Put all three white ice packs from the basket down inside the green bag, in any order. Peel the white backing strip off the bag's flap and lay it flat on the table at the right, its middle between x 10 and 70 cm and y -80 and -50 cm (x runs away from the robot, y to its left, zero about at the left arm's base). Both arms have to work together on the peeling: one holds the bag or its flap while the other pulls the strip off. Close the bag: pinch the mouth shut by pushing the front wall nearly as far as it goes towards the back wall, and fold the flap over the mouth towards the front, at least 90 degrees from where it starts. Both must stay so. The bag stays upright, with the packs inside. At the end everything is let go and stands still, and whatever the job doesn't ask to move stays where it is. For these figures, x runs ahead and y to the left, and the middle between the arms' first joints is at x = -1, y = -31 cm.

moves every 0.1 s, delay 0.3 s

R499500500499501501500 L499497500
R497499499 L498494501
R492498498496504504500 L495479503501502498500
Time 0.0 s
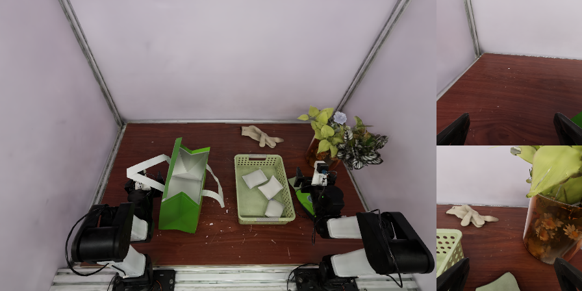C551 R600688373507513599600493493092 L436693368483516597598498517092

R486494497494507507500 L491466506502503496500
R487493497494509508500 L490462508502504496500
R490495498492512509500 L492465509500505495500
R493502496489515509500 L494475509496507494500
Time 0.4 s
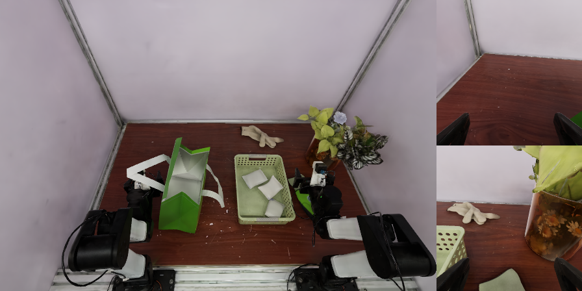C551 R598688372507516598600494494092 L435690368484515597598497517092

R491503495487515509500 L494474508495507493500
R498501495490513507500 L497481506496506495500
R500501494490514507500 L498478506497506495500
R497502493490514507500 L496475506497506494500
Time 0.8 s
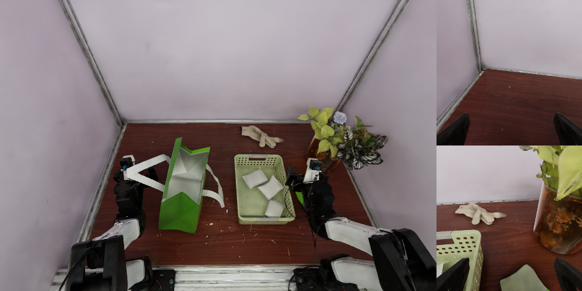C551 R590686372511523597599501489092 L430675370486510599599493515092

R490498493490514508500 L492463508499506494500
R494496495493512507500 L495467506501505495500
R497497494493513507500 L496468505501505495500
R496500492491514507500 L496470505500506495500
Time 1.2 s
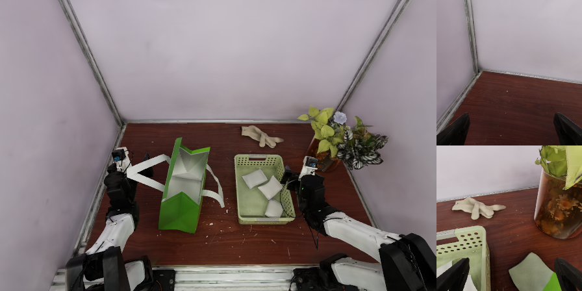C551 R586686371518534593598506479092 L428667372490512599599489511092

R489498493490514508500 L492459506501506494500
R494498495492512506500 L495464505502505496500
R497502493491513505500 L500465504500505496500
R496505491490513505500 L504467503497505496500
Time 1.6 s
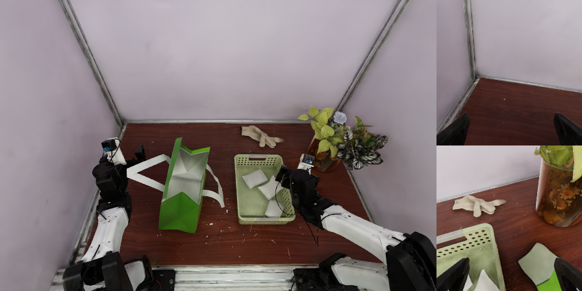C551 R582684370522542588595511471092 L425657374494511599599485507092

R490503493490513507500 L503458504497504497500
R488501494490514508500 L510455502495502499500
R490502493489515508500 L518462499491500500500
R491503492489515507500 L524471497488499501500
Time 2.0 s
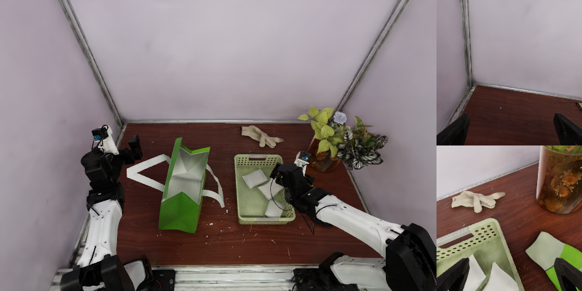C551 R577684369526551582591515462092 L425645376498509600598482503092

R492505492488515507500 L531481494485497504500
R491506492488515507500 L531487491483494507500
R490507492488514507500 L529493489483492509500
R489508492488513507500 L527497486482491510500
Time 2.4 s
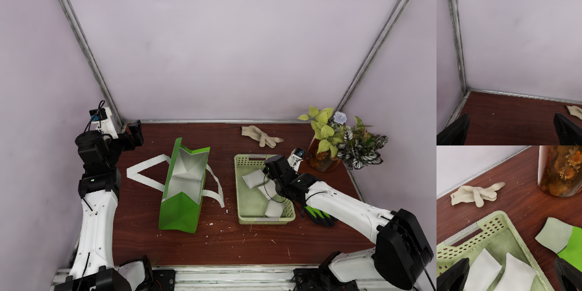C551 R571684369529561573585520450092 L432630377502513599598482501092

R489508492487513508500 L525503485481490511500
R489508493487512508500 L525507485481490511500
R488509493487512508500 L524510481481490511491
R488510492487512507500 L522511477482491510491
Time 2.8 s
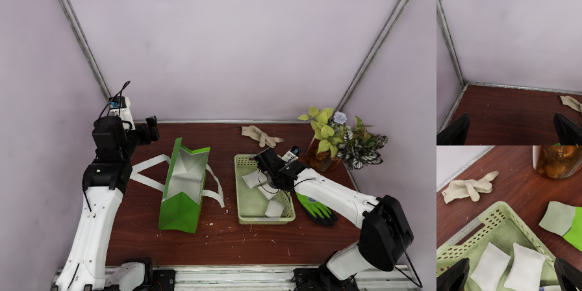C551 R566685370531571563576521438092 L446624375500526597599488503092

R487510493487512507500 L522510474483491509495
R487510493486512507500 L519510470484493507491
R488510493486512507500 L518512467485494505491
R489511493486511507500 L516514464485495504495
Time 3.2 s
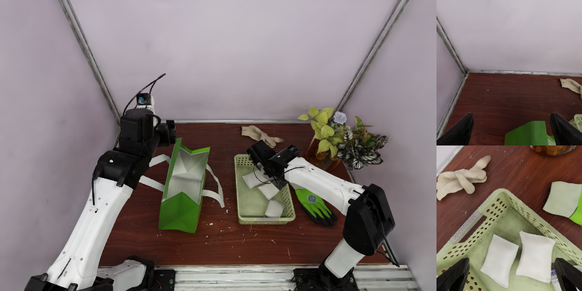C551 R560687371530580552567522429092 L460624370496541591600498505084

R490512493486511507500 L515515462486497503488
R489512493486511507500 L514516462487498502488
R490511495486512507500 L513517461488499501494
R496508494489510504500 L505512473491498501500
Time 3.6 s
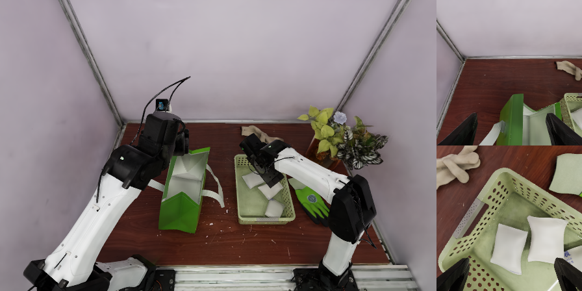C551 R554689372525588541557521421092 L471627361495553585600503504072

R496509493488510504500 L505511473492498501488
R496509493488510504500 L506509473493499500488
R494509496488510504500 L510509470493500500494
R497509495489508503500 L506507475494499500500
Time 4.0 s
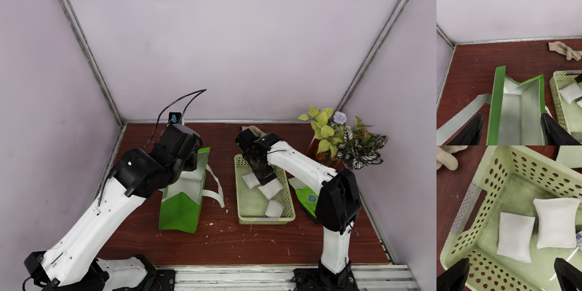C551 R548692373520593531548518414092 L478631350499563578600503499061

R497509493488508503495 L502505480495498500494
R497508493488508503495 L500504484496498500494
R496507494489508503500 L500503487497498501500
R498508493489507502500 L500502489498498501500
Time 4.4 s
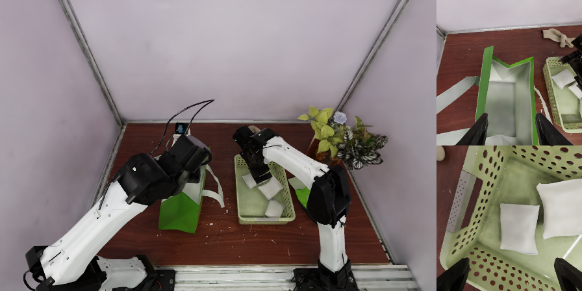C551 R544694374515596522541514410091 L483635342503568573600501495051

R500507491489507501500 L499501490498498501500
R501507492490507500500 L498500494
R501507493490507500500 L496499496
R501507493490506500500 L496499498
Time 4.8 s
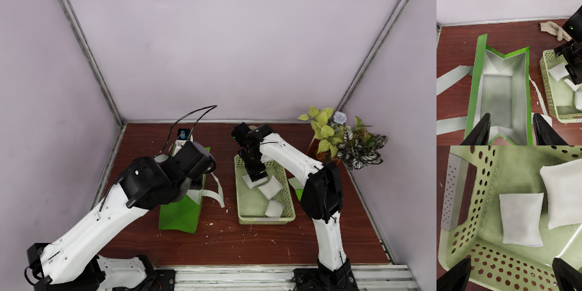C551 R541696375510598515534511407088 L485636337505571570600499494047

R502506493491505500500 L496498498
R505505491492504499500 L496498499
R506504491493503498500 L495498500
R506503492494503497500 L495497501501499502500
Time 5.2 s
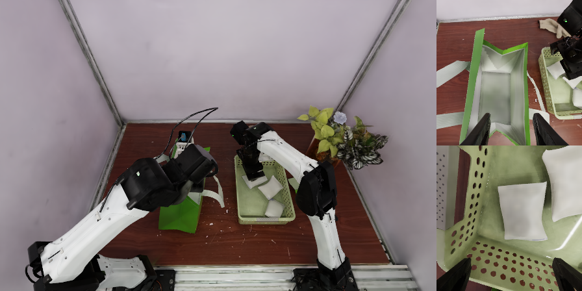C551 R538697375507599510530507405088 L486637336505572569600498494047

R507503493495502497500 L495497501501499503500
R508504493495502496500 L495497501501499503500
R508504492495502496500 L495498501
R508504492495502496500 L496499501
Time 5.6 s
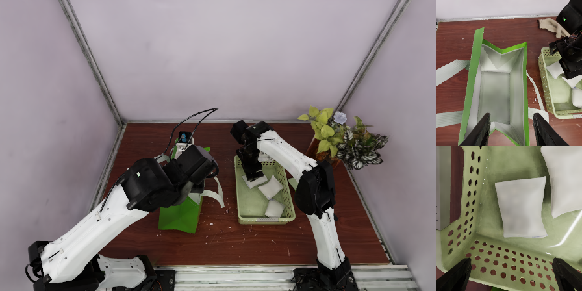C551 R538697375505600507528506404088 L486637336505572569600498494047

R507503494496501497500 L497500500
R505502496497501498500
R503500498
hold
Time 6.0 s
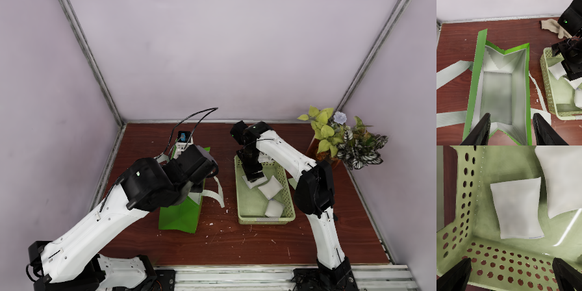C551 R539698374507600505527503404088 L485636336503572570600500495047

hold
hold
hold
hold
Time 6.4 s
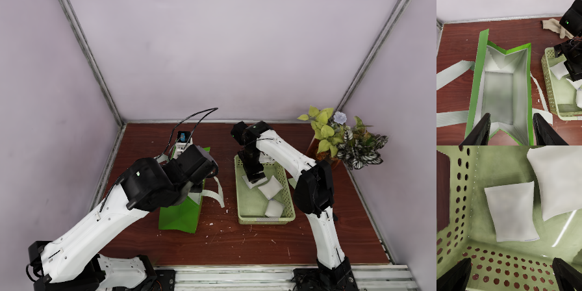C551 R540698373508600503526500403088 L484636336503572570600501495047

R500515497501498500500 L499508508496500503494
R500529493501497500500 L498517516493500507494
R500532491501497500500 L499520517491500508493
R497524500504497502500 L501528517488501509489
R493515508508497505500 L501532516485502508491
R493513509508497505500 L497536513483501507495
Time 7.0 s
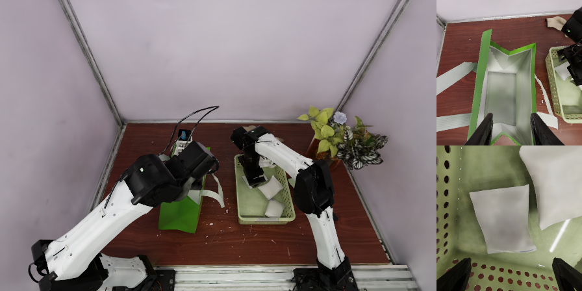C551 R542706370512599498526495404088 L483639339498574568600505497040

R496513507506497504500 L496539509482501506500
R496506507506498503500 L497536502483502503500
R496503506505498503500 L497535498484501502500
R496501504504497502500 L499529496487501501500
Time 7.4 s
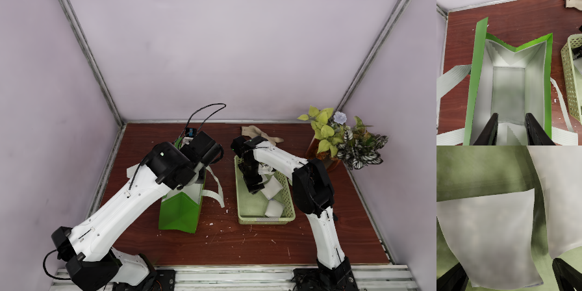C551 R542716370511599498526495404088 L482647345489581558599515498030

R497501503503498502500 L500524496489501501500
R497501506503498501500 L500519496491501501500
R497500508502498501500 L499516496492501500500
R497500511502497501500 L499514496494501500507
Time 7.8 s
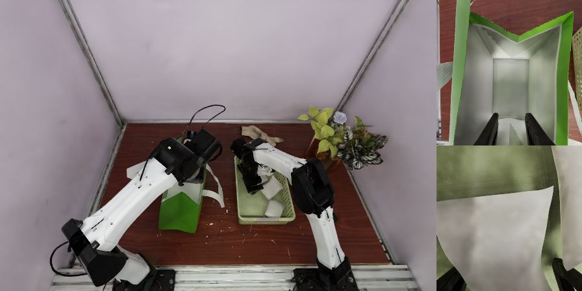C551 R541718371510600501526498404088 L481655346486587548598517497030

R497500514 L499512495494500500507
R503500513501499500494 L500510496495500500519
R508500510500500500494 L500509496496500500515
R511501507500500500488 L500509496496500500522
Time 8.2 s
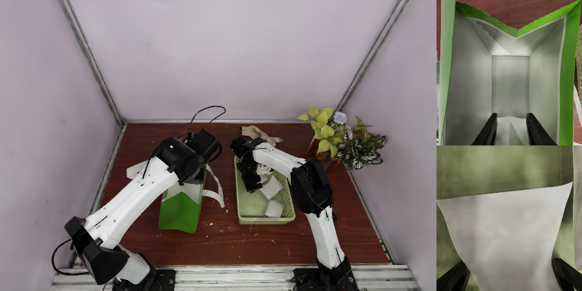C551 R541718373509600502527500404088 L481657346486588545598518496034

R512501507500500500488 L500508497496500500515
R510501506501500500493 L500506498497500500519
R507501504 L499503499498500500512
R505501503 L499502499499500500517
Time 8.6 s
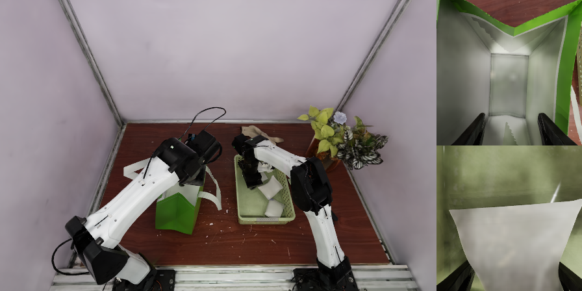C551 R542718376508600502525500403075 L481658345486589543598517495061

R504501502 L500501499499500500511
R503501502 L500501499500500501510
R503501502 L500500500500500501505
R502501502
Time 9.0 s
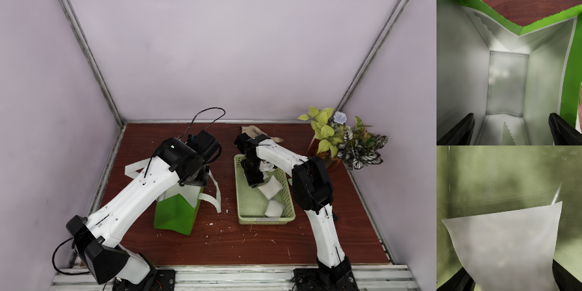C551 R544718377508600502524500403071 L481659345487590542598517495084

R502501502
R502500502
R502500502501499500494
R502500502501499500494
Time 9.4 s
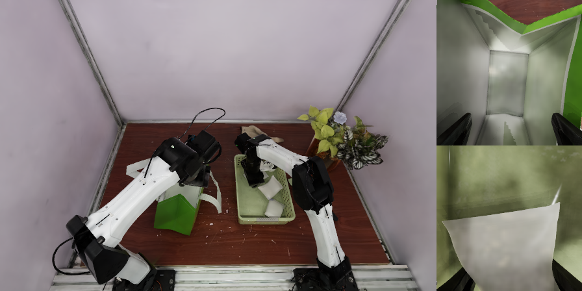C551 R544718377508600502524500403071 L481659345487590541598517495088

R502500503501500500488
R502500503501500499488
R501500502501501499488
R501500502501501499488
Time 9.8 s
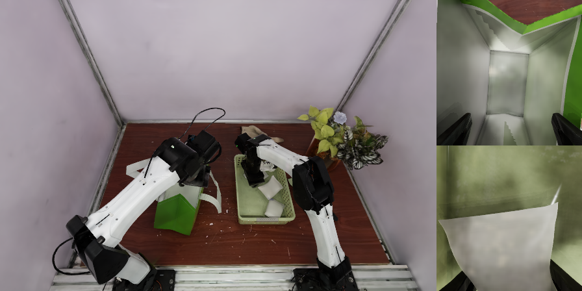C551 R544718377508600502526499403064 L480659345486590541598517495088

R501500502501501499488
R501500502501501499494
R501500502501501499494
R501500501501501499494 L500501500500500500494
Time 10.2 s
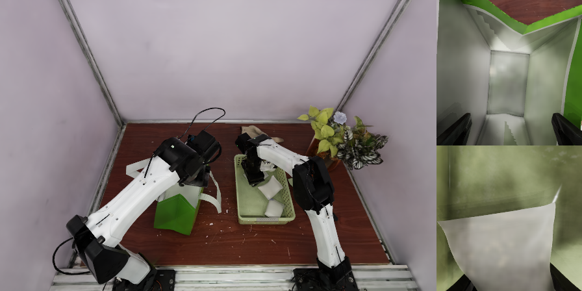C551 R545718377508600502526499403057 L480659345486590541598518495088

R501500501501500499504 L500501500500500500494
L500500500500500499492
L500498499
L500497499
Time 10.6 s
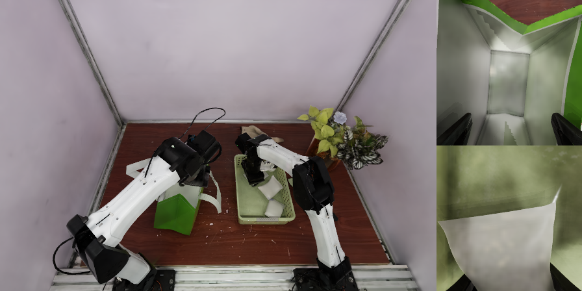C551 R545718377508600502526500403057 L480660345485590541598518495085

L500497499
L500497499
L500497499
L500497499501500499494
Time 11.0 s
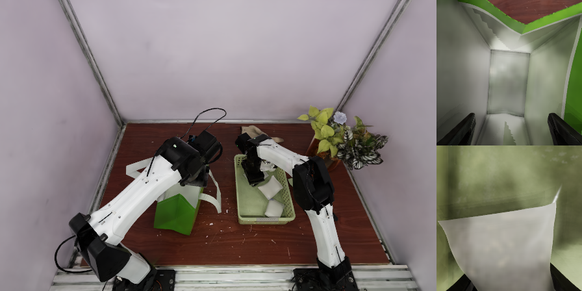C551 R545718377508600502526500403057 L481660345485590540598519495079

L501498500501500499494
L501499500501500499488
L501500501500500500489
L501500501500500500494
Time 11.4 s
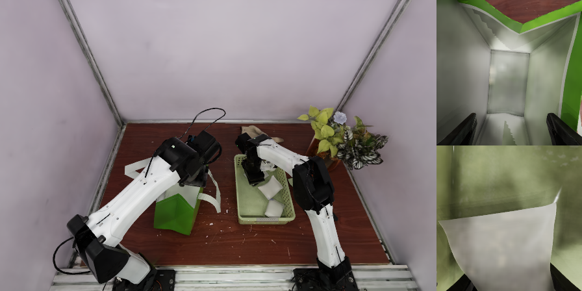C551 R545718377509600502526500403057 L480660345486590541598518495075

hold
hold
hold
R499484499 L504481499508501498500
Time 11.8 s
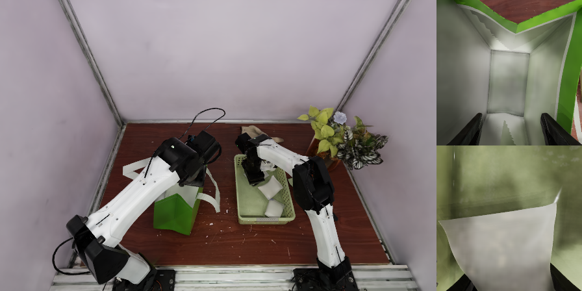C551 R545718377509600503526500403057 L480659345486590541598518495064

R499468499 L508462498516503496500
R499454503501500502500 L508455499520502493500
R498443503502500506500 L503455501521500491500
R500441500501499507500 L499463504519497491500
R501450495500499507500 L499475506514497494500
R494445492501496509500 L501481507513497493500
R487441490503493512500 L501483507514497491500
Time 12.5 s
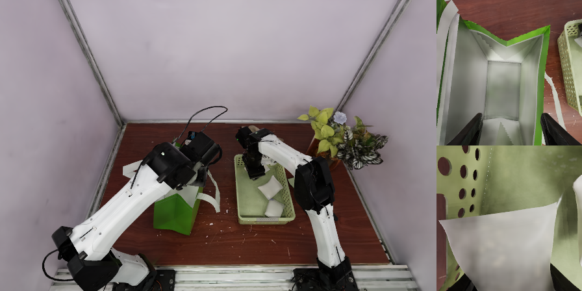C551 R545710381509599507525505403057 L483649343495583555599512492064

R481434489505491515500 L501482505515497489500
R482442489504491514500 L500484505513497491500
R478443486504489515500 L501483506514497490500
R473445484505487516500 L501485506514497489500
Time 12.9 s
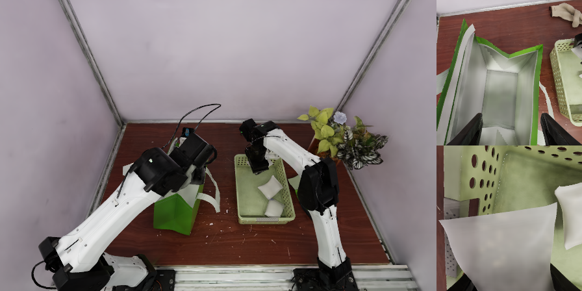C551 R546700382506599511526509404057 L483644343500577564600505494064

R471446482505486516500 L501485504515497488500
R467440481507484518500 L500481503516497486500
R464437481508483519500 L500478502518497484500
R466440482508483519500 L500480503516497485500
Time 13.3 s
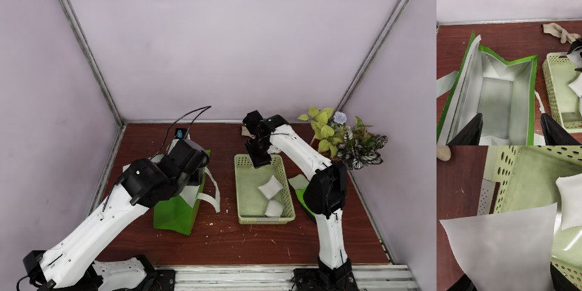C551 R543688382497598517531517406057 L482641343506569572600496495064

R466439481508483519500 L500480501517497485500
R465439481509482520500 L500479501517496485500
R465440482509483519500 L500481500516497485500
R464437481510482520500 L499479500516496484500
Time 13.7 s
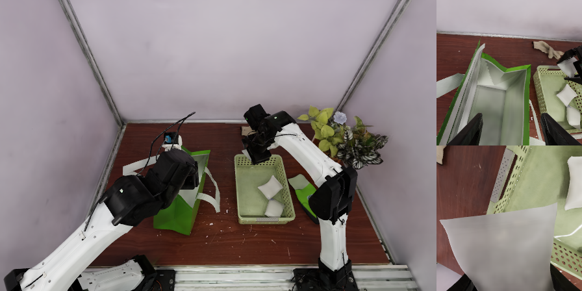C551 R537677379485596523539527412057 L481637341514557581599484494064

R463434481511481521500 L498479499517496483500
R465436481510482520500 L498480499516496485500
R464435480511481521500 L497480499516496485500
R463433478511480521500 L497478499516496484500
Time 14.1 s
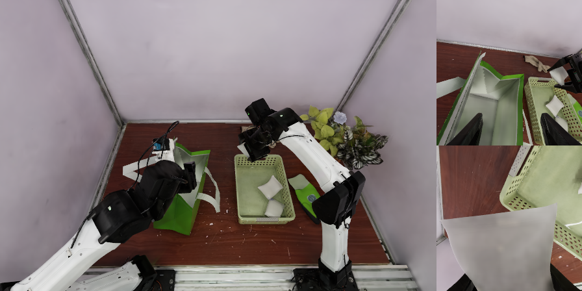C551 R531666377472592527545537419057 L480634339520544588596473492064

R466438477510481520500 L498480499514497485500
R462437476512480520500 L498483500511497488500
R460440475512479521500 L499485501508497491500
R461444476511480520500 L500488502506498493500
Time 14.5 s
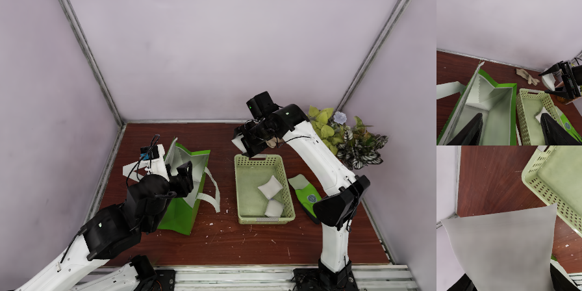C551 R523655375458586531549549428057 L479631337523528593592462489064

R458442475512479521500 L500492502504498495500
R454441474514479522500 L500494502503498497500
R455446475513480521500 L500495502503498497500
R452453473512480521500 L500496501502499498500
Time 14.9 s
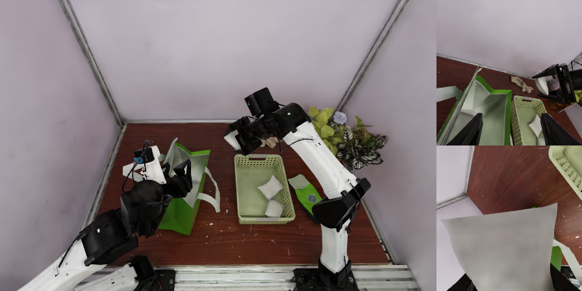C551 R515647372446579530551559438057 L479628337524520595589456487064

R450459473512480521500 L500497501
R450463473512480521500 L500497500
R461462476511483518500 L500498500
R465458478511484518500
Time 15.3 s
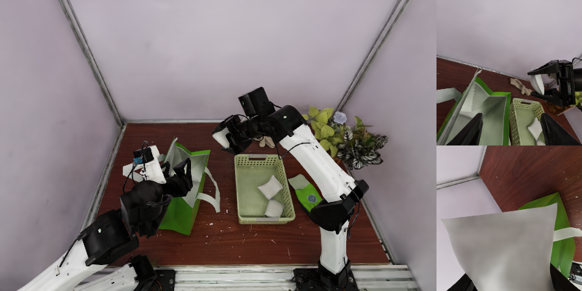C551 R504641369434570529551569449057 L479627337523518596588455487064

R469455479511485518500
R470460479510485517500
R471464477509485516500
R475464478508486515500
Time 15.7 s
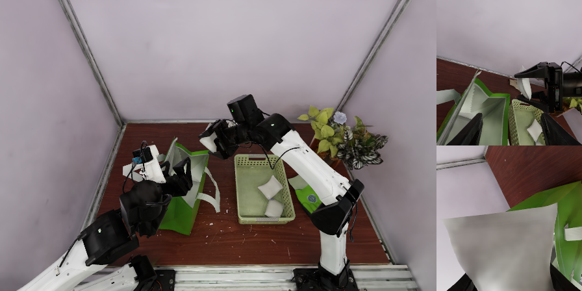C551 R493642366427563526550575457057 L479627337523517596588455487064

R478463479508487514500
R481462480508488513500
R481464480507488513500
R482467480506488512500
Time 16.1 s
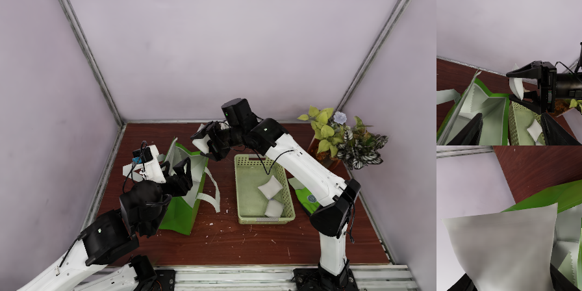C551 R487642364422558524548579462057 L479627337523517596588455487064

R483469480506488511500
R485470481505488511500
R486472481505488510500
R488473482504489509500
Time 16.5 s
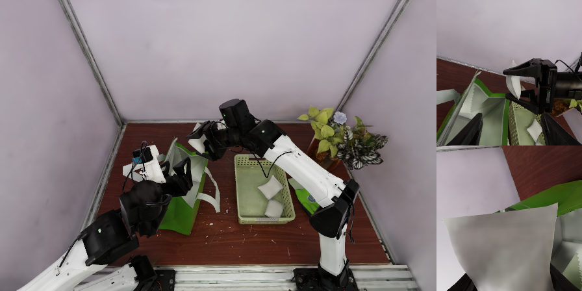C551 R484640363420555524546582465057 L479627337523517596588455487064

R489473482504490509500
R489474483504490509500
R490474483504490509500
R491473483504490508500
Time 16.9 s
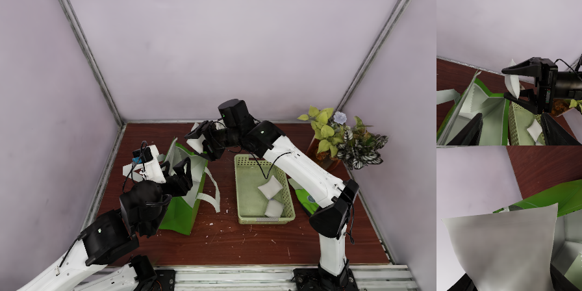C551 R483639362419553523545583467056 L479627337523517596588455487064

R491472483504490508500
R492473484504491508500
R494475487504493507500
R498480491503495506500
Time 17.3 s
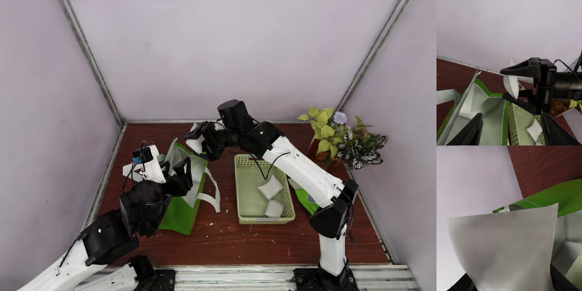C551 R482639362418552522544584468056 L479627337523517596588455487064

R501484494502497504500
R502487497501499503500
R503492499
R502498501
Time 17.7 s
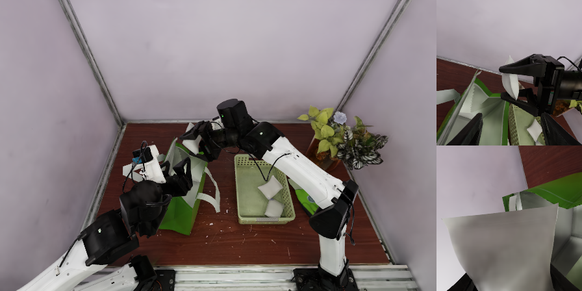C551 R480635359414548518542586472056 L479627337523517596588455487064

R501503502
R500505502
R500505502
R500505502
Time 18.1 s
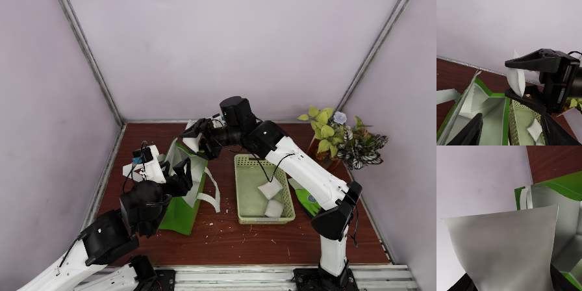C551 R480631357412545517540588474056 L479627337523517596588455487064

R500505502
R500505502
R500505501
R500505501
R500505501
R500505501 L505502514
R500505501 L511505528
R500505501 L515507537
R500505501 L519508541501501499495
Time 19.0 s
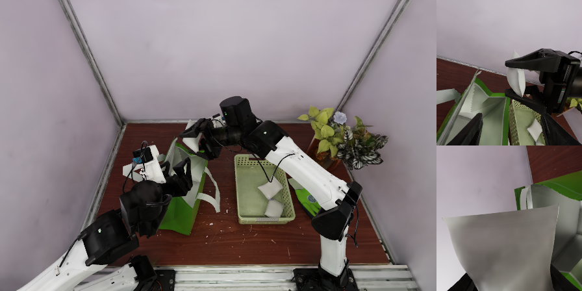C551 R480631357412545517540588474056 L479627337523518596588455487064

R500504500 L520507541502503499495
R499503500 L515504535503503498494
L512502530503503498500
L509501521503502498500
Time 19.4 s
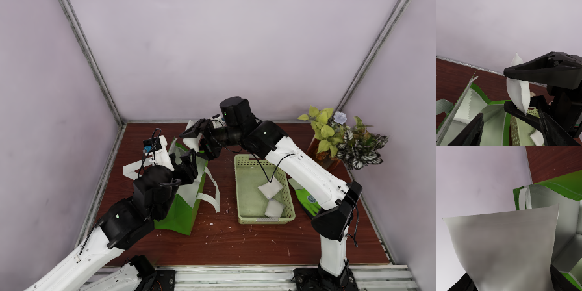C551 R480632357412545517540588473056 L482630348521520596589456490061

L506498515504501498500
L504497511503501498500
L501499510
L500500508
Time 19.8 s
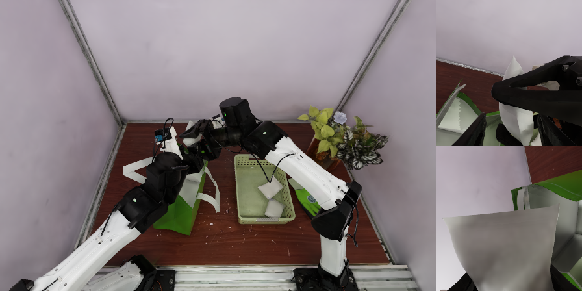C551 R480633358413545517540588473056 L485632357522521595589456489056

L499499506
L499498505502499499494
L499498505502499500494
L498499505502499500488
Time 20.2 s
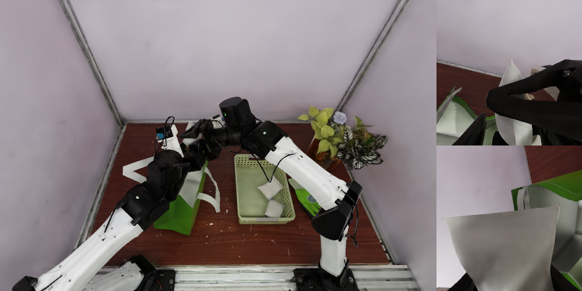C551 R480633358413545517540588473056 L486632358523520595588455488056

L499500504502499500488
L499500502501499500488
L500502501500500500488
L500503500500500500488
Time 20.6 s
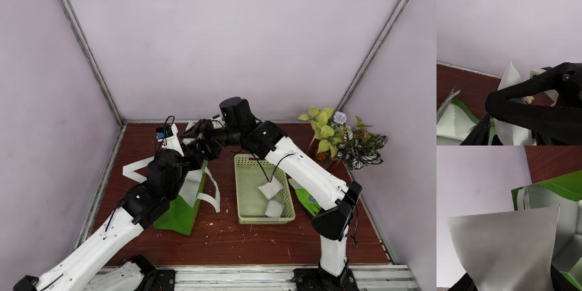C551 R480633358413545517540588473056 L486631359523519595588455487044

L501502500500500500488
L501502500500500500488
L501502499499500500488
L501502499499500500494
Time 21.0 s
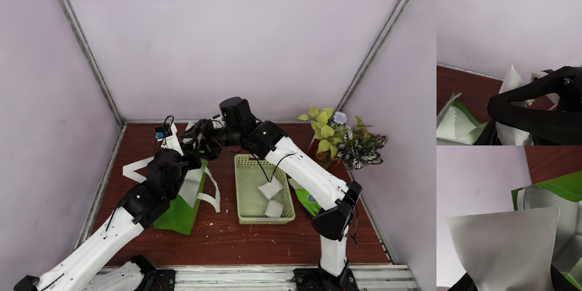C551 R480633358413546518540587473056 L486631360522518596588455488029

L501502499499500500494
R501499500500499500522 L500502500499500500494
R502499500500499500522 L500502500499500501504
R508496498500499499514
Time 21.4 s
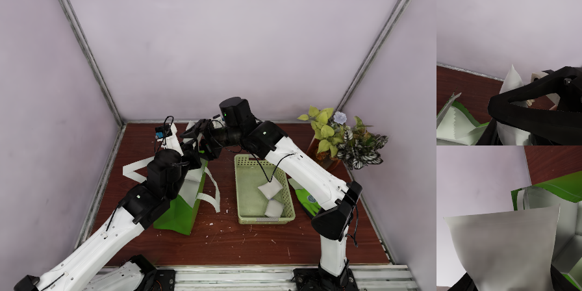C551 R480633358413546518540587473056 L486631360522517596588455488027

R515495496 L499499499
R528488493 L499498499
R540481490 L499498499
R546477489 L498498499
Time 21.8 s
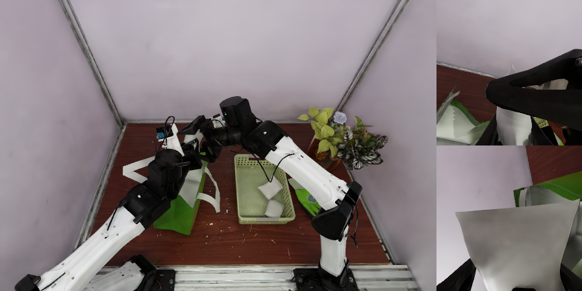C551 R480632358412545517540588473077 L486632360523518596588455487027

R552474495503505494500 L497498499
R549478498503508488500 L497498498499499501500
R547495498500510481500 L495497492496500505500
R548514501497512477500 L494497487493501509500
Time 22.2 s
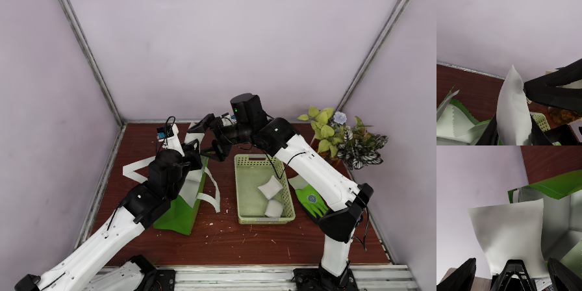C551 R489629358413546518541587472077 L487633360523519595588455487027

R546544503491513472500 L493495483490502512500
R544563505488514470500 L493497481488503514500
R533555502489510475500 L494502485490502512500
R532551500491509477500 L495509488489502513500
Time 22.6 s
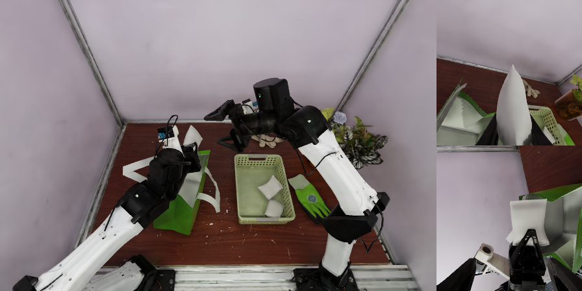C551 R502618358419551529544586473077 L485634358522527594591460490027

R534548498492509479500 L495514489487502514500
R531546498492508481500 L496509491489502512500
R535542495493509481500 L497506490490502512500
R537533494495509482500 L497506489489502513500
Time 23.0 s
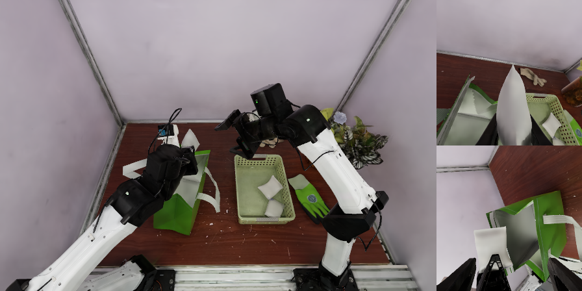C551 R510631360435569532558572461077 L483634353520539590595470492027

R535529493495509484500 L497506491490502512500
R537531493494509483500 L496507491490501513500
R538535493493510482500 L494508491489501514500
R536534492494510483500 L496506492490501512500
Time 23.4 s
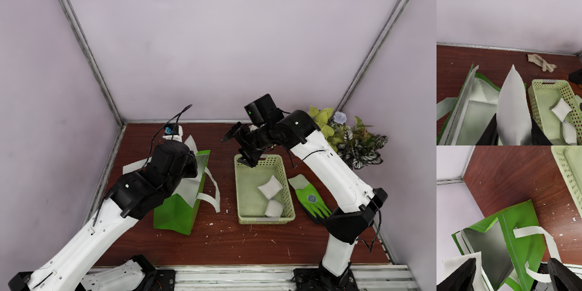C551 R517645360450581531565559452077 L483636351517552584598481492027

R538535491493511483500 L495506492489501513500
R539535491493511482500 L494508490489501514500
R537529492494510484500 L494507491490501513500
R538531493494511483500 L494508491490501513500
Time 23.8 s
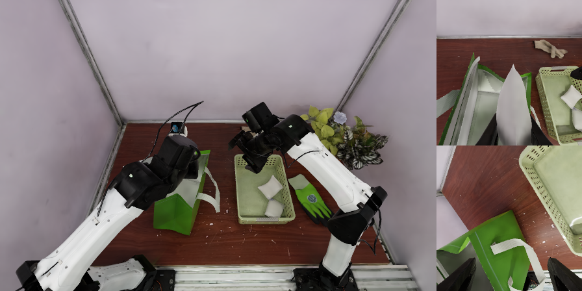C551 R523655360465589530569546444077 L483638349512562577599492492027

R540534492493512481500 L493508491489501514500
R538531491494511482500 L494506492490501513500
R539533492493511481500 L494506493492501512500
R541537493492512480500 L493506493493500511500
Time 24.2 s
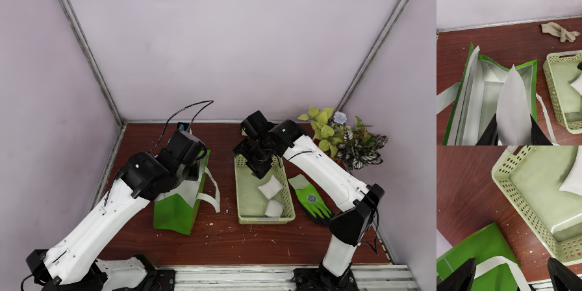C551 R530665360479594528570534437077 L482640346506572570599502490027

R538535493492511481500 L493504494494500509500
R539540494491512480500 L494501496496499506500
R540543493490512478500 L495500497498499505500
R537538493491511480500 L495500498499499504500
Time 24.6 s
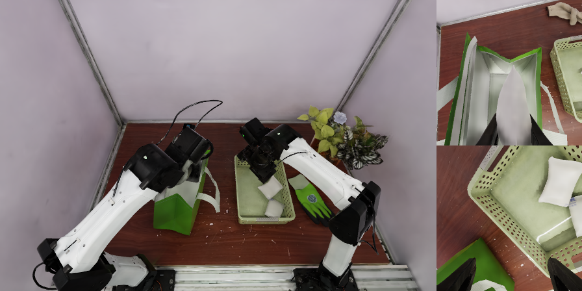C551 R538673361494596526567524430077 L482642345499578563599511487027

R536535493491510481500 L496499499
R534529493492510482500 L497499500
R533527492492509483500 L498499500
R532525490492508483500
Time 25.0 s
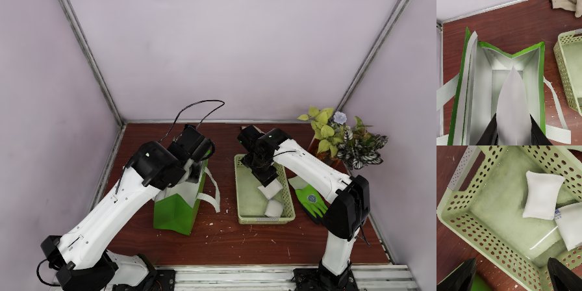C551 R544683362509597522562512423077 L481642344497580560598514487027

R528520488492506485500
R527516488493505486500
R526514487492505487500
R526514487492505487500
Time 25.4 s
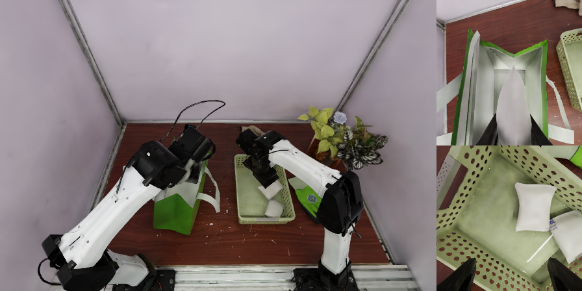C551 R548690364518597518557505418077 L481642344495580560598516487027

R526515486492505487500
R525515486492505487500
R525513485492504488500
R524511485492503488500
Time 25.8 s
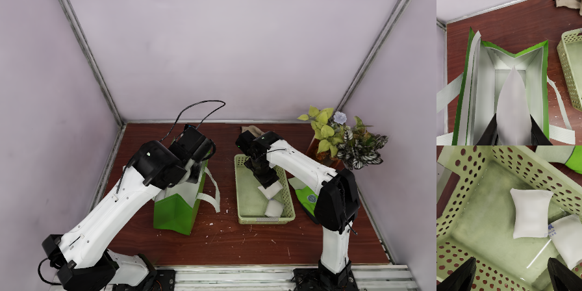C551 R550692365523596517554502416077 L480642344494579561598517487026

R523510485492503489500
R521509485492502489500
R521508485492502490500
R520507484492502490500
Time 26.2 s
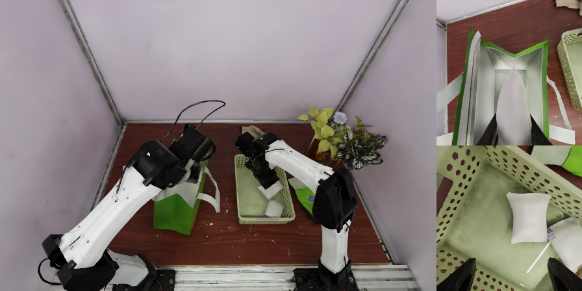C551 R552694365525595516552500415077 L480642344495579561598517487026

R520506484493502490500
R520506484493502490500
R520506484493501490500
R517505486493501492500
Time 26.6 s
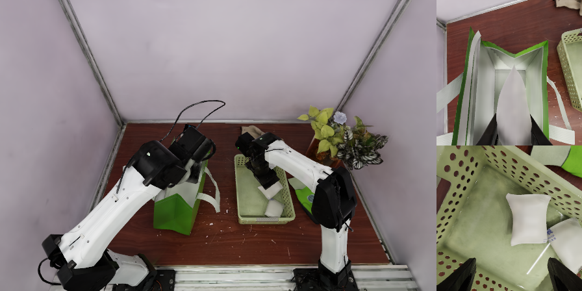C551 R552695365526595515552500415077 L480642344495579561598516487026

R513503489494501494500
R508501493496501496500
R504500495498500498500
R501500498
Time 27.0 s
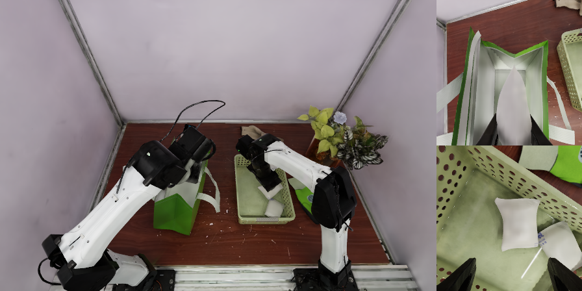C551 R555696363532594511551493414077 L480642344495579561598516487026

hold
hold
hold
hold
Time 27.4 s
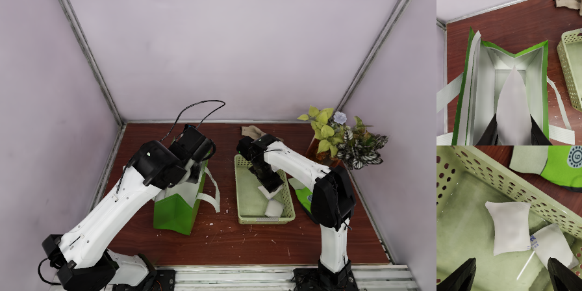C551 R557697361535593509550489414077 L480642344495579561598516487026

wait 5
R505512502502497500500 L494513503497499505500
R511525504503494500500 L487527504493497510500
R513528506505493500500 L484534505492497512500
R509520514507494502500 L481542506490495516500
R504512519509495503500 L479543506490495517500
R501506518508496503500 L481534505492495515500
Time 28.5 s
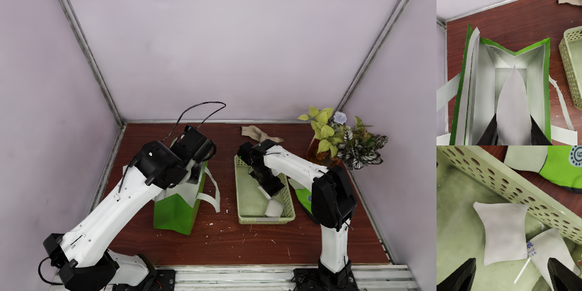C551 R560704359537593506552485416077 L480645344492581558597519488026

R503509514507497502500 L481537504492494515500
R506512512505498502500 L481538502493494515500
R508513509503499501500 L481542501493493514500
R509512506 L482541500493493512500
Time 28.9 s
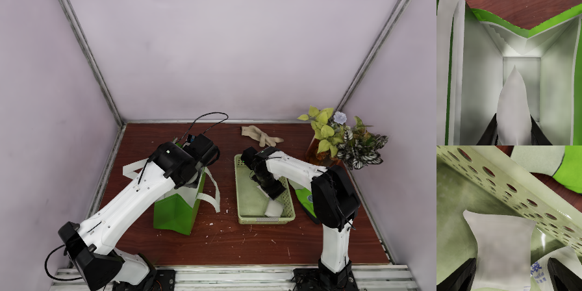C551 R562711361536593511555489417077 L476657345478585549595531489026

R506509505 L486538501495494508500
R504508505 L487537501495495505500
R503506504 L490539501495496500500
R503505504 L492542501494497496500
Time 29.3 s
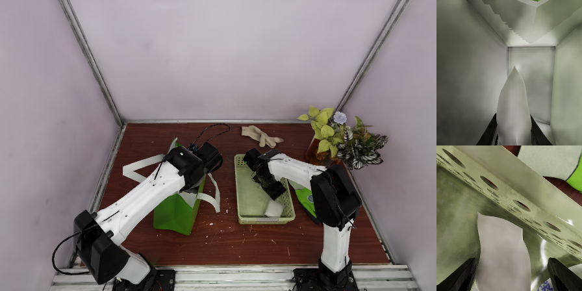C551 R564715363534593514556492417077 L473669345467585541591540490026

R502504503 L496547500492499490500
R502504503 L501550499490502485500
R502504502 L503537498492503486500
R502504502500500499494 L503533498493503487500
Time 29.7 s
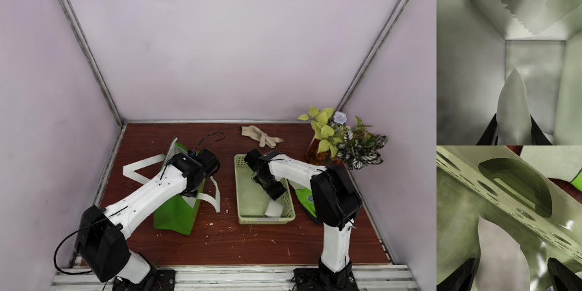C551 R565716364534593515556493417077 L470681346465587536591540493026

R502503502500500499494 L503533499493504488500
R501502501500500499488 L499534497493503491500
R502501500499500499488 L497532496492503494500
R502501499499500499488 L499526496493503496500
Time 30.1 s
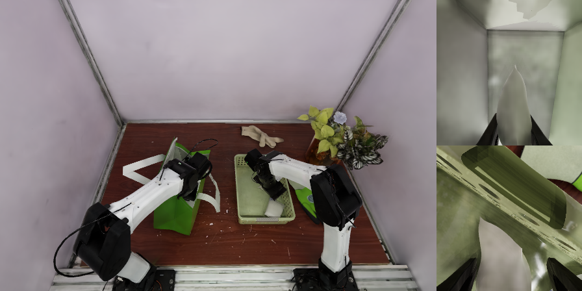C551 R565716364534593515556493418074 L470693347476592529596528491026

R502501497499500499488 L498523496494503497500
R499493498498500499488 L497519494494502498500
R496485498498500499488 L495517493494502499500
R492477499498500499488 L495514492494501500514
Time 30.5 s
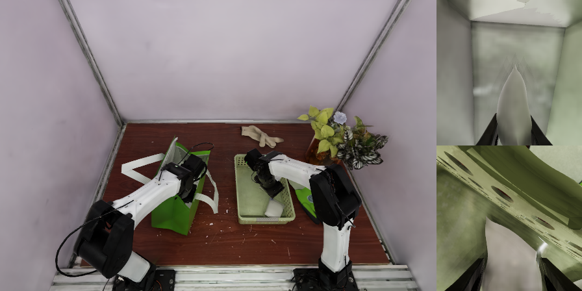C551 R565717365533593516556494418057 L470700348482595526597521489026

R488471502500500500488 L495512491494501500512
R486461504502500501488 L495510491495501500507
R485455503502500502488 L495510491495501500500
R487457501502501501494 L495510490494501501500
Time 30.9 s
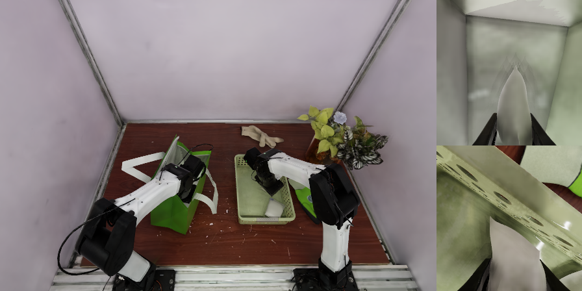C551 R565714365536592513556490418043 L470702348484595526597520489034

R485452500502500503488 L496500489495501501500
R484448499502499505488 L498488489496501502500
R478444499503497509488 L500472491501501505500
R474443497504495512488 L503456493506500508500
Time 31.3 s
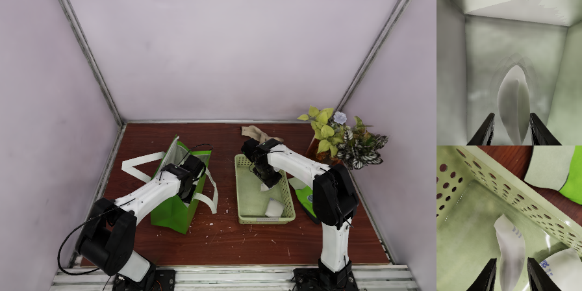C551 R561703367535593515557491418031 L470702348484595526597519488038

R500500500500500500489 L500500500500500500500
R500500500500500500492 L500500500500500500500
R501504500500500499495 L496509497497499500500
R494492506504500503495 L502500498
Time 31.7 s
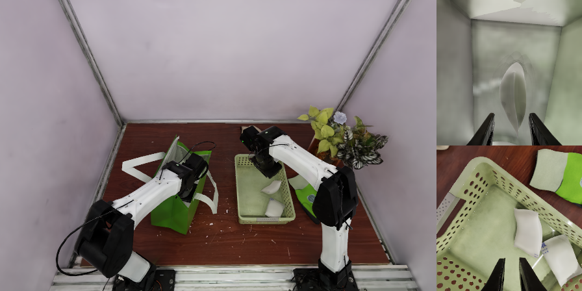C551 R557689369531593519559497419012 L472697348482595527597522486038

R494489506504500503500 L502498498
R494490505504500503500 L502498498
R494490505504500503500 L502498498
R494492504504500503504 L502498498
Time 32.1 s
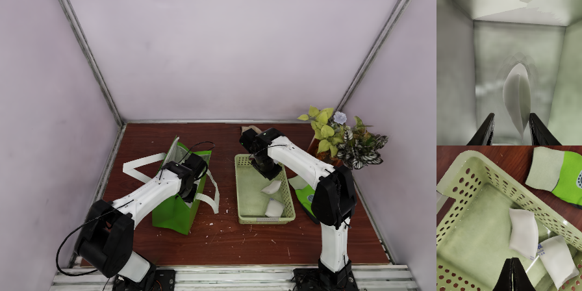C551 R558692368533593515559492419000 L471698347481595526597522488038

R495492503503500503500 L502498498
R496494503503500502500 L502498499
R496494502503500502500 L501498499
R497496501 L501498500
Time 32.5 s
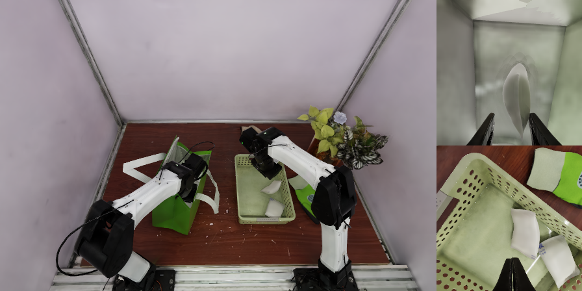C551 R558691368533593516559493419000 L471698347482595526597522488038

R498496501
R499496501
R499496500
R500497500
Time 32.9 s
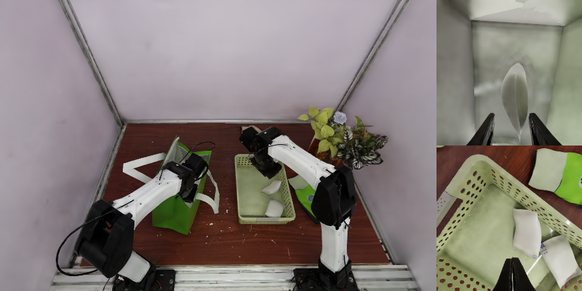C551 R557691369532593517559495419000 L471698347482595526597522487038

R500498500
hold
hold
hold
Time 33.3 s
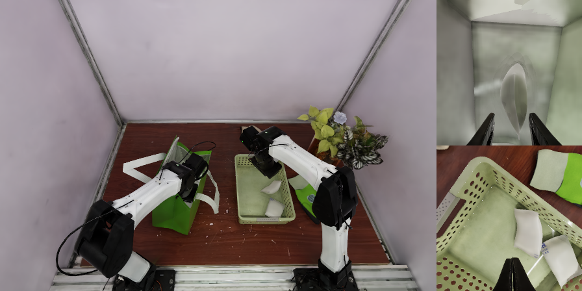C551 R557690369531593519559497419000 L471698347482595526597522487038

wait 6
R503508494499498500540 L499493499501500502500
R505514489499496500540 L498486498503500503500
R507520484500494499540 L497480498504499504500
R505518485501493500527 L494478498505498505500
R503518489502492501519 L491470498506496511500
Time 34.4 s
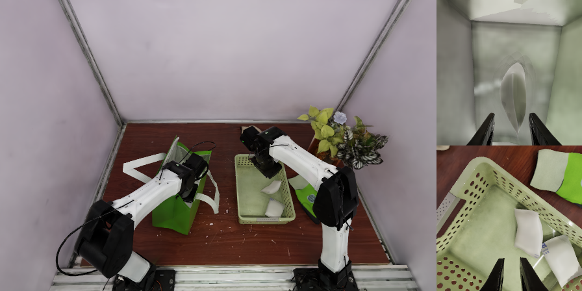C551 R558691368531593518559496419028 L472697347482595526597522487038

R503518493503492501505 L490463498507496517500
R501514497503493501500 L490469499506496516500
R501516503503494501500 L487469498506496515500
R502519507503495501500 L485469497505495515500
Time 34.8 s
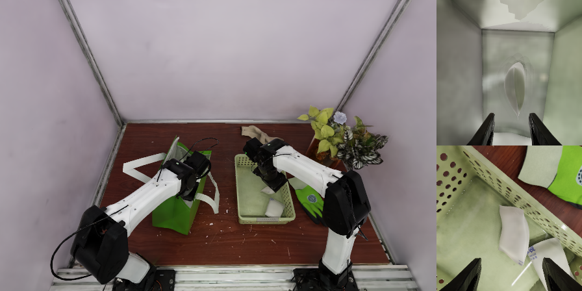C551 R561698362531593518562494422066 L472689346479593531596526487038

R503516507502496500500 L487475497503496513500
R504517507501497500500 L492471499504498509500
R506518510 L492470498504499506500
R507518507 L494473499503500505500
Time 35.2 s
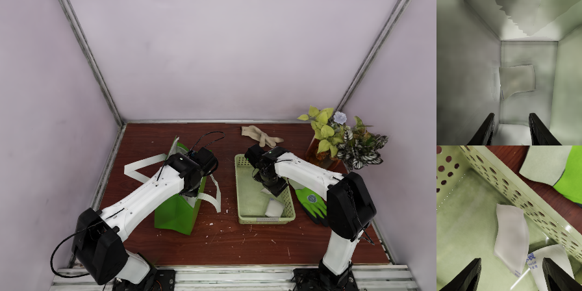C551 R562703360530593520565496424066 L472677346470587538593536490038

R507520507 L498469499505501500500
R506522507 L501465499507503496500
R506523506 L502467498507504495500
R506524506498499498500 L507464496507505490500
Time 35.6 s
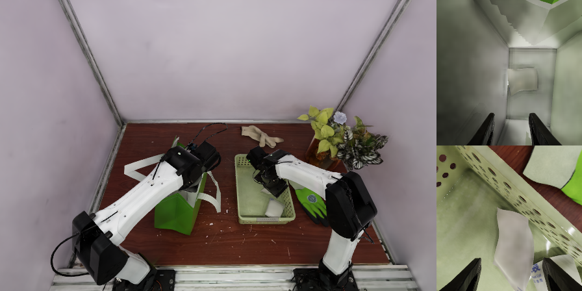C551 R563707362528593523566498425066 L473667346469585543592538491038

R505523507498498498500 L512465494505506487500
R504520506498498498500 L512475494503506489500
R504519505497498498500 L512478493504505487500
R504519505498499498500 L511482491506505485500
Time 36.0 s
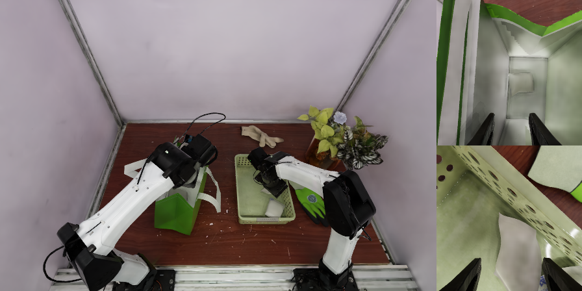C551 R564710364528593524566500425066 L474655345478583551595530491038

R504518505498499498500 L510481492509504482505
R503517505 L509480495513502480505
R502515505 L508484498515501480506
R502514505 L509488502516500480500
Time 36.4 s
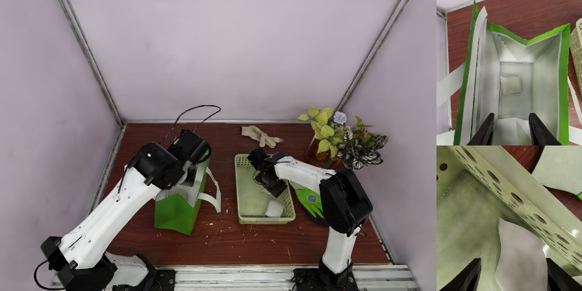C551 R565713365529593523566498425066 L476646342493582557598517488039

R502513504499499499494 L510488505516500480506
R502512504499499499494 L511485507518499479500
R501512503499499499488 L511482508519499478506
R501512503499498499488 L510482508519498477500
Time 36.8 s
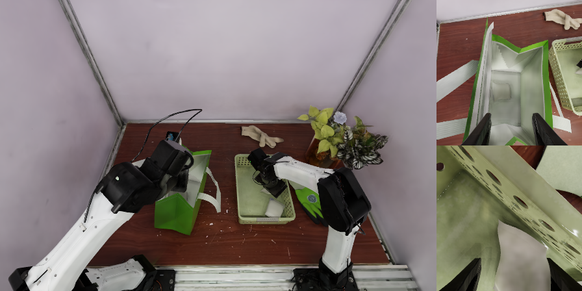C551 R565714366529593522566498425065 L475641338508573568599500488046

R500510503499499499488 L509480508519498477505
R500507502499499500488 L509478508520498477500
R500504502500499500488 L509477507520499477506
R499502502500500500488 L508476506520499477500
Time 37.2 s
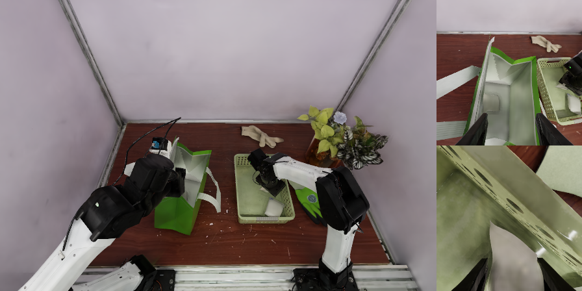C551 R565716366530593522566496425050 L475637336520557579598484487053

R497493502500500501488 L508475507520498477506
R495484503500500501494 L507474506520498477500
R492473503500500500494 L506478507516498482500
R490463504500500500494 L504482508511497487500
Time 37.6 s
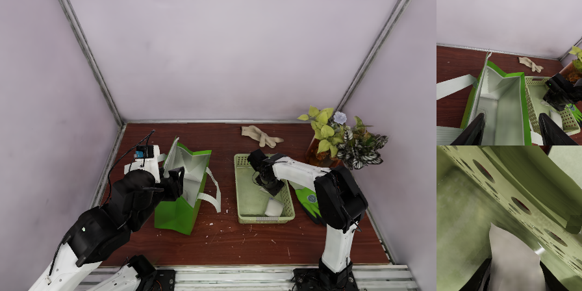C551 R565717366530593522567496426042 L474633335529537588593468483060

R491457500499501500504 L504486508507498492500
R495458494497501499500 L504491508505498495500
R496462489496501498500 L503495507503498496500
R498472486496501498500 L503497507502498497500
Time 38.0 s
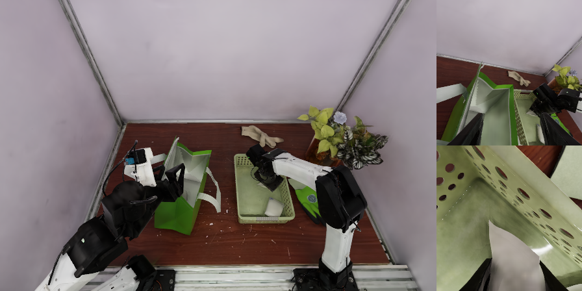C551 R563711370528593525567500426042 L475629335533521592588457479063

R499475486496501498500 L503498506502499498500
R500476487496501498500 L503499504
R499474490497501499500 L502500503
R498476491
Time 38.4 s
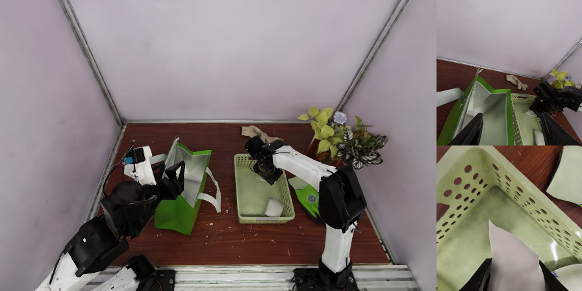C551 R561703372528593525567500426042 L476627336532518593587455479063

R498480489497500499500
R499481488497500498500
R498481489497501498500
R498481490
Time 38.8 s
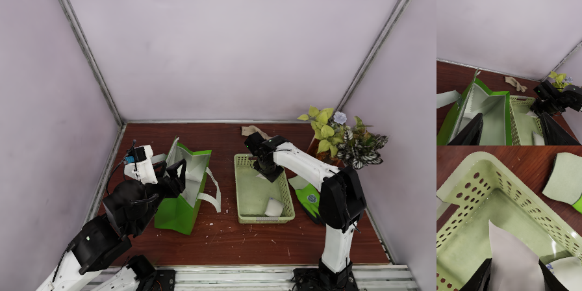C551 R560698372528593525567499426042 L476627336532517593586455478063

R499484490
R501486489
R501488489
R501489490
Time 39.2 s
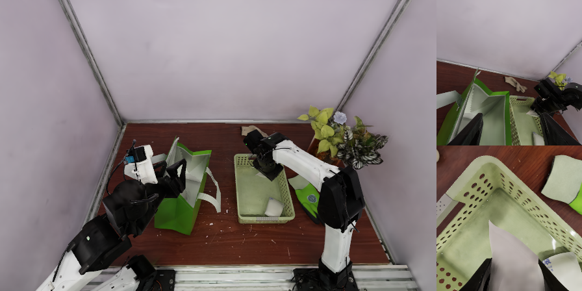C551 R559695372528593524567499426042 L476627337532516593586454478063

R501489491
R500489491
R501490492
R501493494
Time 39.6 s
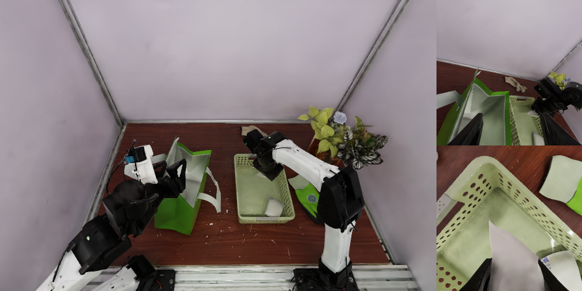C551 R559695371529593523567498426042 L476627337532516593586454478063

R502495496
R502495498
R501495500
R500496501
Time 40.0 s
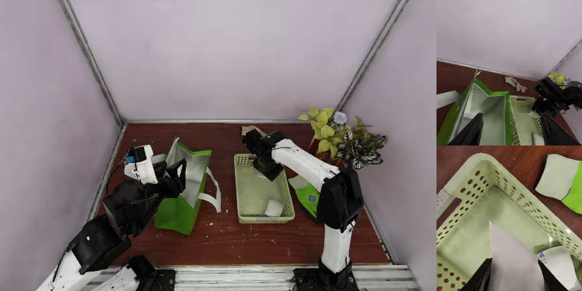C551 R559693370530593521566496425041 L476627337532516593586454478063

R500496501
R500496501
R500496501
R500497501
R500498501
hold
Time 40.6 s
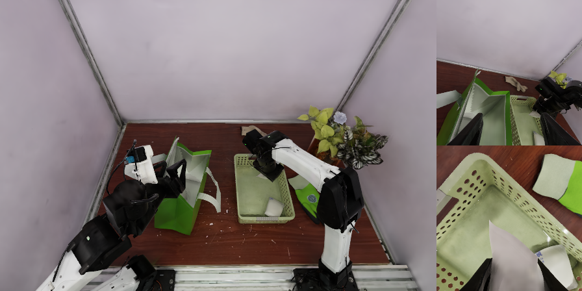C551 R559693369531593521566495425041 L476627336532517593587455478063

hold
hold
R491512505500498501500
R482523508500497502500
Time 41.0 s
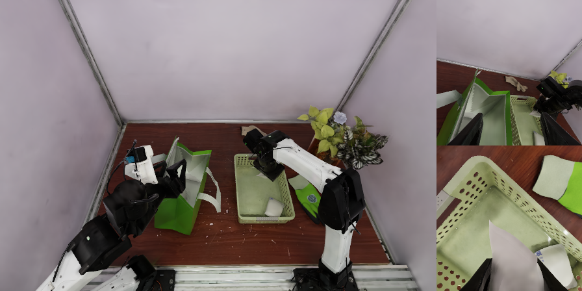C551 R559692369530593522566496425041 L476627336532517593587455478063

R476534510499497503500
R473546510498497502500
R478553508496498501500
R483554505496499501500
R489551502496500501500
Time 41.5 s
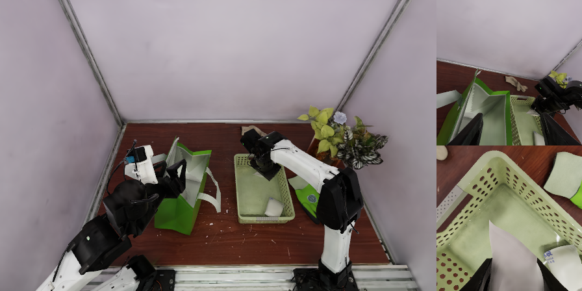C551 R555694372527593525568500427041 L476627336532517593587455478063

R492547500496500501500
R494539499496500501500
R495533497496500501500
R496529496496500500500
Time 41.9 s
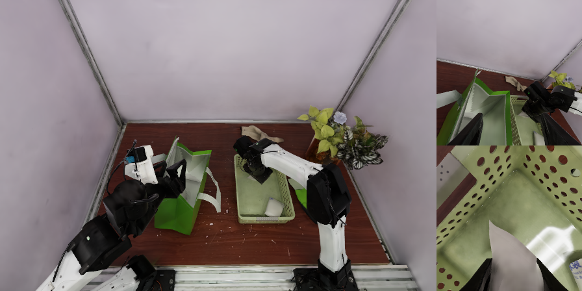C551 R551706374527593526569500428041 L476627336532517593587455478063

R497528495496500500500
R498528494495500499500
R500526493495500499500
R500525493494500499500
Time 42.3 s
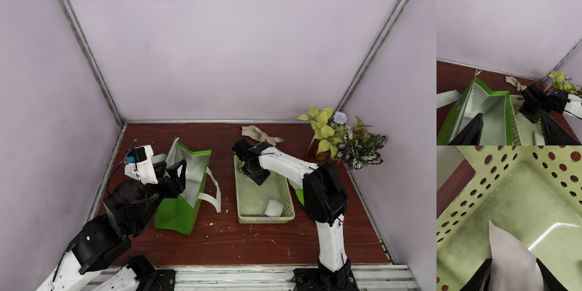C551 R550710375525593527569502428041 L476627336532517593587455478063

R501523492494500499518
R500522492494500499518
R500522492494500499511
R501522492494500499500
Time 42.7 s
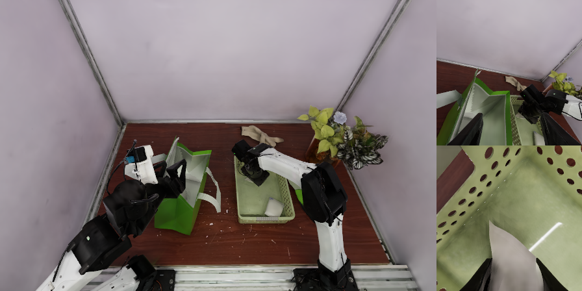C551 R549711375525593527569502428044 L476627336532517593587455478063

R501520492494500499500
R501514493496500499500
R501506495497500501512
R502501496498500502512
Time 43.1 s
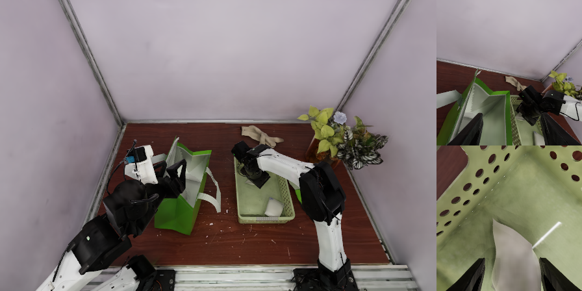C551 R549714375526593525569500428058 L476627336532517593587455478063

R505501495497500503518
R507499496497500504512
R506500495496500505506
R506500495496500505507
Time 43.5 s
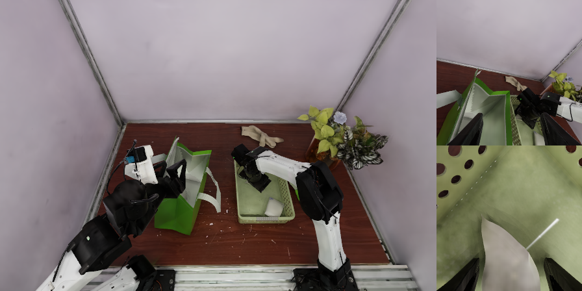C551 R550717373526594522569498428072 L476627336532517593587455478063

R509501494495499505507
R508501494495499504505
R508501495496498503500
R509501494496499502500
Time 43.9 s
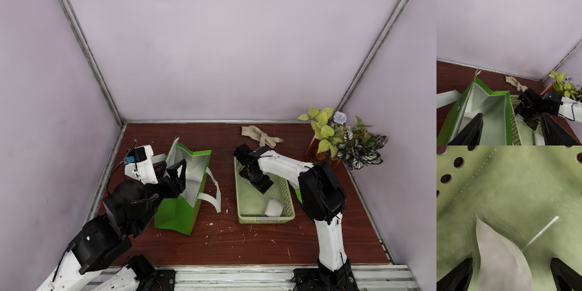C551 R550718372522596519569499427085 L476627336532517593587455478063

R509501494496499501500
R509501494496499500500
R509501494496499499500
R509501494497499499500
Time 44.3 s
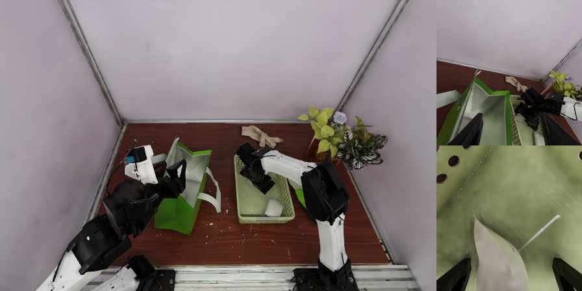C551 R550718372518597518569501428088 L476627336532517593587455478063

R509501494497500499500
R508501495497500499500
R507501496497500499500
R506501496497500498500
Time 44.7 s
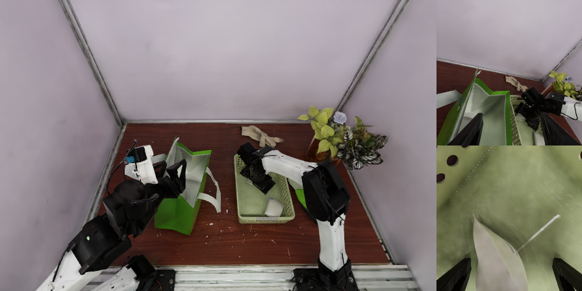C551 R551718371517597518569501428088 L476627336532517593587455478063

R506501496
R504501497
R503501497
R503501498
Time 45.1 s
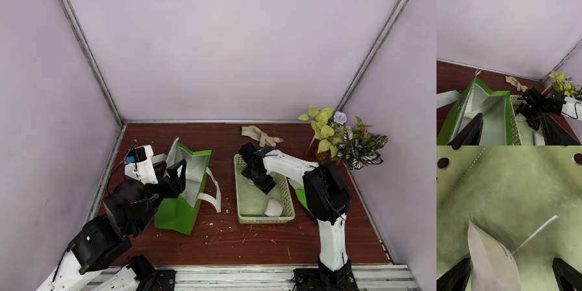C551 R552718371517597516569500428088 L476627336532517593587455478063

R502500498
R502500498
R502500498
R502500498
R502500499
R502500499
R502500499
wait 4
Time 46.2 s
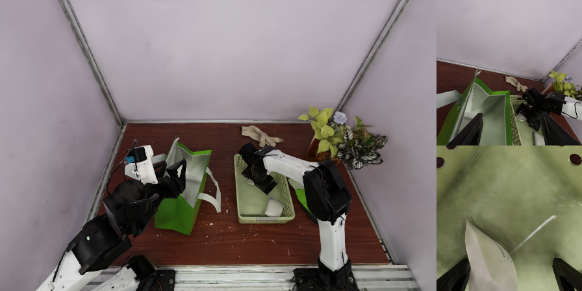C551 R552718370517597515569499428088 L476627336532517593587455478063

hold
hold
hold
R499499505504500502494
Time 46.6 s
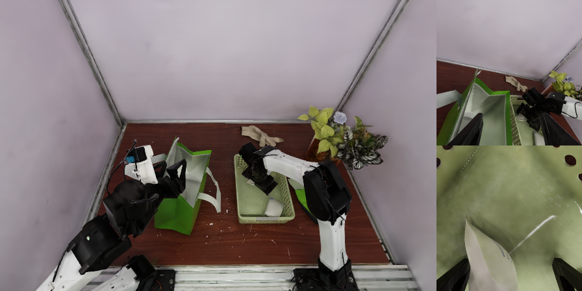C551 R553718370518597515569498428088 L476627336532517593587455478063

R499496508507500504494
R499495512512501506488
R500493514515501507488
R499492517517501508488
R496492522521502510488
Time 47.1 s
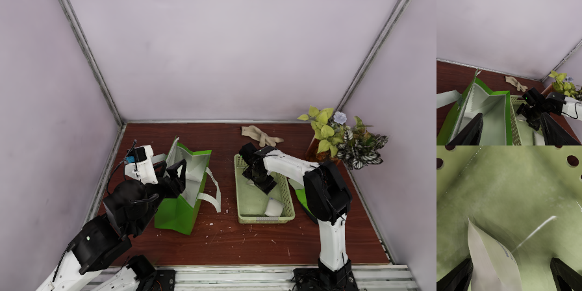C551 R553718370517597516570499428081 L476627336532517593587455478063

R495492526525502512488
R494492528523502511490
R492493531523502511488
R490494532522502512491
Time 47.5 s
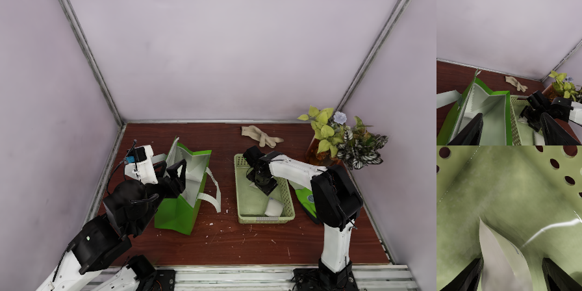C551 R555717369514596524569508428063 L476627336532517593587455478063

R500500500500500500500
R500500500
R499500496
R498500496
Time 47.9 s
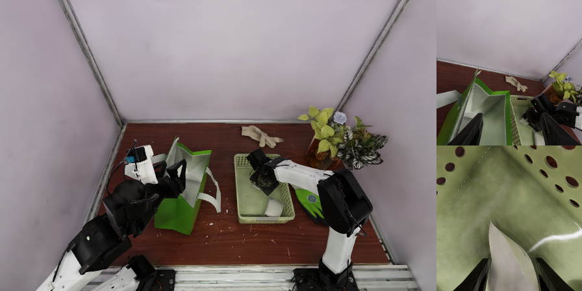C551 R556716369511594532568516429049 L476627336532517593587455478063

R498499497
R498499497
R498499497
R498499497
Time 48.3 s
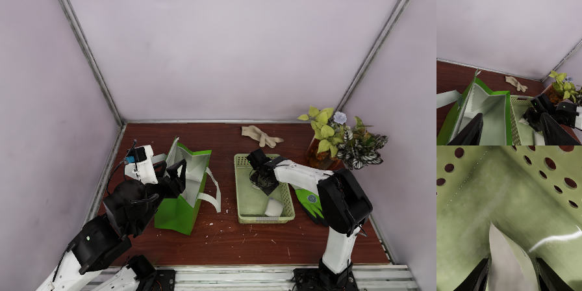C551 R556717369512594531569514429048 L476627336532517593587455478063

R498499497
R498499497
R498499498
R498500499
R498500499
R498500500
R498500500
hold
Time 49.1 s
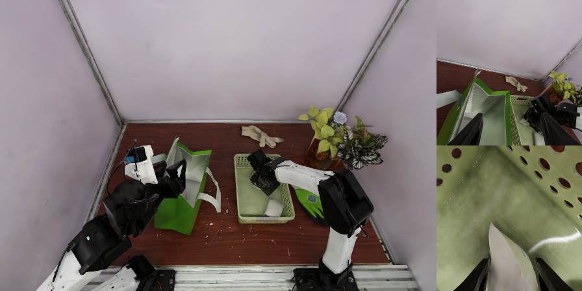C551 R557717369512594531569515429048 L476627336532517593587455478063

R498500500
R499495501501500501504
R499490501
R501490503504501502500
R501489507507502503500
R501490509510502504500
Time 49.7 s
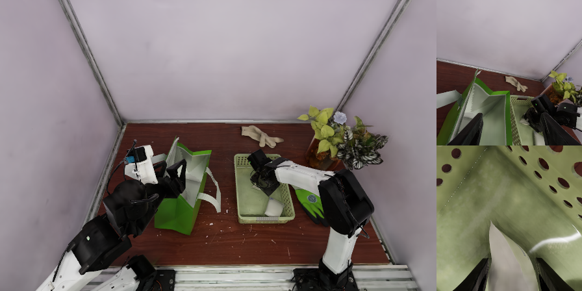C551 R557717369512594531569515429050 L476627336532517593587455478063

R500490513512502505500
R499491515512502505500
R499492516512503504500
R499492516510503504494
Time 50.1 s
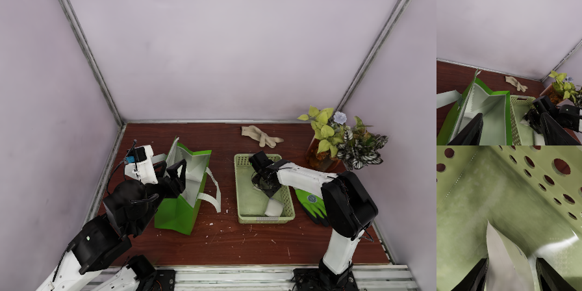C551 R558716367511594533568517429051 L476627336532517593587455478063

R498493516509503503494
R498493516508503502488
R498493514506502502488
R499493514506502502488
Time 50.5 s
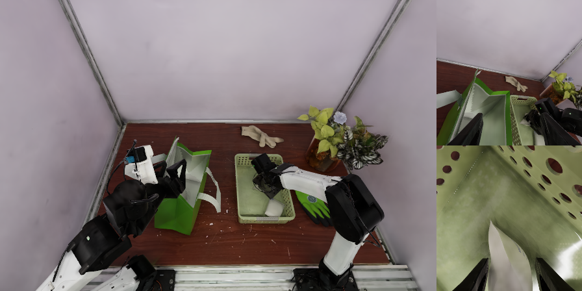C551 R558716367509592538567522430048 L476627336532517593587455478063

R499493512505502502488
R498493512505502501488
R497494510505501501488
R497494509504500501494
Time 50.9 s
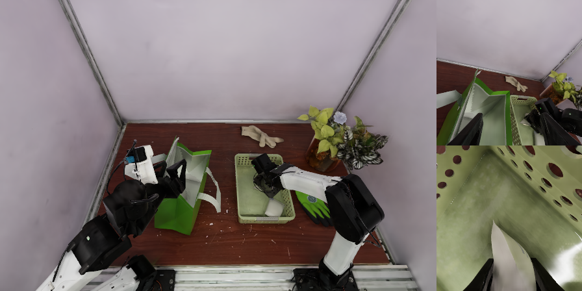C551 R558716368509592539566523429036 L476627336532517593587455478063

R497495508503500501494
R498496505502499500494
R498496503502499500504
R498497503
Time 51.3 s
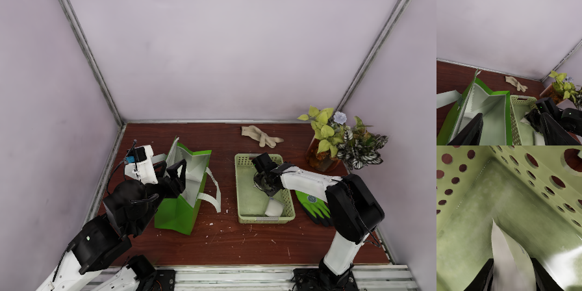C551 R558715370509591541565526429036 L476627336532517593587455478063

R497497502
R498498501
R498498501
R499498500
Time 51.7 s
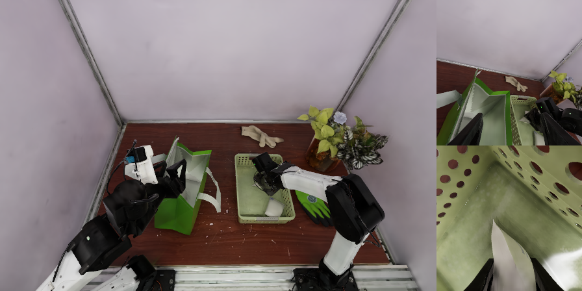C551 R558715371509590542565527429036 L476627336532517593587455478063

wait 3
R498492500
R497484500
R496478499
R497475497
R496466494 L500500500501501503494
R496457494 L500500500502501507494
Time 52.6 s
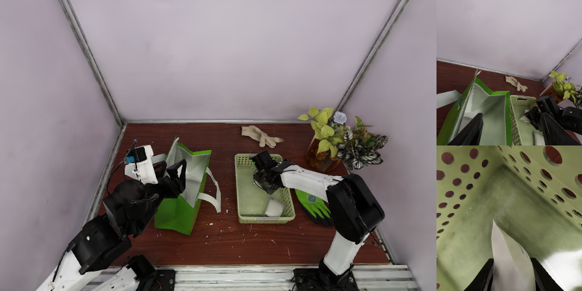C551 R557713372508590543565528429036 L476627336532517593587455478063

R495450494 L500500500504502510494
R498463492 L500500500503501509500
R498466489498501501500 L500500500505502515500
R497468486497500502500 L500501500507504521500
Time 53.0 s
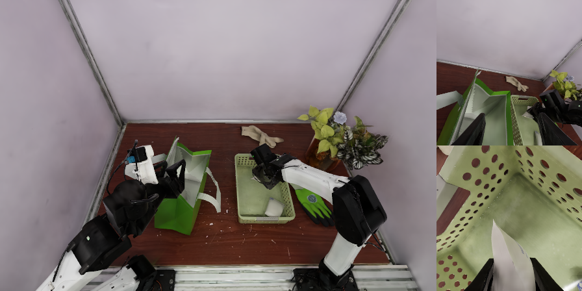C551 R555703373508589544566529430036 L476627336532517593588458477057

R492460488497498504500 L500501500509505527500
R492466490498498505500 L500501500508504521500
R488465488499496508500 L500501500509504526500
R484467486498494510500 L500501500511505530500
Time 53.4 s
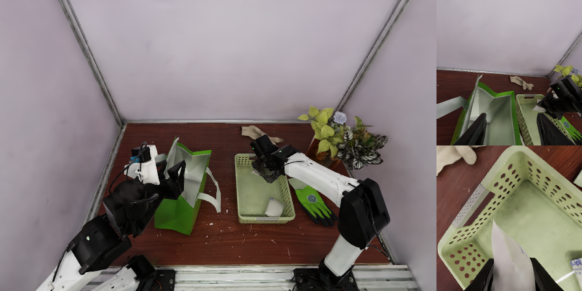C551 R553692373507589545566529431035 L476627336532517593592471473055

R479462486498492513500 L499501500513506536500
R473456488500490516500 L500501500514507541500
R471455487500489518500 L500501500516508545500
R473461486500489517500 L500501500515507542500
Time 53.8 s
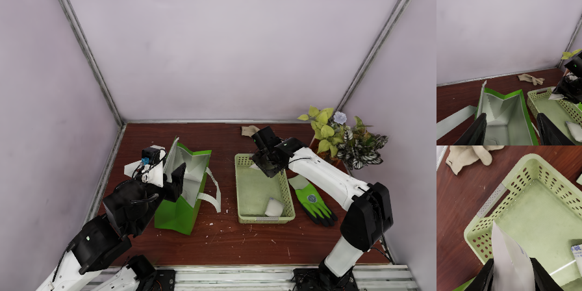C551 R550681373500589546566534433035 L476627336532517593595497468055

R472462486500488517500 L500501500515507543500
R471462486500487518500 L499501500516508544500
R472463488500487517500 L499501501514507541500
R470459488501487518500 L499501501514506539500
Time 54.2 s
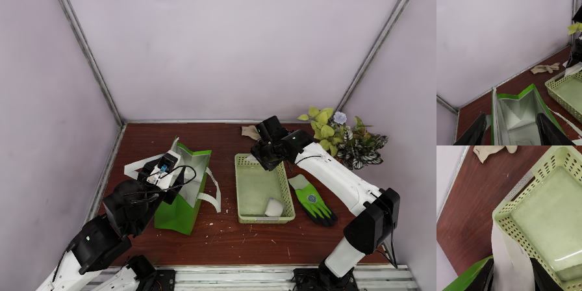C551 R542669373484587547565546439035 L476627336532517593585538464055

R470456488501487519500 L499501500513506537500
R472459488501487518500 L499501500512505533500
R470460488501487518500 L500501500510505528500
R468462487501486518500 L500501500509504525500
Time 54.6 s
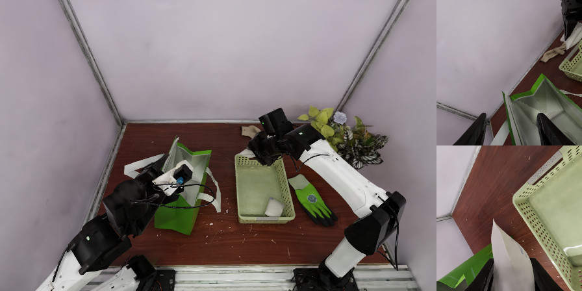C551 R535658371467582546563556446035 L476627336532517593561572466055

R468464488501487517500 L499501501507503520500
R463467488500487517500 L499501501505502514500
R458469488500487517500 L499501501503501508500
R455473489499487518500 L500501500501501504500
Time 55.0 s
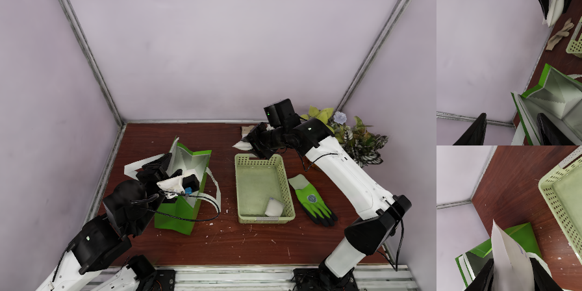C551 R528646370451574545558567454035 L476627336532517593537588471055

R451477489499488517500
R448478489500489517500
R445478488501489517500
R459483491500492514500
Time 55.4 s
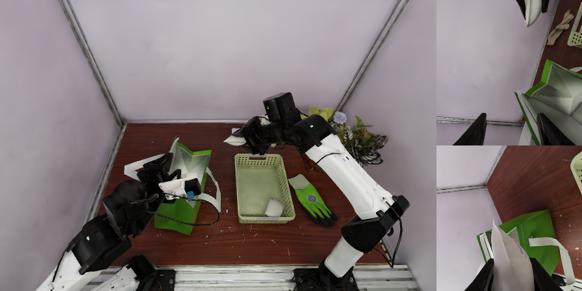C551 R519637367437566541554575461035 L476627336532517593528592473055

R460486492501493512500
R457488492501494512500
R452490491501494512500
R460492492501495510500
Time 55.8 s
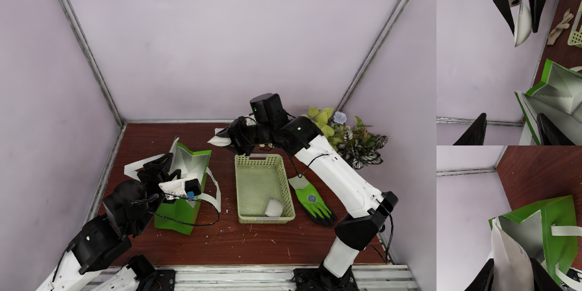C551 R506634363428560535549580465035 L476627336532517593527592474055

R466492496501497509500
R471489498501498509500
R472489498502498509500
R473490497501497508500
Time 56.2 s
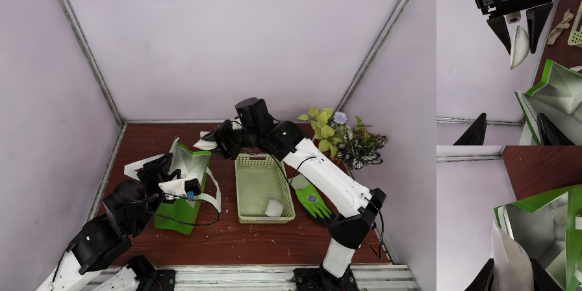C551 R495634359423556531546582467035 L476627336532517593527592474055

R475492496501497507500
R479493498501498506500
R482493498501498506500
R483493498501498506500
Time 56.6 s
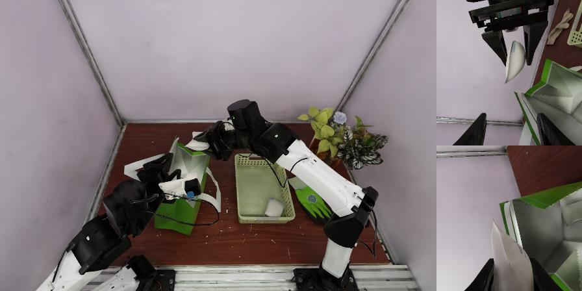C551 R489634359421553531544584468035 L476627336532517593527592473055

R482492498501498507500
R483492498501498506500
R484492498501498506500
R486492498501498505500
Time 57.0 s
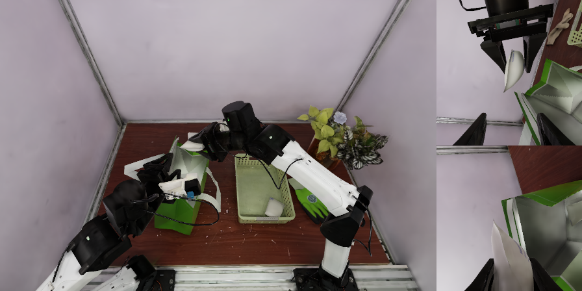C551 R486634358420552531543585469035 L476627336532517593527592473055

R489492499500498505500
R490492499500498505500
R491494499500498505500
R492495499500498504500
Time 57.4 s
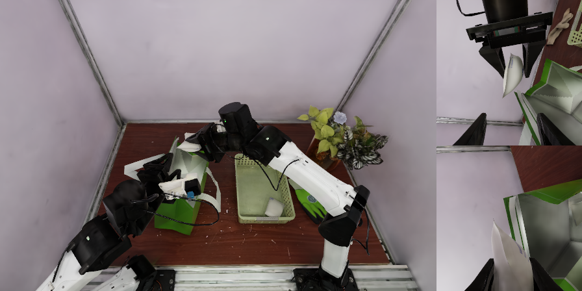C551 R484634358420551531542585469035 L476627336532517593527592473055

R492495499500497504500
R492497498500497504500
R494497498500498503500
R496497498
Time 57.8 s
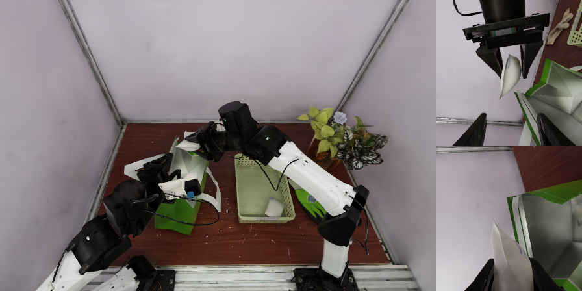C551 R483633358419550532541586469035 L476627336532517593527592473055

R498499498
hold
R500502499
hold
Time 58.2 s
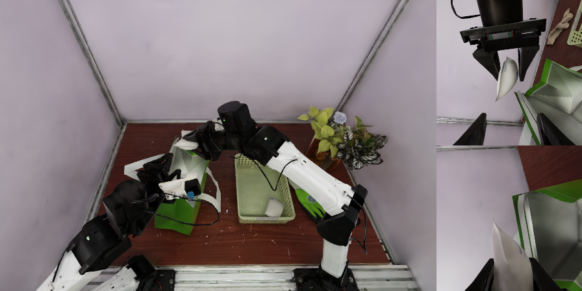C551 R481632358417547531539587470034 L476627336532517593527592473055

hold
R501502500
R501502500
R501502500
R501502500
hold
L503498511502500505500
L506496521504501510500
L508496521504502510500
L512492521505504510500
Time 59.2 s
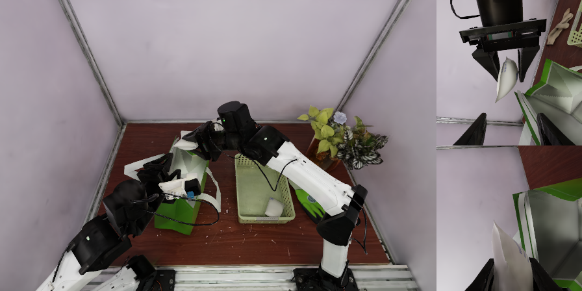C551 R481632358417547530539587470034 L476627337532517593527592473055

L512487517507505508500
L510483516508504506500
L509485515507504504494
L509487513506503502494
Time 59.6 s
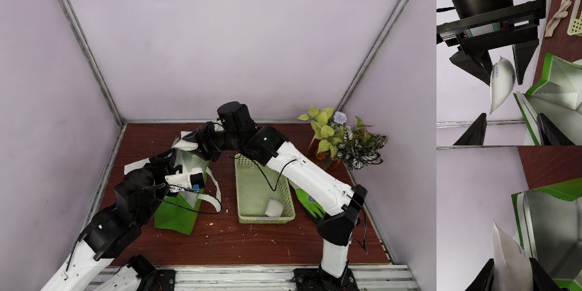C551 R481632358417547530539587470034 L477630343529522593518594472055

L508488511505503501500
L507487507505503500500
L505487507505502500495
L505487507505502499495
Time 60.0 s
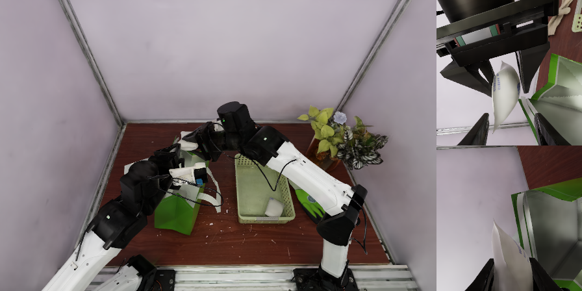C551 R481632358417547530539587470034 L479629348530522593513595473050

L505488507505501499500
L505489507505501500500
L505489506505501500500
L504489505504501500500
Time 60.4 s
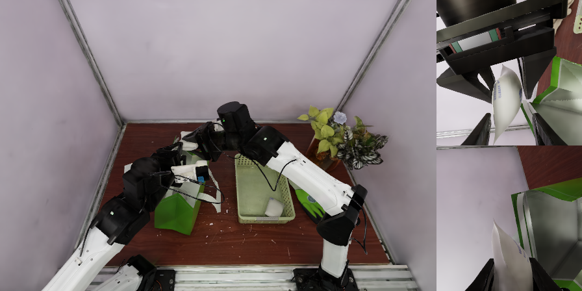C551 R481632358417547530539587470034 L480629350531521593513596474045

L503490505504501500500
L502490504504501500494
R500499500500500500504 L502489502504501500494
L503490502504501500500
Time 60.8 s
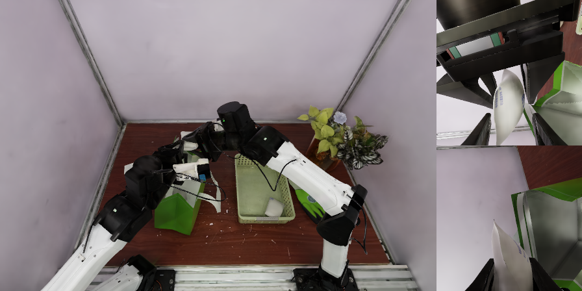C551 R481632358417547530539587470034 L481629351531521593513596474045

L503490502504501500500
L503490501504501500500
L502491501503501500500
L502493500502501500494
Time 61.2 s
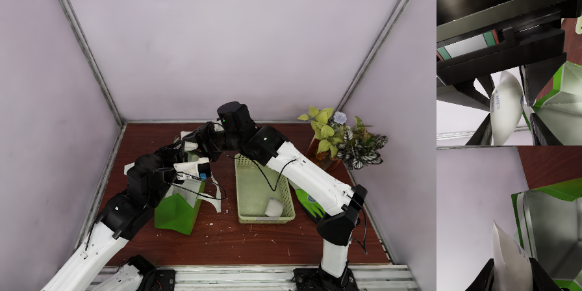C551 R481632358417547530539587470034 L481630352531521593513596474040

L502495500502501500494
L501495499502501499488
L501494499502501499488
L500494499502501499488
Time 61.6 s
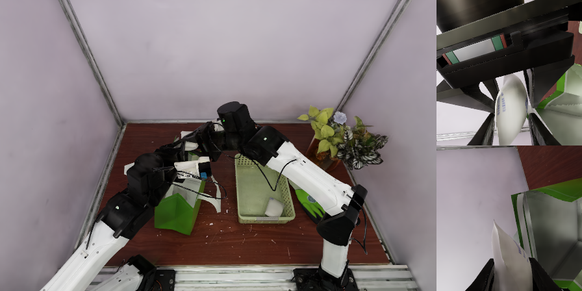C551 R481632358417547530539587470034 L481629353531520593512596475036

L500494499501500499488
L500495499501500499488
R500502499 L500496499501500499494
R500503499 L500497500501500498494
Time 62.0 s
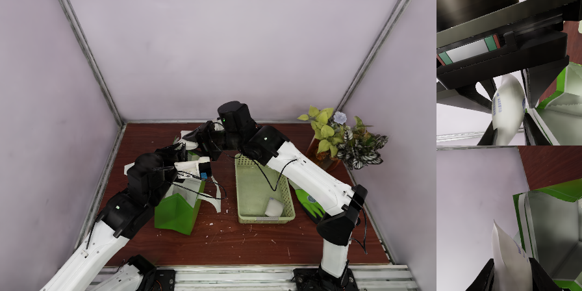C551 R481632358417547531538587470034 L481629353531520593511596476025

R500504499 L500497499501500499494
R500504499 L500497499501500499504
R500504499 L500497499
R500504499 L500497500
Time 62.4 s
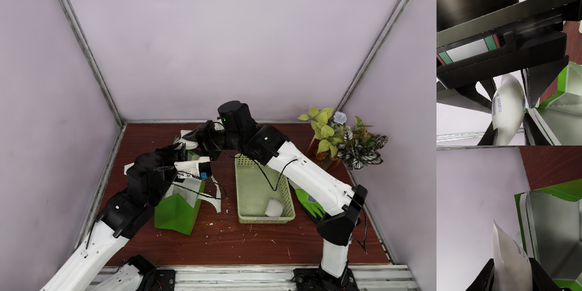C551 R481631358417546531538588471034 L481628353531520593511596476024

R500504499 L500497500
R500504499 L499497500
R500504499 L499497500
R500503499 L499497500
R500504499 L500497500
R500504499 L500498500
R500504499 L500498500
R500504499 L500498500
R500504499 L499498500
R501503499499500499520 L499498500
R501503499499500499520 L500498500
R507500497499500499513
R512494497
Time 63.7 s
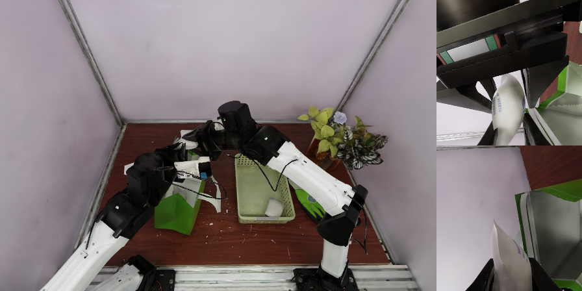C551 R481631358417546531538588471037 L481628353531519593511596476024

R525487492
R535480488
R542473484 L497501502
R548478489499497497500 L493501504500496500500
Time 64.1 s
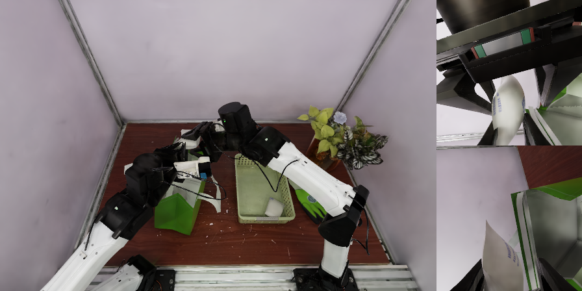C551 R482632357417547530539587470053 L482627352533518593512597477024

R550486498499495493500 L492503504499496501500
R547494505499493491500 L496507502497498501500
R543502503499493489500 L500509500493499492500
R538512497499492487500 L503511499489499483500
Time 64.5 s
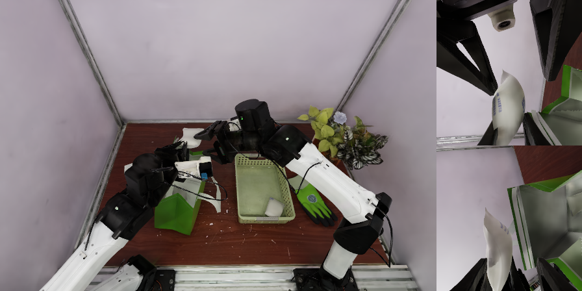C551 R494628353418550528541585468053 L482625352533516593513597479024

R532521495498493486500 L503510499488498478500
R531525493499494485500 L503511499484497469500
R531526494500496485500 L503510499482495461500
R530527494500497485500 L503511498481495458500
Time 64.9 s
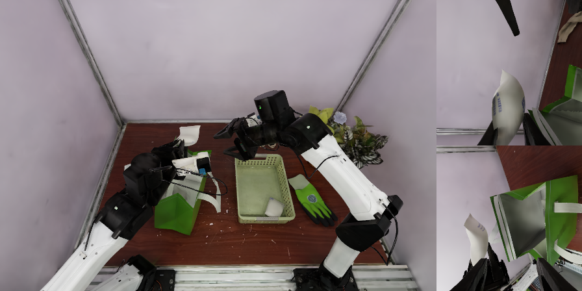C551 R508630354424561523553578467053 L481625353531515594524594477024

R532526494501498485500 L503511498479495454500
R534522494503498486500 L504511498478494451500
R533519495504499487500 L504511498479495452500
R533520495505499486500 L504511498478494451500
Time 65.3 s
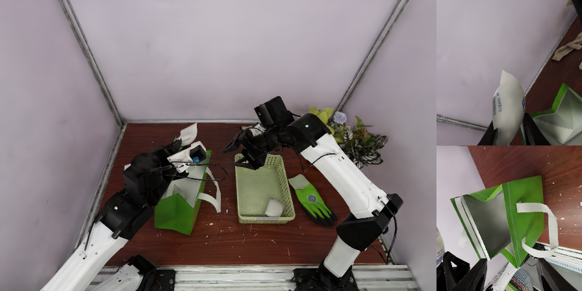C551 R516642351435575514568565465053 L481625353531515594558576470024

R532521496505499486500 L504511498478494450500
R532522498505499486500 L504511498478494451500
R532523499504500485500 L504511498479495454500
R532524499504500485500 L504511498480495456500
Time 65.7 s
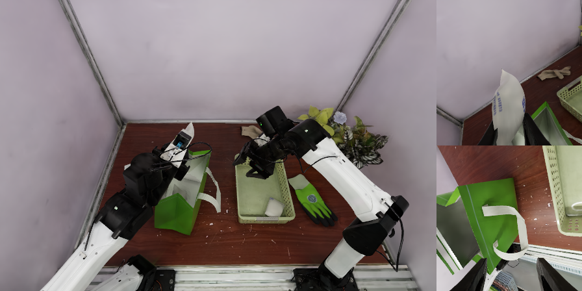C551 R525653347448585510578552466053 L481625353531514594588534466024

R531523499504500485500 L504511498481496460500
R532524499504500485500 L504511498484497469500
R532523500505499485500 L504512498487499477500
R531523500505499485500 L504512498489500484500
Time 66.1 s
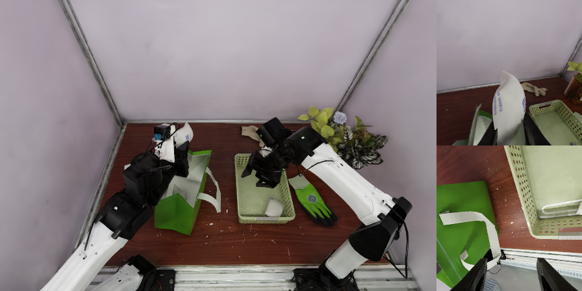C551 R533664343462592507586538467053 L481625353531514594595484472024

R530524502505499485509 L505513498491501492500
R529525503506499485509 L505514498493502498500
R526524504506499485505 L505514498493502502500
R525524505507499485509 L506518498491503507500
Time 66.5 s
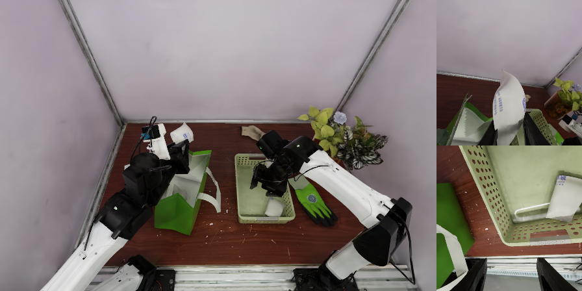C551 R543675339478598504592522468055 L481624353531514594588457478024

R525525506507499485509 L507522497488503511500
R522522506507498487505 L507525497487503513500
R520519507507498488506 L506531495484503518500
R517516509508498489505 L506535493481504522500
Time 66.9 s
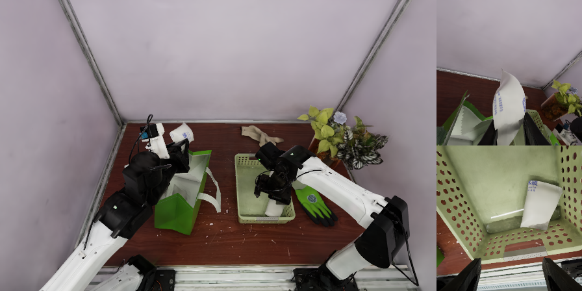C551 R551686337495600502595505469068 L481624353530515594587454480024

R512509510507499492500 L505537491479504525500
R508503510507500495500 L502538489478504527500
R504498512506500497500 L499540486477504528500
R503497510505500498500 L497540484477504528500
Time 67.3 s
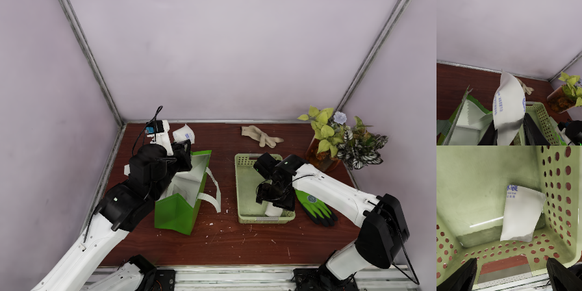C551 R558695335508600503596493472075 L482626353528528592590461484024

R502496509505500499500 L495540483476504529500
R501496508504500499500 L494539482476504529500
R501496508504500499500 L492538481476504529500
R501496508504500499500 L491537480477504528500
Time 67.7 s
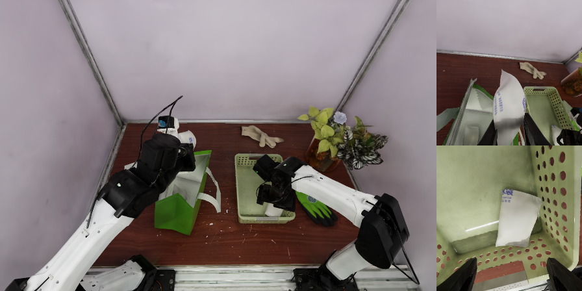C551 R559696336511599505596491472075 L483629352523546586596475488024

R501496507504501499500 L490533480481503524500
R500496506503501500500 L489531480481503523500
R499496504 L488530481481503523500
R499497503 L489526483483503521500
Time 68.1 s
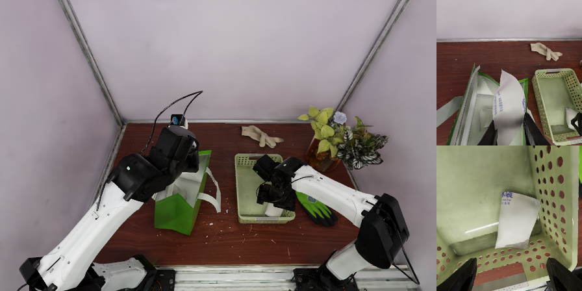C551 R559696337512599506596491472075 L484633351514562577599490490024

R498497503 L489526483483503521500
R498497502 L489525481484504520500
R499498502 L489522483486503517500
L489521484488503515500
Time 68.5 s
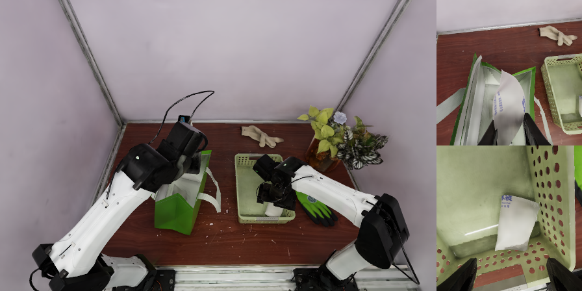C551 R559696337512599508596490472075 L483636349506572570599501490024

L489518485490503513500
L491516487491503511500
L492515488492503511500
L493515489492503510500
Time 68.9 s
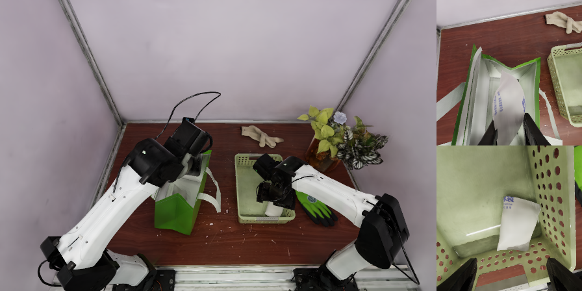C551 R559696338512599509596491472075 L483638348501576565599508489024

L493514490493503509500
L494511492495502507500
L495507494496501505500
L497506496497500503500
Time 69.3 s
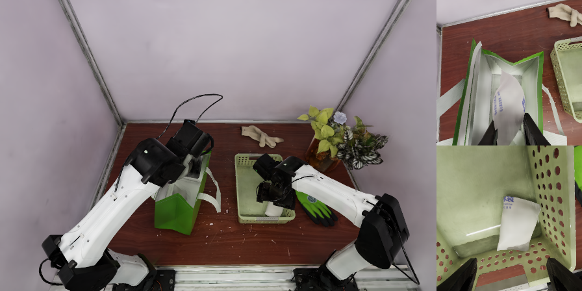C551 R559696338512599509596491472075 L482640346499578562599511487024

L498504498
L499502499
L500501500
hold
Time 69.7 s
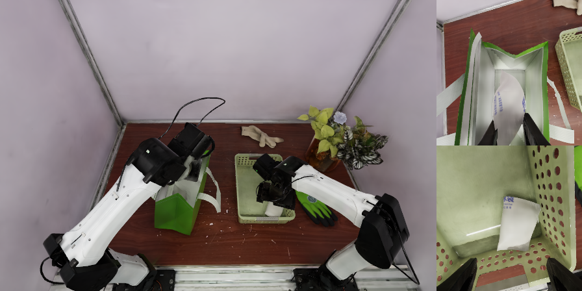C551 R559696338512599509596491472075 L481642345496580559598516485024

hold
R502506496497500500500 L495515503497499505500
R503512492494500500500 L489529505494498510500
R504515490492500500500 L486535506493497512500
R506523489488501500500 L485536507492496513500
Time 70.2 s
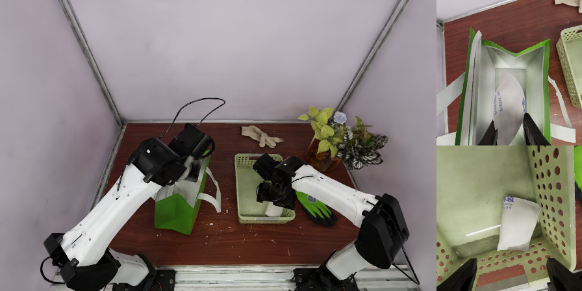C551 R559696338512599509596491472075 L480642344495581559598516485024

R506528490485501499500 L484535508492495513500
R505528491485501499500 L486528507494495511500
R504531491485500499500 L486531506493494511500
R503531490486500499500 L486533504492493511500
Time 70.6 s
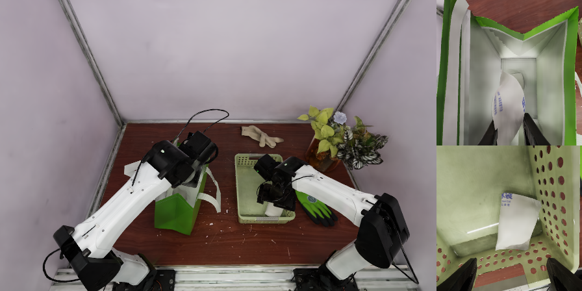C551 R559698337510599504595491470075 L477654344483585550595528485024

R503532491489500499500 L486536501491493510500
R502531492491499499500 L488537499491492508500
R502528493493499500500 L490535497492492504500
R502525495495498500500 L491533496492492501500
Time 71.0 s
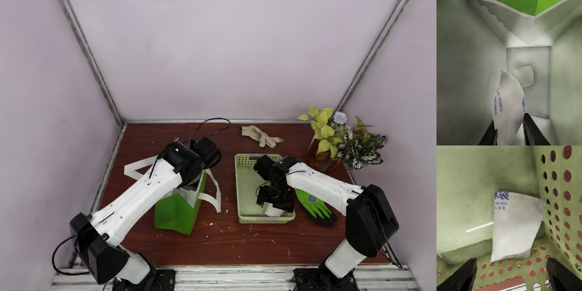C551 R560705336511599493594488469075 L474665345470587540591538485024

R502522495495498499500 L493536494489492497500
R503520494495498499500 L497540491485492493500
R503517494495499499500 L500543488481493488500
R504515493495499499500 L503544485479494485500
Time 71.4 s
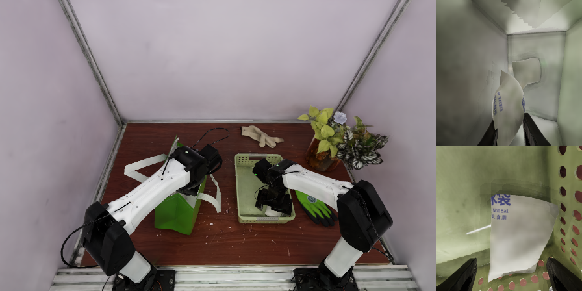C551 R560710336510599490594487469075 L471676345463588530589543485024

R502512495495499499500 L503543483479496484500
R501511496496500500500 L503543482480497485500
R498510500497501501500 L503538483482498487500
R494509505499503503500 L506540480481499487500
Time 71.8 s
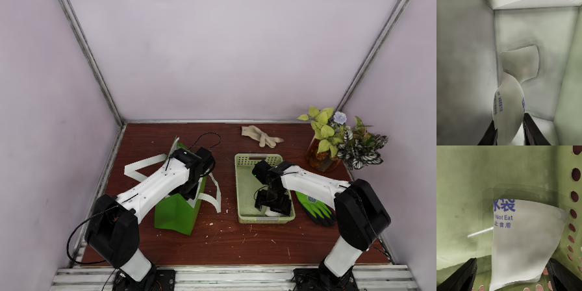C551 R560712336509599491594488469075 L469688342467594513593534487024

R490509511501505504500 L512540478481500487500
R486509516504507504500 L517540480482499485500
R483509521506508505507 L518540480482499485500
R480508525509509505507 L519541480482498485500
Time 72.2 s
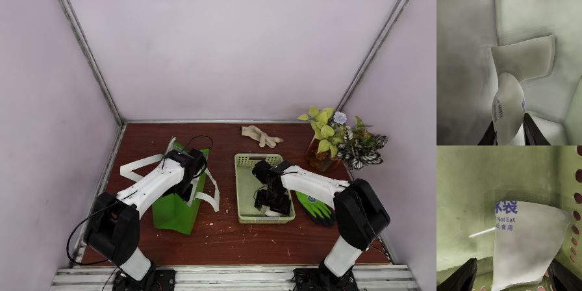C551 R559713336508599490594489468075 L464693341467594506593533486024

R481509525510509505506 L520538481482498484514
R482509524511508504500 L521538481483497485512
R489511522512506502500 L520536481483497486507
R492512521512503500500 L519536482484497486500
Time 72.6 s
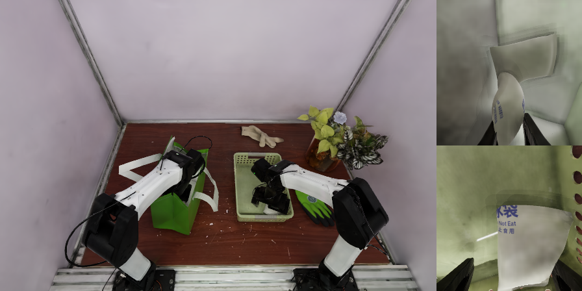C551 R557713340505600494591493460082 L463693341468595506593532485026

R494512519511502501500 L519536482484497486500
R496512519511501501500 L519535482484497486500
R497511517510500500500 L519535482484497486500
R500509513509500499500 L519535482484497486500
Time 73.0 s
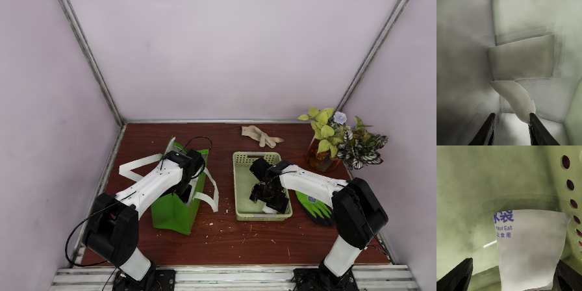C551 R556713343506600501589495454084 L463694340469595505593532484036

R503508511508500498500 L519535483484497486500
R504507509507500498500 L519535483484497486500
R504506507505501498500 L519535483484497486500
R503505505504501498500 L519535483484497486500
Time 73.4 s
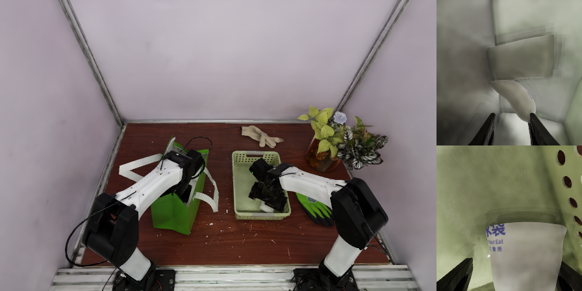C551 R556715347506599509588499453084 L463694340469595505594532484036

R503505503503500498500 L519535483484497486500
R503505502 L519535483484497486500
R503505501 L519535483484497486500
R503505501 L519535483485497486500
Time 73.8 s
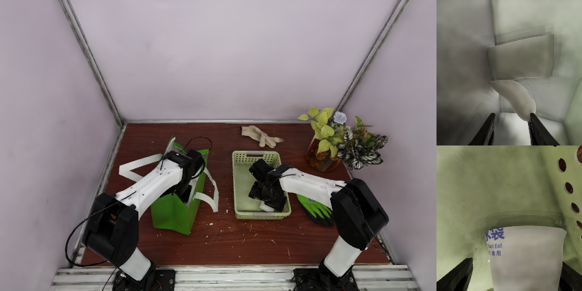C551 R556716349507599513588500452084 L463694340469595505593532484036

R503504500 L519535483485497486500
R502503500 L519535483485497486500
R502502499 L519535483485497486500
R501501498 L519535483485496486500
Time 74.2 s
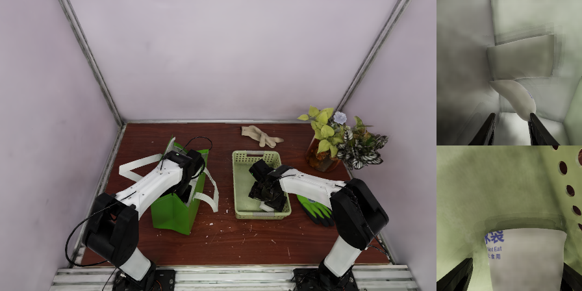C551 R556717349507599515588501452084 L463694340469595505593532484036

R501501498 L519535483485496486500
R501501498 L519535483485496486500
R501501498 L519535483485496486500
L519535483485496486500
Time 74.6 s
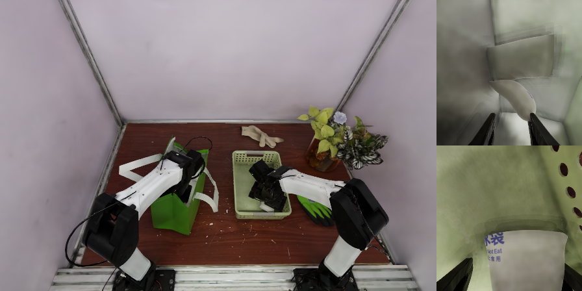C551 R556717350508598516588501452084 L463694340469595505593532484036

R500500500 L500500500500500500500
hold
L501503500
L502504499
L502504499
L502504499
L502504499
L502504499
L502504499
L502504498
R502500499500500500494 L506498498499500499500
R505500497500500500494 L510493499501499499500
R506500496500500500488 L514480503506500501500
R507501495501500501488 L516467507511501503500
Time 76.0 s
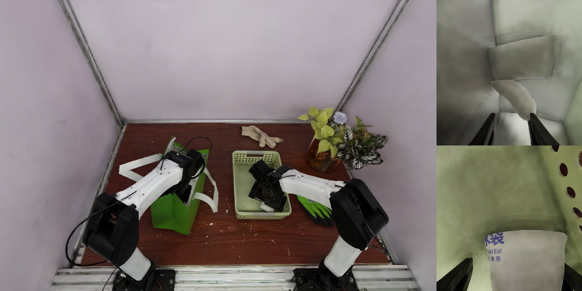C551 R557717349508598516588501452083 L463694340468595505593532484036

R504500496501500502488 L513453509516502505500
R502498499502500503488 L506447508519501507500
R501498500501500502488 L498456505516500507500
R500498500501500502488 L494453504516500504500
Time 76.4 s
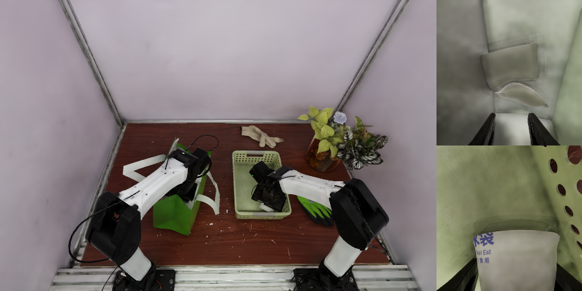C551 R558718348510598515588498453068 L469690343470595511593532482036

R499498501501499503488 L493447505517501501500
R499498501502499503488 L494450504515501500500
R499498500501500503488 L497447501515503496500
R499498500501500502494 L498447499514504494500
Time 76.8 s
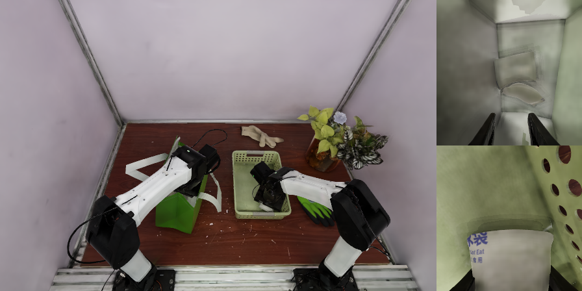C551 R559718348510598515588498452052 L473680346467591525591537484036

R499498501500500501494 L499450497513505493500
R499498500501500501494 L503448494513505490500
R499498501501500501504 L506448491512506487500
R499498500 L506456490510505488500
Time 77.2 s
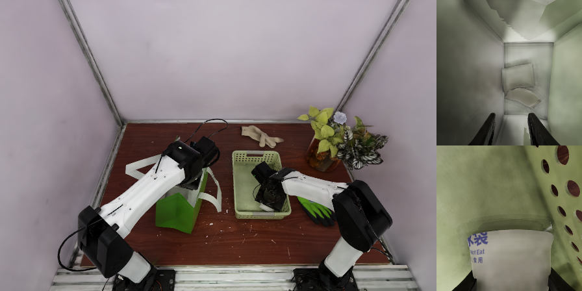C551 R559717348508598515588500453050 L474668348474589538593534487036

L506459487510504485500
L506462484511503482500
L505464485514502479505
L504464487518500477505
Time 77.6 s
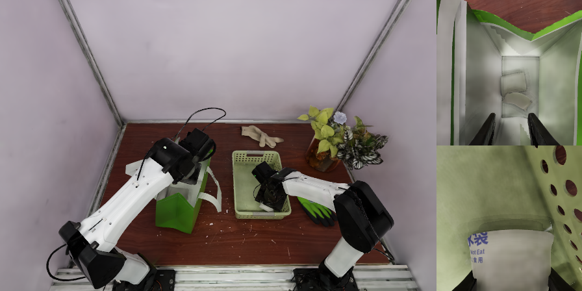C551 R559717348508598516588501453050 L477655347485586548596524486036

L503469490519498477506
L504473493519497477500
L504474497520496476506
L504473498521495476505
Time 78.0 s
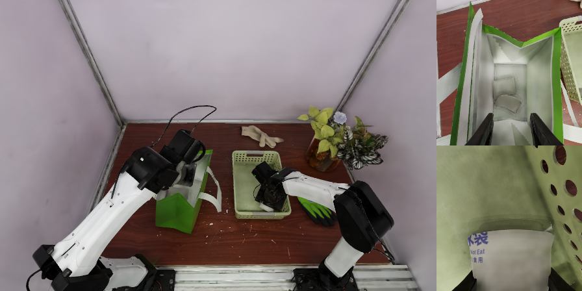C551 R559717348508598516588501453050 L477647343501581559598509485041

L503470499522495475506
L503467500523495475500
L500467501524494475506
L499466500524493475505
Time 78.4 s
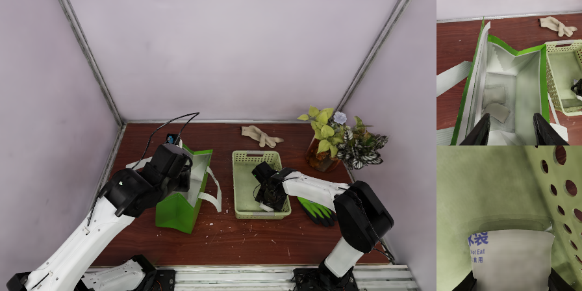C551 R559717348508598516588501453050 L478644340513569571599493488048

L499470502519494480500
L498469502518494481500
L497469502517494482500
L497474500516494483500
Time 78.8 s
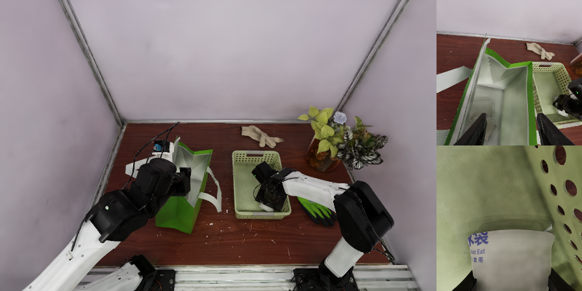C551 R559717348508598516588501453050 L478640339523552582596476488055

L495473498516494482508
L494471498517494482508
L493471498517494481500
L494473498514495484500
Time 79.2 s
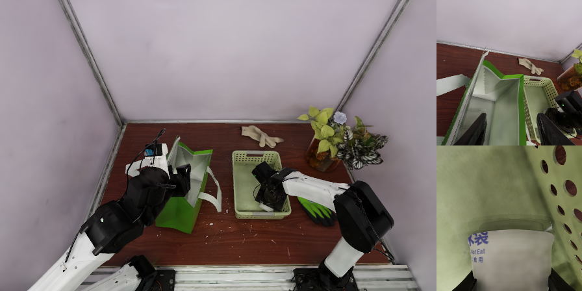C551 R559717348508598516588501453050 L479636339526538589593466487057

L494476499511496488500
L494479499508497491500
L494483498506497493500
L494486497505498494500
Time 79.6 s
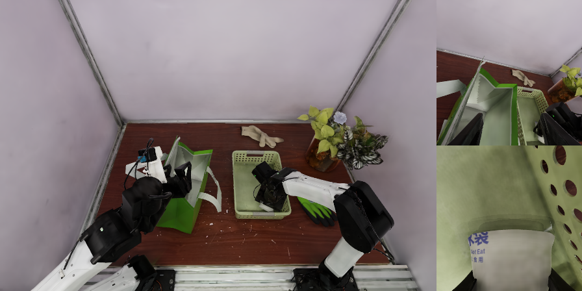C551 R559717348508598516588501453050 L479633339527525593589457486063

L493487497504498494500
L495490498503499495500
L497494499502499497500
L499497499
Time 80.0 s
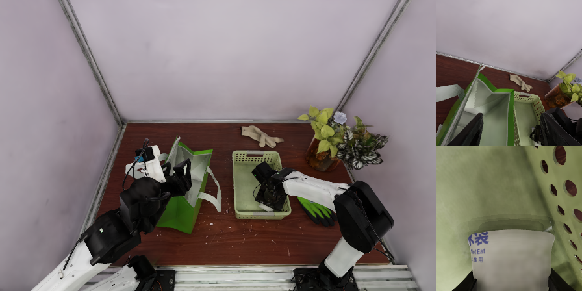C551 R559717348508598516588501453050 L478631339527520594588454485063

hold
hold
hold
hold
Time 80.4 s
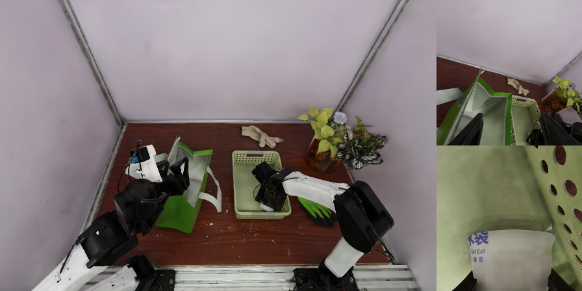C551 R559717348508598516588501453050 L477628339526517595586451485063

R501499499
R501497498
R503497495
R504499492
R506501488
R506502488
R505501490
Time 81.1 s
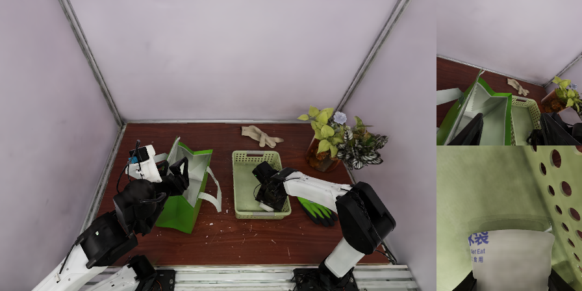C551 R559716348507598517588502453050 L477628338526517595586451485063

R504501490
R504502490
R503503490
R503503491
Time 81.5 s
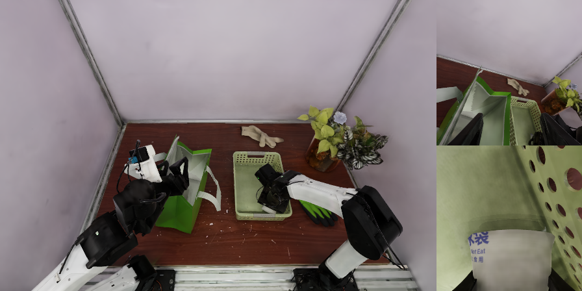C551 R561716345507598517588502453050 L477628338526517595586451485063

R503503491
R503502493
R502502494
R501502496
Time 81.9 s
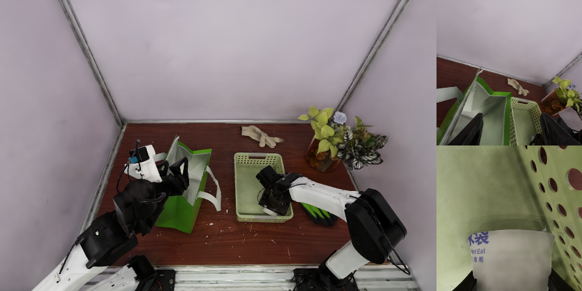C551 R561716343507598517588502453050 L477628338526517595586451485063

R501503496
R501503496
R502503496
R502503496
R502502496
R502502497
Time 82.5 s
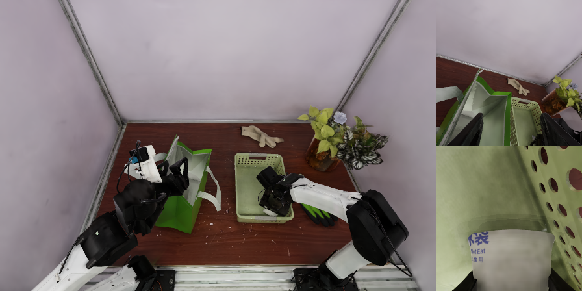C551 R561716342507598517588503453050 L477628338526517595586452485063

R502501498
R502501499
hold
hold
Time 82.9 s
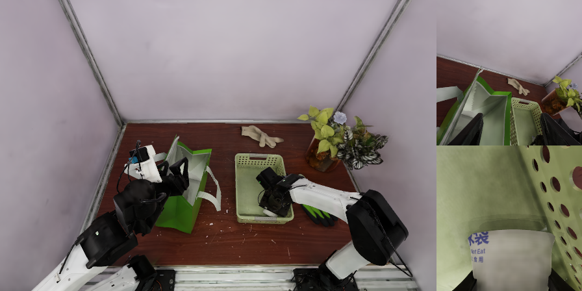C551 R562716342507598517588502453050 L477628338526517595586452485063

R498493503
R494484507
R490470511
R486459516
R485448516
R486441514
R484439514499499502500
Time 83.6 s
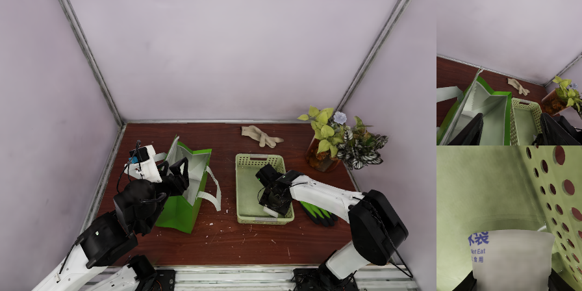C551 R560711343507598516588501452050 L477628338526517595586452485063

R482440513499499505500
R477445513499498510500
R471448514500497516500
R465451516501496520500
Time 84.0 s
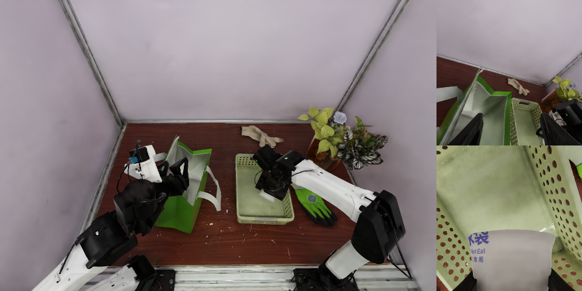C551 R554691350504598521588506453050 L477628338526517595586452485063

R462453518502496523500
R460452522503495525500
R458452523504494527500
R456450524505494528500
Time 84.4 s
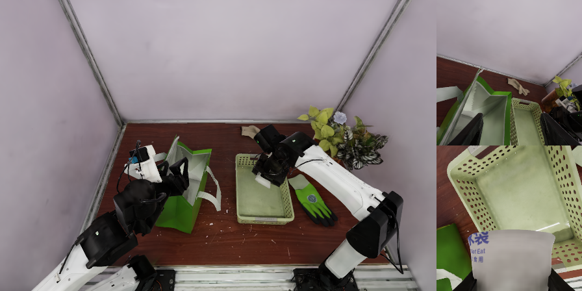C551 R546673355490597523587520454050 L477628338526517595586452485063

R455448524506494528500
R452446525506494529500
R451445526507494529500
R445447523507495530500
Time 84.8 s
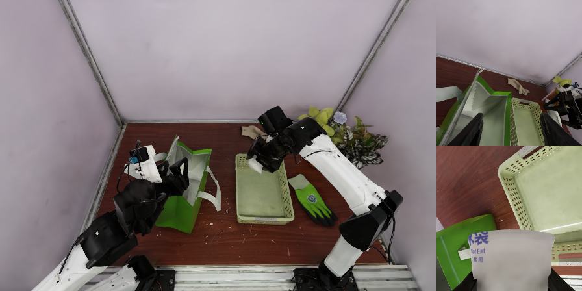C551 R535658361467591527581541458050 L477628338526517595586452485063

R440447521508495530500
R438456514508495527500
R437462508508495525500
R439467503508495522500
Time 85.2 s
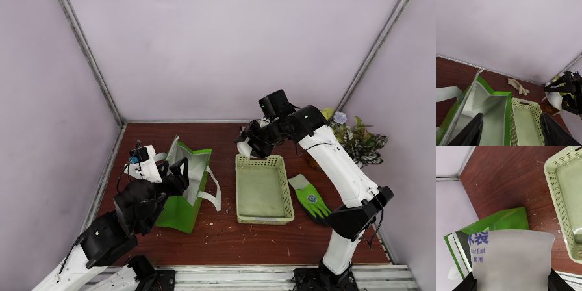C551 R523644367447579529569561462050 L477628338526517595586452485063

R441472501508496520500
R442479500508497518500
R445483500507498516500
R459485504507499513500
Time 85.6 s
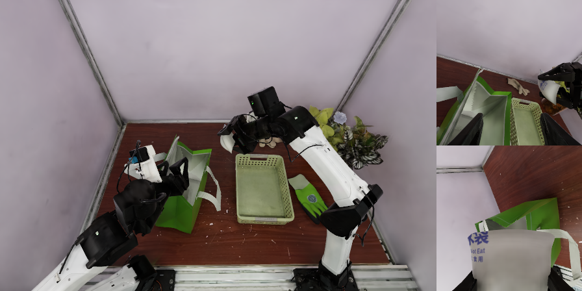C551 R508638366433568530559573465050 L477628338526517595586452485063

R465484507507500512500
R469486507507500511500
R469487506507500510500
R469489504507499509500
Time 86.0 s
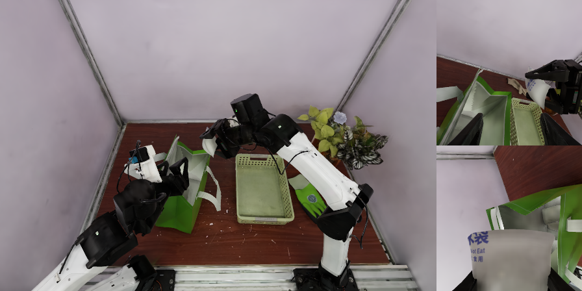C551 R495637362427562528553578468050 L477628338526517595586452485063

R472489504506498509500
R476488506506499509500
R479488507506499508500
R479488507506499508500
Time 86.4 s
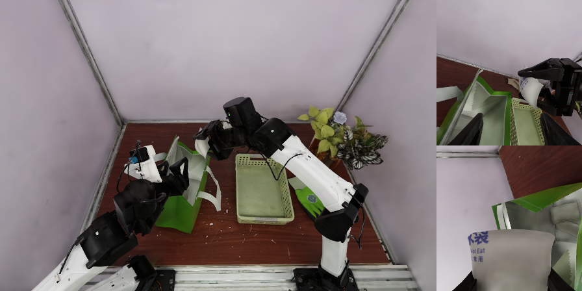C551 R489636360425559530550580468050 L477628338526517595586452485063

R478489506506499508500
R479487506506499508500
R482485506506498508500
R484486506506498508500
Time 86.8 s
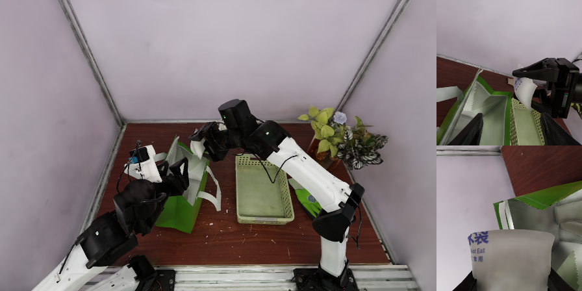C551 R486637360424558530549581468050 L477628338526517595586452485063

R486485507506498508500
R487483507506498508500
R487485506506498507500
R487485506506498507500
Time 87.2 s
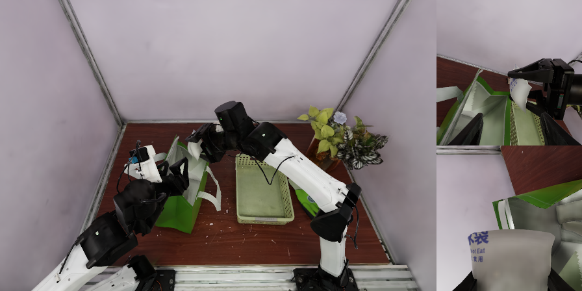C551 R484638360424557530549581468050 L477628338526517595586452485063

R488485505506498507500
R491485504505498506500
R494486503504499505500
R496490501503499503500
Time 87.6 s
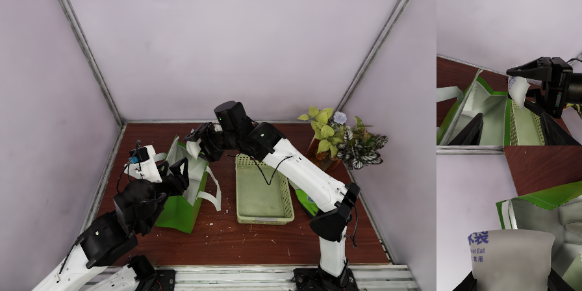C551 R483637360423556531547583469050 L477628338526517595586452485063

R498494500
R499498499
hold
hold
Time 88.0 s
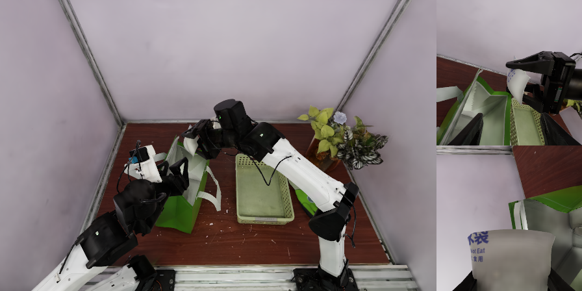C551 R481634362420551533543586472050 L477628338526517595586452485063

hold
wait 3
L506504514
L512508527
L513509529
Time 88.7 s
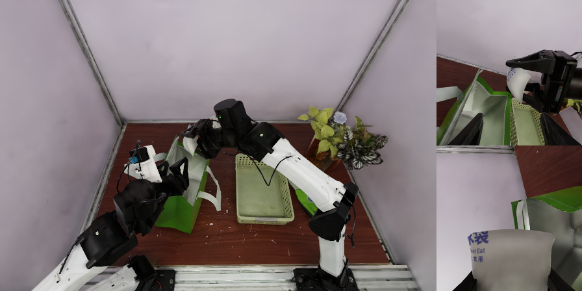C551 R481634362420550533543586473050 L477628338526517595586452485063

L518513533
L518513534
L516509535502501499495
L514508534502501499495
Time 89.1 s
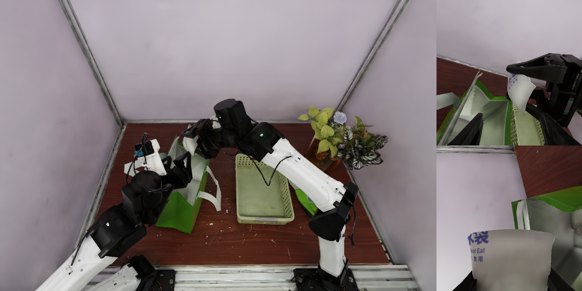C551 R481634362420550533543586473050 L479630345524518595587452487063

L511505527502502499494
L508504523
L506501516502501498500
R500498499 L505502513
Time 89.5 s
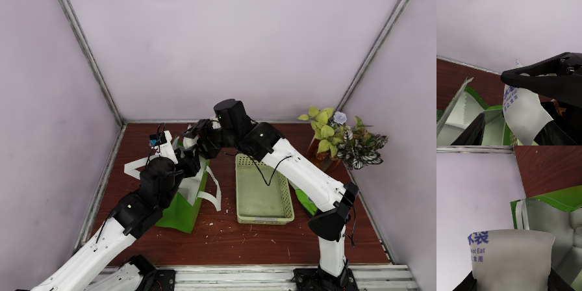C551 R481634362420551533544586473050 L484634355525520595587453488058

R499497499 L504502510
R499497499 L503503508
R498497498 L503503507
R498497498 L502504505
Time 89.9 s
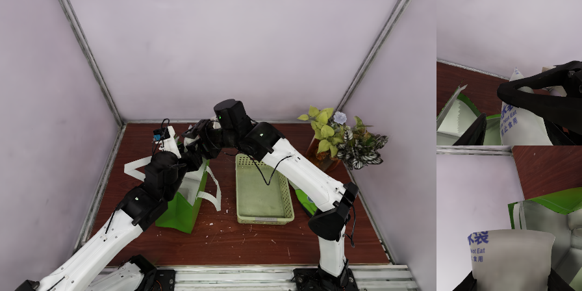C551 R481635362421552533545585473050 L485634360525518595587452486055

R498497499 L502504505500501501494
R498497499 L502504505500501501494
R499497499 L501505505499500501488
R499497500 L500506504499500501488
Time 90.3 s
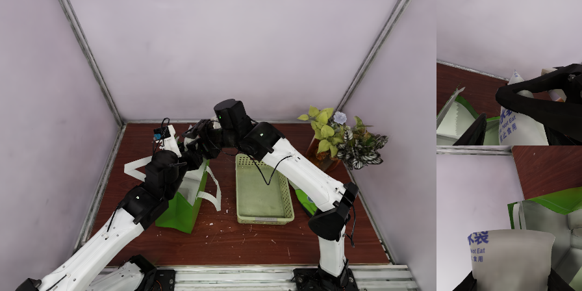C551 R481635362421552533545585473050 L485634361526518595586451486054

R499497500 L500506502499500501488
R499497500 L498507501498499502488
R500498500 L499507500498499502488
R500498500 L499506500498499501488
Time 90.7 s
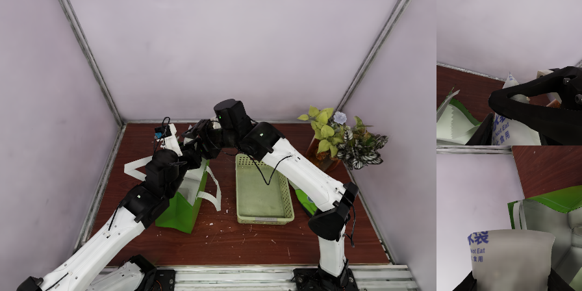C551 R481635362421552532544585472050 L486633361527516595586451484038

R500498500 L500506500498500501488
R500498500 L500506500498500501488
R500498499 L500506500498500501494
R500498500 L500506500498500501494
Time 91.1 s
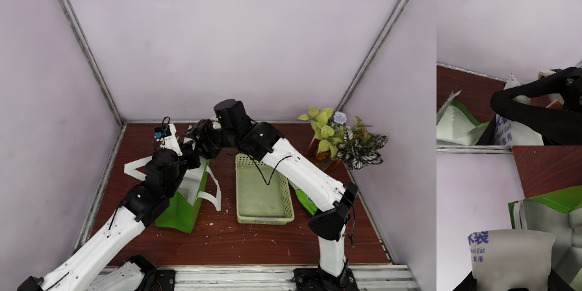C551 R481635362421551532544585472050 L486633362527516595586451484027

R501497499501500501522 L500506500498500501494
R501497499501500501522 L500506500498500501504
R508494496501500500514 L500505499
R517492494
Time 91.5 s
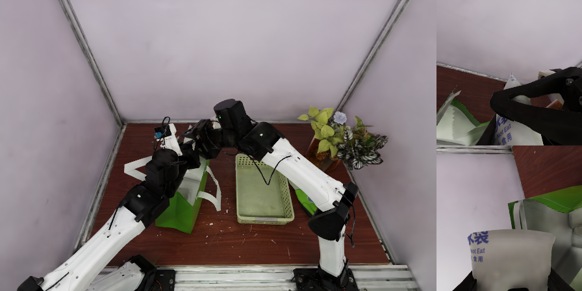C551 R481634362421551532544585472053 L486633362527517595586451484027

R529484489
R540475485 L499498499
R545470485 L500497499
R544475503503499503500 L500496499
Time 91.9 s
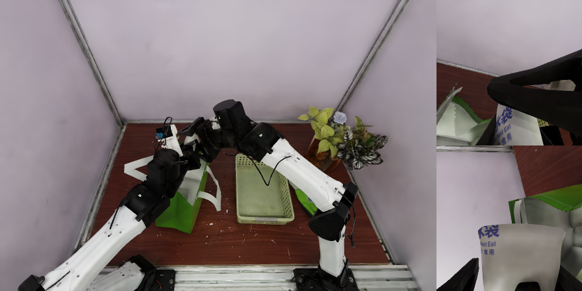C551 R481635361420551531544586473071 L486635362527519594587452485027

R541487522504498504500 L499496498501500500500
R532501530503497503500 L499494498
R523521536501495501494 L498487494500501503500
R515530537501492502494 L497484491498501506500
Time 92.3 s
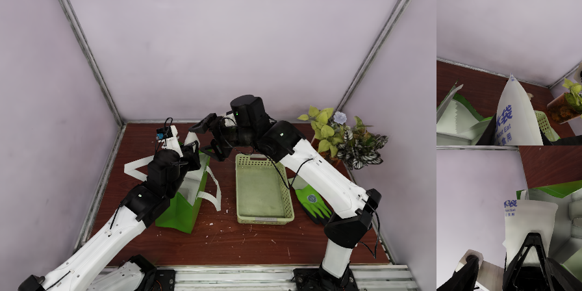C551 R490624358417546531540589476071 L486637361527522594587453486027

R511532534500492501493 L497480490498502506500
R507538540500492502488 L497475489498502507500
R504542541500492503488 L498478487496502509500
R503541537500493502490 L498482488496502509500
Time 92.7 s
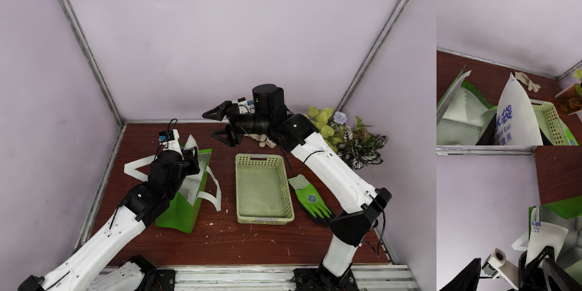C551 R498621368411536530532593484065 L485642360525531592590458490027

R504543539500493503488 L497486489494502511500
R503540539501493504488 L496489490494502512500
R504538536500494503489 L497488492495502510500
R504538534499495502488 L497489491494502511500
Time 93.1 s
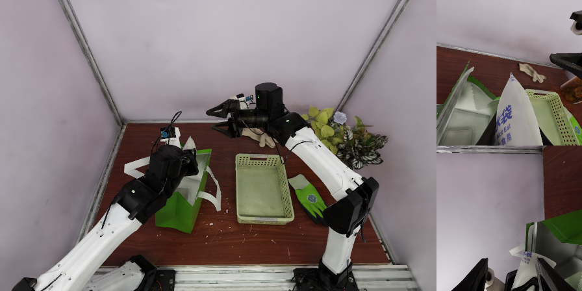C551 R498626379407528524526596490048 L484640356524542588594466491027

R504534529499495502490 L497490491493502512500
R505525522500497501495 L498487493495502510500
R506519517 L497490492494502511500
R507515513 L495492491493502513500
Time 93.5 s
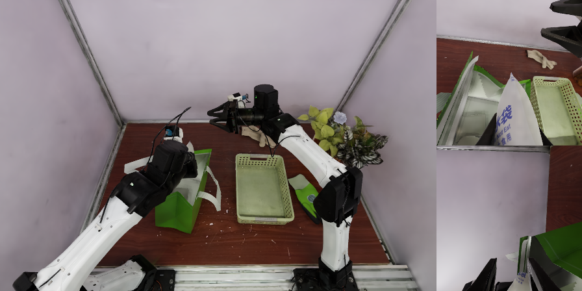C551 R498633388404521517521598495031 L483642353519555581597478492027

R506515512497501498500 L496493491491503516500
R507520513496502497500 L496494492491503516500
R507524513495503497500 L495494493494502512500
R508526514494504496500 L494495493494502511500
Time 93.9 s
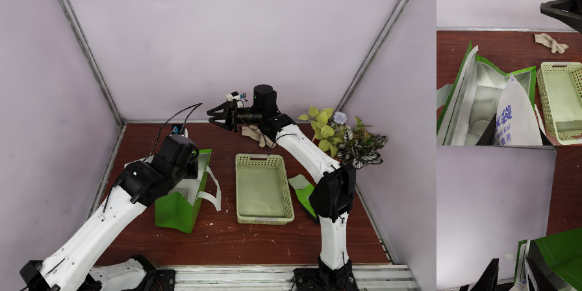C551 R497634390402517514517599499028 L483643350514567573599490491027

R508527514493504496500 L494494493494502512500
R508529513492504495500 L497491496496502510500
R507528512492503495500 L497492496496502509500
R504524508493503496500 L496493496496501509500
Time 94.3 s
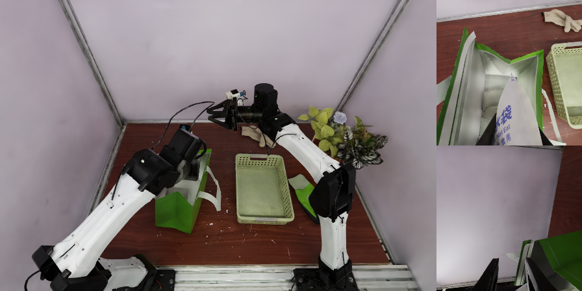C551 R497632390402515513515599502028 L482645348505577563599503488027

R501516503496502497500 L497490498499501507500
R500507500 L498490500501501504500
L498489500503500502500
R499496499 L499487502505500500500
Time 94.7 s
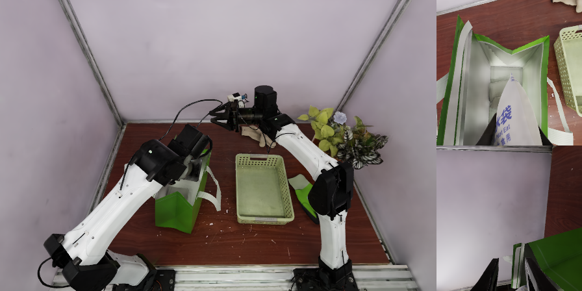C551 R499638393403519515519598496028 L482646346499583556598511485027

R500495499 L500486504505500499500
R500495499 L501486505506500499500
R500495499 L501488504505500499500
R500496499 L501493503504499500500
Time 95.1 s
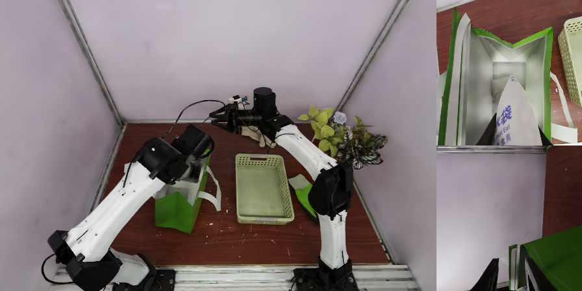C551 R499640394403521515520598494028 L481647345496584553598514484027

R500495499 L501496502
R500496499 L501497502
R500496499 L501498502
R500496499 L501499501
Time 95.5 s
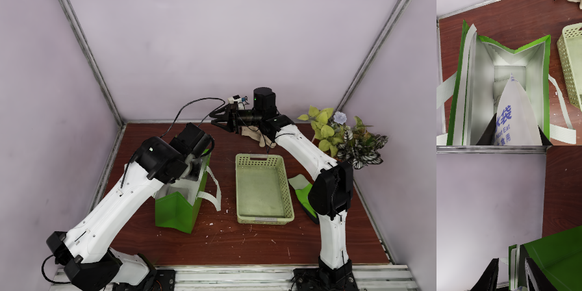C551 R499640394403521515520598494028 L481644346496582557598515485027

R501496499
R501496499
R500496499
R500496499 L494514501497499505500
R500496499 L486527502493497510500
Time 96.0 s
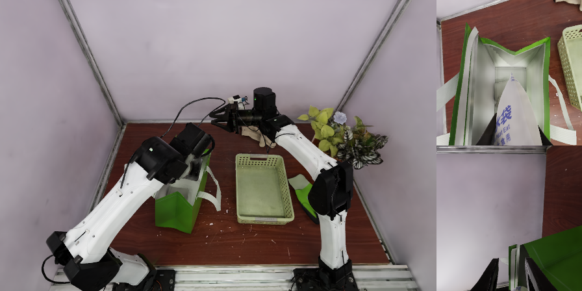C551 R499640394403521515520598494028 L481644346496582557598516485027

R501496499 L484533502492497513500
R500496499 L481540501490496515500
R500496499 L480544501489494517500
R500496499 L481538501490495515500
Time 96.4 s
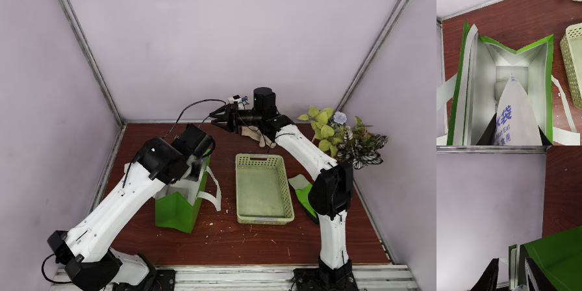C551 R499640394403521515520598494028 L480647346493583556597518486027

R501496499 L482539501491494514500
R501496499 L482540500491493513500
R500496499 L483542500492493511500
R500497499 L485543500492493510500
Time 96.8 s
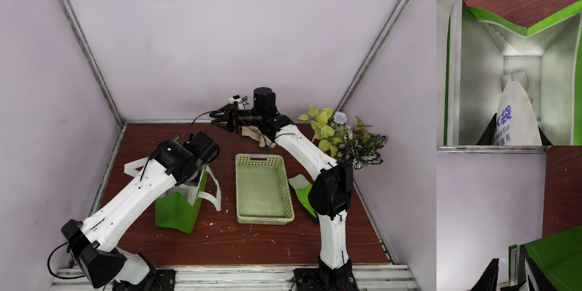C551 R499640394403521515520598494028 L477658347479585548594530487027

R500497499 L487542500494494506500
R501497500 L488540500495495504500
R500498500 L490542501495497500500
L492545502495498497500
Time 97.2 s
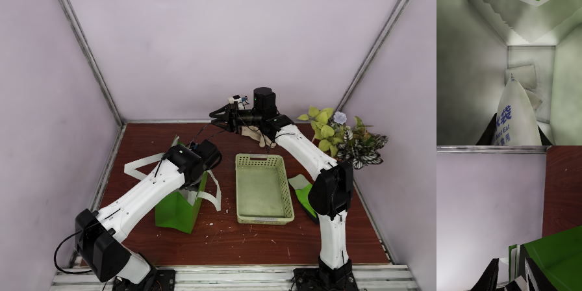C551 R499640394403521515520598495028 L474670347469586540592538488027

L495549503495500493500
L498550502494502489500
L500542502495503488500
L502533502496504489500
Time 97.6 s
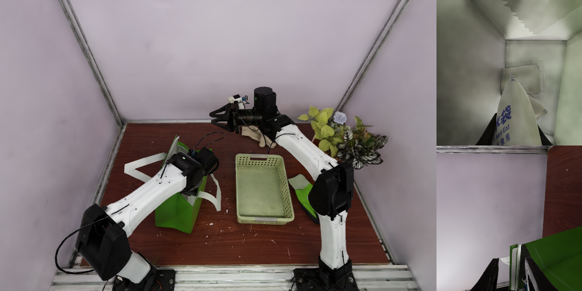C551 R499639393403520516520598495028 L471682348467587537592538491027

L504523502497504491500
L503518499497504492500
L500514497497503494500
L499512495497503496500
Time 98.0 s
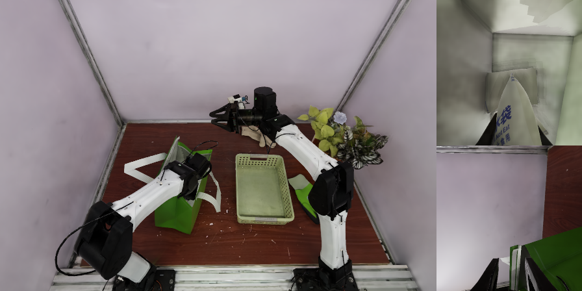C551 R499639393403520516520598495028 L470695350475591534595530490027

L498509494496502498514
L497507493496502498512
L497506492496502499507
L496506492496501499500
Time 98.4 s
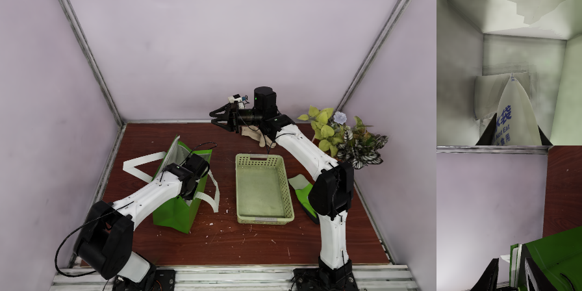C551 R499639393403520516519598495028 L471698351480591535596525488029

L496506492496501499500
L496506492496501499500
L496505493496501500500
L497504494497500501500
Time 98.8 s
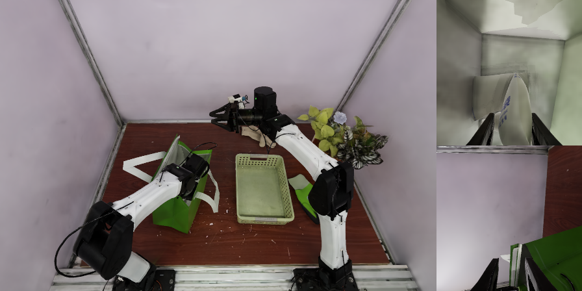C551 R499639393403520516519598495028 L472698351481592535596524488038

L499492495498500502500
L499482494499499504500
L500467494501498509500
L500454494503497513500
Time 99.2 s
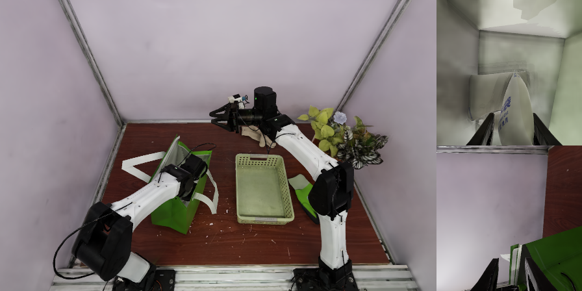C551 R499639393403520516519598495028 L471699350483593534596523486038

L499460496504496512500
R491504488 L495462495504495512500
R482508477 L493462494503495512500
R483509476 L496467496503496510500
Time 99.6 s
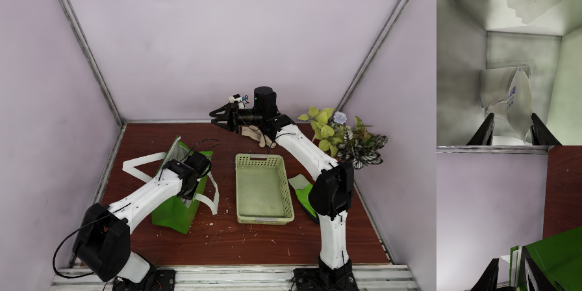C551 R499639393403520516519598495028 L472690349477591533595529486038

R479507471 L497464496504498508500
R480503472 L497463495503498506500
R486503478500503500500 L498468496503499505500
R484503478500504501500 L502463498505501501500
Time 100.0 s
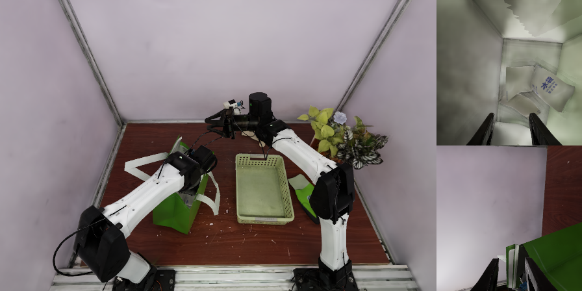C551 R494642387403521513520598495028 L472679348471588537593535489038

R483505477500504501500 L503461497505502498500
R485507478499504500500 L504461498506503497500
R490504486499503500500 L509456496509505492500
R498500496499503500500 L513456492509507489500
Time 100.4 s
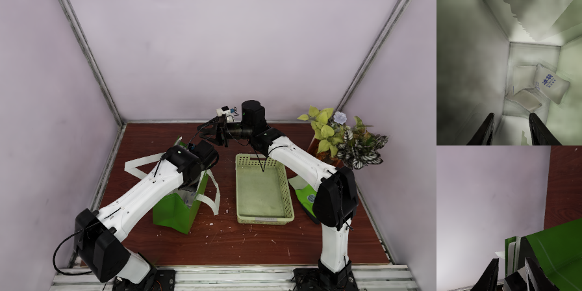C551 R488643379403520513520598496028 L472670348470587539593536489038

R503500501499503500500 L515463492508506490500
R504501502499503500500 L522466487507506487500
R504501501 L526473482506506487500
R504501501 L527477480505505486500
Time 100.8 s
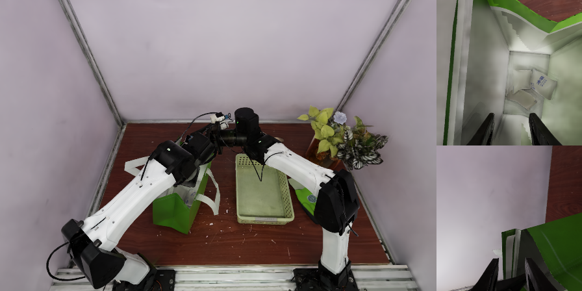C551 R484645373403520513520598496028 L474658347479585548595530489038

R504501500 L526483482504502488500
R503500501 L524490486502499490500
R502501501 L523496489501498492500
L519498491501497493500
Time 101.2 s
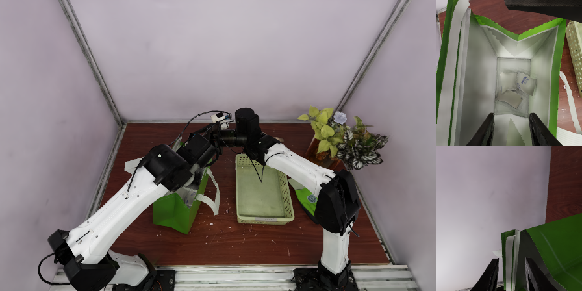C551 R484645374403520515520598496028 L481650342492584554596520483038

L517499493501497495500
L515499495501497496500
L513499496501498496500
L512500497501498497500
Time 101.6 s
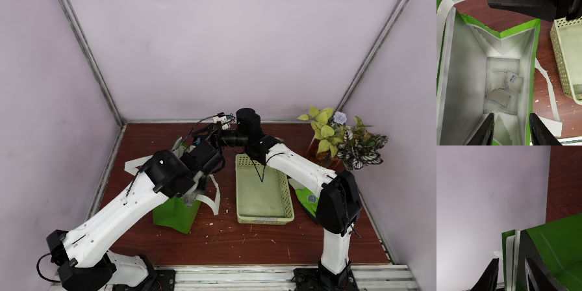C551 R485645374403520516520598495028 L487649338498584555597514482038

L512500497501498497500
L512500497501498498500
L510500499
L507500501
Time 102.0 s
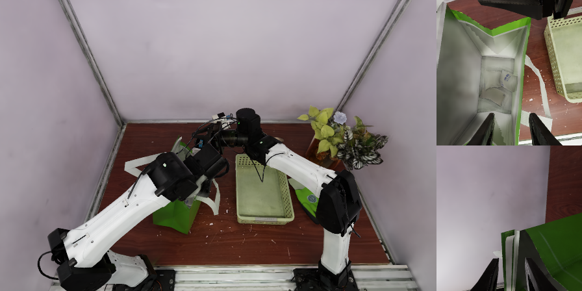C551 R485645374403521516520598495028 L490649336501584555598511482038

L505500502
L504499502
L504499502
L504499502
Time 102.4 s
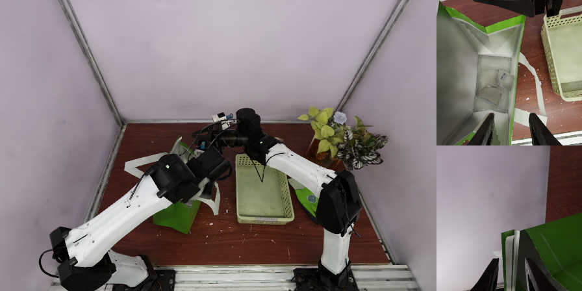C551 R485645374403521516520598495028 L491650335502584554598509482038

L504499502
L503498502
L501496502
L500496502
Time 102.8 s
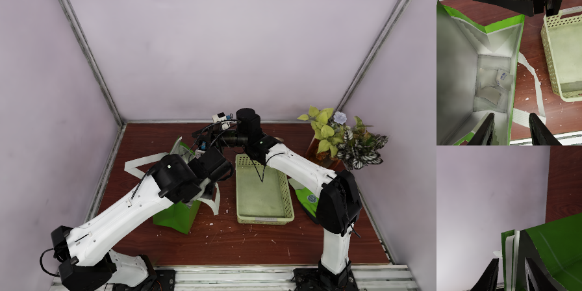C551 R485645374403521516520598495028 L492650335501584554598509483038

L500497501
hold
hold
L498507496494502500494
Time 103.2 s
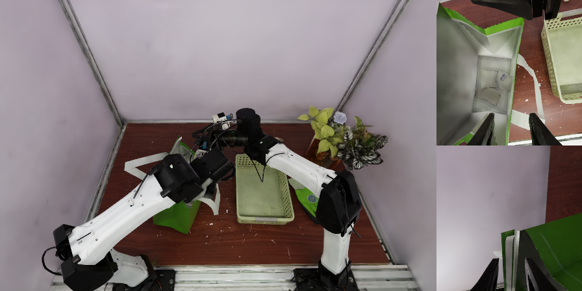C551 R485645374403521516520598495028 L492650335501583555598510484038

L497514492490504500494
L498516490489505501500
L496519489488505502494
L496522489488505502494
L495523490488505503500
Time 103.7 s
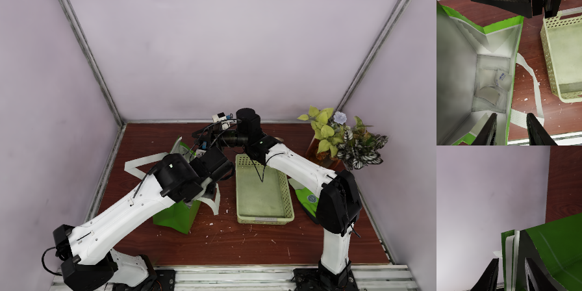C551 R485645374403521516520598495028 L492650335502585553598508483033

L495520490489505502500
L497515491491505501500
L497515493493504501494
L498515495494503501494
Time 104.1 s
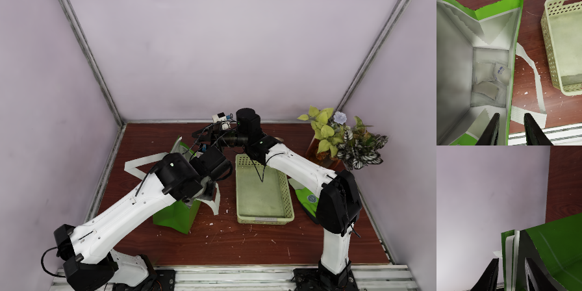C551 R485645374403521516520598495028 L492654334502588547598508481027

L498513497496503501500
L499510498497502500500
L500509499497502499500
L499508499497502499500
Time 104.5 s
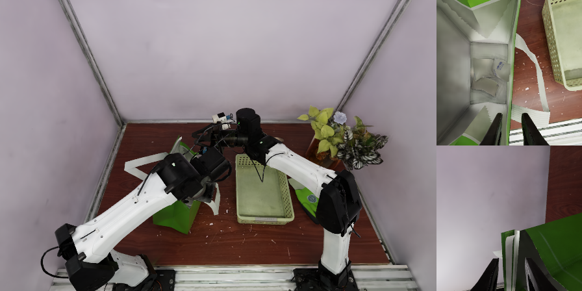C551 R485645374403521516520598495028 L491658333502590543597508478022

L499507498497502499500
L499506497497502499494
L499506497498502499494
L499506497498502500489
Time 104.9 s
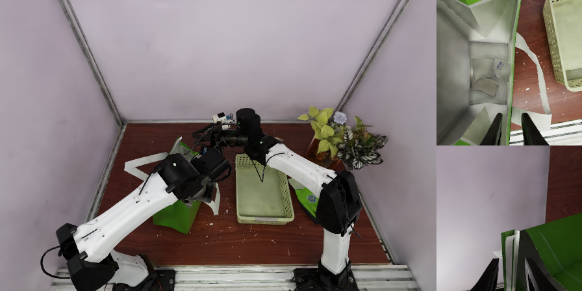C551 R485645374403521516520598495028 L491659333502591542597508478022

L499506497498502500490
L499503497498502499493
L500502498498501499495
L501501498
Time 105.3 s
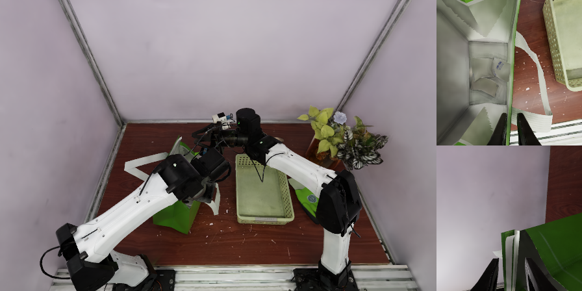C551 R485645374403521516520598495028 L491660333502591542597508478009

L501501498
L501501498
hold
L500501499499500500504
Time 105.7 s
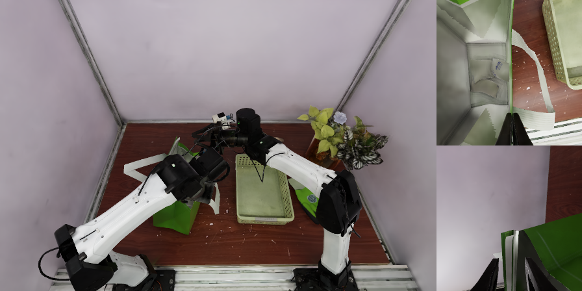C551 R485645374403521516520598495028 L491660333502591541597508476002

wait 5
R493503498500501500500
R487505497
R486505497500502500500
R484507497
R483508499
R484510501
R485510503498502500500
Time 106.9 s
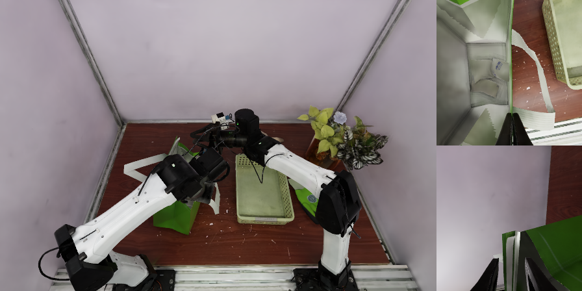C551 R483644373404520517520598496028 L491660333502591541597508476002

R485508505
R485504505
R487502505
R488502504
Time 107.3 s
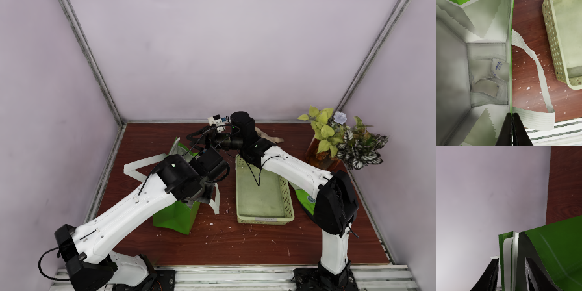C551 R480646372404521518520598496028 L491660333502591541597508476002

R488502503
R489503503
R490503503
R491505503
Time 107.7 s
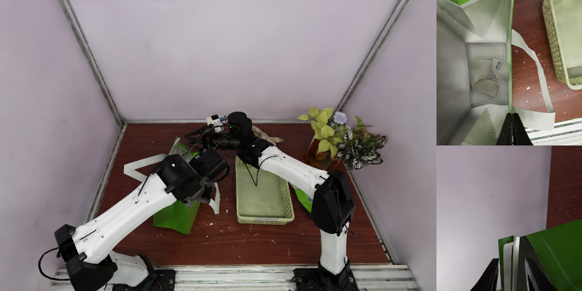C551 R478646373404521519520598496028 L491660333502591541597508476002

R492505503
R492505502
R492505502
R493505501
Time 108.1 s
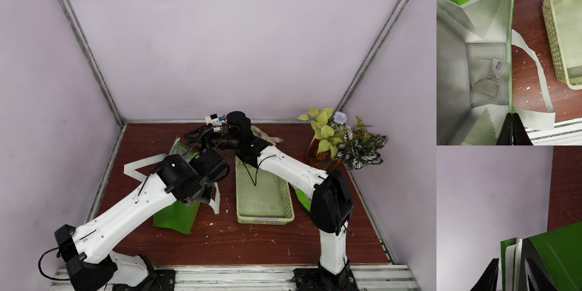C551 R478646373404520519520598497028 L491660333502591541597508476002

R496503501
R499501500
hold
hold
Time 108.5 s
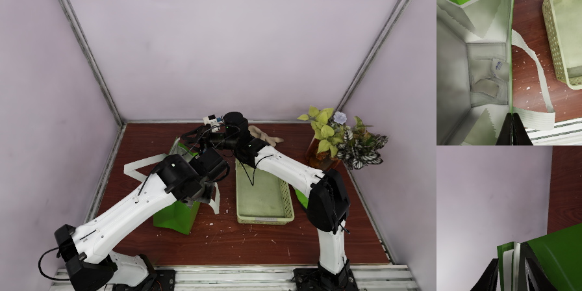C551 R476647374404520519520598495028 L491660333502591541597508476002

hold
R497498500
R494498501
R491498501
R490502501
R494506501
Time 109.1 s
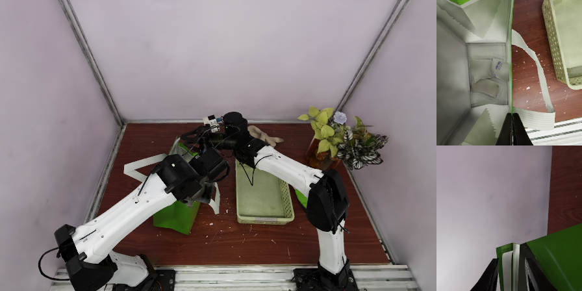C551 R475647374404520519519598495028 L491660333502591541597508476002

R496508501498500498500
R496508501498500498500
R495506501498500498494
R495506501498500498494
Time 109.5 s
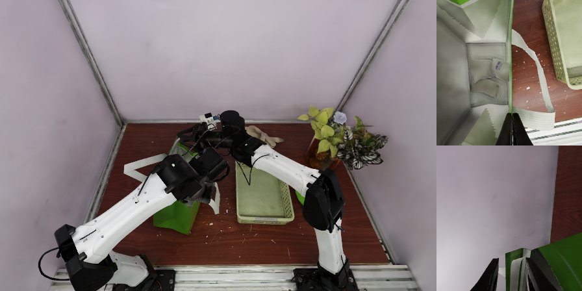C551 R473645374404518519518598497028 L491660333503591541597508476002

R495505501498500498492
R496504500499500499495
R496503500
R497502500
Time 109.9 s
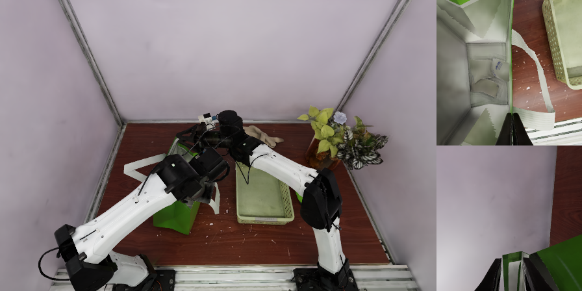C551 R471646375404520519519598496021 L491660333503591541597508476002

R498502500
R498502500
R498502500
R498502499
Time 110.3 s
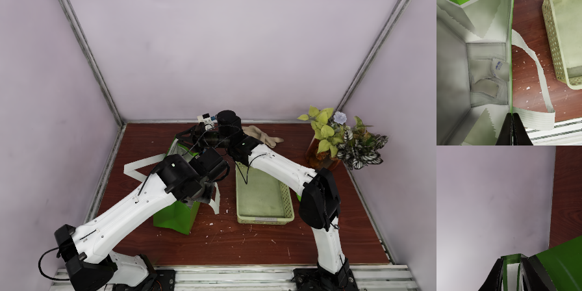C551 R471646375404520519520598495018 L491660333503591541597508476002

R499502499
hold
hold
hold
R500502500
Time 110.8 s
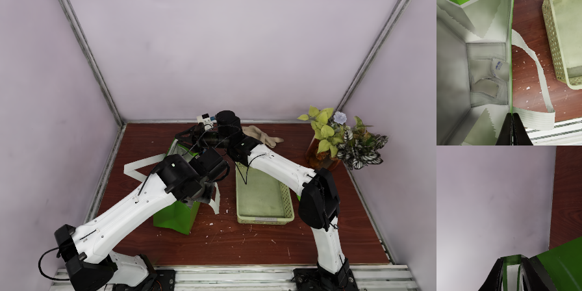C551 R470646375404520519520598495018 L491660333503591541597508476002

R500503500
R500503500499500500494
R500503500499500500494
R500502500500500500495
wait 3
R500501500500500500495
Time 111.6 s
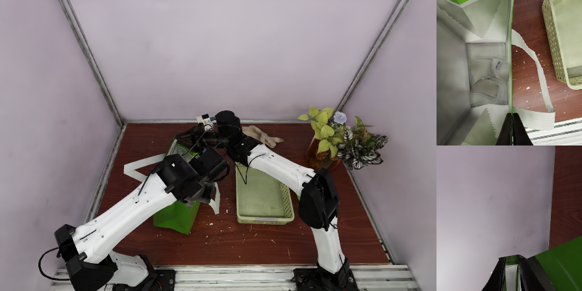C551 R470647375404520519520598495013 L491660333503591541597508476002

R501501500500500500504
hold
hold
hold
hold
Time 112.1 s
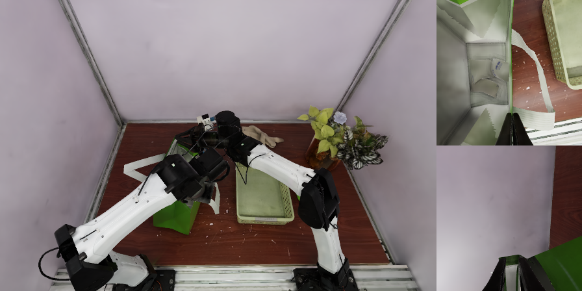C551 R470647375404520519519598495013 L491660333503591541597508476002

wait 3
R507500498
R514499497
R520498495
R523497494
R523489499493499499500
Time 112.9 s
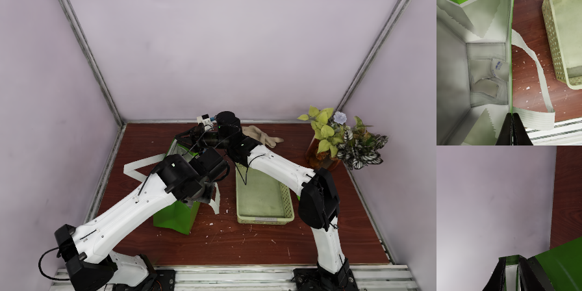C551 R470647375404519519518598495013 L491660333503591541597508476002

R522482506487499501500
R525472517481502503500
R529462528477505505500
R533462533483509505500
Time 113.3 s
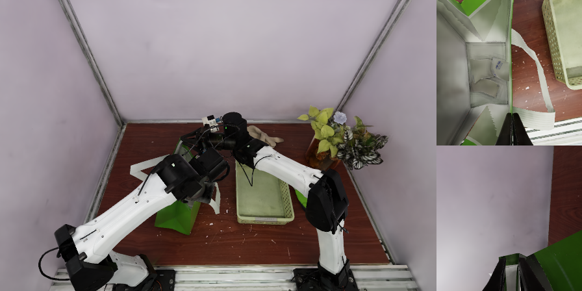C551 R475647373404520518519598493013 L491660333503591541597507477002

R531475529487509504500
R527491524489509501500
R520493517492507500500
R519487516496507501500
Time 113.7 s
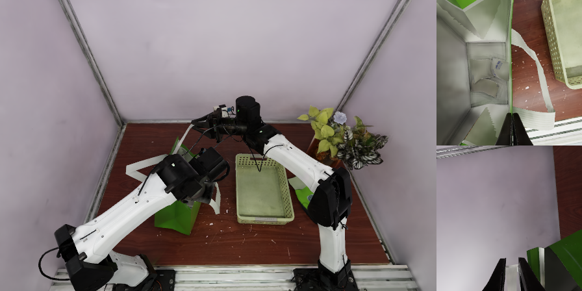C551 R485636384404518523513597478013 L491660333503591541597507476002

R518483516498507502500
R517482516499508502500
R516481515500507502500
R514481512500506502500
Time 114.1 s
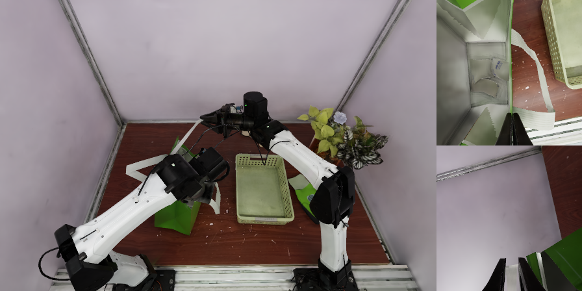C551 R491637389406521528513595470013 L491660333503591541597507476002

R512482509500505502500
R510483508500505502500
R510483508500504502500
R510482508501504502500
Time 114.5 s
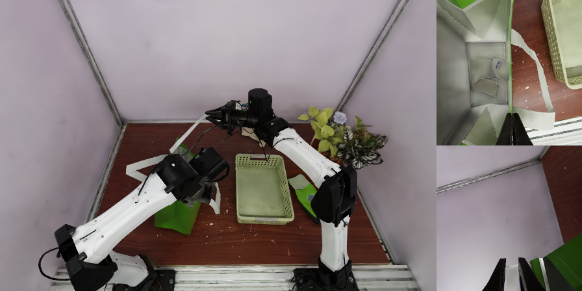C551 R495635394408521533511594469013 L491660333503591541597507476002

R510482508501504502500
R508485507501504502500
R506486504500503501500
R504486502
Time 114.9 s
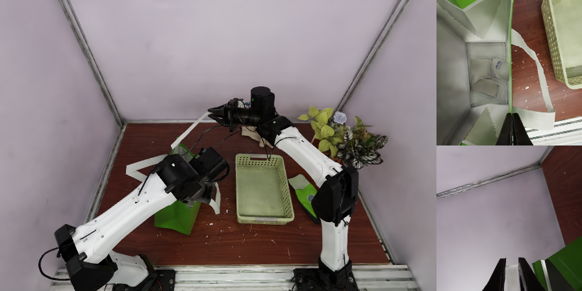C551 R498634396409521536510594468013 L491660333503591541597507476002

R503486502
R503488502
R503488502
R503491502
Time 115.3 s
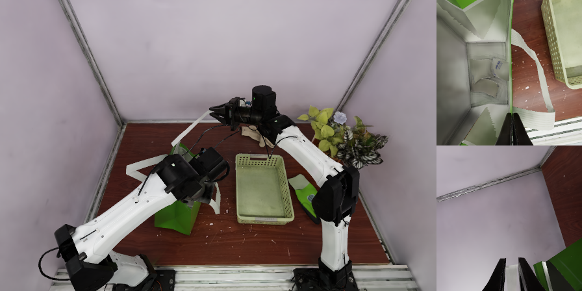C551 R499634397410522537510594468013 L491660333503591541597507476002

R502494502
hold
hold
hold
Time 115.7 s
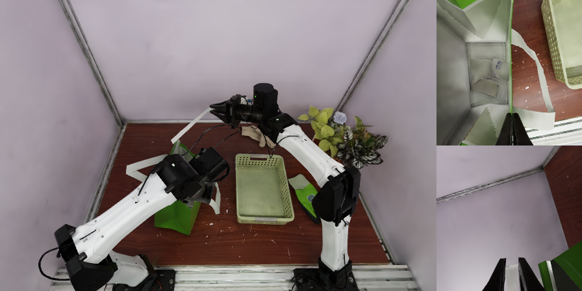C551 R499631397410521538508595469013 L491660333503591541597507476002

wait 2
R510508508499503498500 L500503500
R522515516498507495500 L500505500
R531522523497510493500 L499507500
R526521519497508493500 L500507500
R526523516497508492500 L499507500
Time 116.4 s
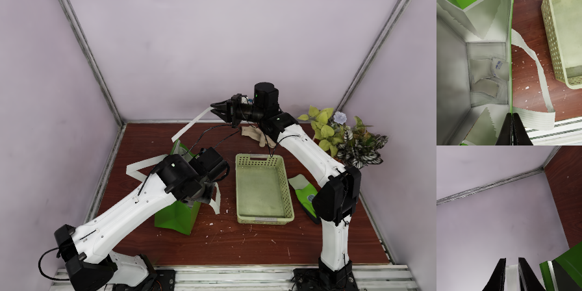C551 R501631398411521540508594468013 L491660333503591541597507476002

R528526514496509491500 L499507501499499500500
R533529516496511489500 L497507500
R527524511496508491500 L498507500
R531519501496508490500 L495507501497500499500
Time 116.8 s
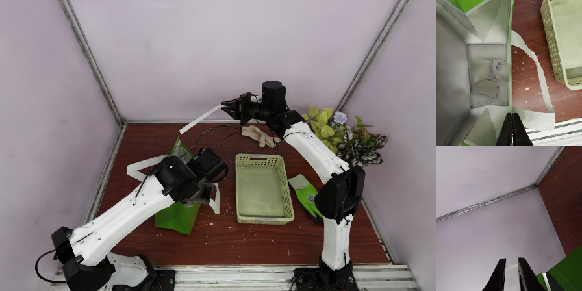C551 R510634405416527548509593464013 L491660333504591542597507476002

R534515491496508488500 L493506502496500498500
R539512484495509487500 L491506501496500497500
R542498474497509487500 L492506502496500497500
R540488466499508487500 L491506502497500497500
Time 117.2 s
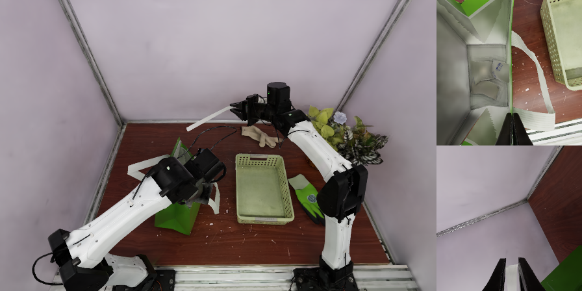C551 R519642410424536554513590458013 L490660333506590543597505476002

R538486461499507487500 L491506502496500497500
R527491469499505490500 L494506501497500498500
R528497469497505490500 L494507501497500498500
R530502467496505489500 L494507501497500498500
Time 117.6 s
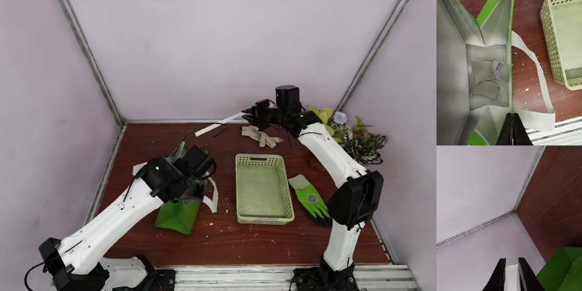C551 R531643405435548559519586452013 L487659334510590542597500477002

R534503461494506487500 L492507500496500498500
R528498467497504490500 L494507500496501499500
R528496466497504490500 L495507499496501499500
R530502464496505490500 L496507499496501500500
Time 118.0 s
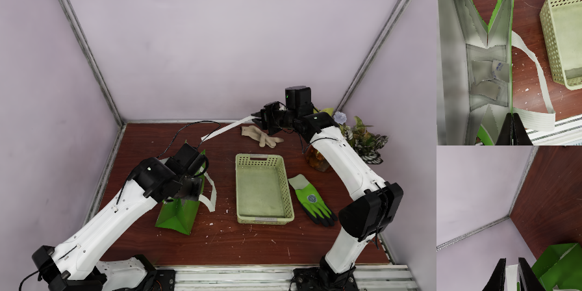C551 R539641397443554561523582448013 L484659334514590542597496477002

R534506460494506489500 L496507499496500500500
R527505467495504491500 L496508498496500500500
R527505466495505491500 L497508498497500501500
R528510464494505491500 L497508498497500501500
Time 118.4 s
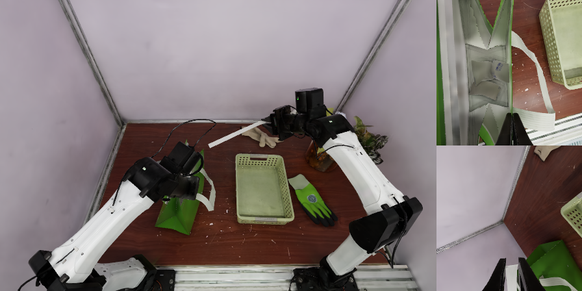C551 R547639388451560563526579445013 L483659335516590541597493477002

R533515458492506490500 L497508498497500502500
R527511466494505492500 L497508498496500502500
R526512466494505493500 L497507497496500502514
R526518465493505494500 L498507498496500502512
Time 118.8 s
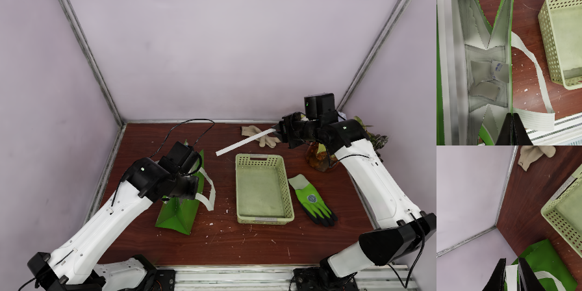C551 R554639379459566562528574439013 L483659335517589541597492476002

R530524460491507494500 L497503499498500502508
R524518468493505495500 L497495503
R522518468493506496500 L497494503
R522523468493507497500 L497492503
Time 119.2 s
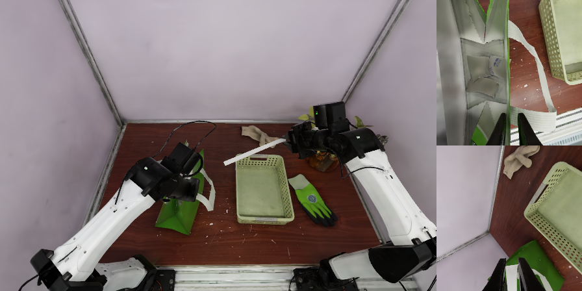C551 R562642370466572561528569434013 L483662333517592536597492475014

R525531462490508497500 L497490503
R521523469492506498500 L498489504502498501500
R519522471493506499500 L498476506506497501516
R519527470492507499500 L499463509510496501516
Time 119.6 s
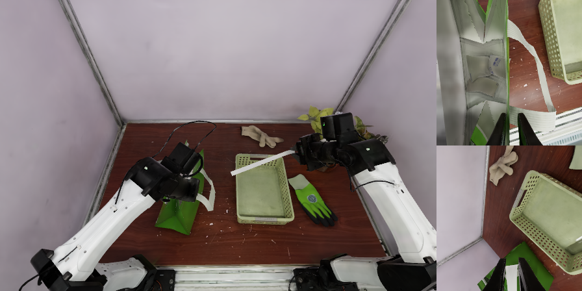C551 R569648361472577558527564428013 L483662333517592536597492475014

R521535465490508500500 L500450512515495500509
R517526471493506500500 L499454512515495499500
R517526471493506500500 L499455519516494500540
R517528470492506500500 L500456527517493501540
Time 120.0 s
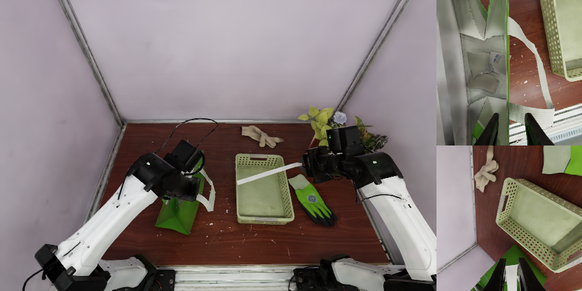C551 R575654353477581554522559422013 L484660333515593533597493476029

R519534465490507500500 L503450534519493501540
R514527471492505501500 L501457529518494500523
R513527470492505501500 L498466519515495499513
R514530469491505502500 L495475511512495499500
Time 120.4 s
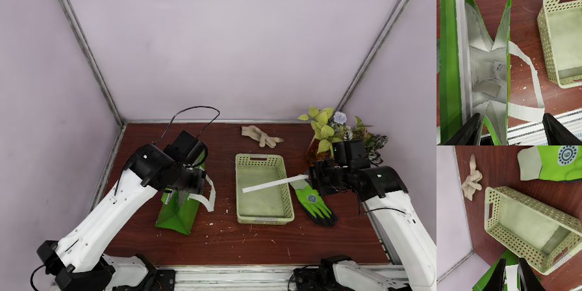C551 R581662346481584551516554418013 L485650337513590541597496478073

R517536464490506502500 L496477509511496499500
R512529469491504501500 L497477509511496498500
R511528470491503501500 L498477509511497498500
R513530469491503501500 L499476509511497498500
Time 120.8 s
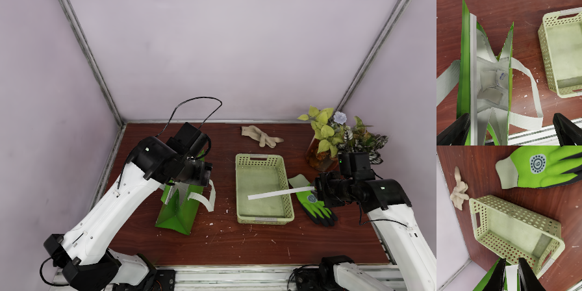C551 R587669339484587548509549413013 L486647340511588545598498479091

R518537464489504501500 L499479508509497498500
R512530469491502501500 L499486506507498498500
R510529472491501502500 L499493504504499499500
R512533473491501502500 L500497502
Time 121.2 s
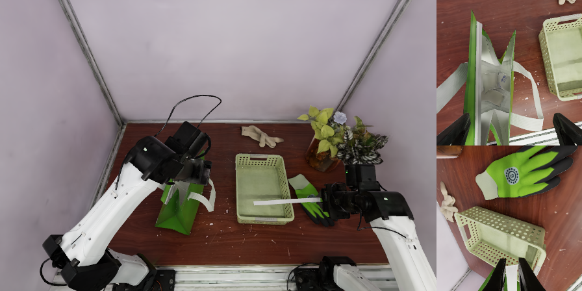C551 R593676332487589543501543410013 L485644341510586549598499481091

R516539469489503502500 L501498501
R515542470487501502500
R512542474486499503500
R509539479486497503500
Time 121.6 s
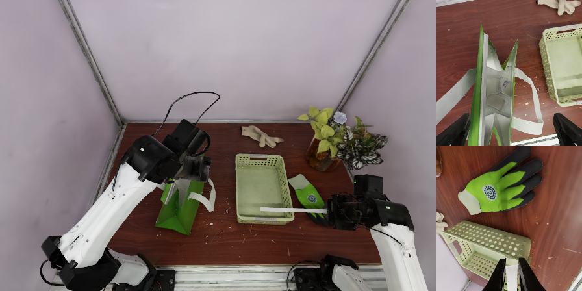C551 R600685325490592538493537407013 L485641343510584553598500482091

R507541488484493503500
R505541496483489502500
R504536500486489502500
R503531500487489500500
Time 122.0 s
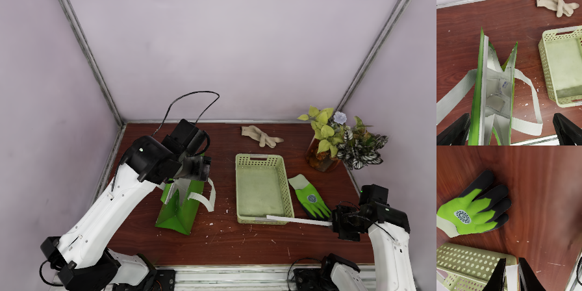C551 R606696319491596525487524404013 L485641343510583554598499482091

R502525500489490499500
R500522498489490500500
R500520497490491500500
R500512496493493500500
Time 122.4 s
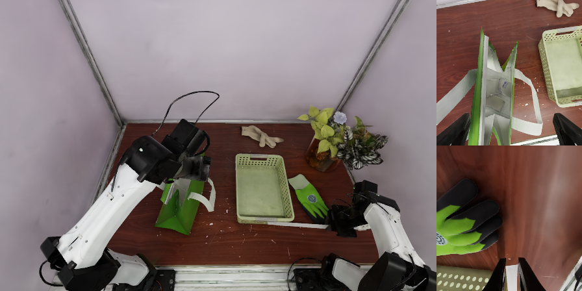C551 R608707321486599509494508400013 L485641343510583554598499482091

R499509496496495499500
R498508495498496499500
R497509494498497500500
R496511491497497500500
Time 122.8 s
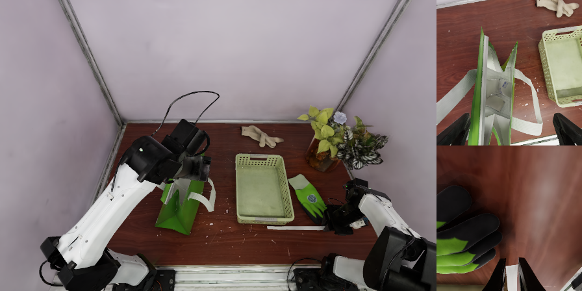C551 R609713322485599499500499400013 L485641343510583554598499482091

R495513488496498501500
R494513486495498501500
R494510487495498501500
R494508487495498501500
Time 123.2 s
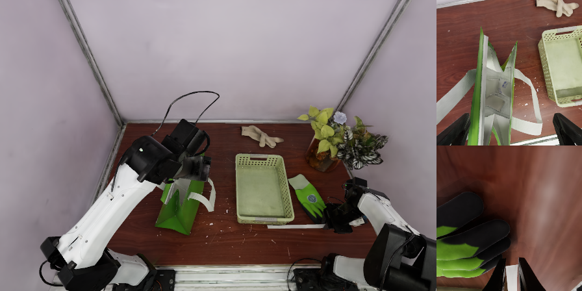C551 R610714324487599501501501400013 L485641343511584554598499482091

R494506486495498501500
R494506486495498501500
R494506485495498502500
R494505485495498502500
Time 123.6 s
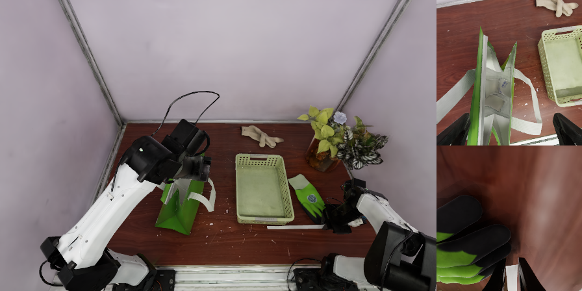C551 R610715324487599501502502400013 L485641343511584554598499482091

R494504487495498502500
R496502491497499501500
R497501493
R498500495
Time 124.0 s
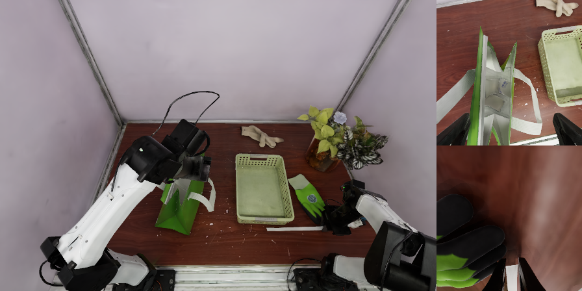C551 R609716323487599500502500400013 L485641343511584554598499482091

R499499498
hold
R501498501
R501499501
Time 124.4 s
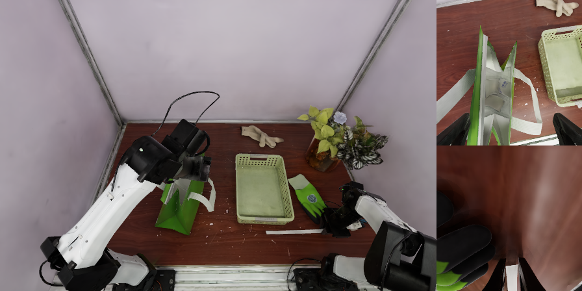C551 R608717320486599496503497400013 L485641343511584554598499482091

hold
hold
hold
R501499501500500498490 L488500502
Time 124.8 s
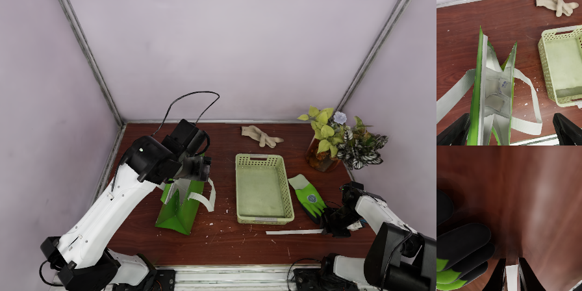C551 R608717320486599497503497400013 L485641343511584554598499482091

R501499501501500496490 L476500504500502500500
R501499501501500494490 L476510504497502501500
R501500501501501493490 L483517503495503501500
R501501500501502495490 L499528501491504502500
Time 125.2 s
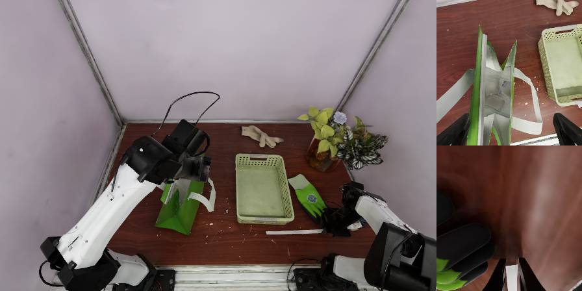C551 R608717320487599497504497400013 L484642343511584553598499482091

R502502501501503496490 L505535501489503502500
R502501502501503498514 L506533502490502501500
R502500502501502498513 L504529503491501501500
R501499502501502499510 L502520504494500500500
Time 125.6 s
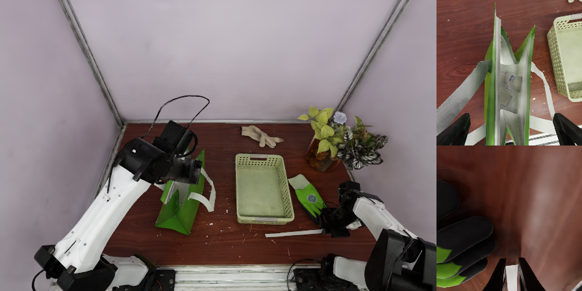C551 R608716320492600497506498400012 L478648342509588547598500481091

R501498503 L501514505496500500500
R502483503 L501510505497500500500
R502469503 L500508504
R503469504 L500505504
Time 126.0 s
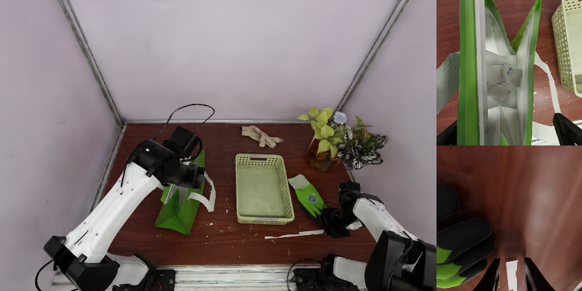C551 R608716320493600498505498400024 L480657342508592538598500480091

R502465504 L499504503
R501464499 L499502504
R501460500499501500500 L498502504
R501468500 L498502503
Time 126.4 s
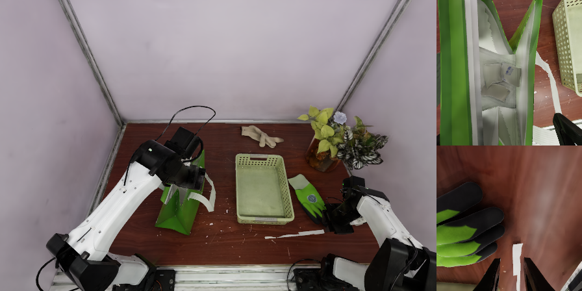C551 R609709322494600501505501400024 L480659342508593536598499479091

R500474497 L498502503499499500460
R500477497 L499502503499500500460
R502477500 L500502502499500500460
R502479502500501500500 L501500501500500500460
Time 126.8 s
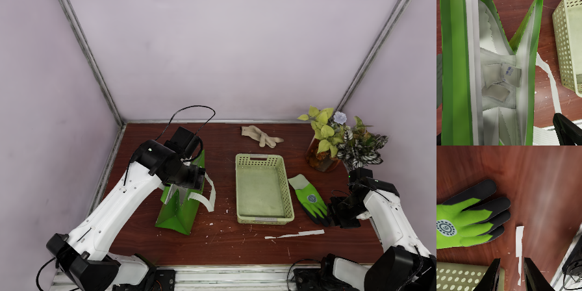C551 R609698323494600502505502400024 L480659342508593536598499480081

R502484501 L501499500500500500460
R501487500 L501499500500500499476
R502488501 L501499500500500499480
R502489502 L501499500500500499480
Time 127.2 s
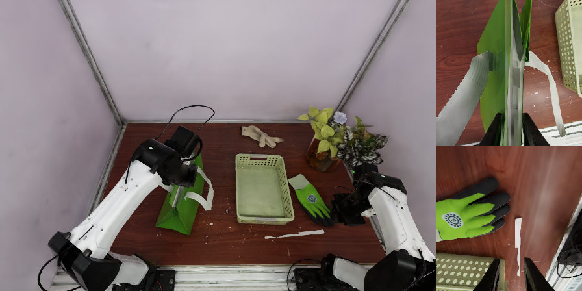C551 R609691323494600501505502400024 L479659343507593535598500480021

R502489503 L500499500500500500480
R502489503
R502492503
R502495503
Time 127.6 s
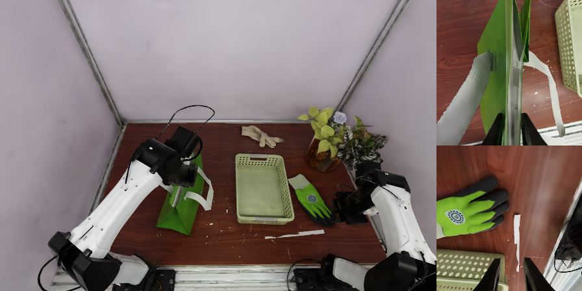C551 R609688323494600501505501400024 L479659343508593535598500480020

R502497503
R503498503
R502498503
R502499502
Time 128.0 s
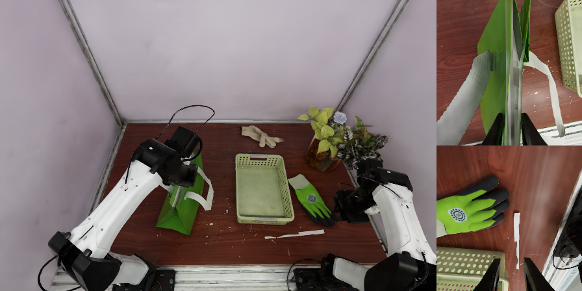C551 R609686323494600501505501400024 L479659343508593535598500480020

hold
hold
hold
hold
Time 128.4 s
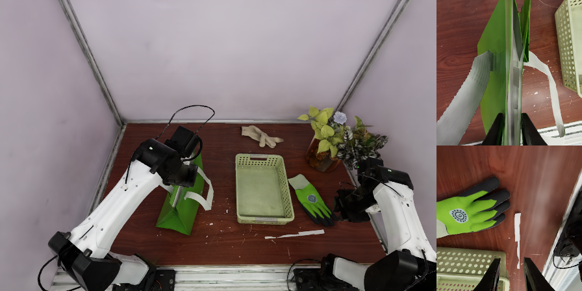C551 R609686323494600501504501400024 L479659343507593535598500480020

L501497500501500500514
L502496499501500500512
L502490499503500499512
L501487499504500499500
L500473498509499499500
L499460498513499498500
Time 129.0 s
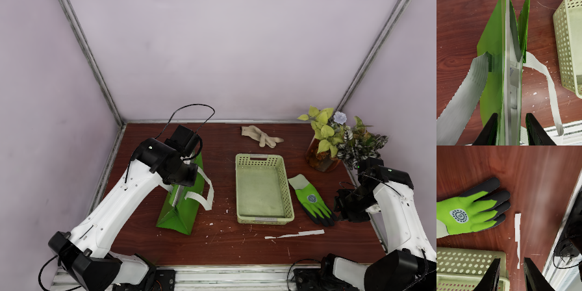C551 R610686324494600501504501400024 L480658343509593536598499480031

L497454497515499498495
L494455497515498498495
L490469497510497499483
L488481498505497501485
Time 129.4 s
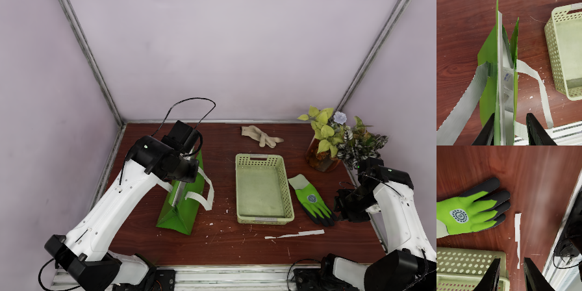C551 R610686324494600501504501400024 L482650344512589544598498478031

L480494500501497502488
L473500502500498502495
L475510502498499503500
L483518498496502503500
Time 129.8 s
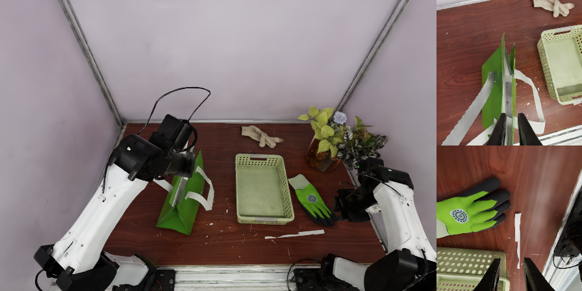C551 R610686324494600501504501400024 L481639344515583553598496478013

L495525495494503503500
L502529497493503503500
L510523497495502502522
L517518497496501501522
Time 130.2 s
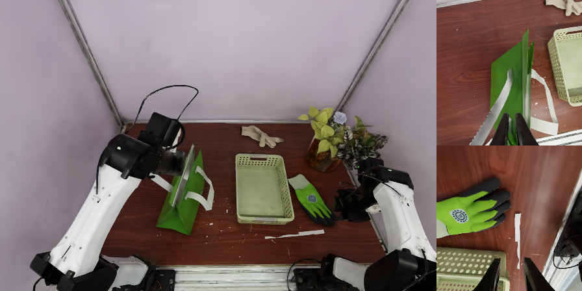C551 R610686324494600501504501400024 L473642345511585551598499482009

L520515497497500500525
L518517498496499501514
L510518499496497501508
L505518500496497502500
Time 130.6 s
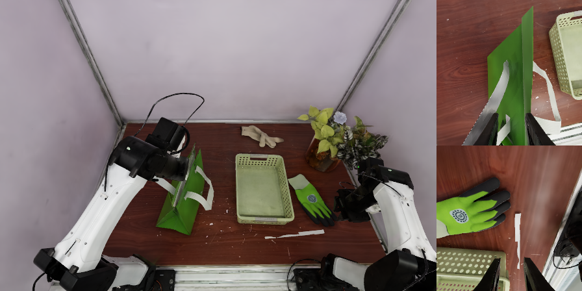C551 R610686324494600501504501400024 L476647344511588546598499478033

L501520500495497502500
L500522500495498502500
L501523500494498502500
L502523499494498502500
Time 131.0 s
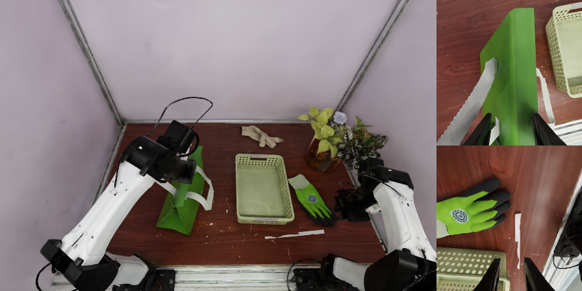C551 R610686324494600501504501400024 L480651343511590542598498478044

L502518499496499502492
L501514499497499501492
L501510499498499500488
L502508499498499500493
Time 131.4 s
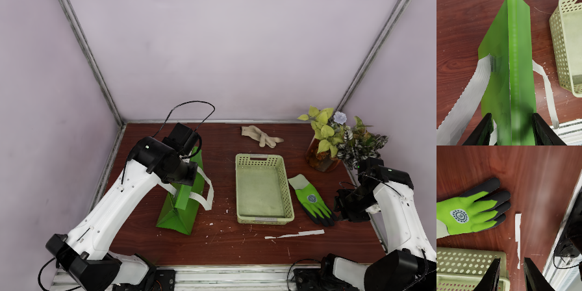C551 R610686324494600501504501400024 L480656343509592537598499479043

L502508499499499501489
L501508498499498501492
L501508499
L500507499
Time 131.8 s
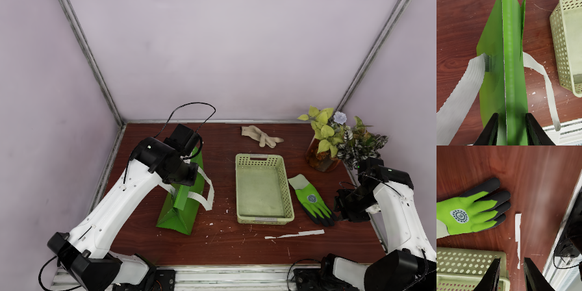C551 R610686324494600501504501400024 L481657343509593536598499478028

L500507499
L500506499
L500504499
L501503498
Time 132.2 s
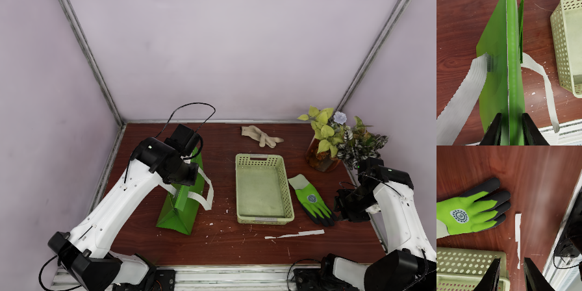C551 R610686324494600501504501400024 L481658343509593536598499480023

L501501498499501500513
L502500498499501500513
L501498498499501499507
L500496499
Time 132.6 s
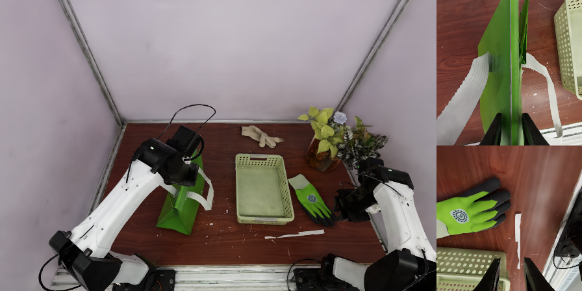C551 R610686324494600501504501400024 L480659343507593536598500481025

L499490500502500499506
L499483500505500499506
L498468501510500498512
L498454501514500497509
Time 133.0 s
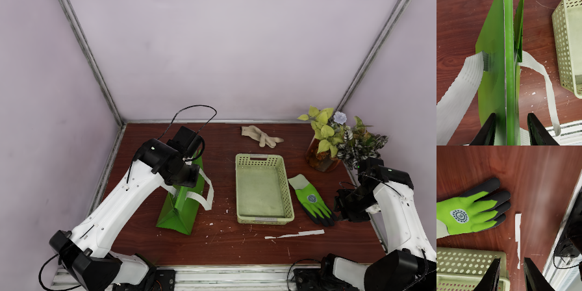C551 R610686324494600501504501400024 L481659343508593536598499480036

L500445497519499497507
L502443491521498497500
L503457487518497498509
L500471490514496499508
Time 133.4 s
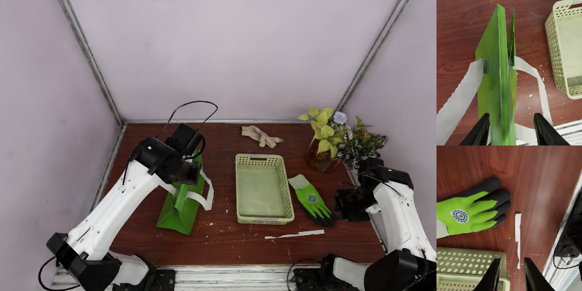C551 R610686324494600501504501400024 L483652343511590542598498478049

L498482493510494500500
L497486496509495500500
L497487497508495500500
L496488498508495499500
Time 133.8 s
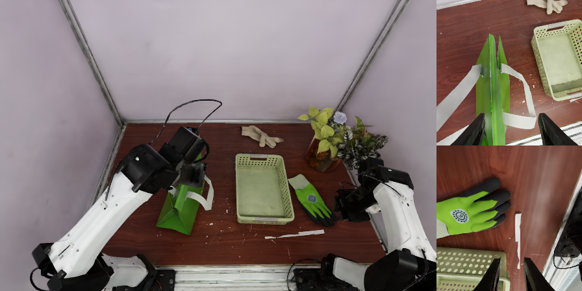C551 R610686324494600501504501400024 L487641339516582555597498476059

L497488498507496499500
L497489498507496499500
L498490499507496500500
L496491501506496500500
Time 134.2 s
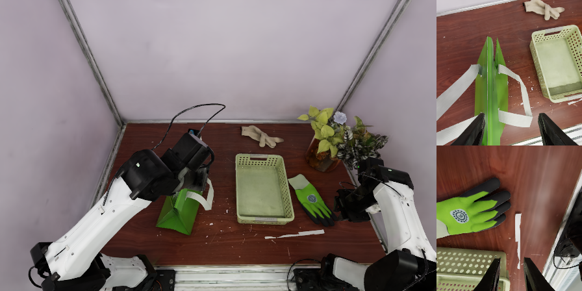C551 R610686324494600501504501400024 L489639336515579559597498477059

L494492502505496500500
L492493504504497500500
L493493503504497500500
L493493503504498500500
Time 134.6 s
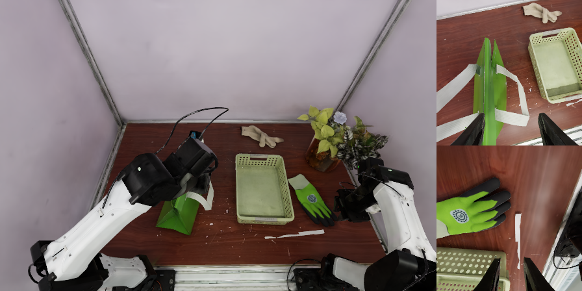C551 R610686324494600501504501400024 L490638335515577561597499477059

L493493503504498500500
L494494502503498500500
L497496502
L499498502
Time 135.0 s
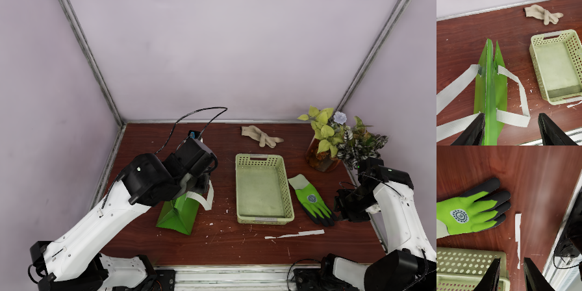C551 R610686324494600501504501400024 L490638335515577563598499479059

L500499502
hold
hold
hold
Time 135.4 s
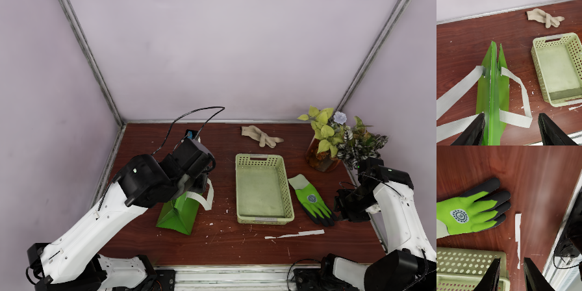C551 R610686324494600501504501400024 L488637335514575564598500480059

hold
hold
hold
hold
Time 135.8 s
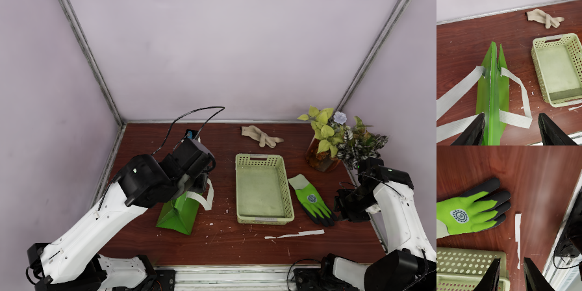C551 R610686324494600501504501400024 L489637336514575564598499480059

hold
hold
hold
hold
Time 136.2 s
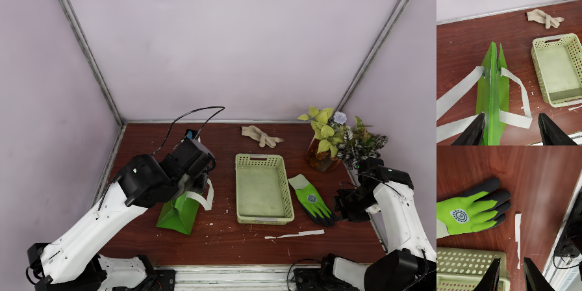C551 R610686324494600501504501400024 L489637336514575565598499480059

hold
hold
hold
hold
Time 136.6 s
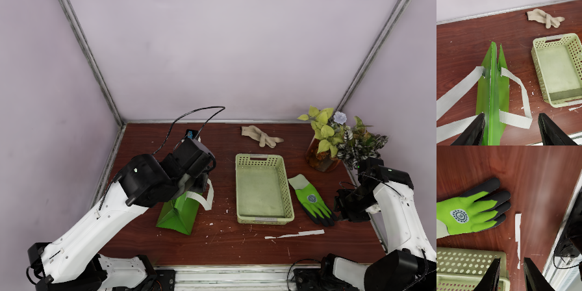C551 R610686324494600501504501400024 L489637336513575564598500480059

done
